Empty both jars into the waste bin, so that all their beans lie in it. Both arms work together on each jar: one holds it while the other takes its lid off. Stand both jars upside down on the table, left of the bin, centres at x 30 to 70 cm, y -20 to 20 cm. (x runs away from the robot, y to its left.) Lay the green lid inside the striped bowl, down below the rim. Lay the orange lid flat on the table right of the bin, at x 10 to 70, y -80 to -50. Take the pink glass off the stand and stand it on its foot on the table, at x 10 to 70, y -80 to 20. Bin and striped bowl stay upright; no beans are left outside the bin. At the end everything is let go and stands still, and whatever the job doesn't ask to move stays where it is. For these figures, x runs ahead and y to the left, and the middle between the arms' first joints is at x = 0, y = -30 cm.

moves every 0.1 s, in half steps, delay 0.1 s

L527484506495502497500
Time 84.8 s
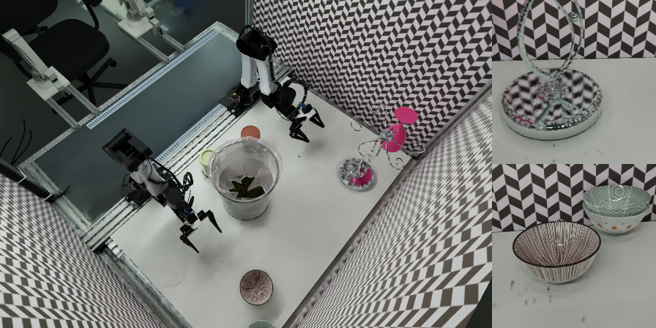C563 R467773315568510427427502432095 L570773426572513432432501427095

L553468512488506492500
L576452514484508488500
L579436508480512483500
L565430502479518481500
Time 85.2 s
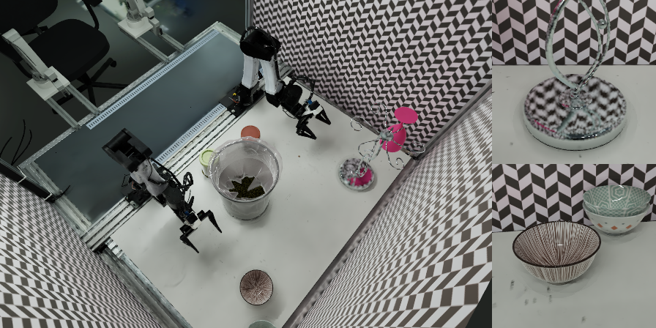C563 R467773315568510427427502432095 L579772430574511433433500426095

L562428502477520480500
L562430504479520481500
L561434506479520481500
L562432507480520480500
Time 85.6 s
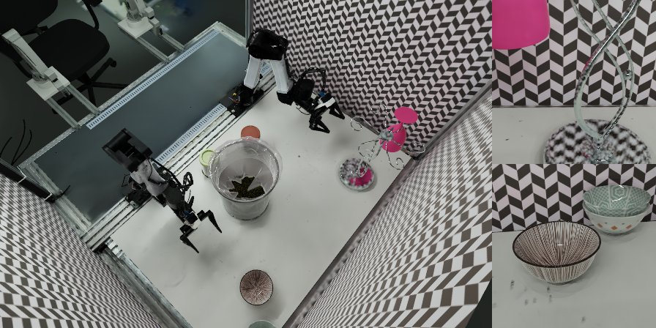C563 R467773315568510427427502432095 L591764433571500429429497429095

L562434510480520480500
L561436513481518482500
L560436514481518482500
L556442512483518483500
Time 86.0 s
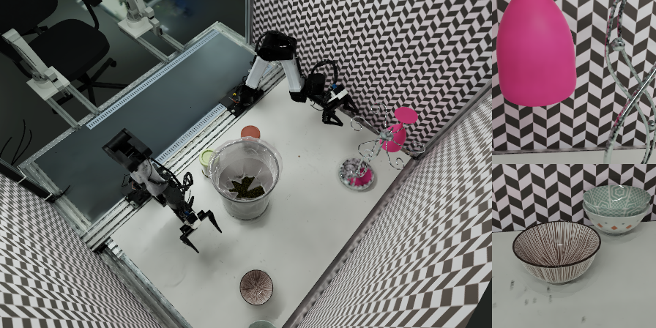C563 R467773315568510427427502432095 L603756435566488426425497434095

L550448512486516483500
L538460510488514486500
L529466509491512489500
L523470509492510491500
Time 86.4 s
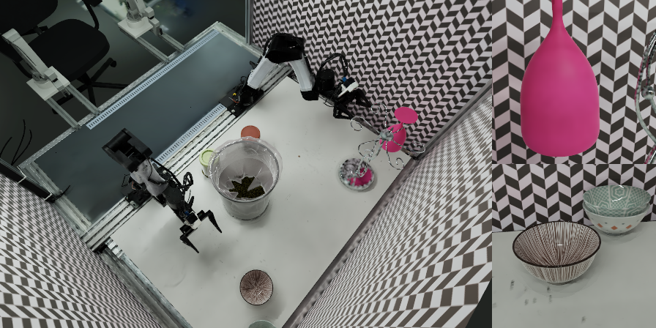C563 R467773315568510427427502432095 L611750437561479424421497438095

L522474510493508492500
L521478509493506492500
L518482508495506494500
L518484508495506494500
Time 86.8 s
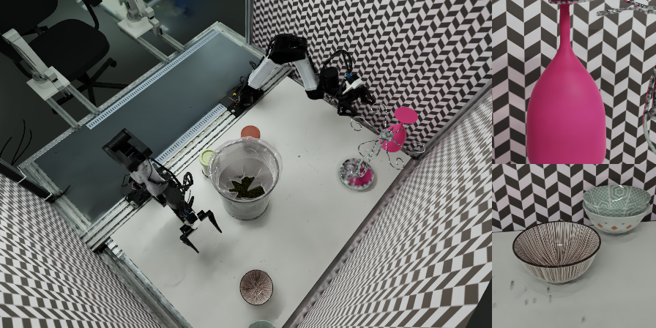C563 R467773315568510427427502432095 L615747438558475422419497441095

L518484508496504493500
L519484510496504493500
L515488508498502494500
L509492508
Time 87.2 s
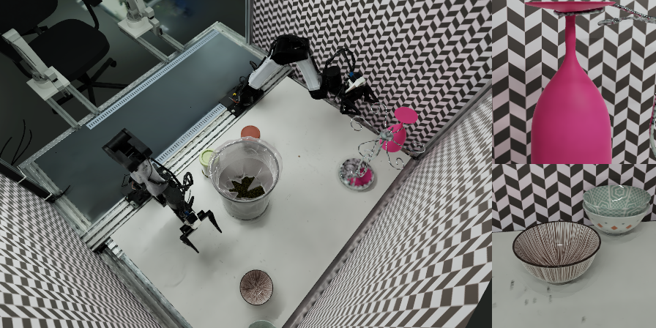C563 R467773315568510427427502432095 L617745439556473421418498443095

L507494508
L505494506
L507496508
L507494508
L507496505
L504498502
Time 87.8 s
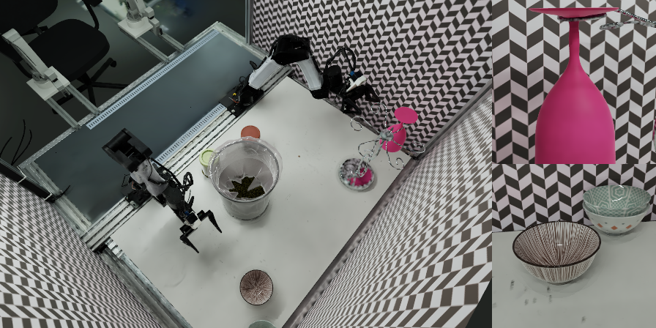C563 R467773315568510427427502432095 L618745440555472421418498443095

hold
hold
hold
L521514484503510500500
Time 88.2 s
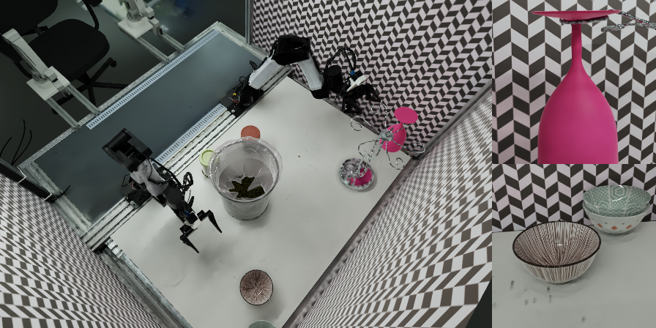C563 R467773315568510427427502432095 L618744440555471421418499443095

L543528470504520502500
L542530472504520502500
L539542463505522506500
L536542453507524508500
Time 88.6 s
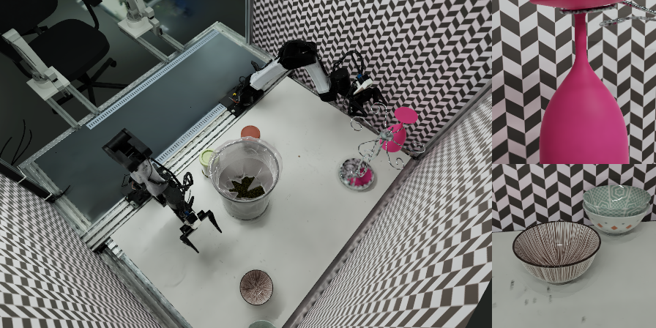C563 R467773315568510427427502432095 L624747436548471417414502449095

L540536449508524506500
L537546436508522509500
L535550425508522512500
L527546421508520512500
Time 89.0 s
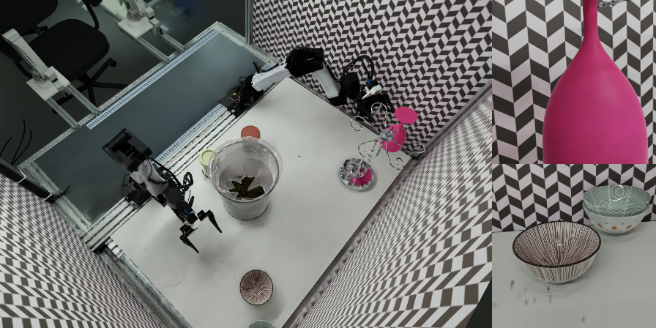C563 R467773315568510427427502432095 L632751431539472412409505458095

L524542418506516513500
L521538426506512513500
L520532438506508510500
L517530443506504510500
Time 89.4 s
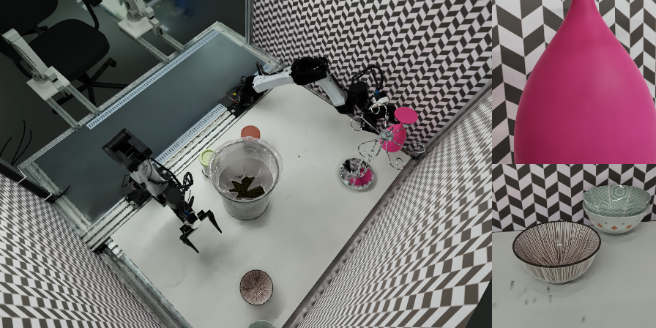C563 R467773315568510427427502432095 L636754420532474409406504466095

L515528450505502509500
L514524456504500507500
L514522461504498507500
L513522470504496507500
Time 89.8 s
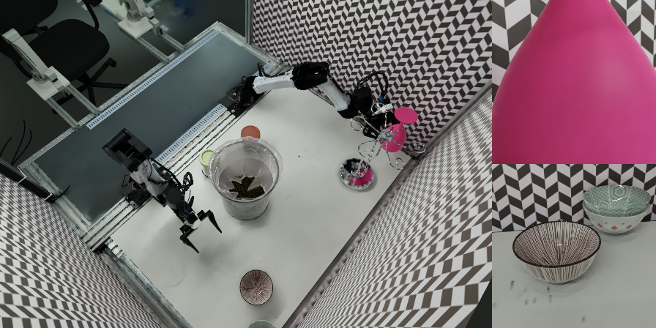C563 R467773315568510427427502432095 L637756413529475408405503469095

L512518474502496506500
L513516475502496506500
L513516473502496506500
L512518471502496506500
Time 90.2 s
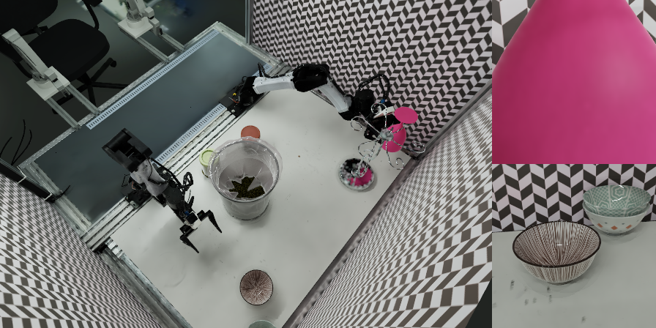C563 R467773315568510427427502432095 L638756411529476407405503469095

L509518474502496506500
L509518479502496506500
L508516485501496504500
L508514488501496504500
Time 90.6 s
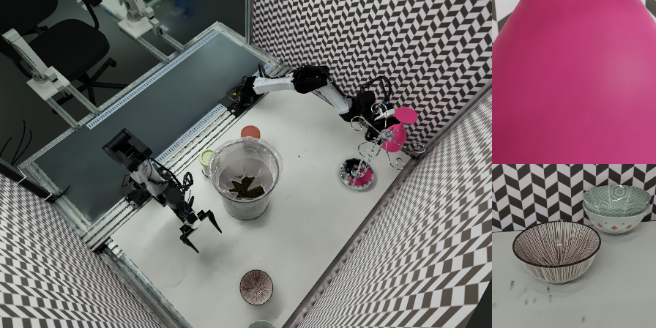C563 R467773315568510427427502432095 L639757409529476407405503469095

L506514489501496504500
L506514489501496504500
L505512490
L503510492
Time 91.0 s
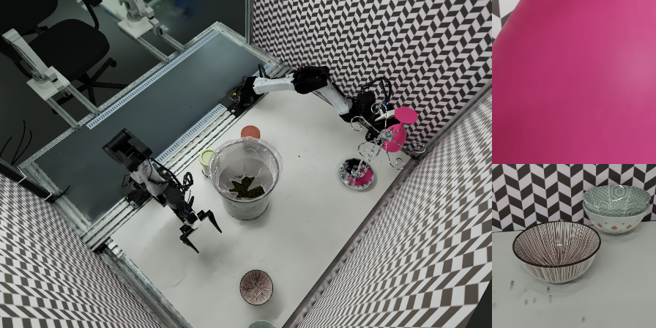C563 R467773315568510427427502432095 L639758408531477408405502468095

L502504496
hold
hold
hold
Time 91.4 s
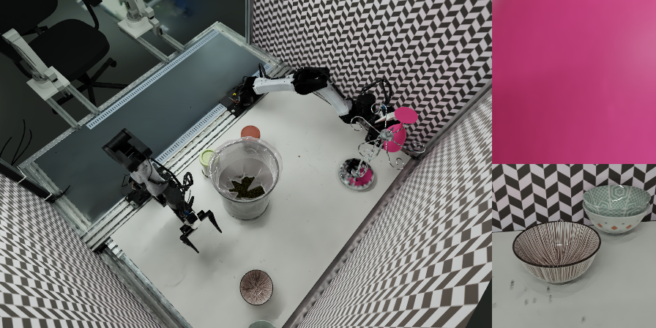C563 R467773315568510427427502432095 L640759407532478408405501467095

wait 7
L494498500
L493498498
L493498498500500500477
L494498500500500500477
L494498500500500500487
L494498500500500500492
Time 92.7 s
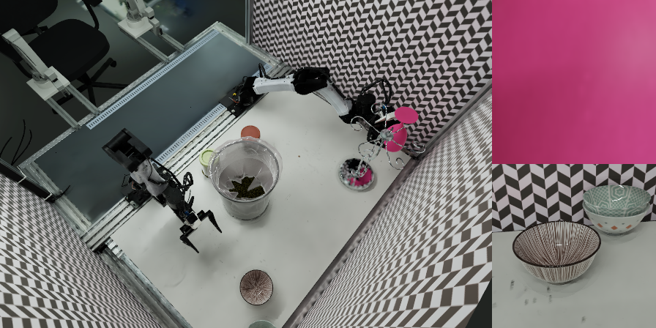C563 R467773315568510427427502432095 L640759407532478408405501467080

L494498500500500500492
L494498500500500500492
L494488500
L496478501
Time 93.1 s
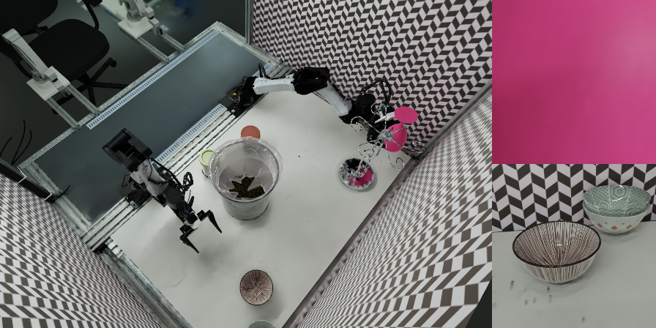C563 R467773315568510427427502432095 L640759407532477408406501467080

L497468503
L498458504
L501452504
L502446506
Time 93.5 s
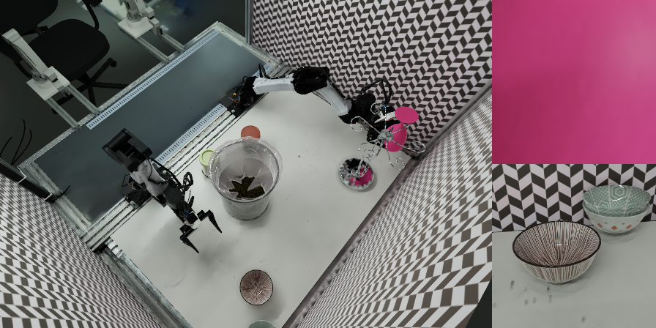C563 R467773315568510427427502432095 L640759407533478408406500466080

L504446505
L507448502
L510448499498502494490
L511450498498502494490
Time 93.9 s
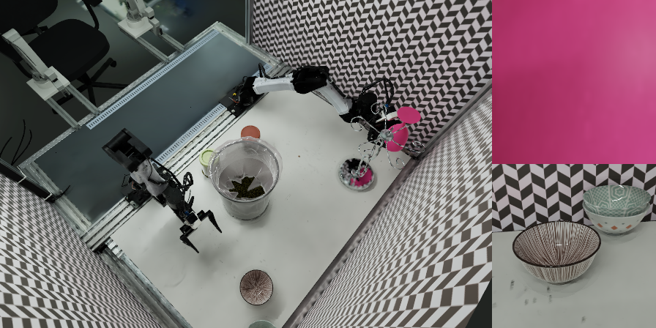C563 R467773315568510427427502432095 L640758407533479408406498467080

L512460495498502494490
L512472492
L512484490
L514498488
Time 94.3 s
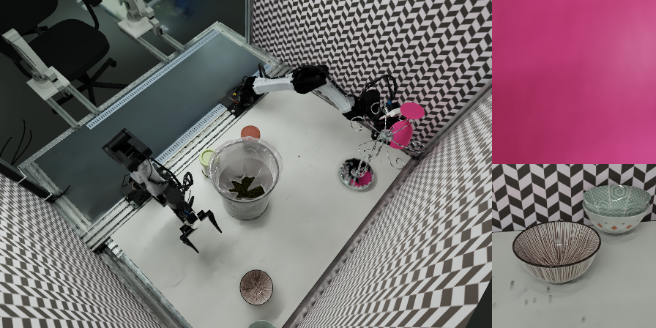C563 R467773315568510427427502432095 L642751406532477408406502467080

L514510485
L510518481
L506518479
L500512479
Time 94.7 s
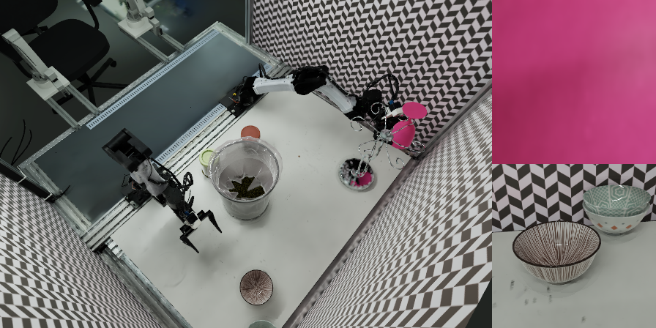C563 R467773315568510427427502432095 L643751405531477408405502467080

L497506481
L496504483
L499504490
L496504493
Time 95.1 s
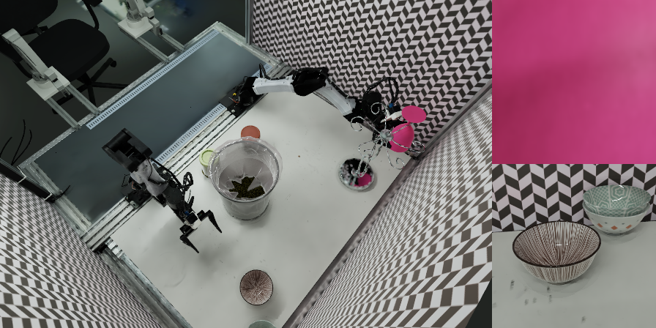C563 R467773315568510427427502432095 L641752402531477407405501468080

L493500492
L495496494
L496484495
L496474498498498494490
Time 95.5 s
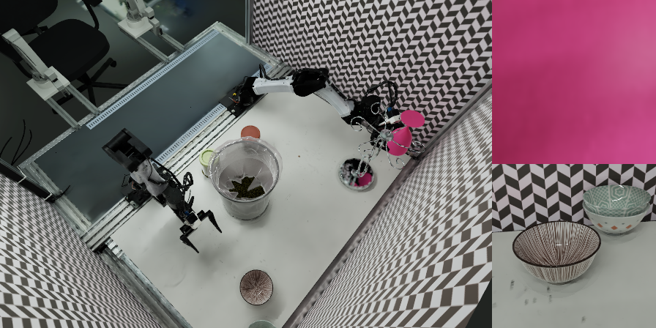C563 R467773315568510427427502432095 L641756401531480407405498468080

L498472501498498494490
L500472503498498494490
L500470503496498493490
L498470501496498493490
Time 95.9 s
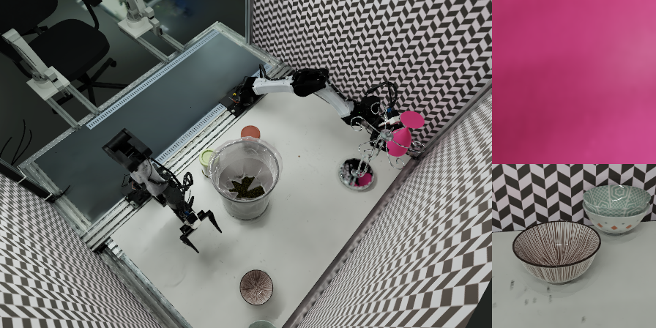C563 R467773315568510427427502432095 L640756400532480407405498468080

L498470501496498493490
L497472503498500494490
L496472501498500494490
L496474501498500494490
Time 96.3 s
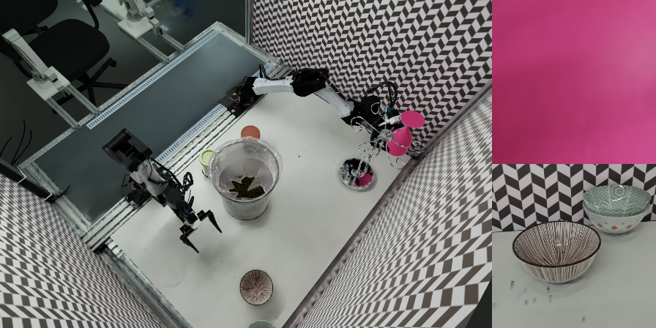C563 R467773315568510427427502432095 L641755401532479408406498467080

L497482500
L499492498
hold
L502504499
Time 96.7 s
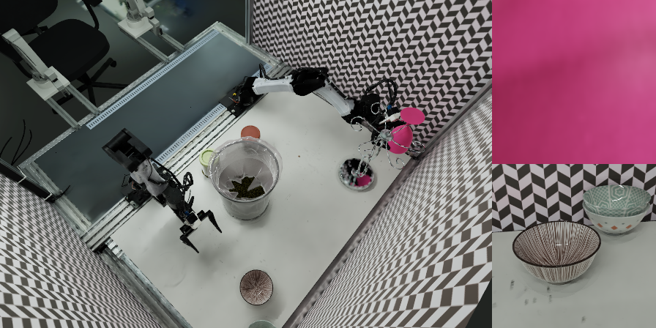C563 R467773315568510427427502432095 L640752401532477408406501467080

L502504499
L502504499
L502504499
L502506499
L502508499
L503508500
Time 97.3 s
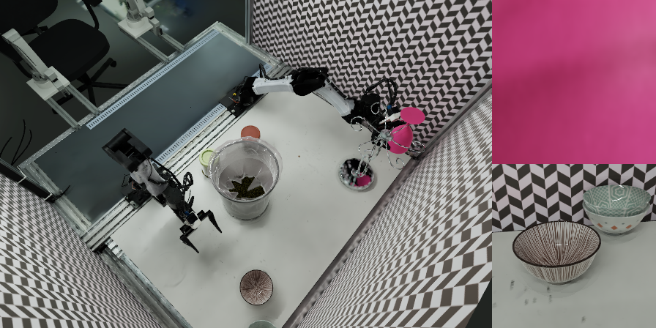C563 R467773315568510427427502432095 L640751401532477408406501467080

L503508500
L503508500
L501510502
L502510499
R495496515502498509500 L496512501508506493490
R488490532506494516500 L491514502514512485490
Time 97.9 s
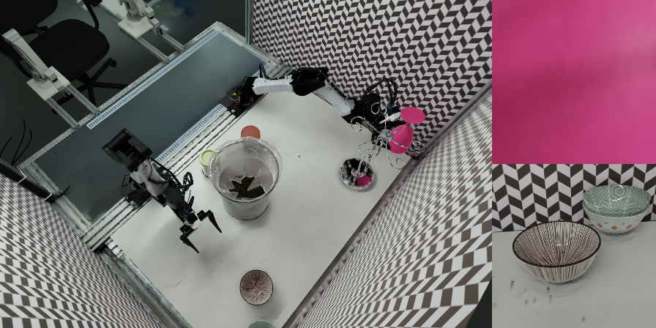C563 R467773315568511427427502432095 L640751401532477408406502467080

R479486555508488525500 L484514506519518479490
R475496572510484533500 L478520508523522478490
R470526584515482545500 L479528518521520484490
R468554591517482554500 L481530527518516490490
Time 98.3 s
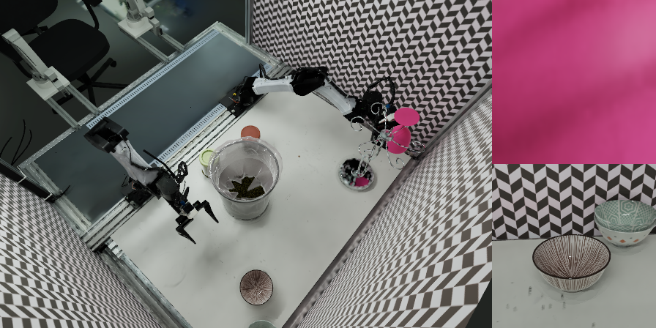C563 R465763323572511431431499428095 L637749399522479405404515474080

R472564572518486551500 L485522526513512494490
R470558569515486548500 L484518527510510496490
R468542570512484545500 L482508529507508499490
R472520575507482539500 L482500529507506499490
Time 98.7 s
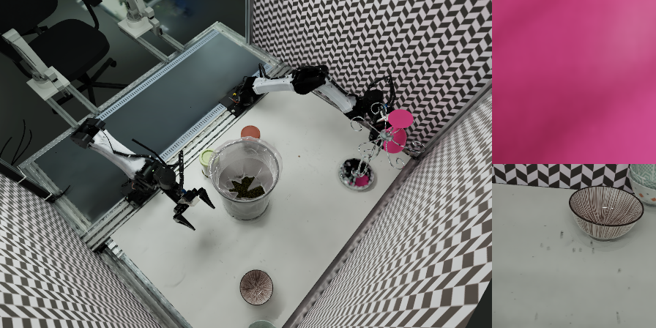C563 R462768336575530440440492421095 L636753402517484403404520480080

R472496577503480531500 L483490536503502497490
R472498577505480533500 L486480542
R469500577505480533500 L487480543499498496490
R469496577506478532500 L492480549499492496490
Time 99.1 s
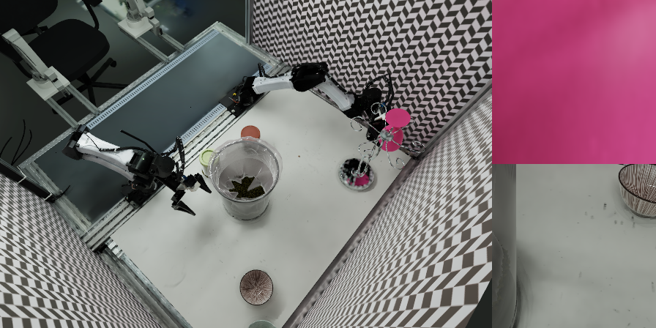C563 R459766350579539452453488412095 L634754405517486402404519481080

R469488577506478529500 L496482554497488497490
R471482570507480526500 L500482555496486498490
R478476569507480523500 L504478565493478495490
R485472568508482522500 L502478575492472497490
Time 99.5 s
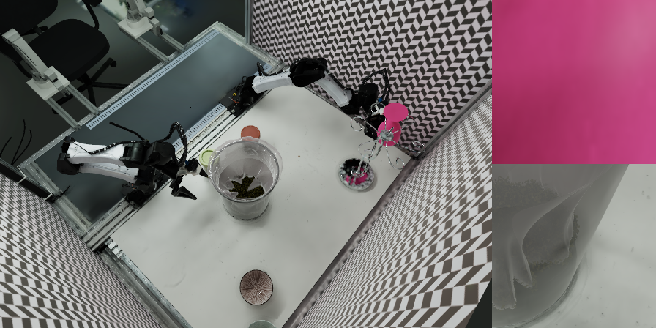C563 R457763364580550468471485405095 L633753411521485403405519476080

R493472565510482521500 L500478577492470497490
R501472565511484522500 L492472579492470497490
R505470564510484521500 L483474581492468497490
R511468570510484521500 L474476583493468498490
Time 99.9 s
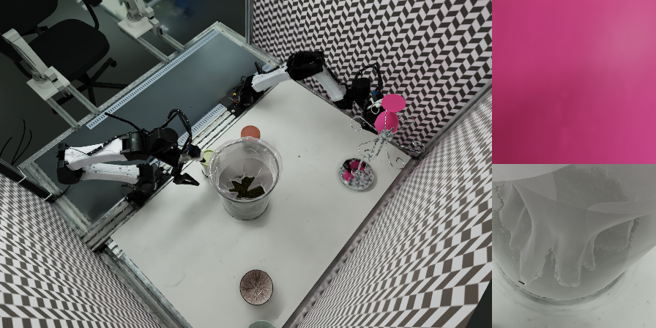C563 R458759377578560482487487402095 L633753421534483408409517463080

R516470573508484522500 L464476581498476501490
R520472575510484523500 L456476581502484506490
R523474575510484523500 L450480580506490510490
R513480555509490516500 L463488558507494508490
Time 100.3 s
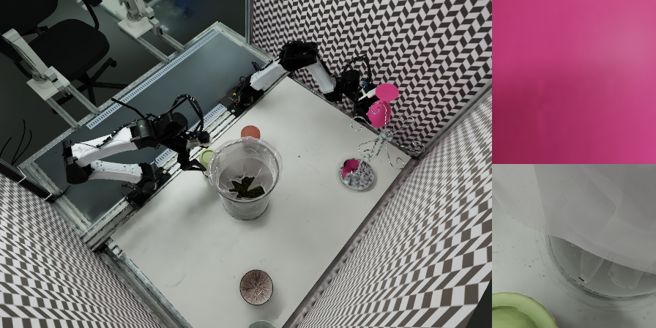C563 R462755389571570492500489401095 L627751432545485412413513453080

R514486556507488518500 L454502548509502516490
R518484561506488519500 L440518544512510526490
R531482576507484523500 L423530548515514535490
R523488560506488519500 L439520540512512526490
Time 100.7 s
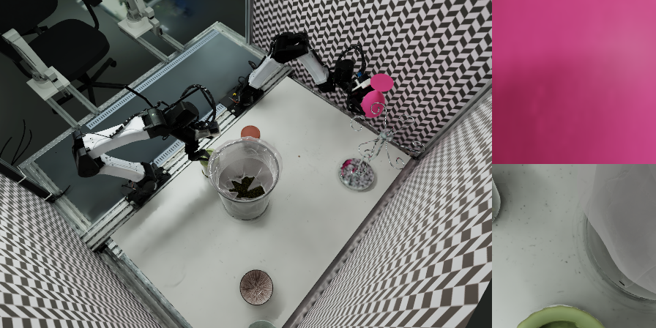C563 R467754399563578498508491401095 L620748440548490413413510451080

R522494555504488520500 L434520536511514528490
R524496558503486521500 L423532533512516532490
R539498572503484524500 L407542539511518540490
R527502556501486520500 L424534531509516532490
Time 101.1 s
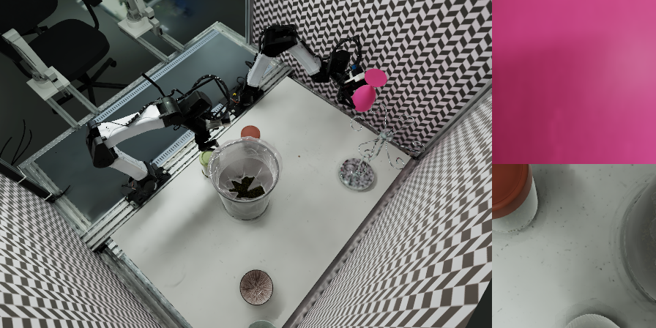C563 R473753409555584503515494401095 L611747446545500411411504455080

R526508551500484521500 L421530528506516532490
R529510549498482523500 L413540525505518536490
R544512560498478525500 L397546531504518541490
R532514546497482521500 L413536525502516533490
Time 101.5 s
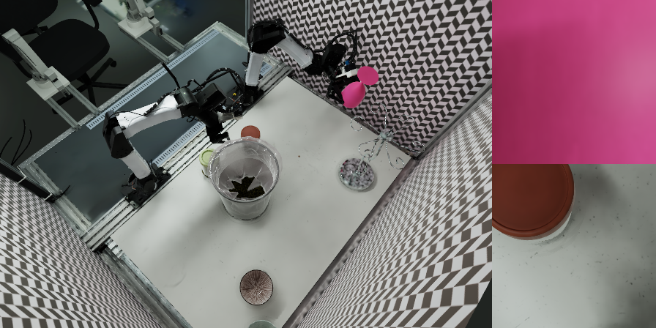C563 R481755418546589506521496402095 L601748451541509409409495459080

R530524538496480522500 L411532522499516533490
R532526531494478524500 L404536520497516537490
R550528536495476525500 L392542525494516542490
R536528527496480522500 L408532519493514535490
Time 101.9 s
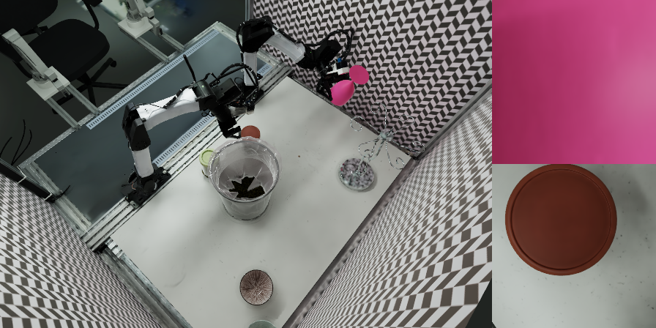C563 R489758425536593508530497405095 L590750455536515408409485462080

R527534516496480522500 L405532516490514535490
R519532510497480521500 L398534514487514537490
R530534513499478520500 L385534517484512540490
R523530509496482517500 L403524510485512534490
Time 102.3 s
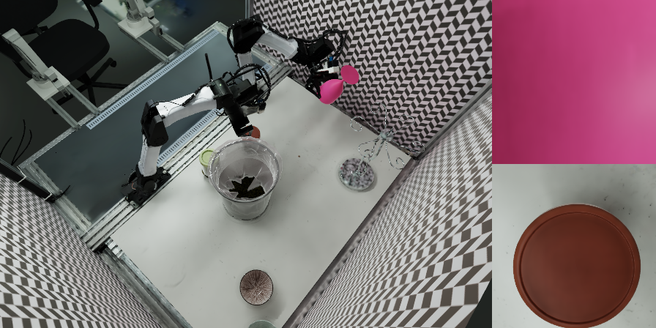C563 R497763429528596510537498407095 L579752458532519407411474463080

R504522505496486514500 L400520507479510534490
R489510499498490510500 L396520505476508537490
R486498499498494507500 L385522507473504539490
R489496499500494506500 L409510502477506531490
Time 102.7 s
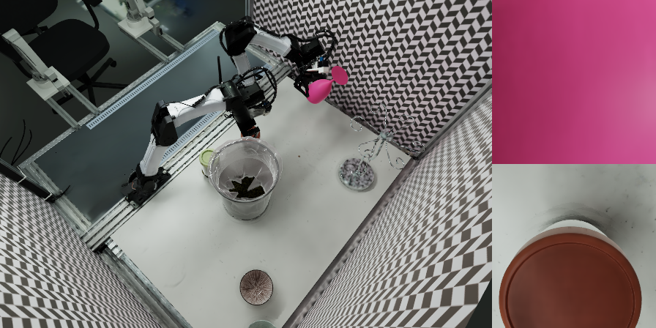C563 R500767429523597509541499409095 L567755461529520407415462465080

R489496499500496506500 L411508498474504531490
R490496501501496504500 L414504495471502531490
R493498501 L412502497468498530490
R496500501 L429496495471498525490
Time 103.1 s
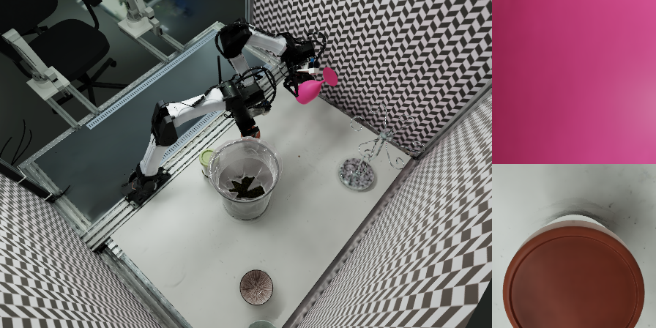C563 R499767429522597510543500410095 L556758462527520406419452466080

L455490494465492557490
L472488495455488592490
L480488496447482622490
L485488497443478642490
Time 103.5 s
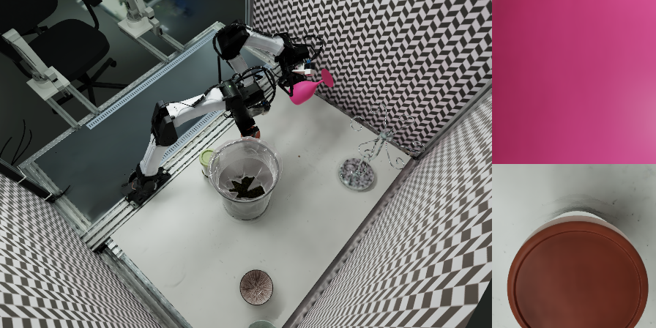C563 R499766429521597510543500410095 L551759461526518405433433468080

L489488496440476650490
L490488498441476655490
L490488498441476655490
L490488498441476655490
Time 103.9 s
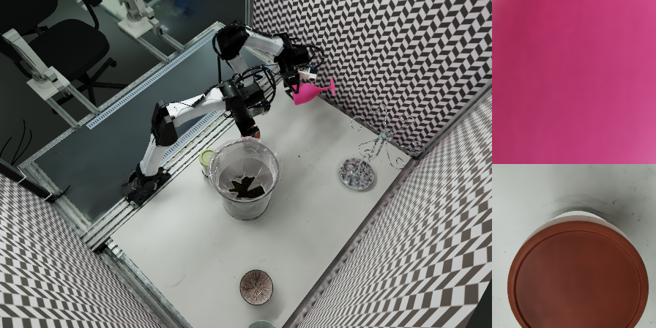C563 R499766429521597510543500410095 L550759461526518405492403479080

L492488499439476656490
L492488499439476656490
L492488499439476656490
L493488498439476659490
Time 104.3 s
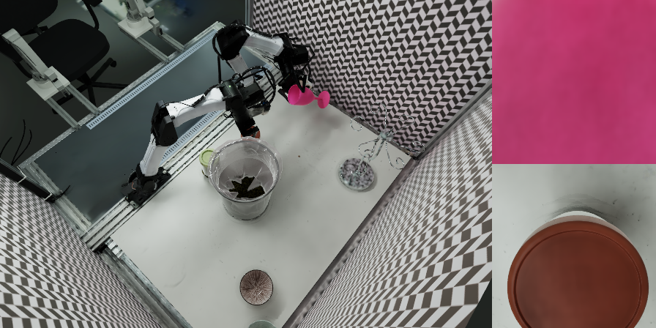C563 R499766429521597510543500410095 L550759461526518405556417500080

L493488498439476659490
L493488498439476659490
L493502498450482620490
L490512498460488579490
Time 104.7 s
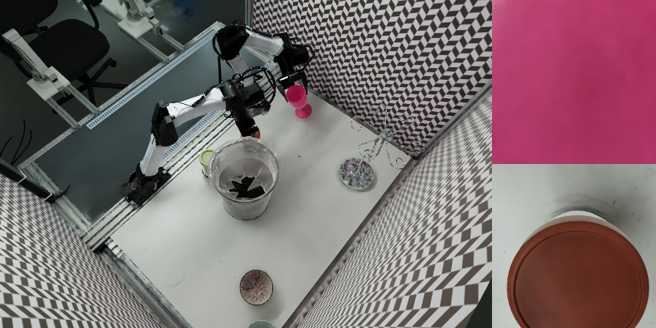C563 R499767429521597510543500410095 L550758461526518405593471521080

L490516498470492547490
L490518498475496532490
L493514498478496524490
L493514498479496521490
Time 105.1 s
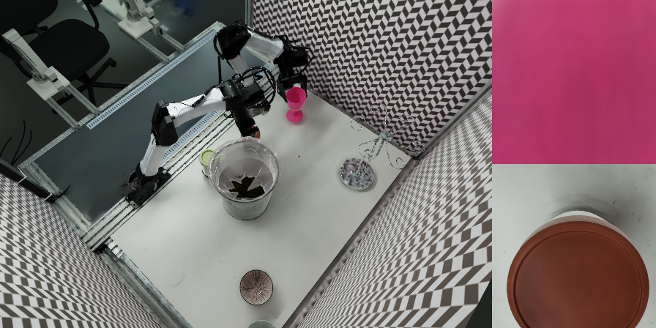C563 R499767429521597510543500410095 L550762461526517405596491525080

L489514496479496518490
L489512496480498517490
L489512496479498516490
L489508496479498516490
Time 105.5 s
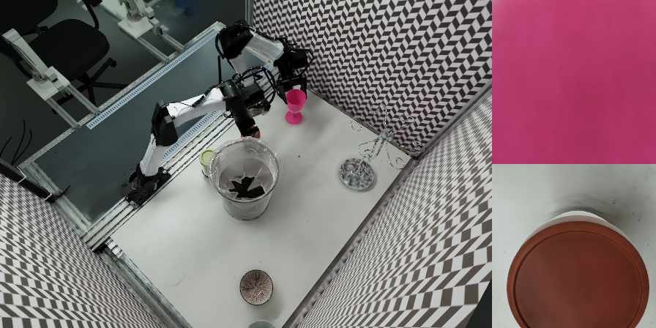C563 R499767429521597510543500410095 L550765461527517405596493526080

L486504496481498514490
L486498496481498514490
L487494498479498516490
L486494496479498516490
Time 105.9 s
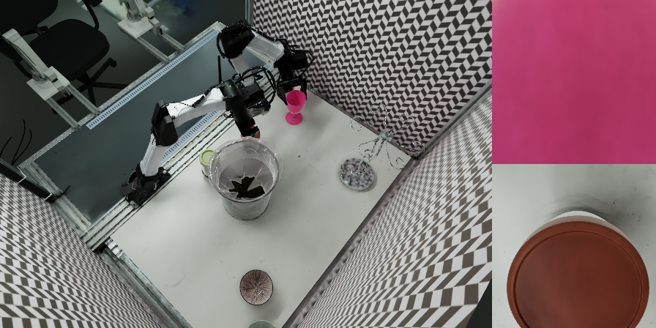C563 R499767429521597510543500410095 L551766461527517405596492526080

L486494496480498517490
L487494498483498514490
L492492499486498512490
L494494500491500508490
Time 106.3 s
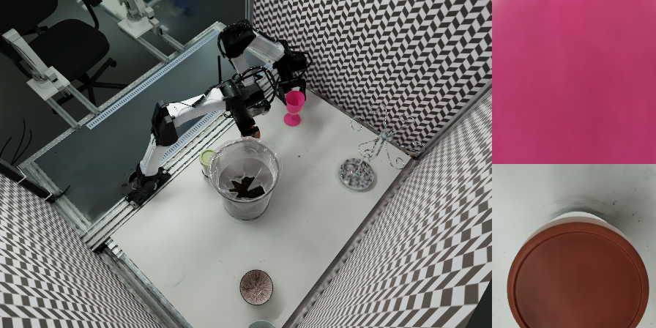C563 R499767429521597510543500410095 L550766461527513405596498527080

L496496498494500502490
hold
hold
hold
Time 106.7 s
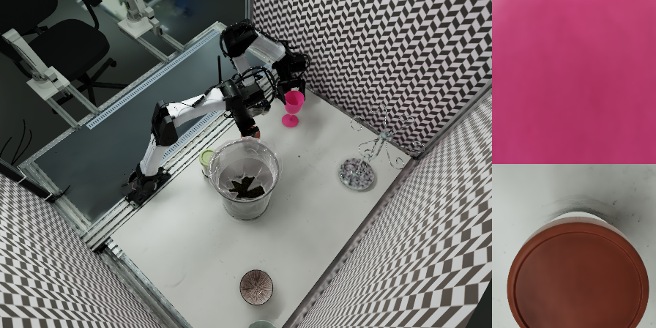C563 R499767429521597510543500410095 L549765461526510404596502527080

hold
R504516502 L500506500
R508532503 L500512500
R512550505 L500512500
R512562505 L503510500
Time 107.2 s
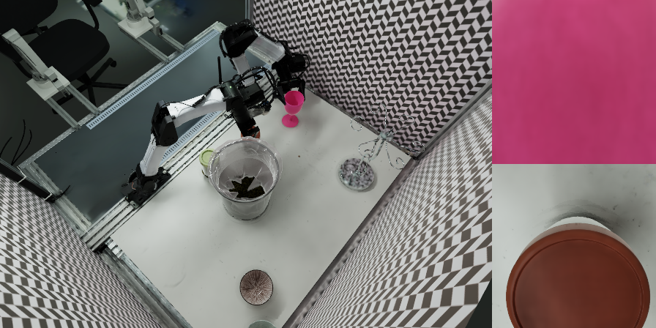C563 R500768429521597511543500410095 L549766461527510404596501527080

R514560507 L504506502
R514552507 L503506500
R514542507 L503506500501500502515
R511534506 L503506500500500503515
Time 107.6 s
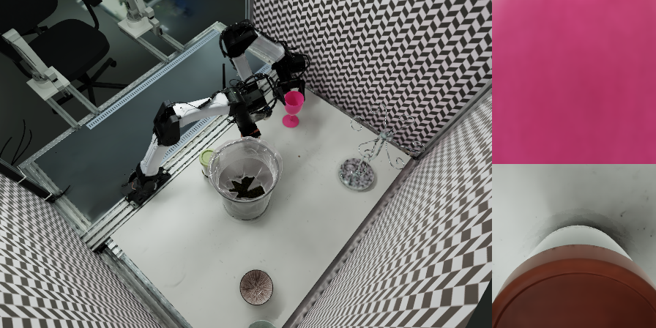C563 R501777430520597510543500410095 L549766461527510404596500527081

R507524505 L503504500501500504511
R503516503
R500510500 L497492518501488504500
R497510497 L496480535501476502500
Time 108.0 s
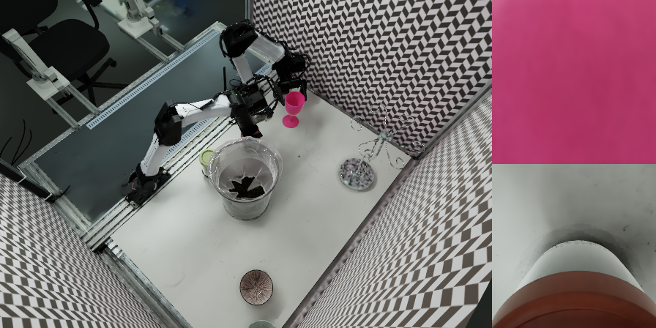C563 R503780431522597511543500410095 L549766461527510404596500527093

R496510498 L496480532501478502500
R496508498 L487478527503478500500
R497504500 L484482524501478502500
L485482529501474502500
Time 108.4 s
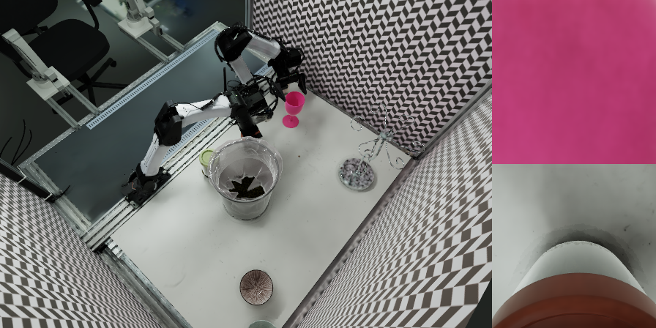C563 R503781431521597510543500410095 L549763467540510409592499540093

L486484523500480503500
R499502498498500501473 L486486515500484503500
R499500498498500501473 L488488510501486502500
R500500500498500501485 L487484509505488496500
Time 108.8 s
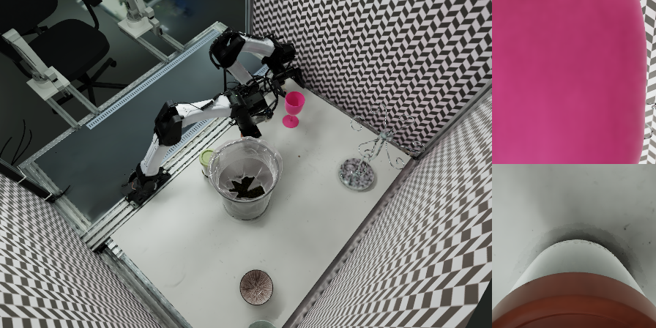C563 R503781431521597510543500410082 L548761471550510414586499551093

R499500498498500501488 L488486508505488496500
R499500498498500501488 L489490509503488497500
R499500498500500500488 L490490506505490496500
L491492502503494497500
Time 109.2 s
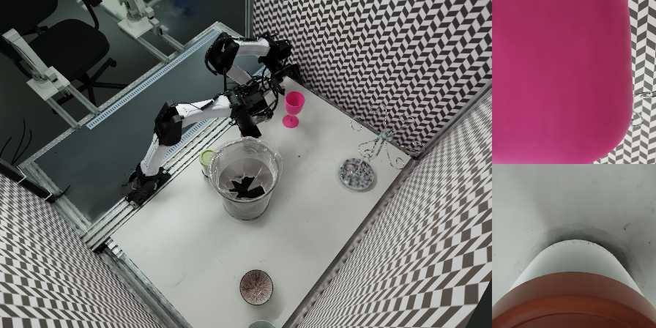C563 R503781431521597510543500410080 L547758473557510418582494556093

L493498498
L496500498
L496500498
L496500498
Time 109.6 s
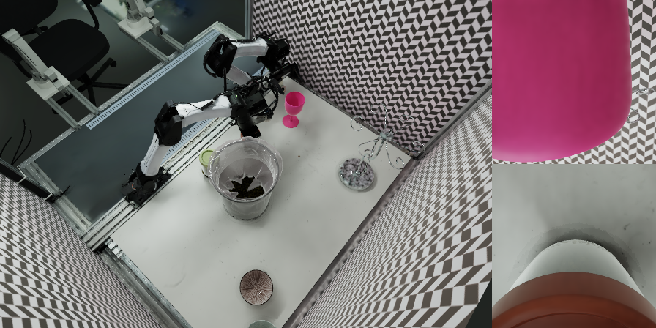C563 R503781431521597510543500410080 L546757473558510419581493558093

L496500498
L497502500
hold
hold
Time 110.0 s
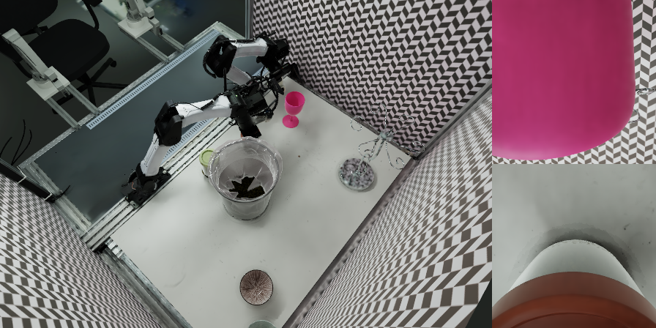C563 R503781431521597510543500410080 L546757473558510419581493558093

hold
L492484497509498489500
L485464492517496477500
R500484500 L473448478525502465500
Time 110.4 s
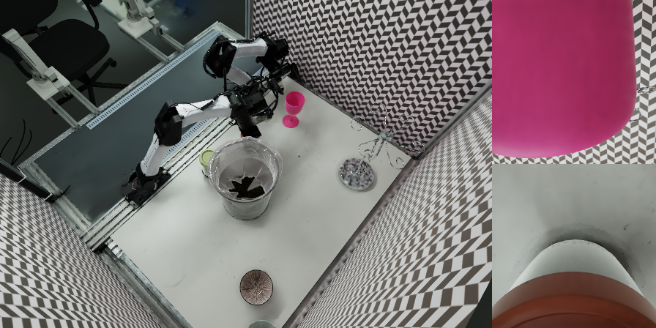C563 R503781431521597510543500410080 L545756473559510420581490558094

R500468500502500499490 L468438467527508461500
R497454500510496494490 L465436456524516463500
R497442500518494487490 L462436451524524463500
R486430496530492477490 L457440447523528462500
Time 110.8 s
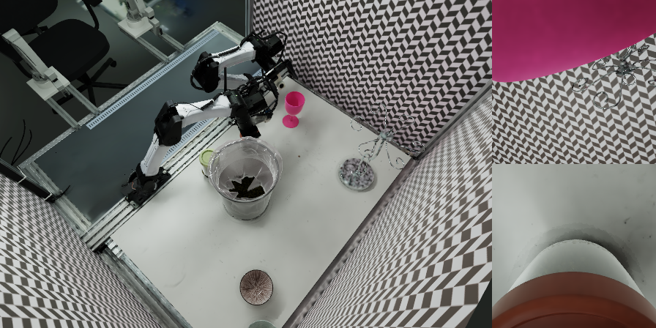C563 R502781430520598510543501410080 L539749467558509419578465552094

R475418493538490467490 L455442449524528461500
R465404490541492459490 L455450454521526460500
R468392496543492452490 L457454460521524460500
R482396507539494453490 L471460472517518467500
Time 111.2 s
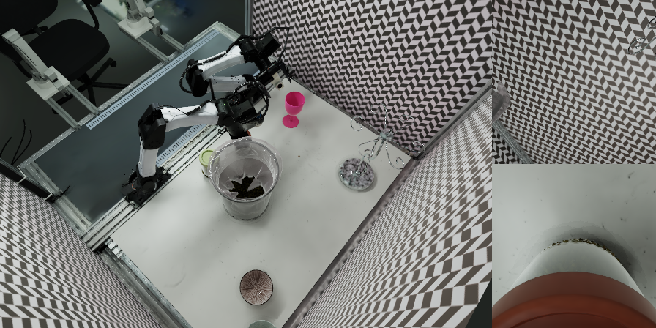C563 R492778424524595521544509411080 L530742458544508411578447534094

R481396509534496457490 L475464477515516468500
R475400508531500460490 L473464478515514466500
R463406500530502464490 L469464477515516463500
R456400498528506465490 L468464478513516460500
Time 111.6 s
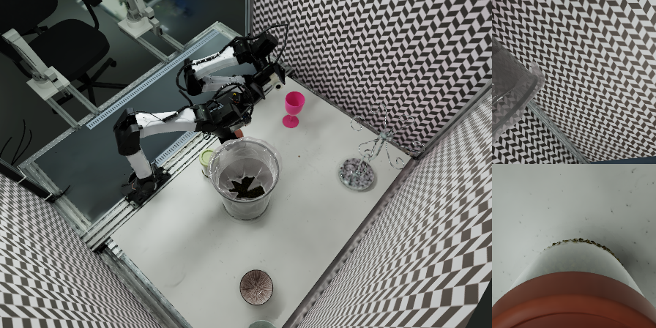C563 R484770421535588531545513412080 L524740453534508406575437522094

R457394500529508467490 L472464480511516458500
R457394500528510468490 L471464482509514458500
R453396501528510471490 L473466484506514458500
R450398504526510472490 L474466485503512458500
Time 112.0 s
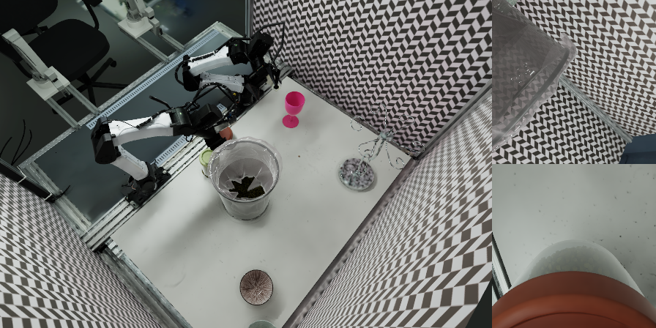C563 R474761418546581536543516411080 L516737449522508403568427509094

R446402502526510475490 L476468484500512457500
R443402499524510476490 L477470486497514457500
R445402495524510476490 L481466487495512457500
R447402493522510476490 L482464489492510457500
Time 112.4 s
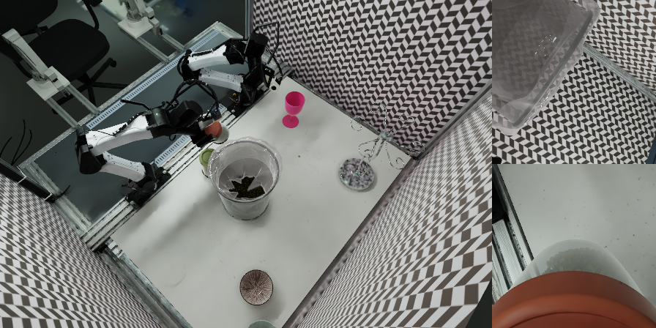C563 R464750417554573542541521411080 L510735447509506401557418501094

R449398494523510475490 L481460487488510455500
R452396494526510475490 L477460488483512456500
R457388493529510472490 L480456489482510458500
R465374496531510468490 L482452489477510459500
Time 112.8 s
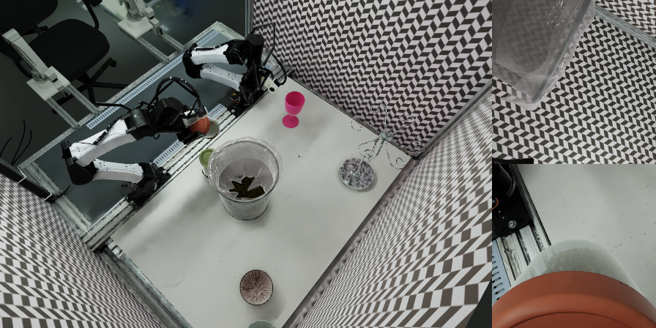C563 R454741416559566546540525412080 L504734445497502400546411497094

R470358499532508464490 L480450489475510459500
R477352501535508461490 L481450490472510461500
R490350504537508463490 L479448491467510462500
R498350507538508462490 L477442491463510463500
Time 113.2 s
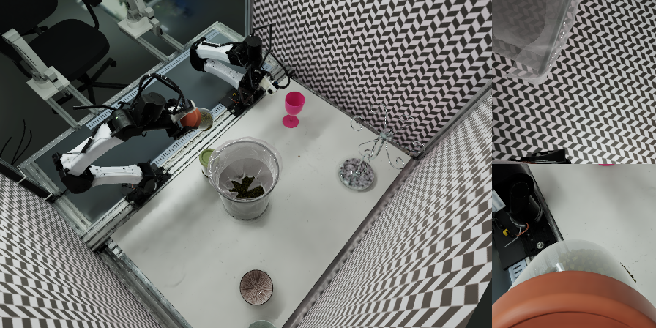C563 R449729416566556551541530414080 L499733442485497401535406498094

R505348512538508462490 L475442493461510465500
R514342519540506460490 L469436492457512466500
R525338526541508459490 L468434493451512468500
R526356520537508463490 L478440496458508473500
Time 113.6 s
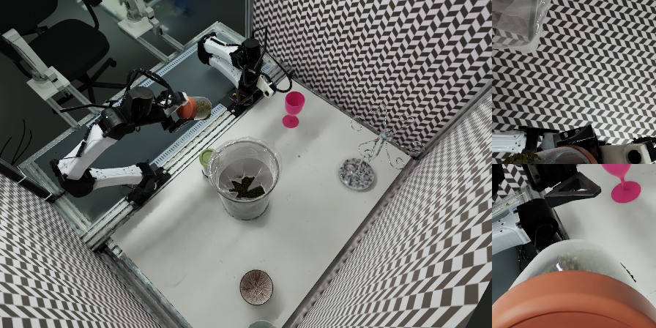C563 R448717418571545554542535416080 L493730440471488405525403505094

R518380511532506467490 L473438497452508475500
R507400499529506472490 L467432499446510475500
R502406496526504475490 L452432502441518475500
R502410496523504475490 L450428506438518477500
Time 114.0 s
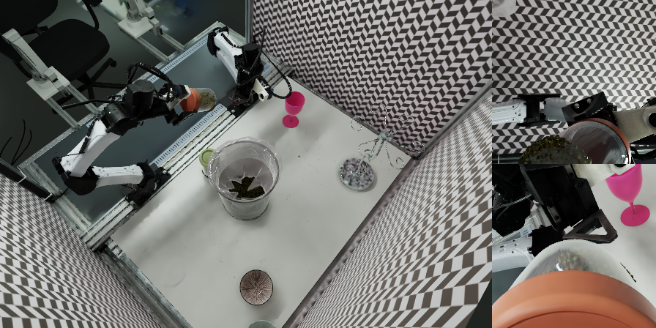C563 R451712421573540555542537417080 L487728438457479412520403514094

R500410494523504475490 L468428512443508480500
R499410493523502475490 L472426519443506483500
R500420497522502476490 L476428524444504485500
R499438498516502481490 L473436524449506486500
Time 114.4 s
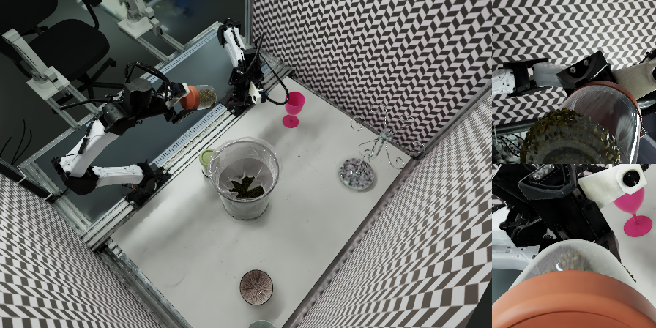C563 R451707421575535556543538418080 L480725437445470422516405526094

R498462501511500488490 L474442522455506488500
R501482502505500493490 L480446523458502491500
R503494503 L483448523459502493500
R501504502 L486452520462502493500
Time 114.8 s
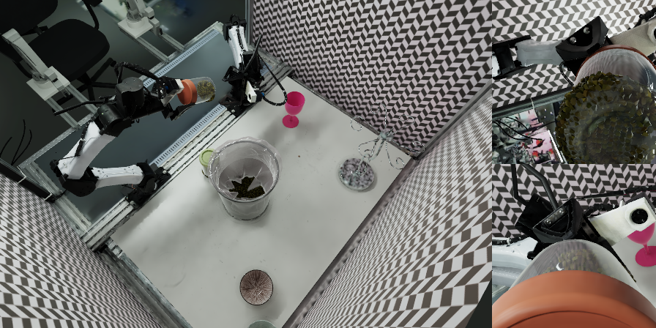C563 R451700420578525557545540421080 L476723438438464430514407535094

R501506502 L486456517464502495500
R501508502 L484458519465502493500
R500508500 L487458522468502496500
R500508500 L494460521441480469500
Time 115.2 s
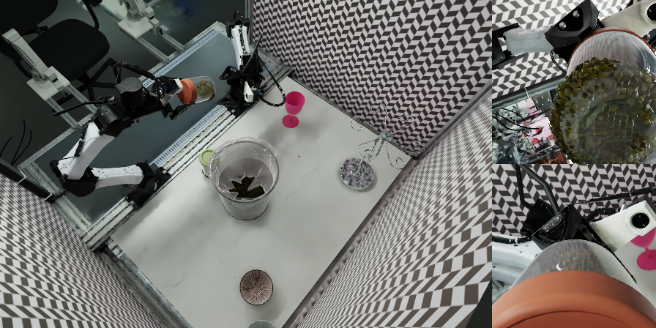C563 R451700420578524557546541421080 L473721438434462435513409540094

R498508501 L497464521416460443500
R500508503 L499466520395444422500
R500508500 L499468520384436410500
R500508500 L499470517381430405500
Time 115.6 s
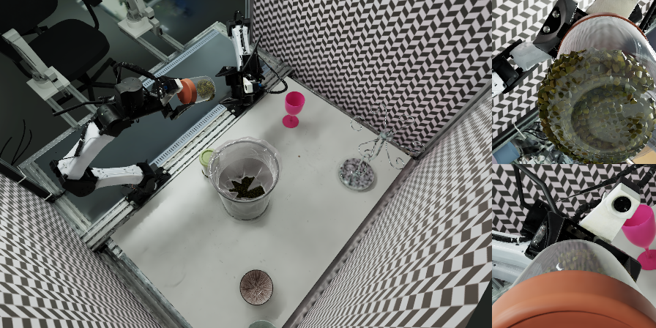C563 R451700420578524557546541421080 L473720438434460437484425565094

R500508500 L499472517378428402500
R501508502 L500472516377428401500
R500506500 L501474513378428402500
L501474513378428402500
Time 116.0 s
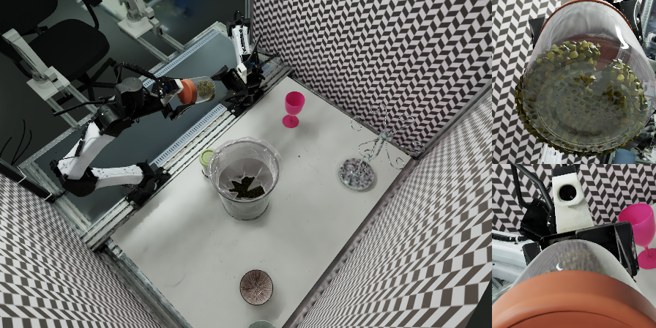C563 R451700420578524557546540421080 L473720439433459437438483577094

L501474513378428402500
L499476511378426402500
L499478511378426402500
L501478510379426401500
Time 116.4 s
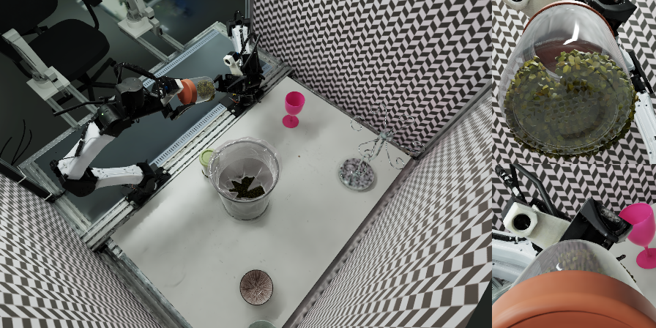C563 R451700420578524557546540421080 L473719439433459438427551545094

L502478509381426402500
L502478509381426402500
L502478509382426404500
L502478509382428404500
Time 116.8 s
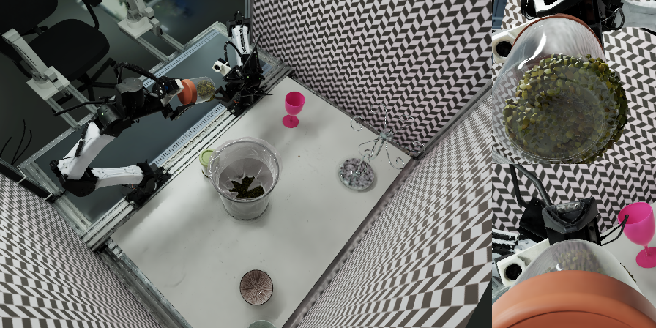C563 R451700420578525557545540421080 L473719439433459438457589486094

L502478509382428404500
L502478509411446431500
L502478509441466459500
L502478509465480480500
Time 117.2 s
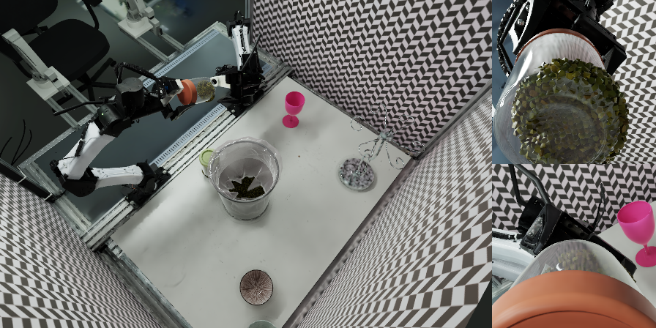C563 R451700420578525557545540421080 L472719439433459439505580440094

L502478509478488493500
L502478509483492499500
L504478507486494502500
L504480505490496504500
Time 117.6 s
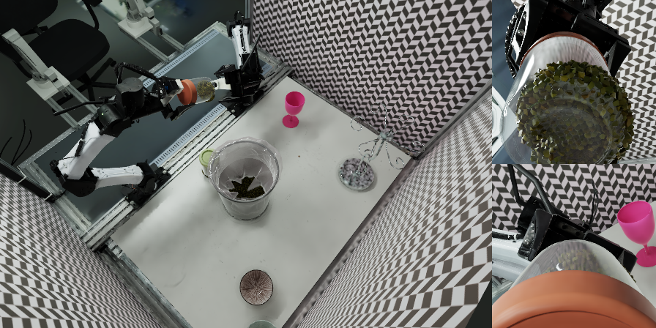C563 R451701420578525557545540421080 L472719440433458439514574434094

L505482503493496504500
L504486502495498504500
L503490500
L501492502
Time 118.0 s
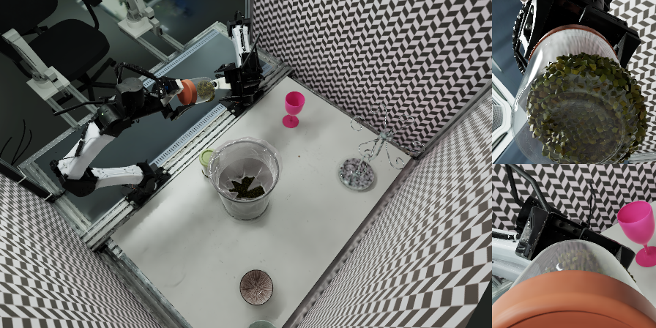C563 R451701420578525557545540421080 L473717440434456439515571431094

L502496499
hold
hold
hold
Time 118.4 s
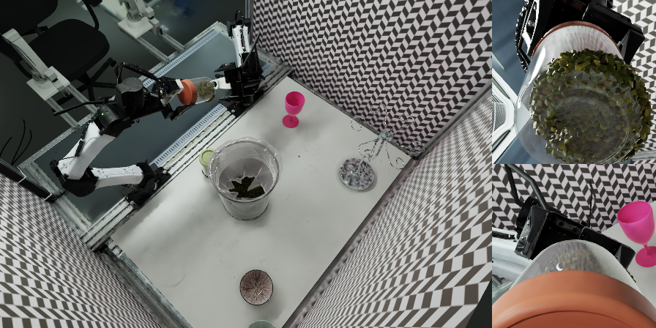C563 R451701420578525557545540421080 L473717440434455440515571431094

hold
hold
L486490491
L476482478
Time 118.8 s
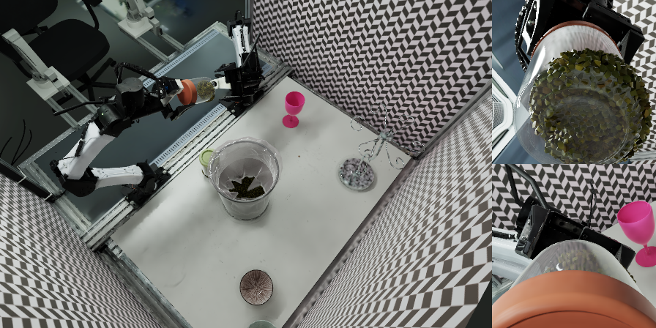C563 R451701420578525557545540421080 L473716440434455440514571431094

L466478464
L465482448503494500500
L470490441506490500500
L471490443504486499500
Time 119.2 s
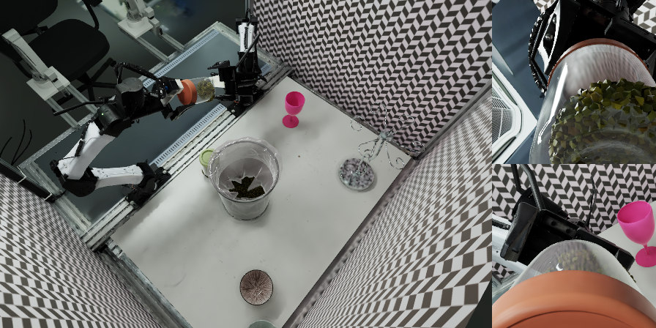C563 R451701420578525557545540421080 L466711437431453444509570430094

L478488450503486497500
R504502505 L476484460499488496500
R504502505 L481488466499490496500
R504502505 L484492472499492496500
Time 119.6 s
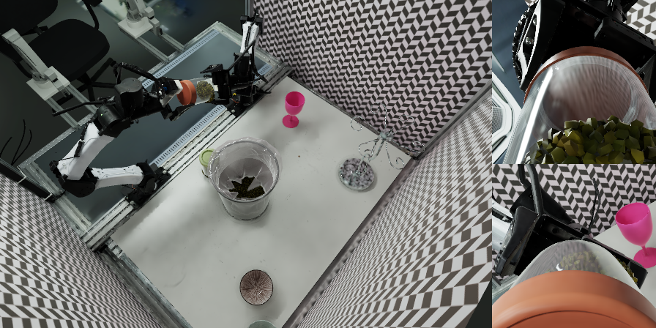C563 R451700419579525557545540420080 L461708430433454442510572431094

L490496482499492496500
L496498490497494497500
L500502497497496497500
hold
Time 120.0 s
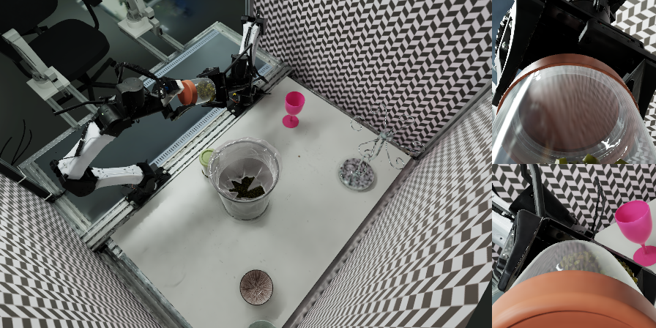C563 R451701420578525557545540420080 L459708427434456439512573433094

hold
hold
L498500501497498497471
L498500501499498498471
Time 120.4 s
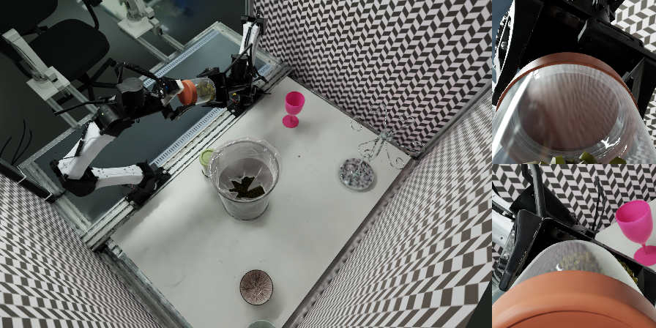C563 R451701420578526557545540420080 L459708427434455439513573433087

L500500500499498498484
R500496500 L500502500502500499487
L500502500502500499487
L500502500502500499487
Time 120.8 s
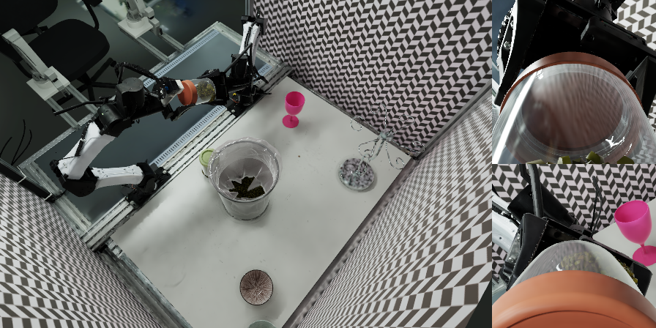C563 R451701419578526557545540420080 L459708427434455439514572432078

R499496498492494491490 L500502500531520526490
R497494500483486483490 L499502498559540552490
R493494501473480475490 L499502498585558577490
R494496502468476469490 L499502498600568591490
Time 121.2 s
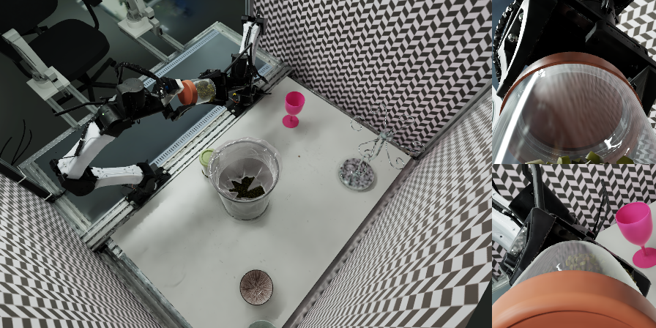C563 R451701420578525558548536420080 L459708427434455439500581441078

R493496501466474466490 L499502498605574597490
R494498502463474466490 L499504498609576598490
R493498504463474466490 L499504498611576600490
R490498504463472466490 L499504498611578600490
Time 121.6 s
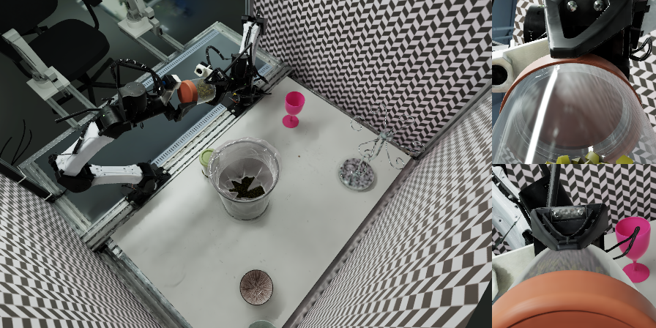C563 R451701419575523562560516422080 L460708427435455439450586490078

R490498504463472466490 L499504498611578600490
R490498504463472466490 L499506498611578600490
R491500505472480477490 L497506500581558572490
R494502505481486487490 L496508498553538546490
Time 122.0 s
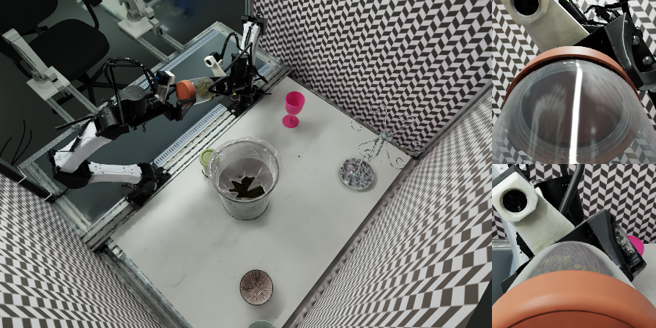C563 R450699418571521567569493428080 L460707427435455439425547546078

R491500502489492494490 L496508498529522525490
R490498498493494498490 L497508497517512514490
R485496495496494501490 L497508497512508508490
R481492493497496503490 L499508498508506503490
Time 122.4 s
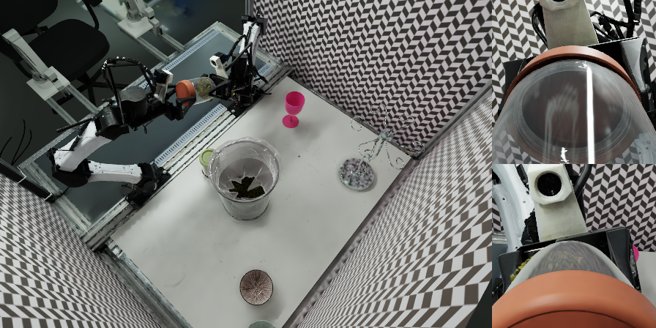C563 R450699418570521568571486431080 L460707427435455439425528559078

R478492490 L499508498505504503490
R477490488 L499506498
R479494491 L497508500
R482498494 L498506501
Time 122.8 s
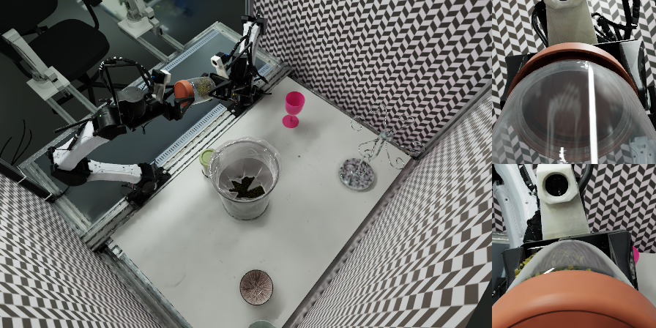C563 R449698417570521568571486431080 L460707427435454439425525562078

R486500496 L498506501
R487502498497498505490 L497506500
R487502498 L499508498
R487502498 L499506498
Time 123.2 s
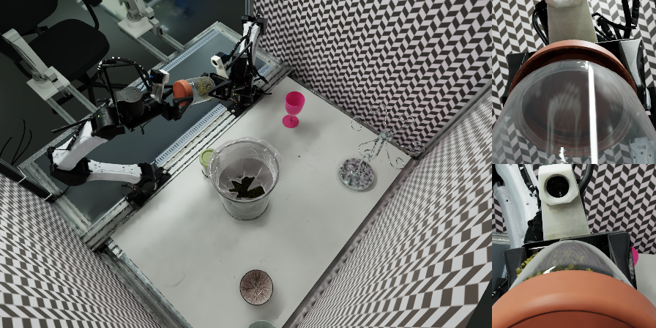C563 R448697417570520569571485432080 L460707427435454439425524562078

R493510498497498505490
R497520497497500508490 L501490507
R500522497497500508490 L502482511492500499490
R502518499497502505490 L502482511492500499490
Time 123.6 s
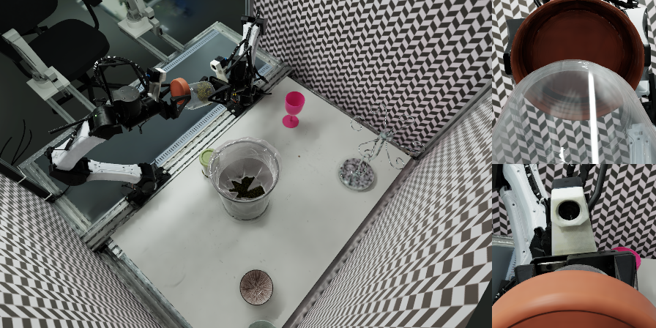C563 R446696417569520570572485433080 L459711425434458438426523563078

R502512499 L501484510492500499490
R503508500 L501486507493500501490
R504506499 L501490504
R504506499 L503490503
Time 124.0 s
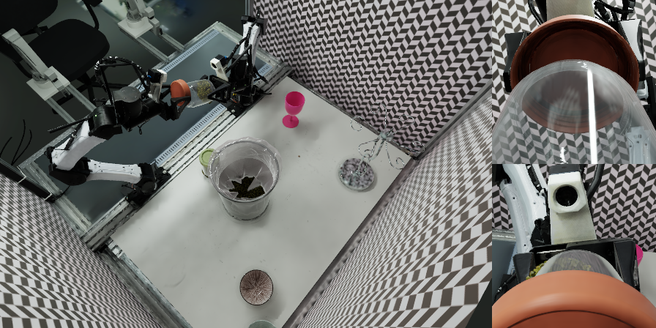C563 R446697417569522569573486433080 L459710426434457439426524563078

R503504500 L501492502
L500494500
hold
hold
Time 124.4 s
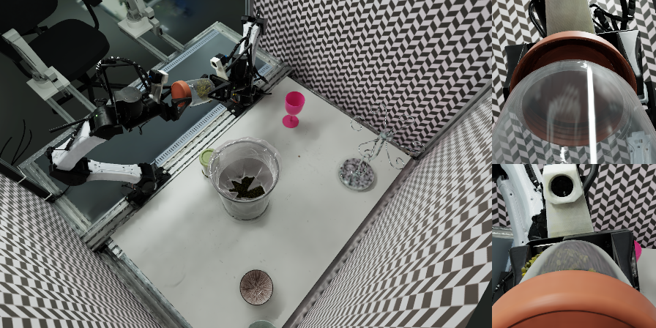C563 R447698417569523569572486432080 L459709427434456440426525563078

hold
hold
hold
hold
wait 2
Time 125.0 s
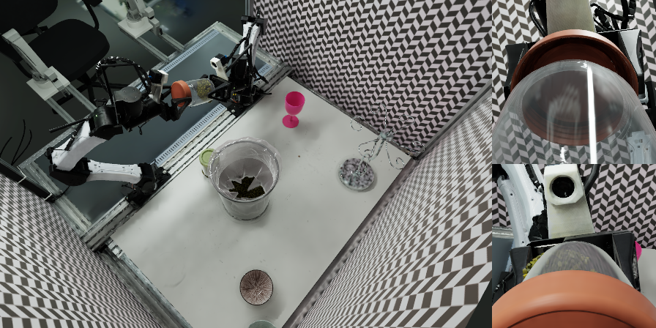C563 R447698417569523569572486432080 L459709427434456440426525563078

hold
hold
hold
hold
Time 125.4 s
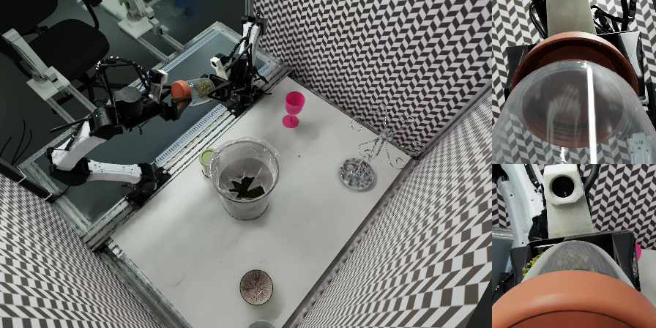C563 R447698417569522569572486432080 L459708427434455440426525562078

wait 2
R486492483500500503490
R470484465498502504490
R457490447496508511490 L520506474510490499490
R440498443493510517490 L540512452519482497490
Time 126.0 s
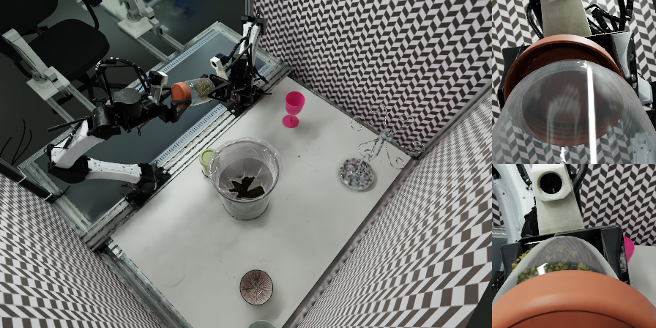C563 R447697413572523566569486429080 L459708427434455440426525562078

R444512466493504517490 L539514453520484499490
R454540474493504525490 L544524444527482498490
R461562476489506530490 L544532438533482498490
R467564468489512530490 L549530434534480500490
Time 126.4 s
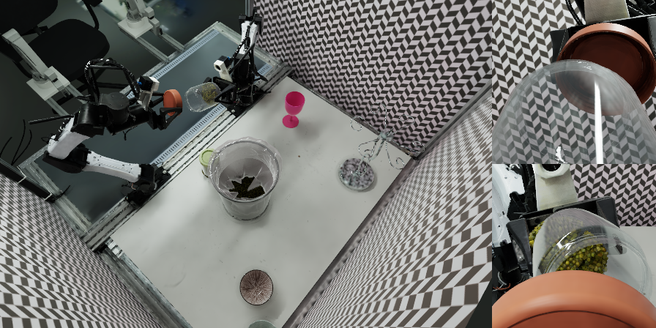C563 R442697405576529558563487423080 L466708420440460431420522556078

R470568465488514529490 L552534431535480501490
R470574465490514528490 L553538430538478501490
R474572470491512526490 L553538436537480503490
R478582471492512528490 L553536439538480501490
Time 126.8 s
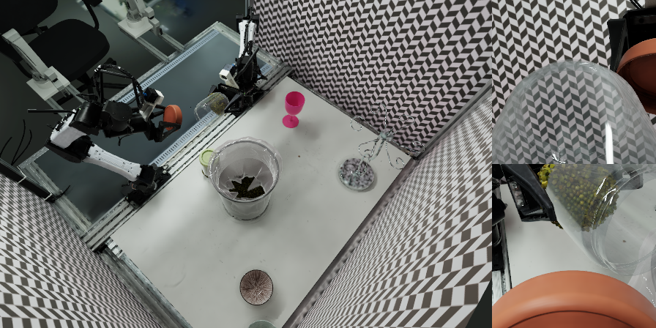C563 R440707397579542544553489416080 L473710410448472420415515550078

R484586472494510529490 L550538441538480501490
R485584471494512529490 L550538441537480500490
R488582465496514530490 L547540444537480500490
R490582464495512528490 L546544447538480498490
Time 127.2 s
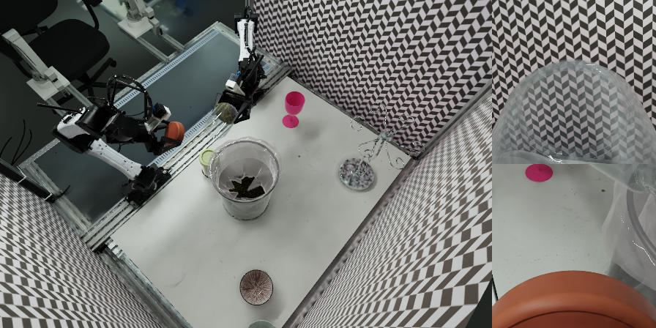C563 R440719390578554533544491411080 L480713401456485412410507543078

R490586458495514528490 L543542449538480498490
R487562476498506523490 L532534467529484496490
R489560475500506521490 L530536471529486496490
R491562468498508523490 L530538471531486497490
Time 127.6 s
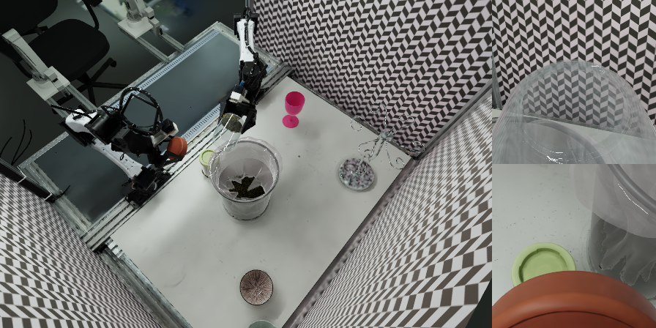C563 R441729383574563524537492407080 L486716393463499407407502537078

R493580458501512528490 L535536461533484495490
R494562471503508524490 L529532472526486496490
R494562468501508523490 L526536478527488495490
R494564463501510523490 L524538479532488494490
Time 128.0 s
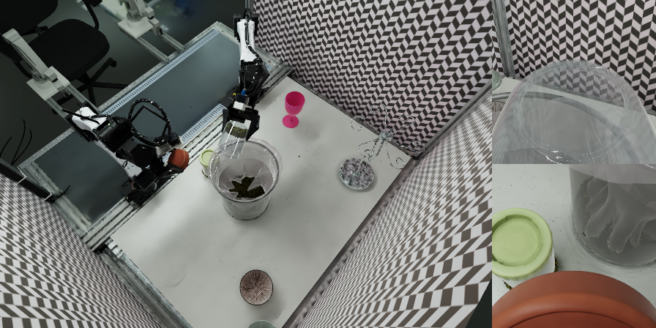C563 R441739376569570518531494405080 L489719388469512406405499531078

R495576454501512526490 L526532472534488494490
R495556464501508520490 L523528480527490495490
R495556464500508521490 L519534486530490495490
R496558461499508520490 L518538487533490495490
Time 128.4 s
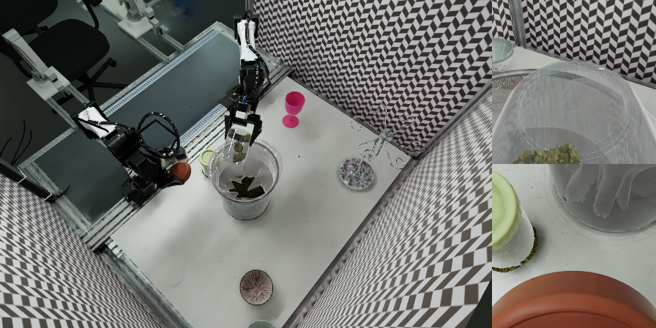C563 R441749370562577514525497403080 L492722384475525407403497525078

R495574454500512524490 L518536481534490494490
R494558466501510520490 L512532490527492495490
R494558466500508521490 L509536495530494495490
R494560463500510521490 L507536496532494494490
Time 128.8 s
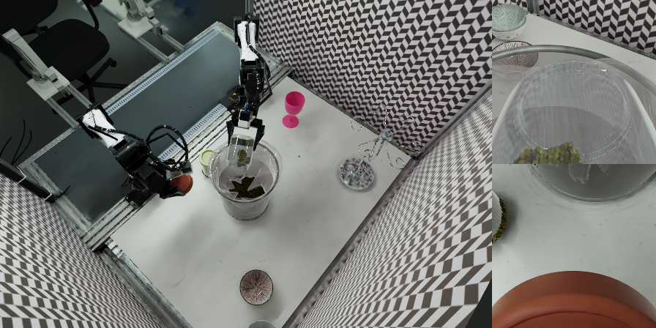C563 R441759363554583510520498402080 L495725381481538410402496519078

R492576457501512526490 L506532492534494494490
R491560468503510521490 L500530497527496495490
R492560470500510521490 L500536503529496496490
R494564471500512521490 L500540506531496497490
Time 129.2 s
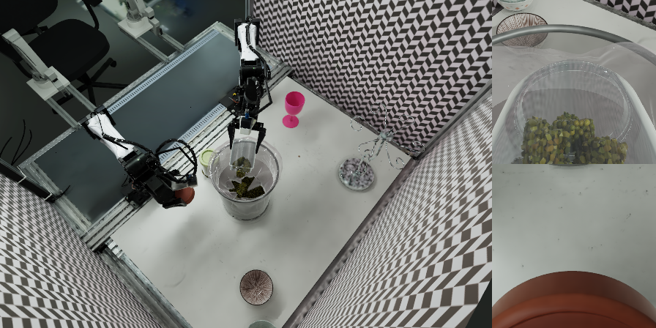C563 R442769357545589507516500401080 L497726379485549414401496515078

R492578467501514526490 L500538500533494495490
R492562475503514521490 L498540504529496496490
R494562481503514521490 L498548507533496498490
R497566484500514521490 L499552511537494497490
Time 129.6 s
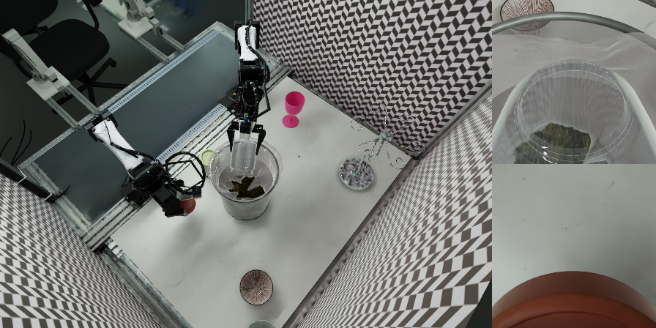C563 R441780352536593503510500401080 L497727377488557419401497512078

R494574487501514523490 L500546506537494497490
R491576489503512521490 L498554510540492497490
R492564491502510514490 L499558514543490497490
R495550497502508509490 L500558516541490499490
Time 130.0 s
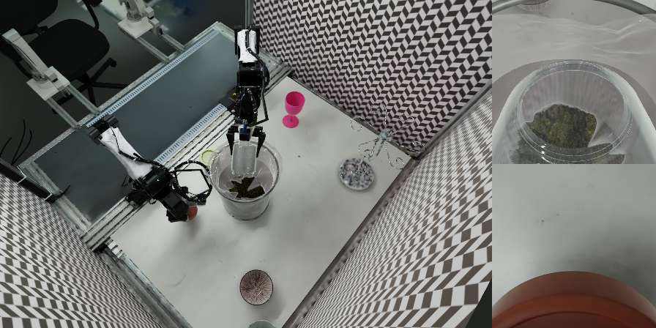C563 R441791350527596501506499400080 L497729376492566426400498510078

R496544501502506506490 L502558517541490499490
R495536504504504505490 L501560520541490499490
R492534507505504506490 L501558520538490498490
R491524508505504506490 L497552521534492500490
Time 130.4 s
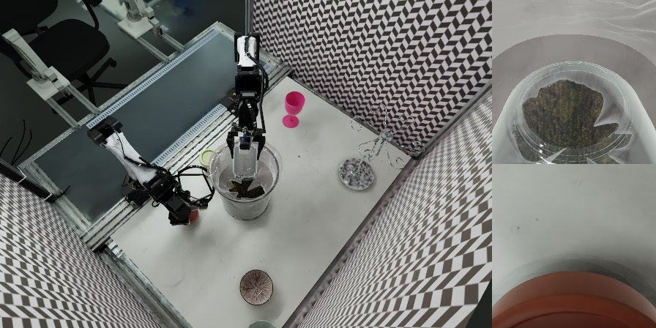C563 R442797348526597499504497400080 L498732375496576435400499505078

R491520511507504505490 L498550523531492499490
R491518511507502505490 L499548520531492499490
R488522513508502506490 L500548518530492498490
R488520513509502508490 L499548517528494499490
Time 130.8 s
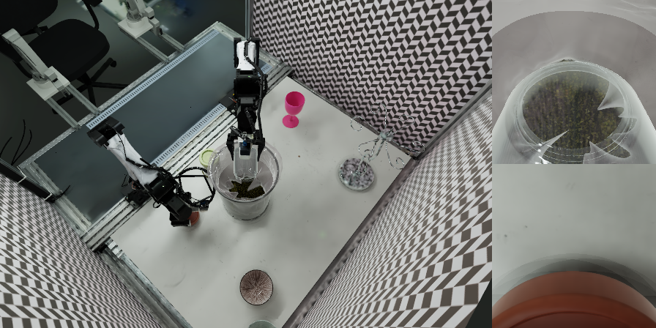C563 R442799348527596497504496400080 L498735375499581442400500502078

R486520515509502508490 L497544521524496500490
R488520513508502506490 L496536520520496501490
R486518515508502506490 L496528520516496500490
R486514515509502508490 L495526515514498501490
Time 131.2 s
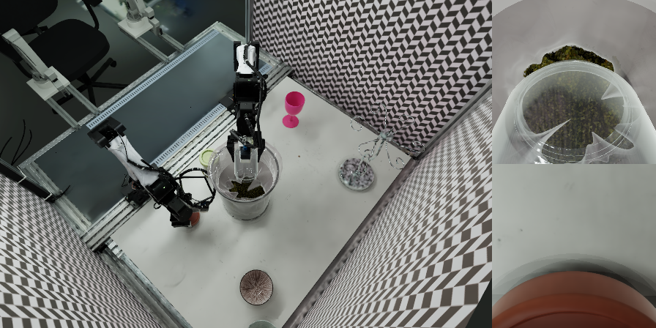C563 R442801348527596497504496400080 L499737376500585447400500500078

R486510515509502508490 L496526514514498501490
R486510515509502508490 L496526511513498502490
R486508515509502508490 L496524511511498501490
R485508516509502508490 L497518508508500501490
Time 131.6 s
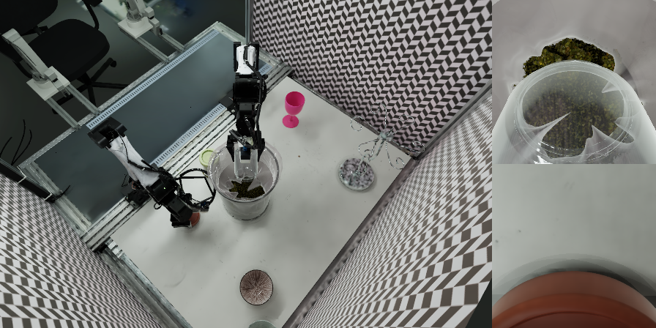C563 R442802348527596497504496400080 L498739377500586449400500499078

R486508515509502508490 L497512505
R488504513508502506490 L500510503
R491502511505500503490 L500508500
R495500507 L500506500
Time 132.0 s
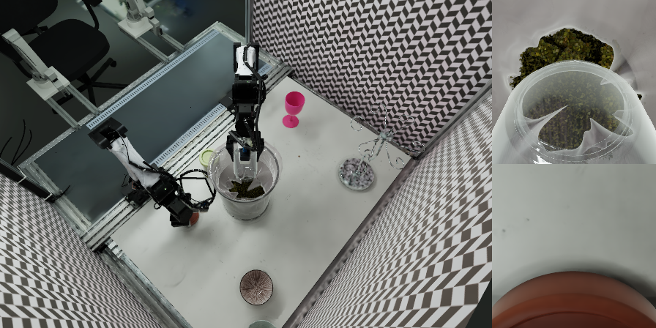C563 R441803349524597500503499400080 L498740378500587451400500499078

R497500505 L500504500
R498500504 L500504500
R498500504
R498500504
R498500504
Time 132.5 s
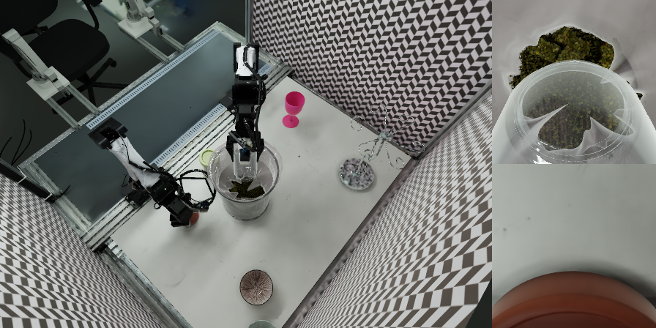C563 R441803349524597500503499400080 L498740378500588452400500499078

hold
hold
hold
hold
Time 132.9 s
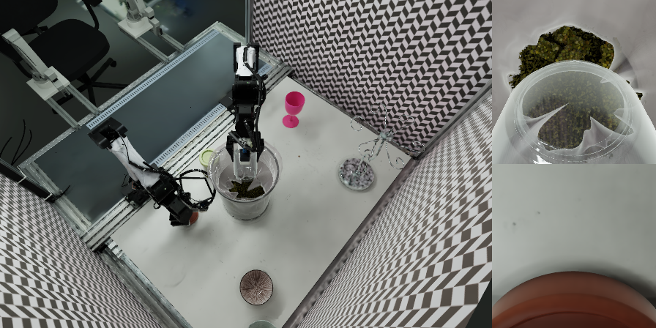C563 R440803350523597501503500400080 L498741378500588452400500499078

hold
hold
R502500499500500500515 L508472503490502498490
R503498497500500500515 L518442508482504497490
R503498497500500500512 L521432509479504497490
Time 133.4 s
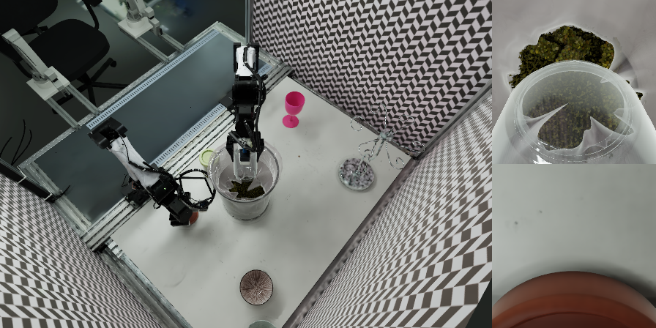C563 R440803350523597501503501400088 L498741378500588452400500500078

L526406517472504495490
L534382526466504495490
R503498497 L537364534461506494490
R503498497 L529380528465506496490
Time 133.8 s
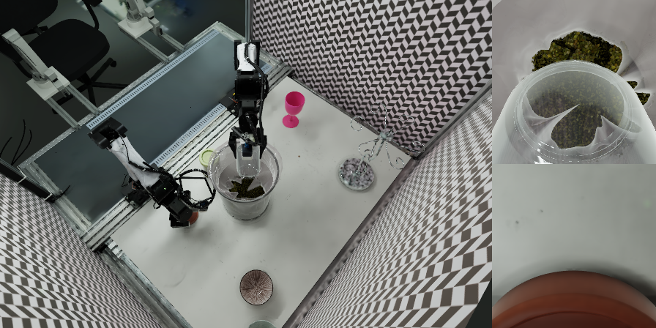C563 R440803350523597501503501400094 L501735379502585447400502501078

R503472497 L538378547466510495490
R503444497 L547378560468512493490
R507420505496498495500 L560394572474512491490
R507410515495496491500 L562406581478512490490
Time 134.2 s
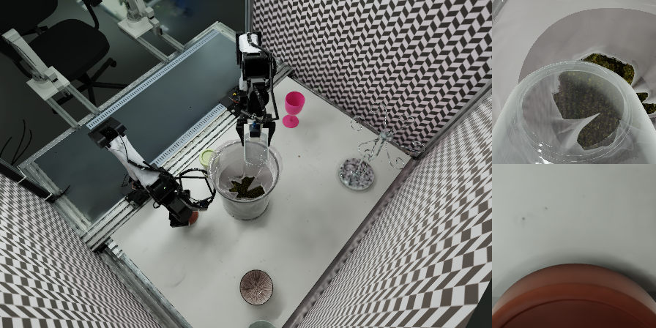C563 R441799350523597502503501400094 L509722384502578437400505502078

R501414528496496493500 L554422583484516488490
R498424547500494494500 L551450577492516488490
R499428559502494493500 L553472573498516489490
R501430568501494492500 L556484571502514487490
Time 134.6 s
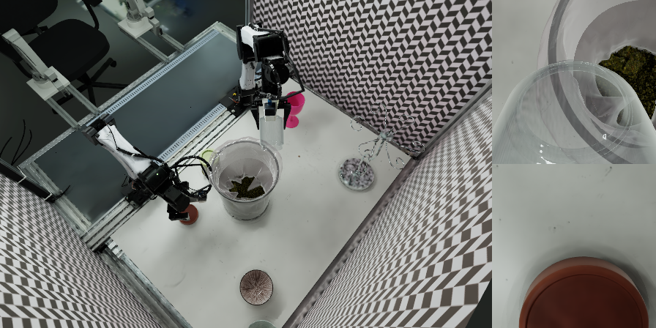C563 R442786353529596499508497400094 L521715395505575434401510504078

R498448549502498493500 L534486555501514492490
R501452550501500492500 L530494553503514492490
R502454554502500490500 L533502553506514492490
R508444567501496489500 L548510562509512492490
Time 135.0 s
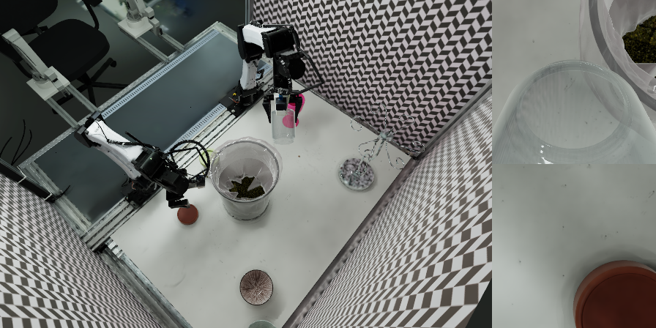C563 R443778363533594502514497401094 L530716402507578438401514507078

R508450546499500490500 L536504551506510492490
R510452542501502489500 L533510551508512493490
R511454546502502490500 L535516549510512494490
R517446559502498487500 L546524556513510494490
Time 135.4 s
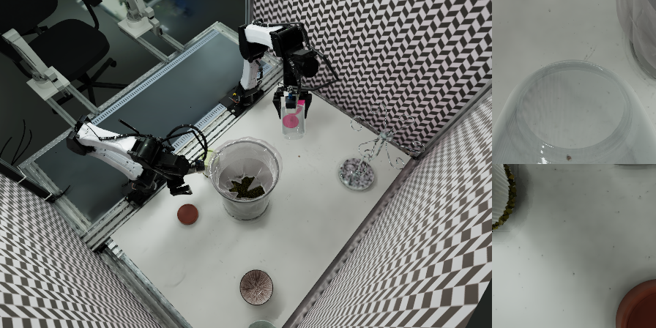C563 R444771373538592506521498402094 L539720409509582443402517509078

R515452542499502487500 L536516545509508495490
R523456538502506487500 L534524542510510496490
R530460540502506487500 L537530542511512498490
R540454555504502486500 L549536550516510500490
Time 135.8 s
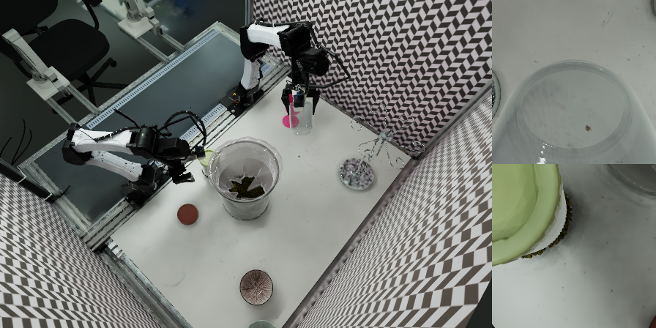C563 R446765383541591511527500404094 L547724416511585449403519511078

R537460539501506486500 L536528538513510499490
R544472533502510487500 L533532538514512501490
R552480532501510486500 L532534543514512501490
R559482541501506483500 L546540556517510501490
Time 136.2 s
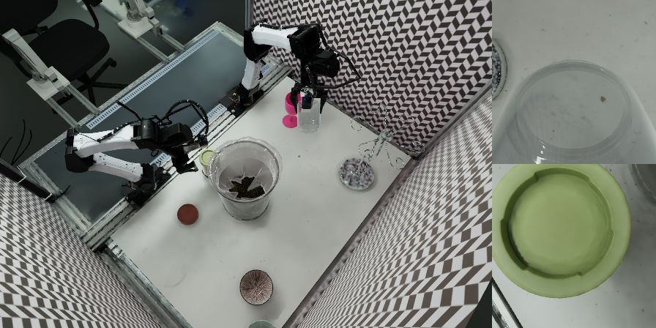C563 R448763392540591515531502405094 L555730422511589456403519515078

R554476532501506480500 L535532546514508501490
R544474514501510480500 L531536545514510501490
R535472501501512483500 L532538549517510501490
R530474498500510484500 L542544561520508501490
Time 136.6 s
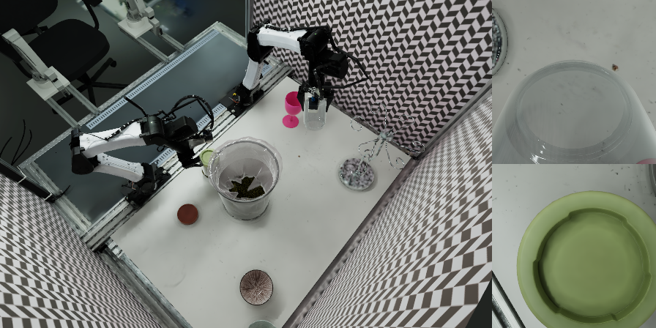C563 R452763397541590516531502405094 L562736428509592463403517519078

R527476498500506484500 L535536549515506503490
R524478497501506486500 L530540550517508504490
R523478499499504487500 L530542553517510504490
R520480499499504487500 L537550561520510504490
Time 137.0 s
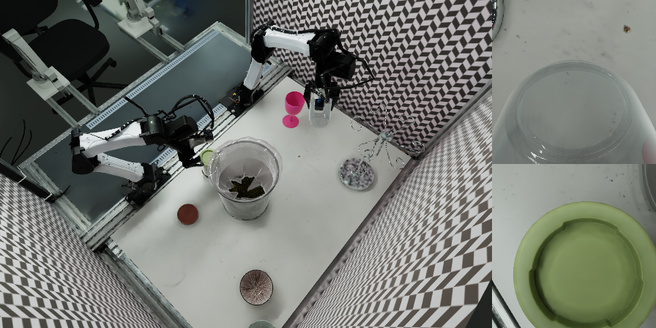C563 R453762397543589515530502405094 L569742436508595470404515522078

R516484500499504490500 L529540552517508504490
R507494499 L526544549517510504490
L528546550517512504490
L534554558518510506490
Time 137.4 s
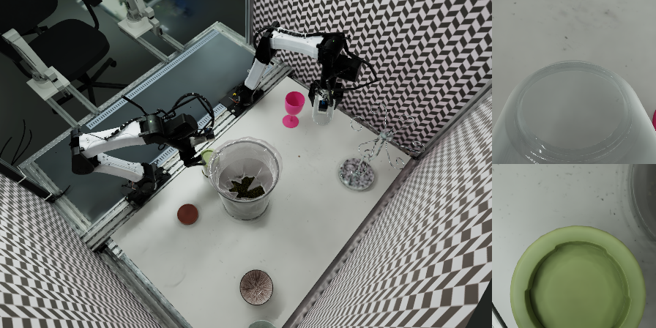C563 R456760397547587514528500404094 L574750443505598479404511526078

L531544548514508504490
L528550545514510504490
L527552543515510503490
L529562549520510504490
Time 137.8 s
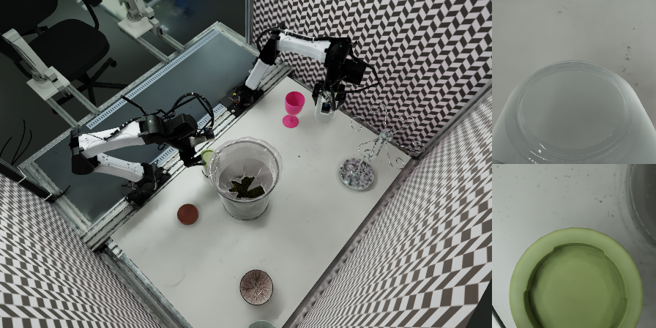C563 R456760397548587514528500404094 L579758450503599487405506530078

L524550540514508504490
L522556534514508504490
L519560531514508504490
L518560530514506504490
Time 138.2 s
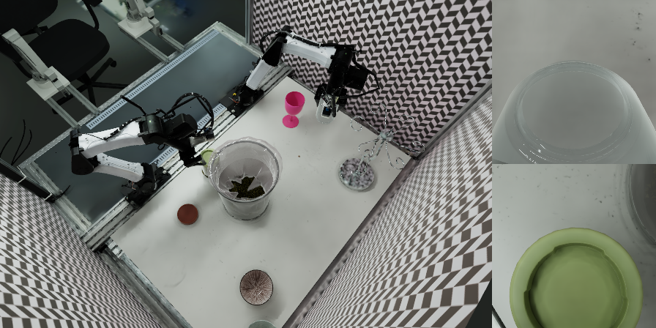C563 R456760397548587514528500404094 L583768455500600495406502533078

L514564525511504504490
L509556519507502502490
L506542513
L505534509
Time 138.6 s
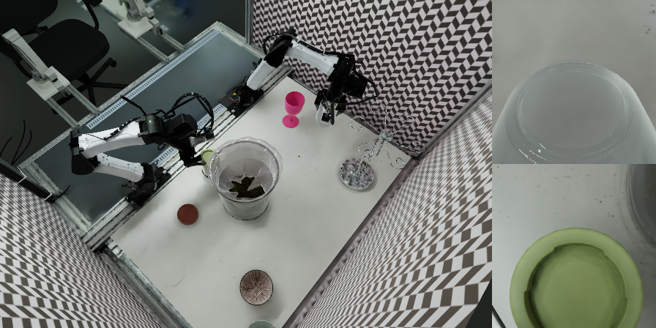C563 R456760397548587514528500404094 L585778457499600500407499535078

L505530509
L501528510
L498520510
L498516510
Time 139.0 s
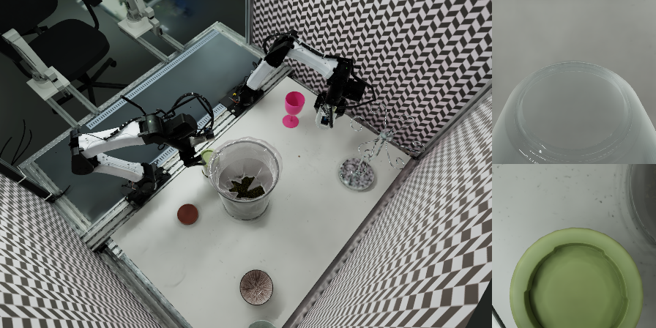C563 R456760397548587514528500404094 L586783457500600500407500536078

L498516510
L496516511
L494518511
L494518511
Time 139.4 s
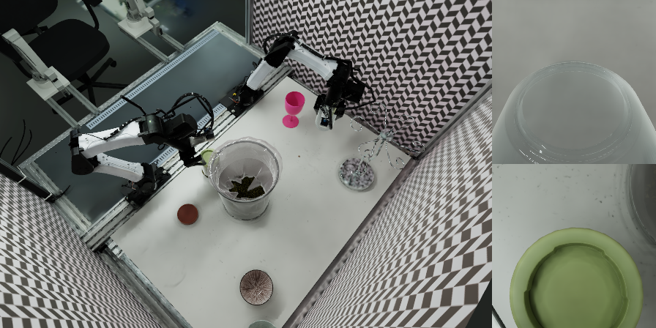C563 R456760397548587514528500404094 L586785457501600500407501536078

L494514511
L494508511
L494504511
L492502512
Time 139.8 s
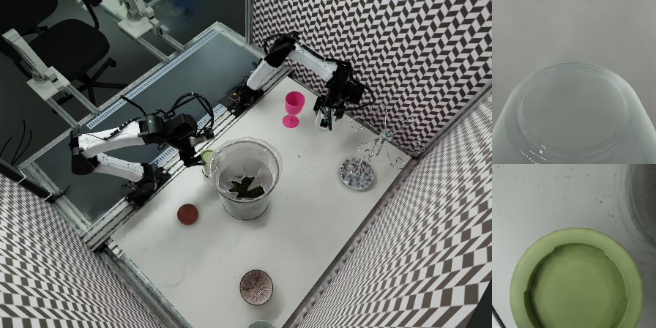C563 R456760397548587514528500404094 L586787457501600500407501536078

L492502512
L492502512
L492502509
L492502507
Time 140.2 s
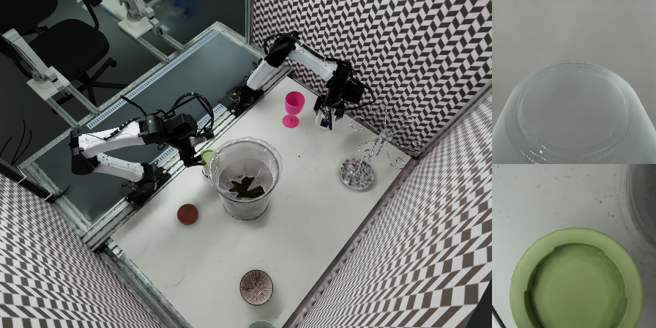C563 R456760397548587514528500404094 L586787458501600500407501536078

L493500504
L491500502
L494500500
hold
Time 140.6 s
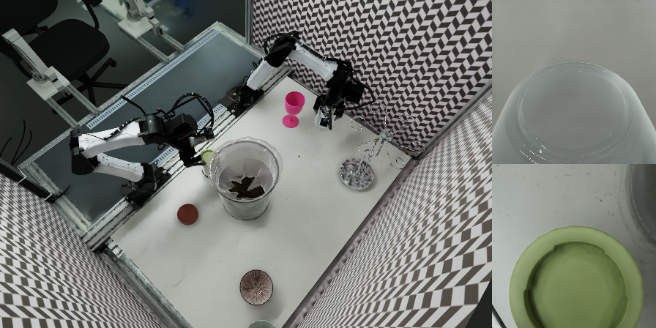C563 R456760397547587514528500404094 L586787459500600501407499536078

hold
hold
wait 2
R508514503 L502502499
R515528505 L502506499
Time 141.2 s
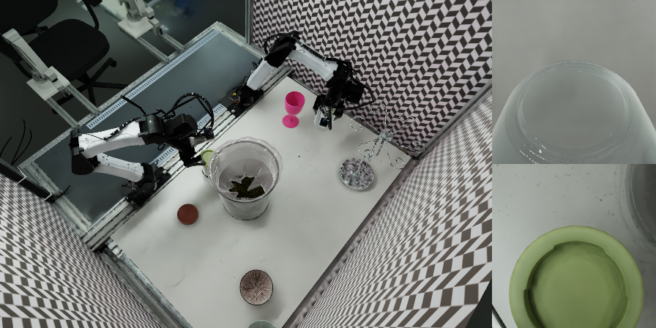C563 R456760397547587514528500404094 L585787459499600501407499536078

R525540507 L502506499
R536544511 L502506499
R542538511503500495500 L502504499
R542532511503500492500 L503504497
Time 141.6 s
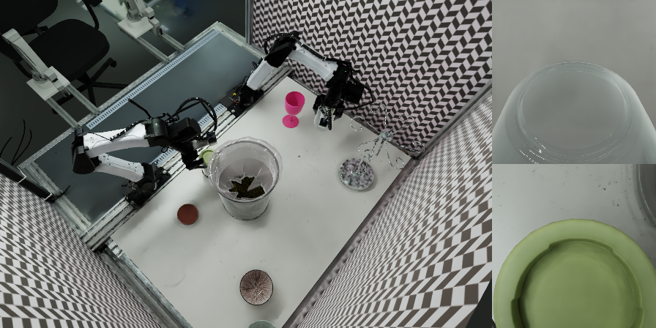C563 R456768397544589513528500404094 L585788459499600501407498536078

R540522510503500492500 L503502497499500498516
R538518510503500492500 L503502497499500498516
R532508507503500492500 L503500497499500498513
R525502505502500493500
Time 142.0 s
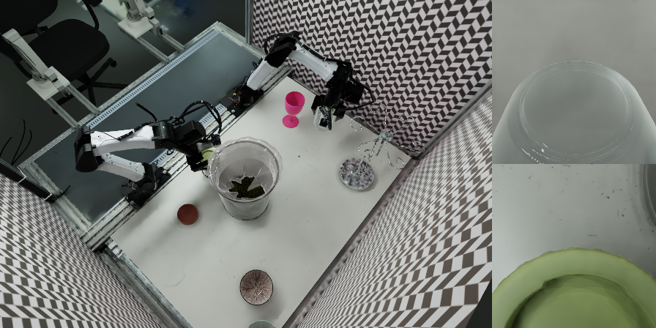C563 R460773398545589513528500404094 L585788459499600501407499536093

R520496504502500493500 L502470499
R515496503 L502440499
R514498501 L502412499
R511498501 L499396498496502498500
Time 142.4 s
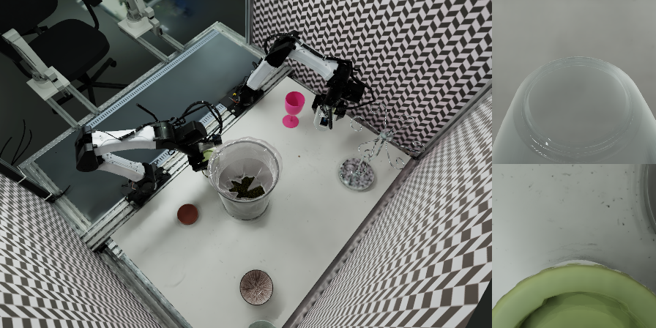C563 R461773399546588513528500404094 L586784458500600500407500536094

R510500502 L487414503
R506500500502500499474 L474420504490506501500
R503500500500500500474 L469416501482510497500
R501500502500500500485 L460408490468516488500
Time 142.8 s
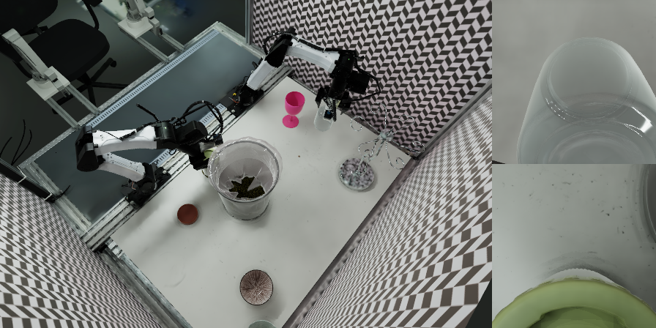C563 R462773399547587513528500404080 L587774458500600497407501537094

R500500500500498500490 L453392480458520479500
R500478500502500499490 L441392469452524475500
R500456500503500497490 L436402460449526475500
R497428505508502491490 L437418454451526477500
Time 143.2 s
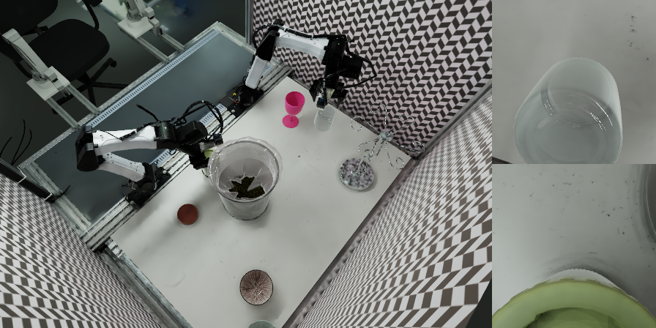C563 R462773399547587514528500404078 L579761456506598480411514542094

R497400508516502481490 L438430453453524477500
R498400510517504477490 L453440458460520479500
R488394510523506472490 L455440460462520477500
R482392516526508472490 L452440457462520477500
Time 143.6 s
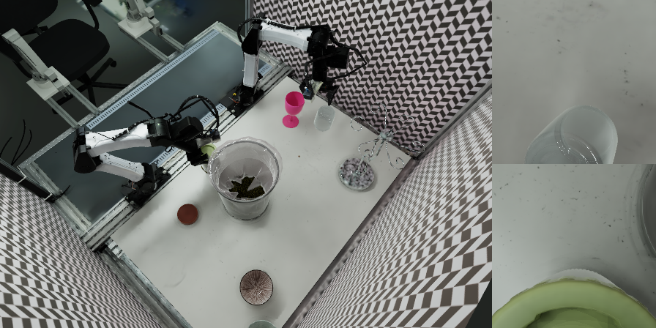C563 R461764399552584517528502404078 L569753452510591460416530546094

R479396516528508471490 L448444458463518479500
R477388520531508468490 L442440458462518477500
R473386524532508467490 L439438455461520476500
R473390524533508468490 L441442456462520477500
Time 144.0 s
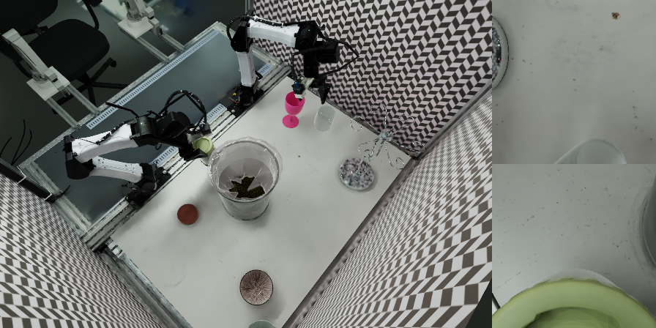C563 R458752401562575524526509404078 L561748448513583446422542546094

R474386522535510467490 L439442457460520479500
R473382518536512466490 L438444456459520477500
R478388514535512467490 L442448460460518479500
R479380513536512466490 L438446462459520480500
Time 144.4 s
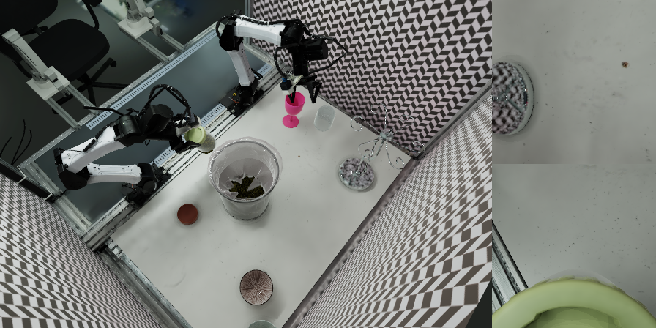C563 R452741406570563534529519406078 L552744443514572432430555545094

R482374510539514463490 L436444463458518479500
R487376509539514463490 L440450465460518482500
R494370508542514460490 L437448464460518482500
R498362507546516458490 L437446467457520481500
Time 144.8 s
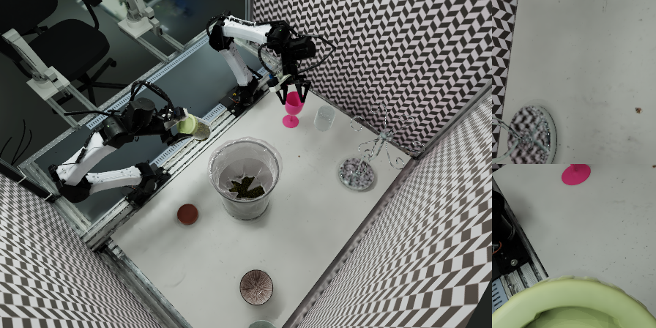C563 R447730409576550541531527409078 L542740440513560421438567540094

R501364504544516459490 L444452472462518483500
R504352507550516457490 L441450475459520483500
R507346505554518456490 L437448473457522481500
R507356502552516460490 L442454476462520483500
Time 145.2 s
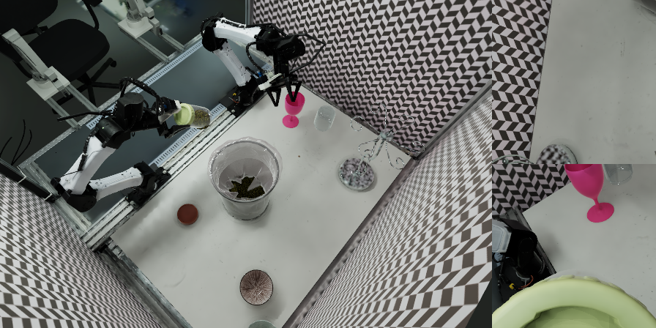C563 R445720413581536546535533412078 L533738437509545411445576534094

R508352501555516460490 L436448478457524481500
R511350501557518461490 L432444480455526481500
R506372498549514468490 L420446482450532479500
R505396490540512476490 L415442484449534478500
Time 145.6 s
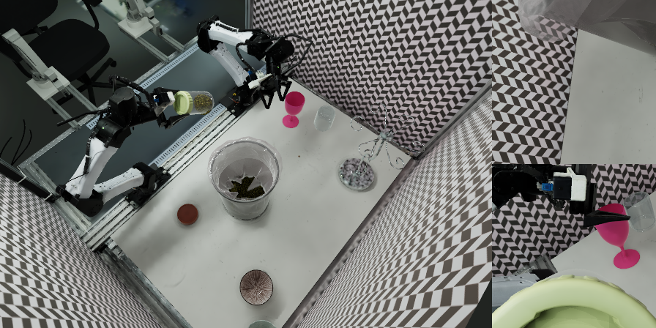C563 R446709417586518548538540417078 L523736434500529404453585525094

R503416479532512482490 L416436488448534476500
R499428477528510486490 L417432493448534476500
R499434480526508488490 L419434499448534476500
R496436483526506488490 L419432504448534476500
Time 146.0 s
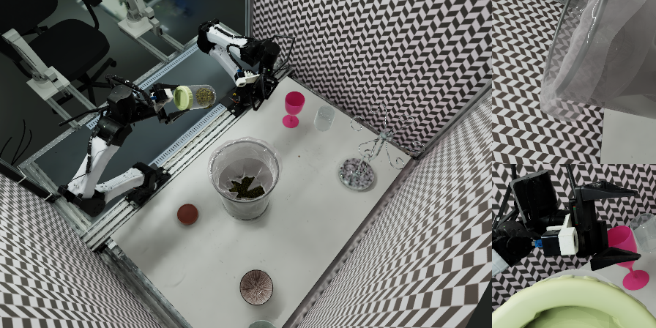C563 R447704417588512546537543418078 L510733432484509402464592514094

R497442484523504490490 L417430511446534478500
R495458488518502493490 L415430515445534476500
R496476493510500496490 L416428522443532478500
R499494496 L417428527442532479500
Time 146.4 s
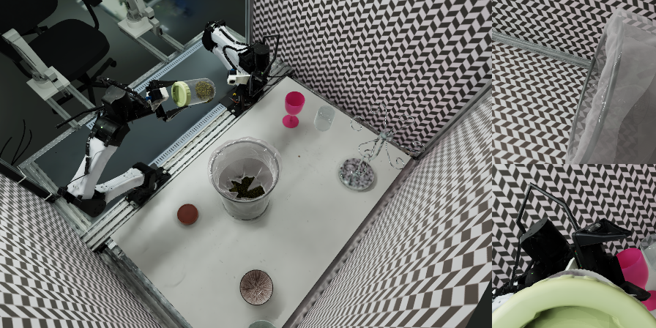C563 R447697415589503545538549421078 L498729432465492407472596502094

R498504501 L421426531442530482500
R500508503 L427430534442526485500
R500506503 L453438528452516491500
R500506503 L463444527456510495500
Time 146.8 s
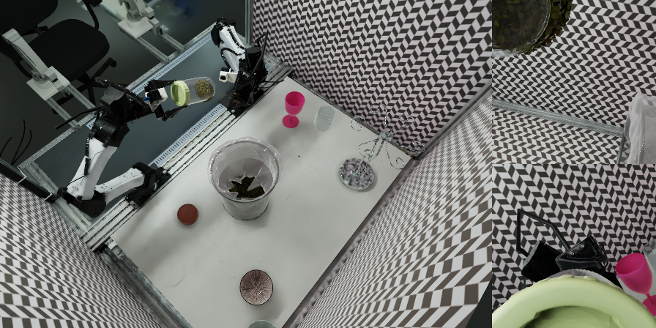C563 R447696415589502545538550422078 L484725435445477420479597487094

R500506503 L468448525458508497500
R500506503 L467454523460508500500
R500506500 L475458519466506500500
R500506500 L484458519470502502500
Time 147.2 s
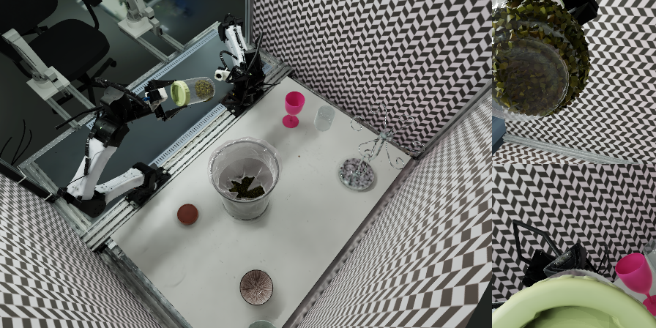C563 R447696415589502545538550422078 L478722437437468429480595475094

R500506503 L487460519470500502500
R500506503 L488466516474500504500
R498504501 L489470515476500505500
L491468514476498505500
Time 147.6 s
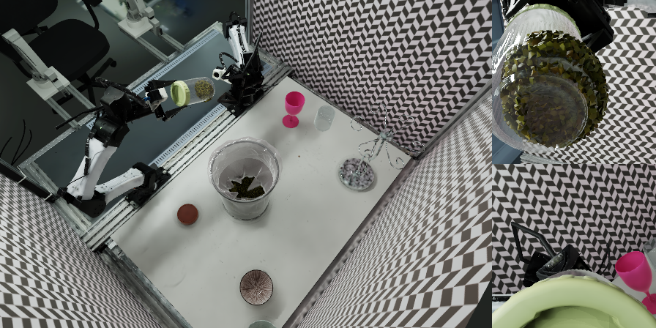C563 R446696415589502545538550422078 L474720438433463435479593469094

L491468514476498505500
L496470511461484489500
L504474510445470471500
L508476506435458459500
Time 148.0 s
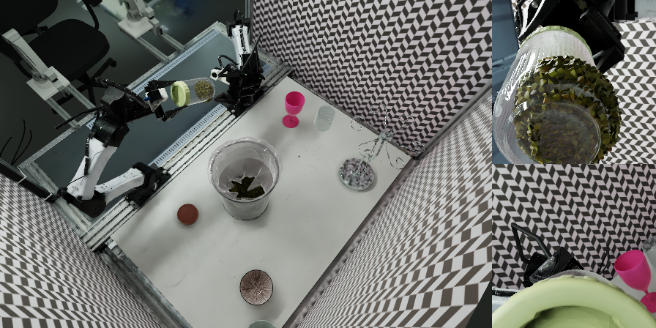C563 R446697415589503545538550422078 L472719439431460440483590460094

L508478506428454451500
L507480505444464466500
L507480505462474480500
L507480505476484494500
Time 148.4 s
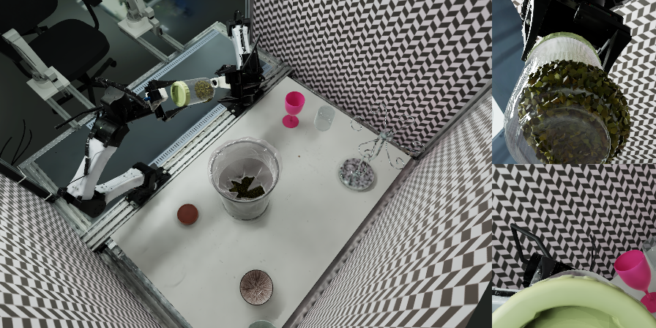C563 R446697415589503545538550422078 L472719440431459440509577437094

L507480505484488500500
L507480505488492505500
L508480503491492505500
L508482503492494507500
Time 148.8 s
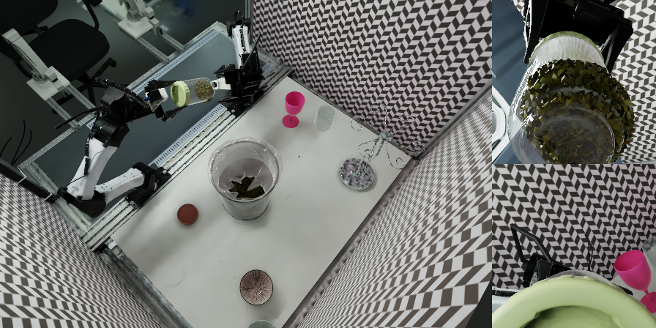C563 R446697415589503545538550422078 L472718440432458440514573433094

L507486505494496505500
L503490503
L500494503
hold
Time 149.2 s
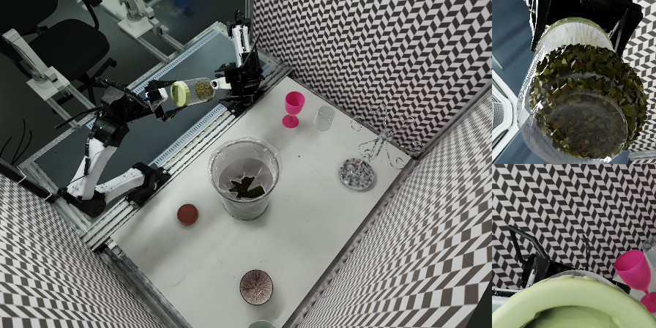C563 R446697415589503545538550422078 L473716440435455439514571431094

hold
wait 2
L490492488
L478484477
L469476464
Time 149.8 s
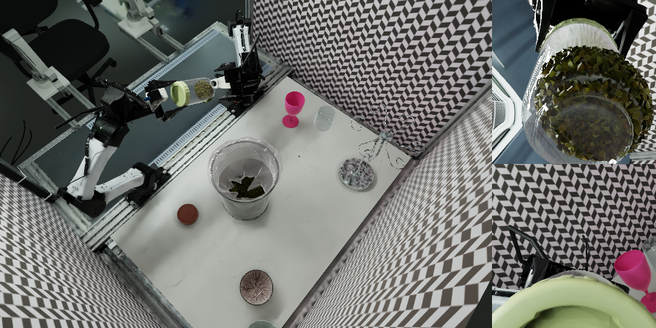C563 R446697415589503545538550422078 L472716440434454441512571431094

L470468450500494497500
L473470444500490497500
L474474446500488497500
L478476453499488496500
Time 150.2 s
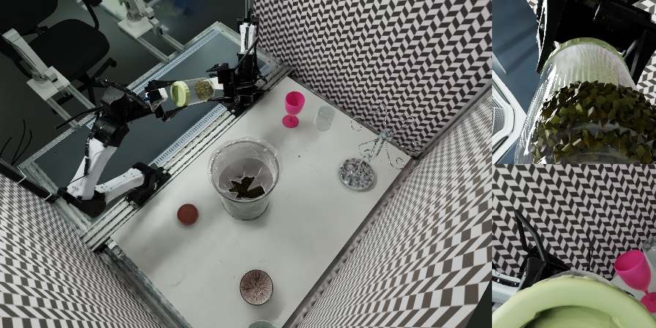C563 R446697415589503545538550422078 L465712435432454443509572431094

L480472459497488497500
L484472466495490497500
L485474473495492497500
L491480481495494497500
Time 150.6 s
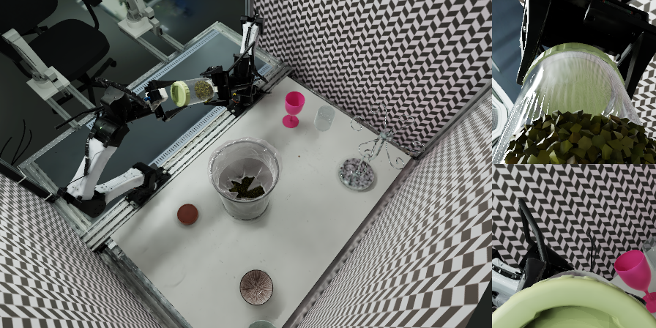C563 R446697415589503545538550422078 L461710429433455440511573433094

L496482490495494497500
L500484494495496497500
L502484499495498497500
L500484500
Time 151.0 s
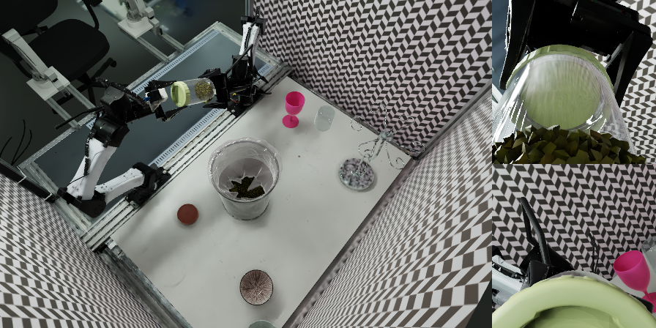C563 R446697415589503545538550422078 L460710427434456439513574434094

L500484500
L498486501496498498471
L500492500499498498471
L500498500499500498484
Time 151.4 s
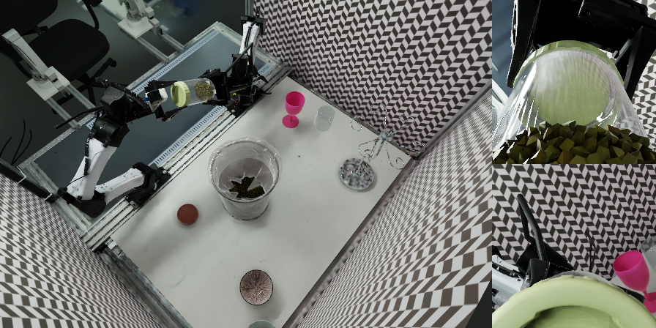C563 R446697415590503544537550422078 L460708427434455439513572432079

L499502498500500500488
L499502498500500500488
L499502498500500500488
R500500503492494491490 L500502500528520526490
R498498501481486482490 L500502500559540552490
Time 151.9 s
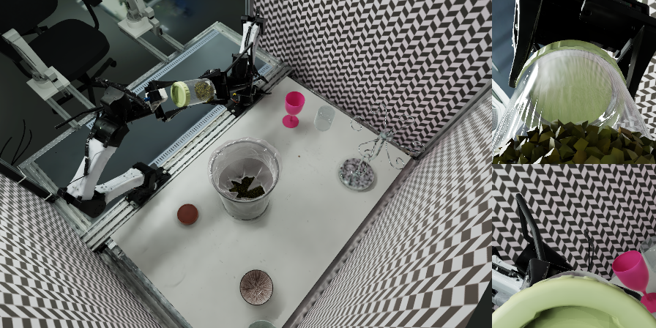C563 R446697415590503544537550422078 L460708427434455439513573433077

R495498504472480474490 L500500500584558575490
R494496508465474469490 L500500500599570589490
R489494512461472465490 L498500501605574597490
R489494512460470463490 L497502503608576600490
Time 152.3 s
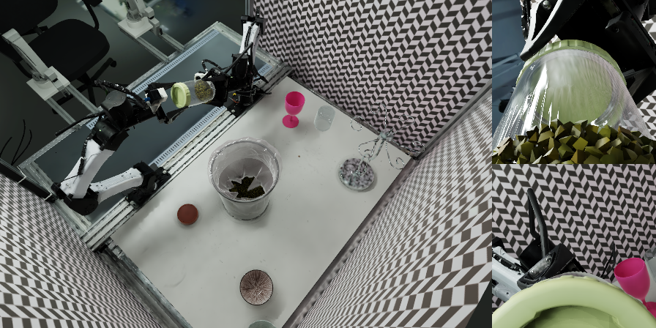C563 R447697414586499551547539421078 L460708427435456439475589462077

R488494513459470462490 L497502505609578601490
R485494513459470462490 L500502503609578601490
R483496514459468462490 L498502504609578601490
R486500517460468463490 L497504503609580601490
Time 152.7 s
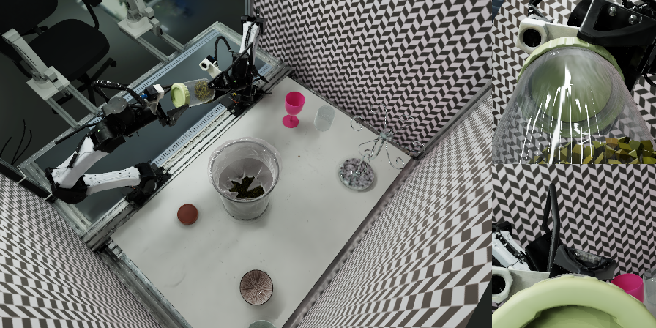C563 R446696413580496559559518421078 L461707426435455438432571519077

R486502520469472474490 L495506504580560574490
R488506523477480483490 L495508504553540546490
R489508520486484491490 L494508505528524523490
R489504512492488497490 L496510501518514511490
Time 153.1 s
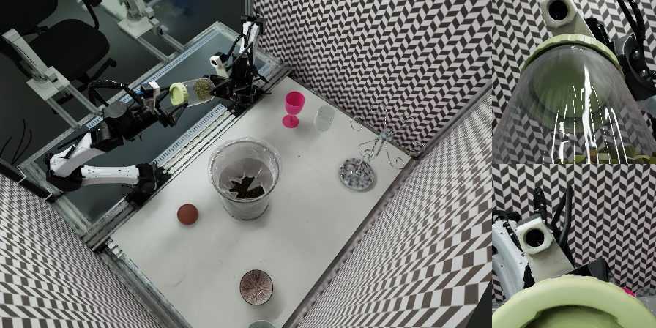C563 R445695412576494565565500424078 L461707427435454439424532556077

R487502506493490498490 L497510500512508508490
R484500503494492500490 L499510498510506505490
R482498500496492498490 L499510498507504502490
R479496497497494500490 L499510498
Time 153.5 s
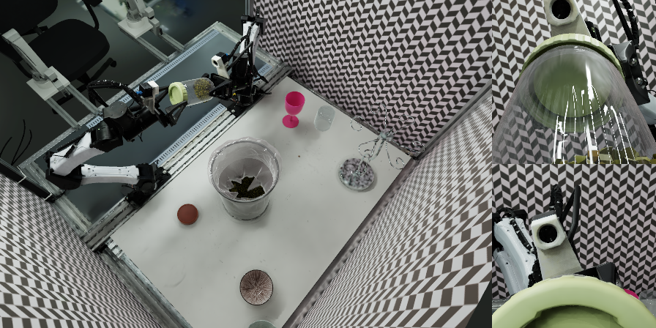C563 R445695413574494567567498426078 L460707427435454440425526561077

R480496499497494500490 L499508498
R484498503497494503490 L497508500
R491504502495496504490 L497508500
R497512503497498505490 L500496506
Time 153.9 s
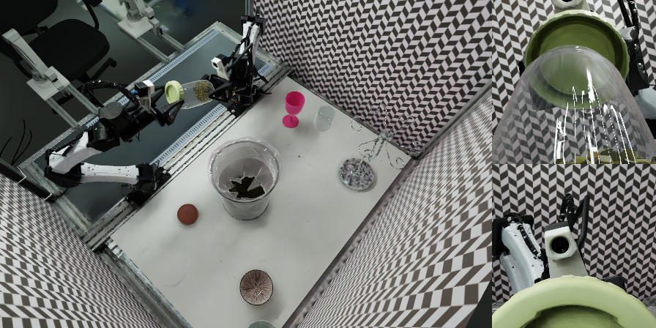C563 R442692412572491569569496427078 L460709426434457438426523563077

R501516502495500507490 L501488510492500499490
R501518502495500507490 L501484510490500501490
R503518500495500507490 L501484510490500501490
R503516500497500508490 L502486509490500501490
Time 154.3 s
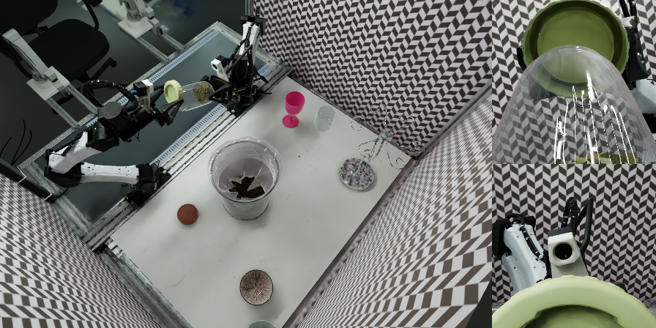C563 R442692412572492569569496428078 L460710426434458438426523563077

R501512502497500505490 L501488507493500501490
R501506502 L501492504
hold
hold
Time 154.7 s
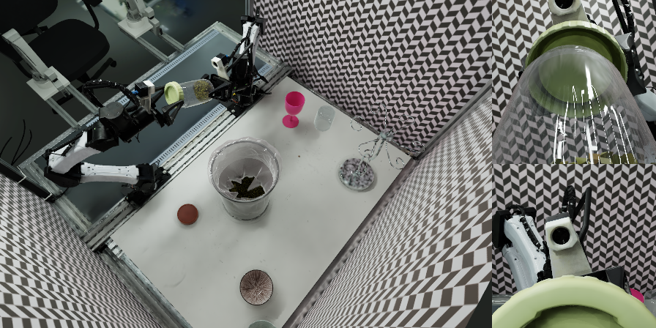C563 R442694413572494569569496428078 L460708427434456440426525563077

hold
hold
hold
hold
hold
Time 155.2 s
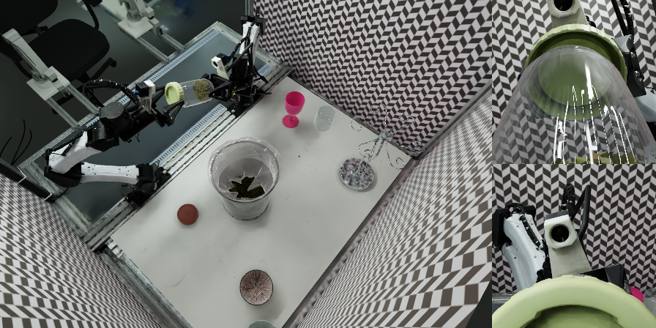C563 R442694413572495569569497428078 L460708427434455440426525563077

hold
R487488485
R474478470501502502490
R466476458500508506490 L519506476510490499490
R454484466501508513490 L537512454517480498490
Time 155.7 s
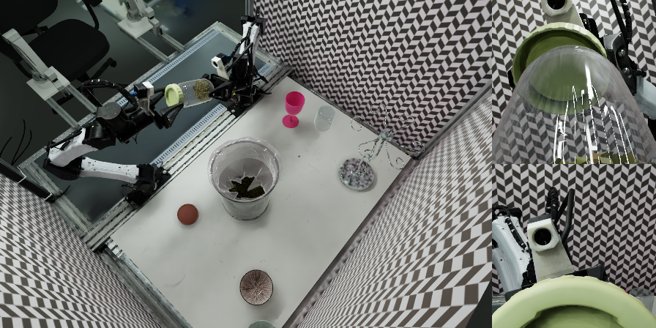C563 R443691408577495564564495423078 L460708427434456440426525563077

R458504476504508520490 L554516434527472498490
R472520480508510525490 L562514425531468499490
R481530493508504525490 L554508434528474499490
R494536484511508525490 L554512432530472501490
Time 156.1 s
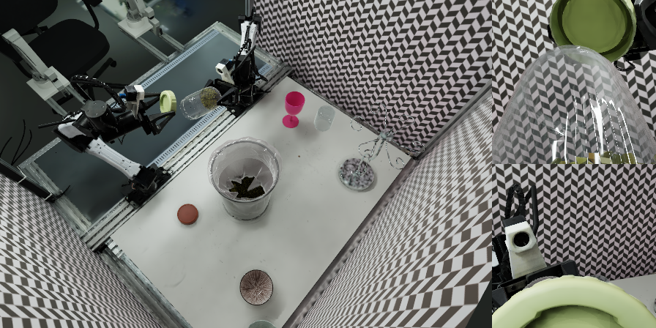C563 R440689398587499550550497413078 L467711419441464428419519556077

R508538469511516522490 L556518427534472500490
R515536463511518519490 L550514438528474499490
R523542453511516519490 L550514441528474499490
R524544445510516518490 L548514445527476498490
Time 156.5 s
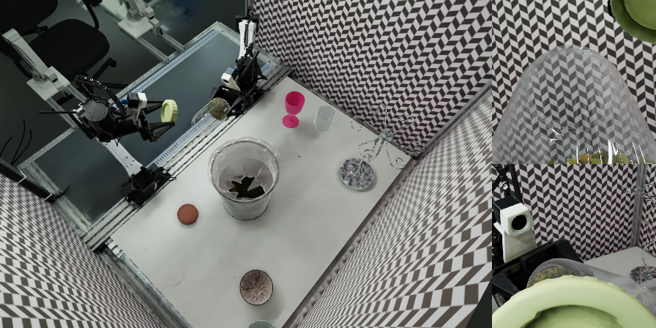C563 R441692393592505538538503408078 L475714409451476416413511548077

R527546434509522516490 L548512442529476496490
R525548434509520516490 L548512445529476496490
R522550436509516516490 L543512449529478496490
R524556427509520519490 L543514452530478495490
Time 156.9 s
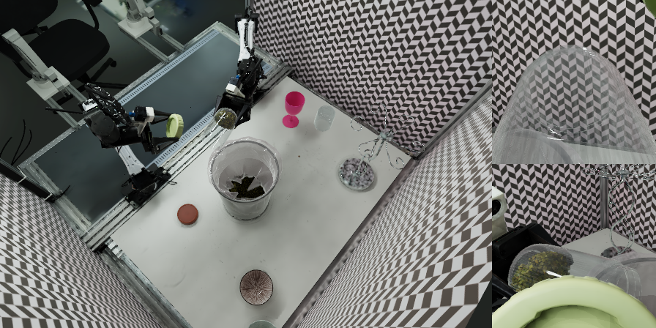C563 R446697382596511526525507403078 L481717401460490409408505540077

R520550440509514516490 L535510464523482496490
R520554440509514516490 L532510467522484494490
R519556436507516518490 L532510467524484495490
R521562426509520519490 L535508461527484495490
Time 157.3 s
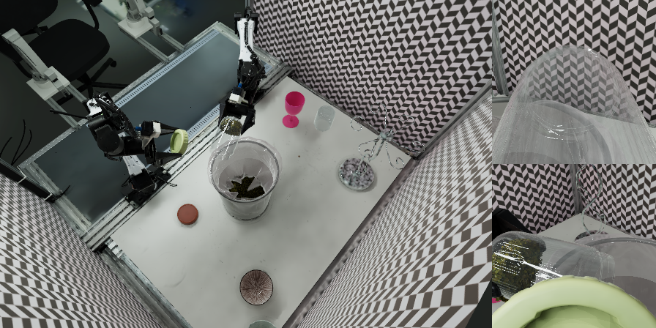C563 R449702372597517517516510402078 L486720395467503406406501533077

R516554439509516516490 L529502469520486496490
R517558437509516519490 L526508475522486494490
R517556435506516519490 L524512476526488493490
R521562426506518522490 L526508469528486492490
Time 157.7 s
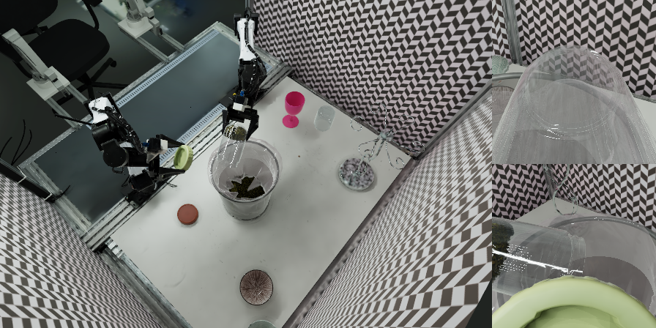C563 R452708362597524510506515401078 L489722390473516405404499527077

R515554442504514517490 L520504477520490493490
R517556440503514519490 L520508483523490493490
R516556439503514519490 L518512484526490493490
R521562429503514521490 L519510479529490494490
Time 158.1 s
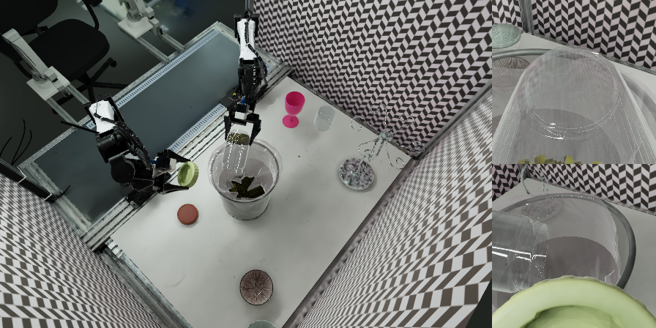C563 R456715352594533503497518402078 L492725386479529407402498521077

R515550444502512517490 L514506483522492494490
R520552443503512519490 L511512488524494495490
R522552443501512520490 L508514491527494495490
R527552440501512520490 L508510488530494495490
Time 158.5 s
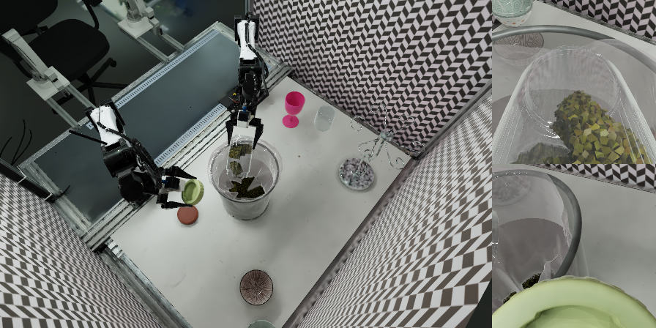C563 R459723341590543498488521403078 L495727383484542411401497516077

R521540450500510516490 L506506492523494496490
R524538448499512517490 L503512497524496495490
R528532447497512515490 L500520500527496495490
R536538437499512517490 L500524497530496495490
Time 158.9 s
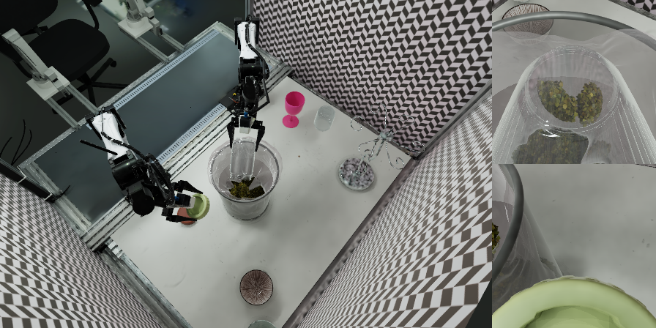C563 R463732332585553495481522404078 L497726380488551415401497512077

R526532448501512513490 L499528498527498498490
R528534450502514514490 L498534504530496498490
R533532450500514516490 L498534504531496497490
R542536442500516518490 L497530503531496497490
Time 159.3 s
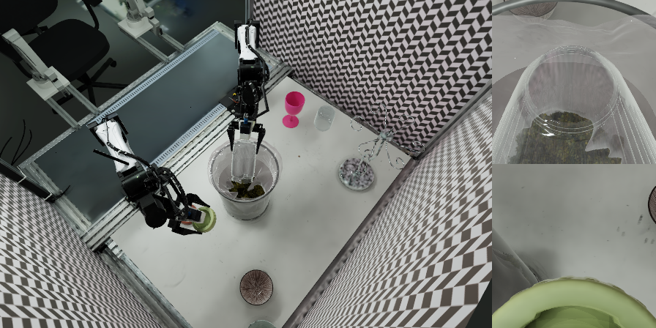C563 R467739324579561491474520406078 L497728379490560420401498510077

R532534451502514514490 L497528505527496498490
R532538451502516514490 L497532508530496498490
R536536450501516513490 L497534508531494499490
R548538442500516516490 L498534504533494498490
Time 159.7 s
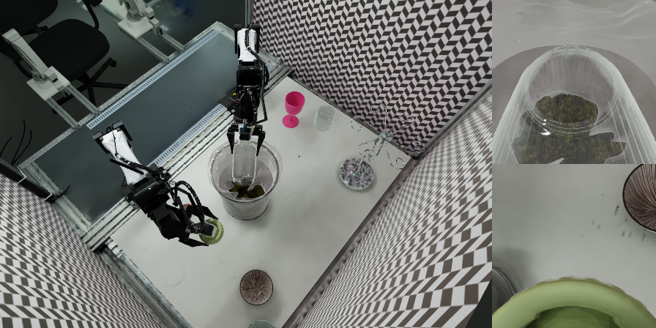C563 R473745316572568488467519408078 L498730378493568427400499508077

R537532454501514513490 L497534508528494499490
R537536454501516513490 L498538513530494498490
R540536455501518513490 L498540513531492499490
R552540447499520514490 L498538507533492498490
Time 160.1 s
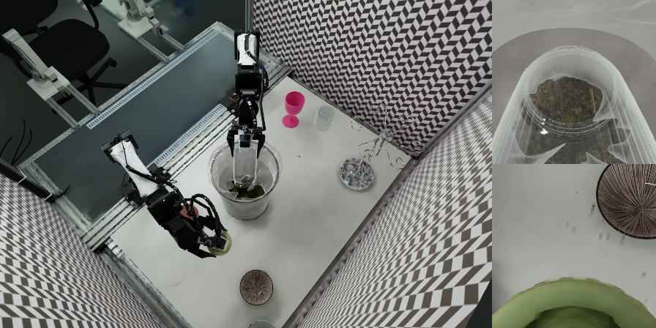C563 R479752309565574484460516410078 L498732377495575434400499506077

R541536456501516510490 L498536510528494499490
R538540459501518513490 L498540513530494498490
R540540455501520513490 L497540518530494498490
R552544450499520514490 L498538513530492498490
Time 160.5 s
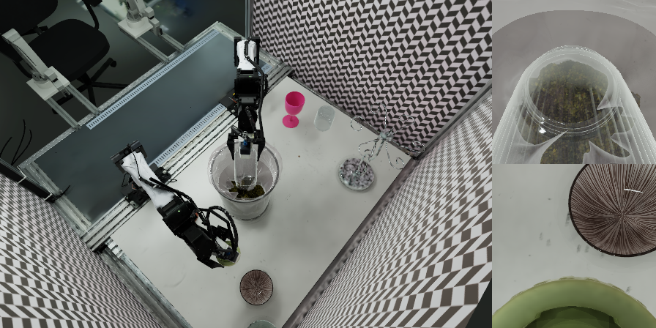C563 R486758302558579480453513413078 L498735376498581441400499503077

R539542463501516513490 L496536514526494499490
R534550466502518514490 L496532517520496499490
R535548464501520513490 L496526520516496500490
R539546463499520514490 L496518517513498499490
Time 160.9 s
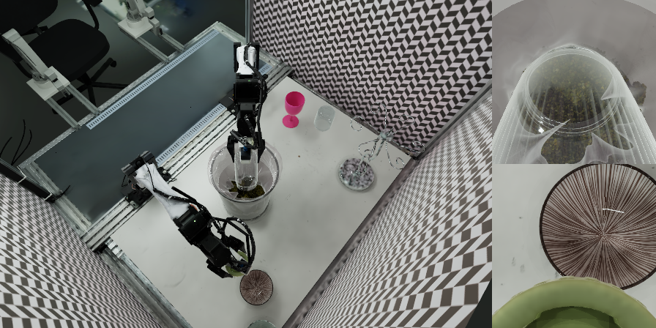C563 R493765295552582475447508416078 L499738375500585447400500500077

R533550471502518514490 L496518514511498501490
R523548478502516514490 L495516512510498499490
R514542483503516513490 L495514510508498501490
R511536488504514510490 L497510505507500499490
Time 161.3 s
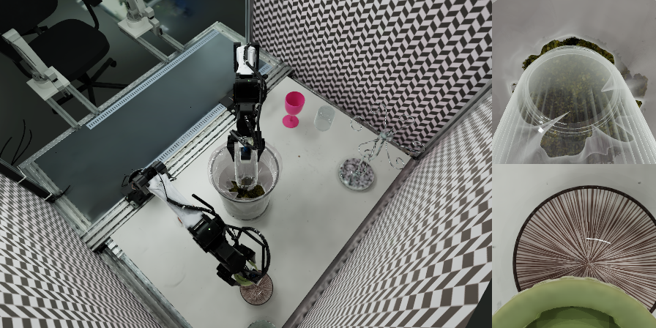C563 R500771289546584471441504419078 L498739377500586449400500500077

R509532492504512510490 L500508503
R506530498504510510490
R504528499505508509490
R506528500505508509490
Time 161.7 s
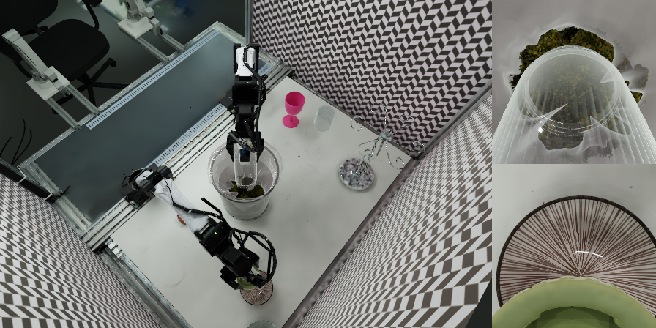C563 R502774286542585468438502422078 L498740377500588452400500499077

R506528500505508509490 L500496497
R506530500505508509490 L500496497
R502528506504506507490
R498524507505504506490
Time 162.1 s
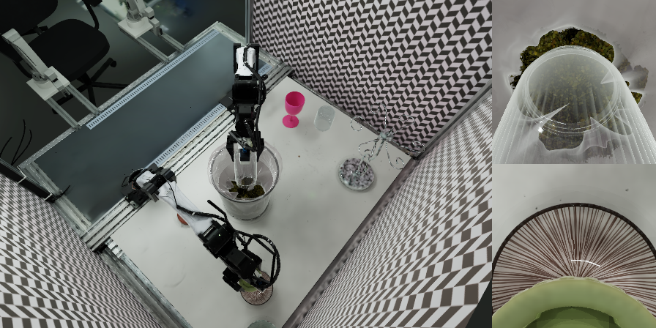C563 R503776285540586467436500423078 L498740377500588452400500499077

R497518508504504505490
R497518508504504505490
R497518508504504505490
R497518508505504503490
R498518510505502503490
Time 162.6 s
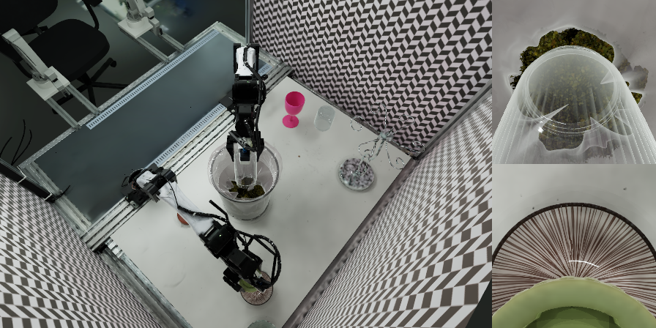C563 R503776285539586467435500424078 L498740377500588452400500499077

R497518508504502505490
R497516505504500505490
R497514505
R497510503
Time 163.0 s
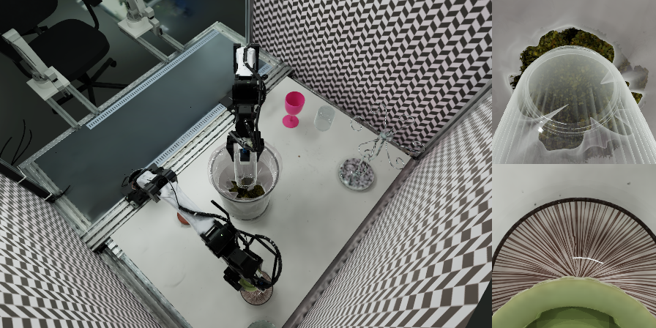C563 R503778286538587468435500424078 L498740377500588452400500499077

hold
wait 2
R508506491 L508472506490496501490
R516516481 L517444514483492502490
R519516479 L519436516480490501490
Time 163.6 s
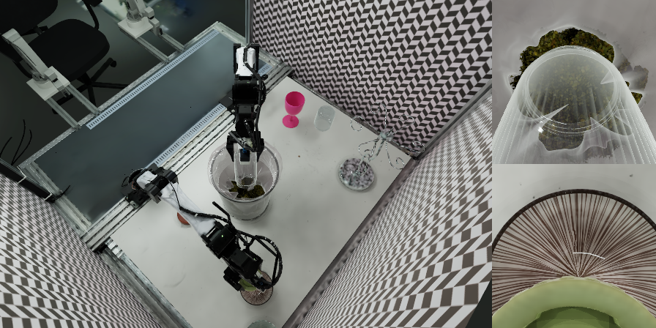C563 R503780286537588469435500424078 L498740377500588452400500499077

R520512474 L524412527473488502490
R519504476 L531392536469484503490
R522500470496500495490 L538382541464482505490
R516494476496500495490 L530408532471486504490
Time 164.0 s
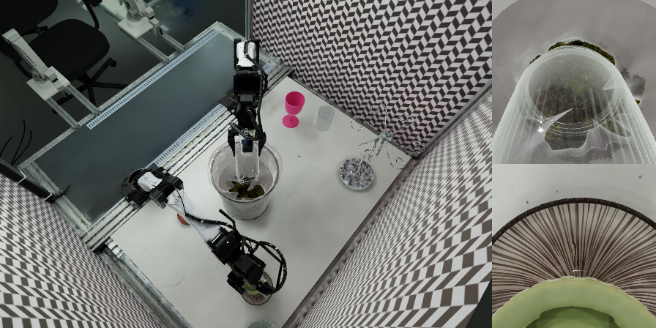C563 R506785284535589470435500424078 L500731380502583445400499496077

R511500480 L530414535474486504490
R508504485 L531416539476484505490
R510506484 L538408547474482509490
R508502482496500495490 L530420543477484507490
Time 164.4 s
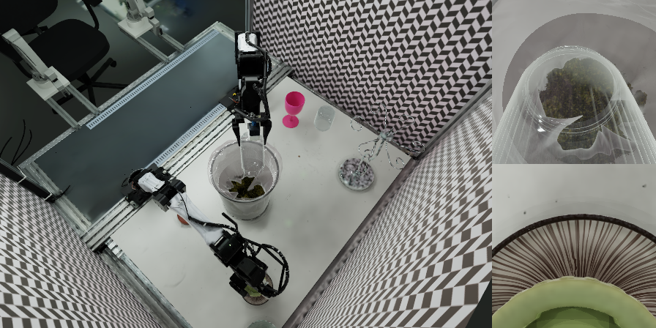C563 R507788282535589470435500424078 L504722384504578437401497490077

R508500482495500494490 L533422556478484508490
R508498482493500492490 L536434566482484510490
R510502484493500492490 L546438574486482512490
R507506486495500494490 L554456580493480514490
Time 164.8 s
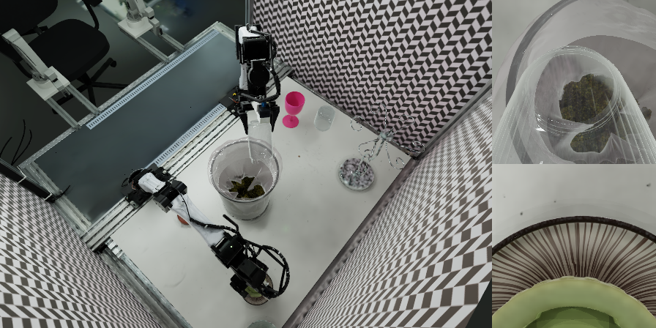C563 R508790282535589470435500424078 L511712390509572431402494481077

R505502485495500494490 L552476582499480514490
R507500483495500494490 L550490581505482515490
R505496485496500495490 L548512577510482515490
R505494488496500495490 L544530573516484515490
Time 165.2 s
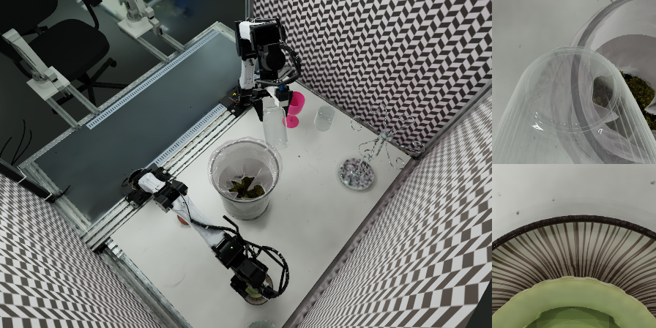C563 R508792282535589470435500424078 L522708400514572432405489469077

R504496489 L546542568520486514490
R505494488 L544552565523486514490
R502496487 L541558562525488513490
R504496489 L537564561525490513490
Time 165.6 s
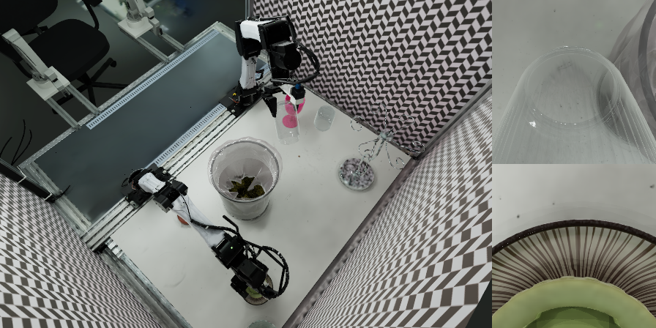C563 R508792282536588469435500424078 L532715409517579442411488457077

R505496493 L519542547516496510490
R503498497 L518542545516496510490
L521544545518496511490
L530560553525492513490
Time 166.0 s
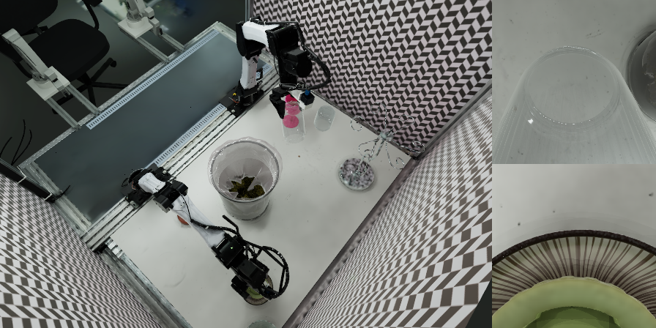C563 R509791281537588469435500424078 L538723415517586452414489450077

L520548544519494510490
L517556538520494511490
L520568538523494514490
L531578548527490516490
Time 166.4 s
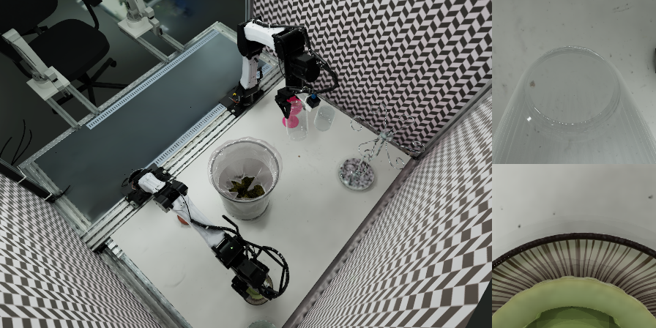C563 R509791281537587468435500424078 L543730420515591461417490445077

L523562538522492513490
L519564537523494514490
L518570540525494513490
L525582547530490516490
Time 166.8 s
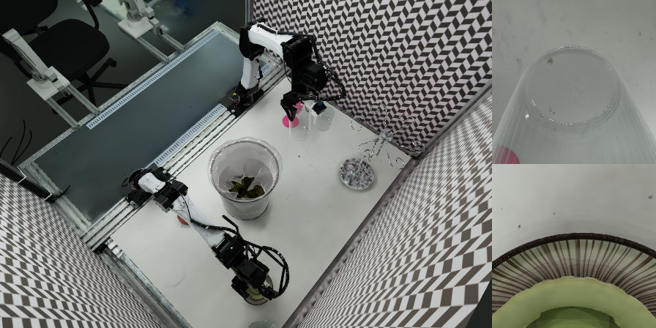C563 R509791281537587468435500424078 L548739425511595471420491440077

L518568540525492513490
L516568534523492512490
L515572535523492512490
L518584540526488515490
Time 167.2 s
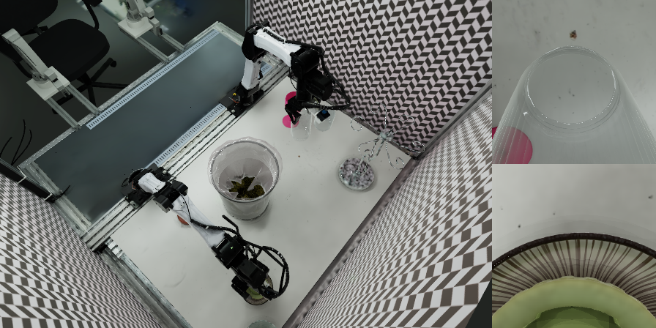C563 R509791281537587468435500424078 L551750429506598483424494436077

L515566532520490511490
L511570528519490510490
L507570523517490507490
L505568524517490507490
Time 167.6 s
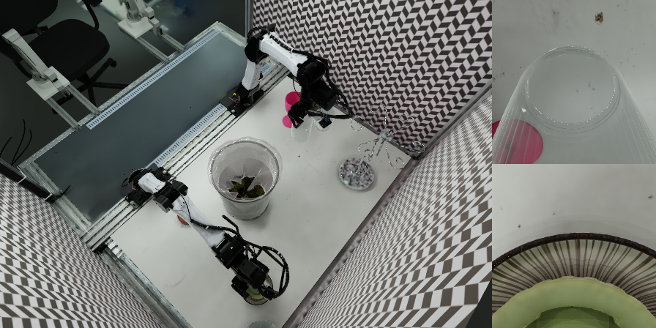C563 R509791281537587468435500424078 L554761432502600493426497432077

L506570522514490507490
L503562519510492505490
L499552517508494503490
L497544515505494503490
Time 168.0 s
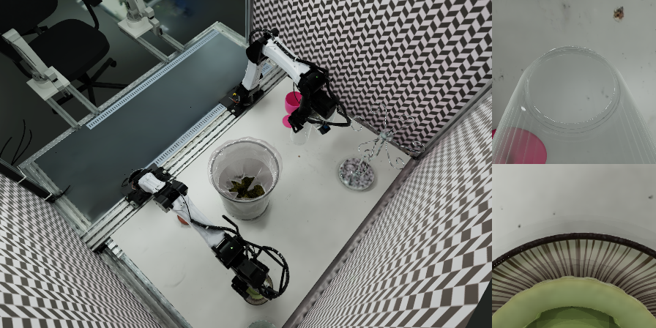C563 R509791281537587468435500424078 L555770434500600498428499431077

L499538514504494502490
L496536514505494503490
L495526515505494503490
L495524515505494503490
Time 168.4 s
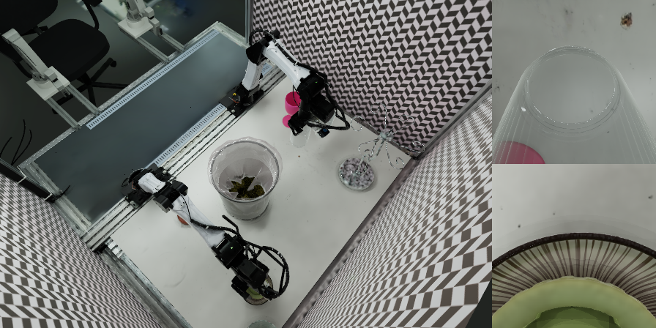C563 R509791281537587468435500424078 L555775433500600498428499431077

L492526518504496505490
L490526519505496506490
L490526519505496506490
L492524518505496506490
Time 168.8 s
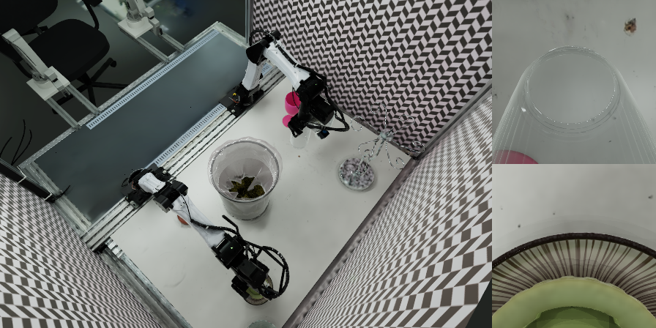C563 R509791281537587468435500424078 L556778433501600498428499430077

L490520519505496506490
L490516519505496506490
L490512519505496506490
L489512520507496508490
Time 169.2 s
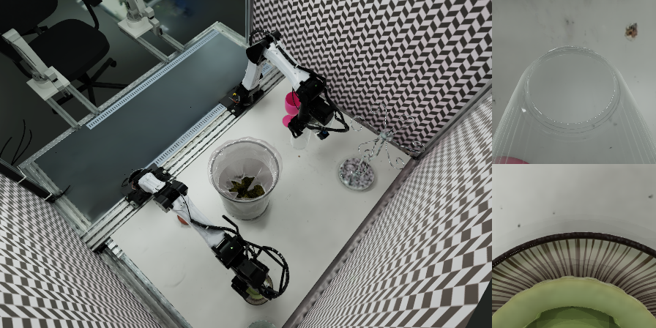C563 R509791281537587468435500424078 L556779433501600498428499430077

L489512520508496506490
L487512522508496506490
L489510520507496508490
L490506516505496506490
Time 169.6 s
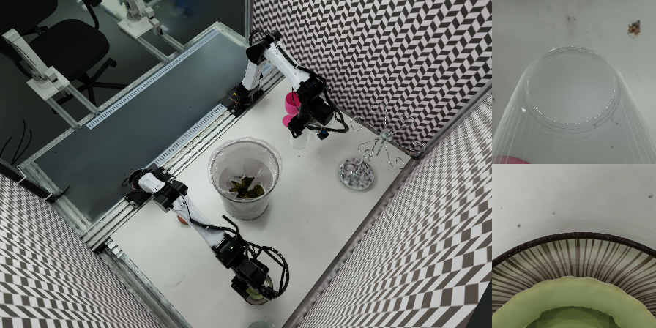C563 R509791281537587468435500424078 L556780434501600499429499430077

L495502510
L494502505
L494502502
L496500501
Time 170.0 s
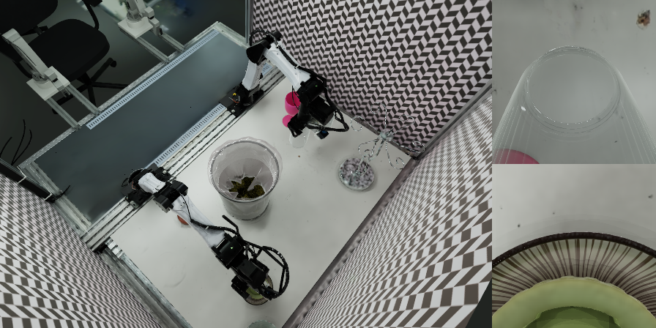C563 R509791281537587468435500424078 L555780435499600500430499429077

hold
hold
hold
hold
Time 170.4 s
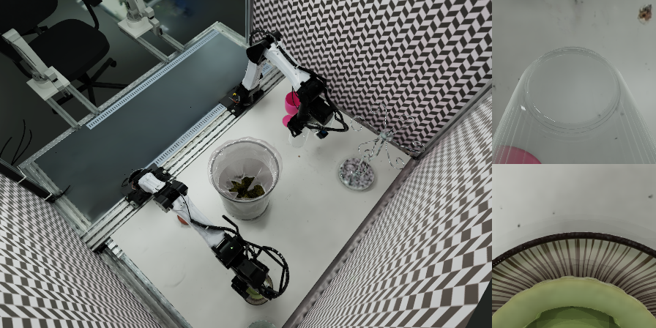C563 R509791281537587468435500424078 L555780436499600501430499429077

hold
R497500497 L500500497499502498517
R495500494 L500498497499502498517
R496500495500500500514 L500500497499502498514
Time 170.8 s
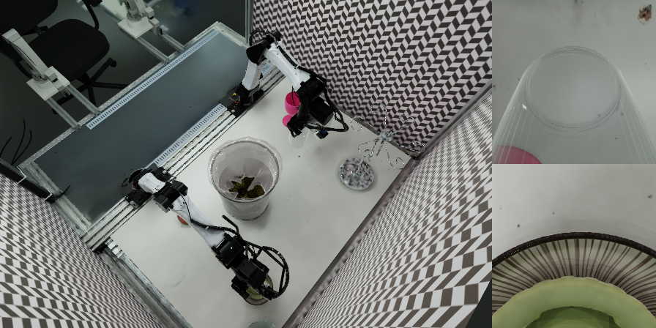C563 R509791281537587468435500424078 L555780436499600501430499429087

R497500497500500500509
R500500500500500500505
hold
hold
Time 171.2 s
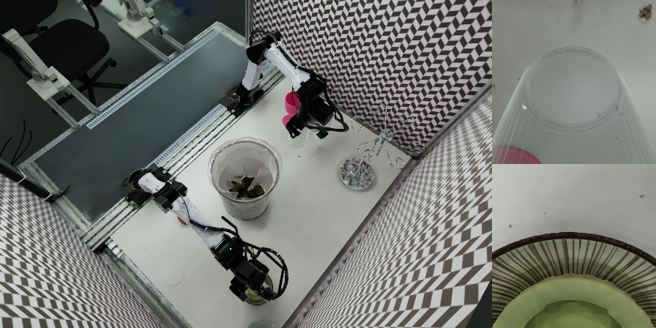C563 R508791280537587468434500425086 L555780436498600501430499429094

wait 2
L502470499
L503442497
L505412496
L503396497
L495416507
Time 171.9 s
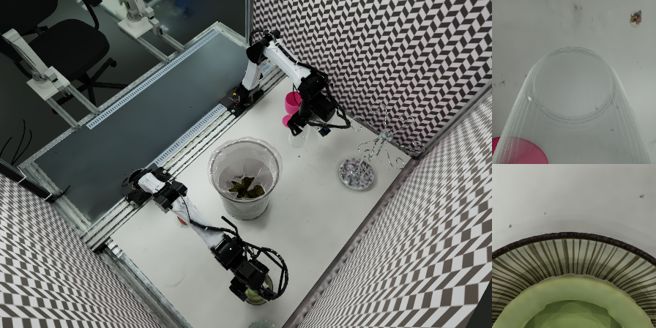C563 R508791280537587468434500425086 L556772434501600499430499429094

R498486501 L488422513505500506500
R495472504 L485424516507500508500
R495472504 L488442510507500508500
R491448508 L488470510507500508500
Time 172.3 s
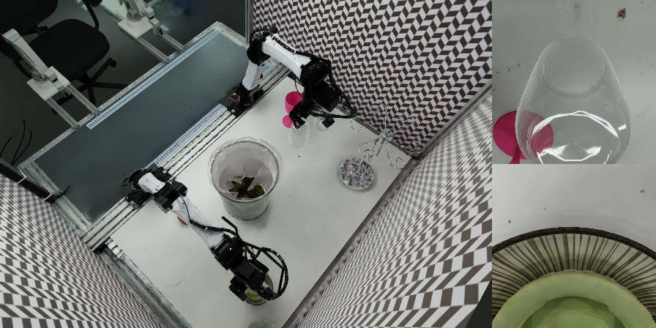C563 R508792280536588469434500425086 L556759434502600497430500429094

R488428510 L486496512508500509500
R485420513 L491506508507500508500
R485412513496500495509 L496504501504500505500
R488412510495500494509
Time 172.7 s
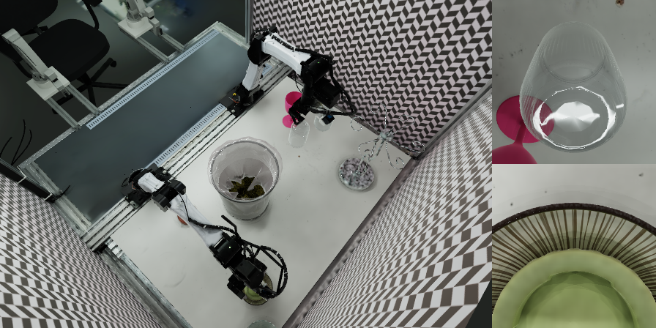C563 R506789282534589470434500424087 L555756436500600499430500429094

R489420509495500494505
R491430508495500494500
R492438507495500494500 L503496497
R492442507496500495500 L502496499
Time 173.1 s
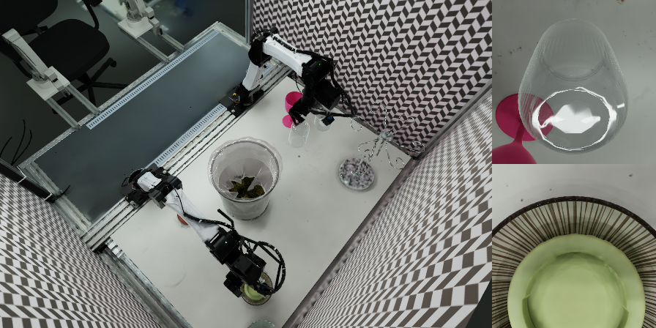C563 R504783284535589470434500424094 L555757436499600501430500429094

R491444508496500495500
R491446508496500495500
R492444507495500494500
R495448504495500494500
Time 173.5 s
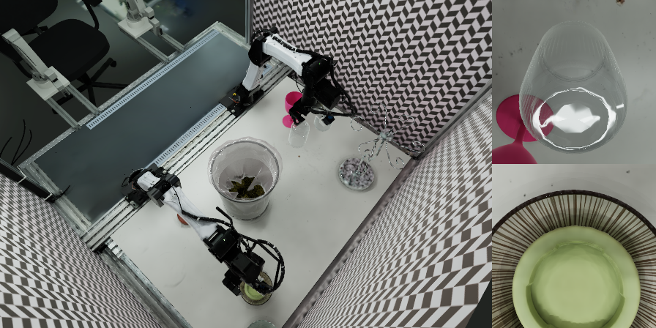C563 R503780284534589470434500424094 L555756435499600500430500429094

R495456504496500495500
R497464503
R497466503
R500464500496500495500
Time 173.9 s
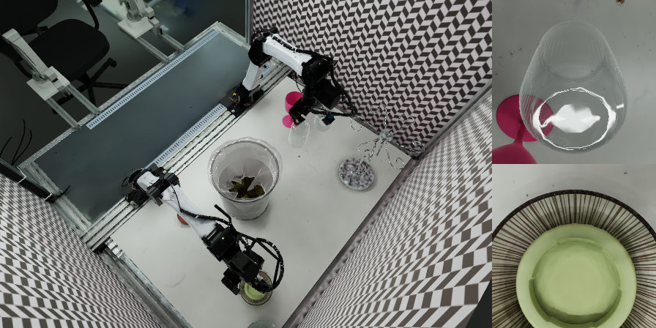C563 R502779285535589470434500424094 L555756435499600500430500429094

R502464499495500494500
R502464499495500494500
R503466497495500494500
R503476497
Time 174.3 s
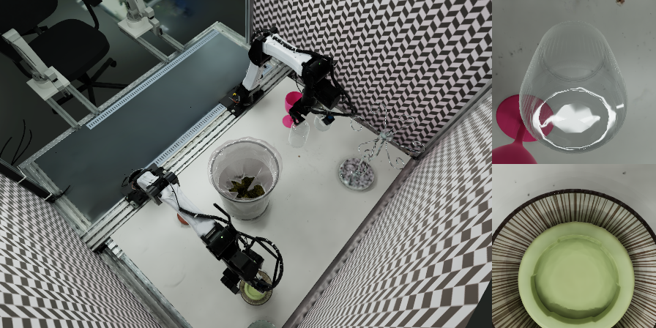C563 R502776285535588469434500424094 L555756435499600500430500429094

R503492497
hold
R500506500
R500506500
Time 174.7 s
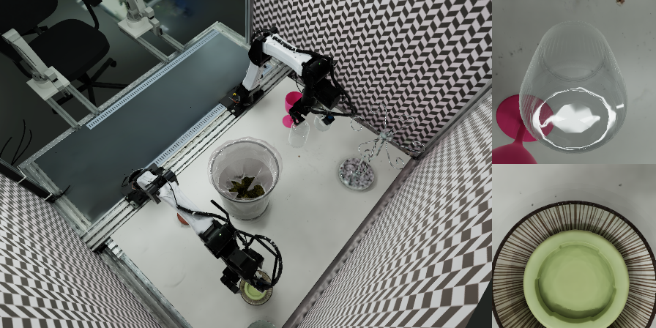C563 R502773285537587468434500424094 L555756435499600500430500429094

R500504500
R500506500
R500506500
R500506500
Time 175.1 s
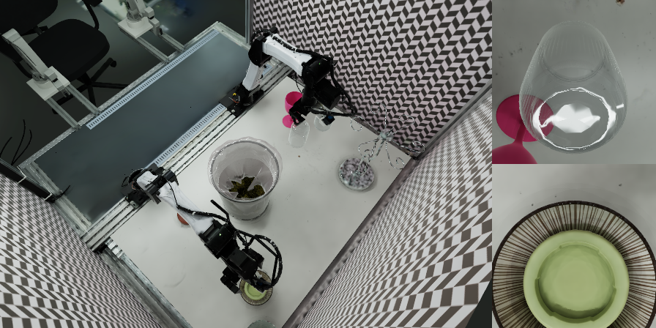C563 R502773285537587468434500424094 L555756435499600500430500429094

R500504500
R500504500
R500504500
R500504500
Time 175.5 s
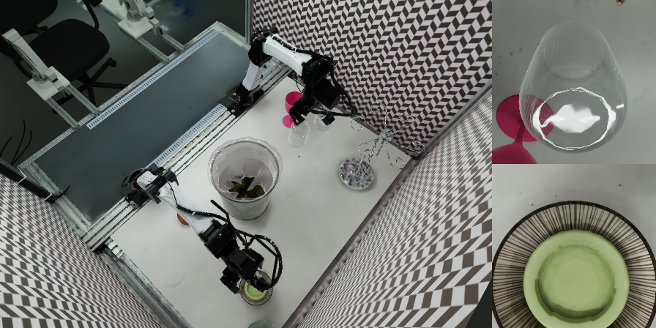C563 R502773285537587468434500424094 L555756435499600500430500429094

R500504500
R500504500
R500504500
R500504500
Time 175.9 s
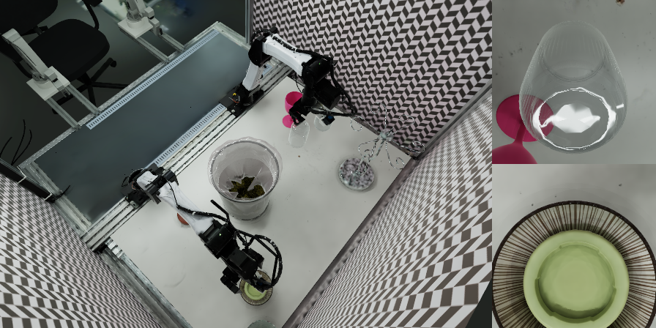C563 R502773285537587468434500424094 L555756435499600500430500429094

R500504500
R500504500
R500504500
hold
R500504500
done
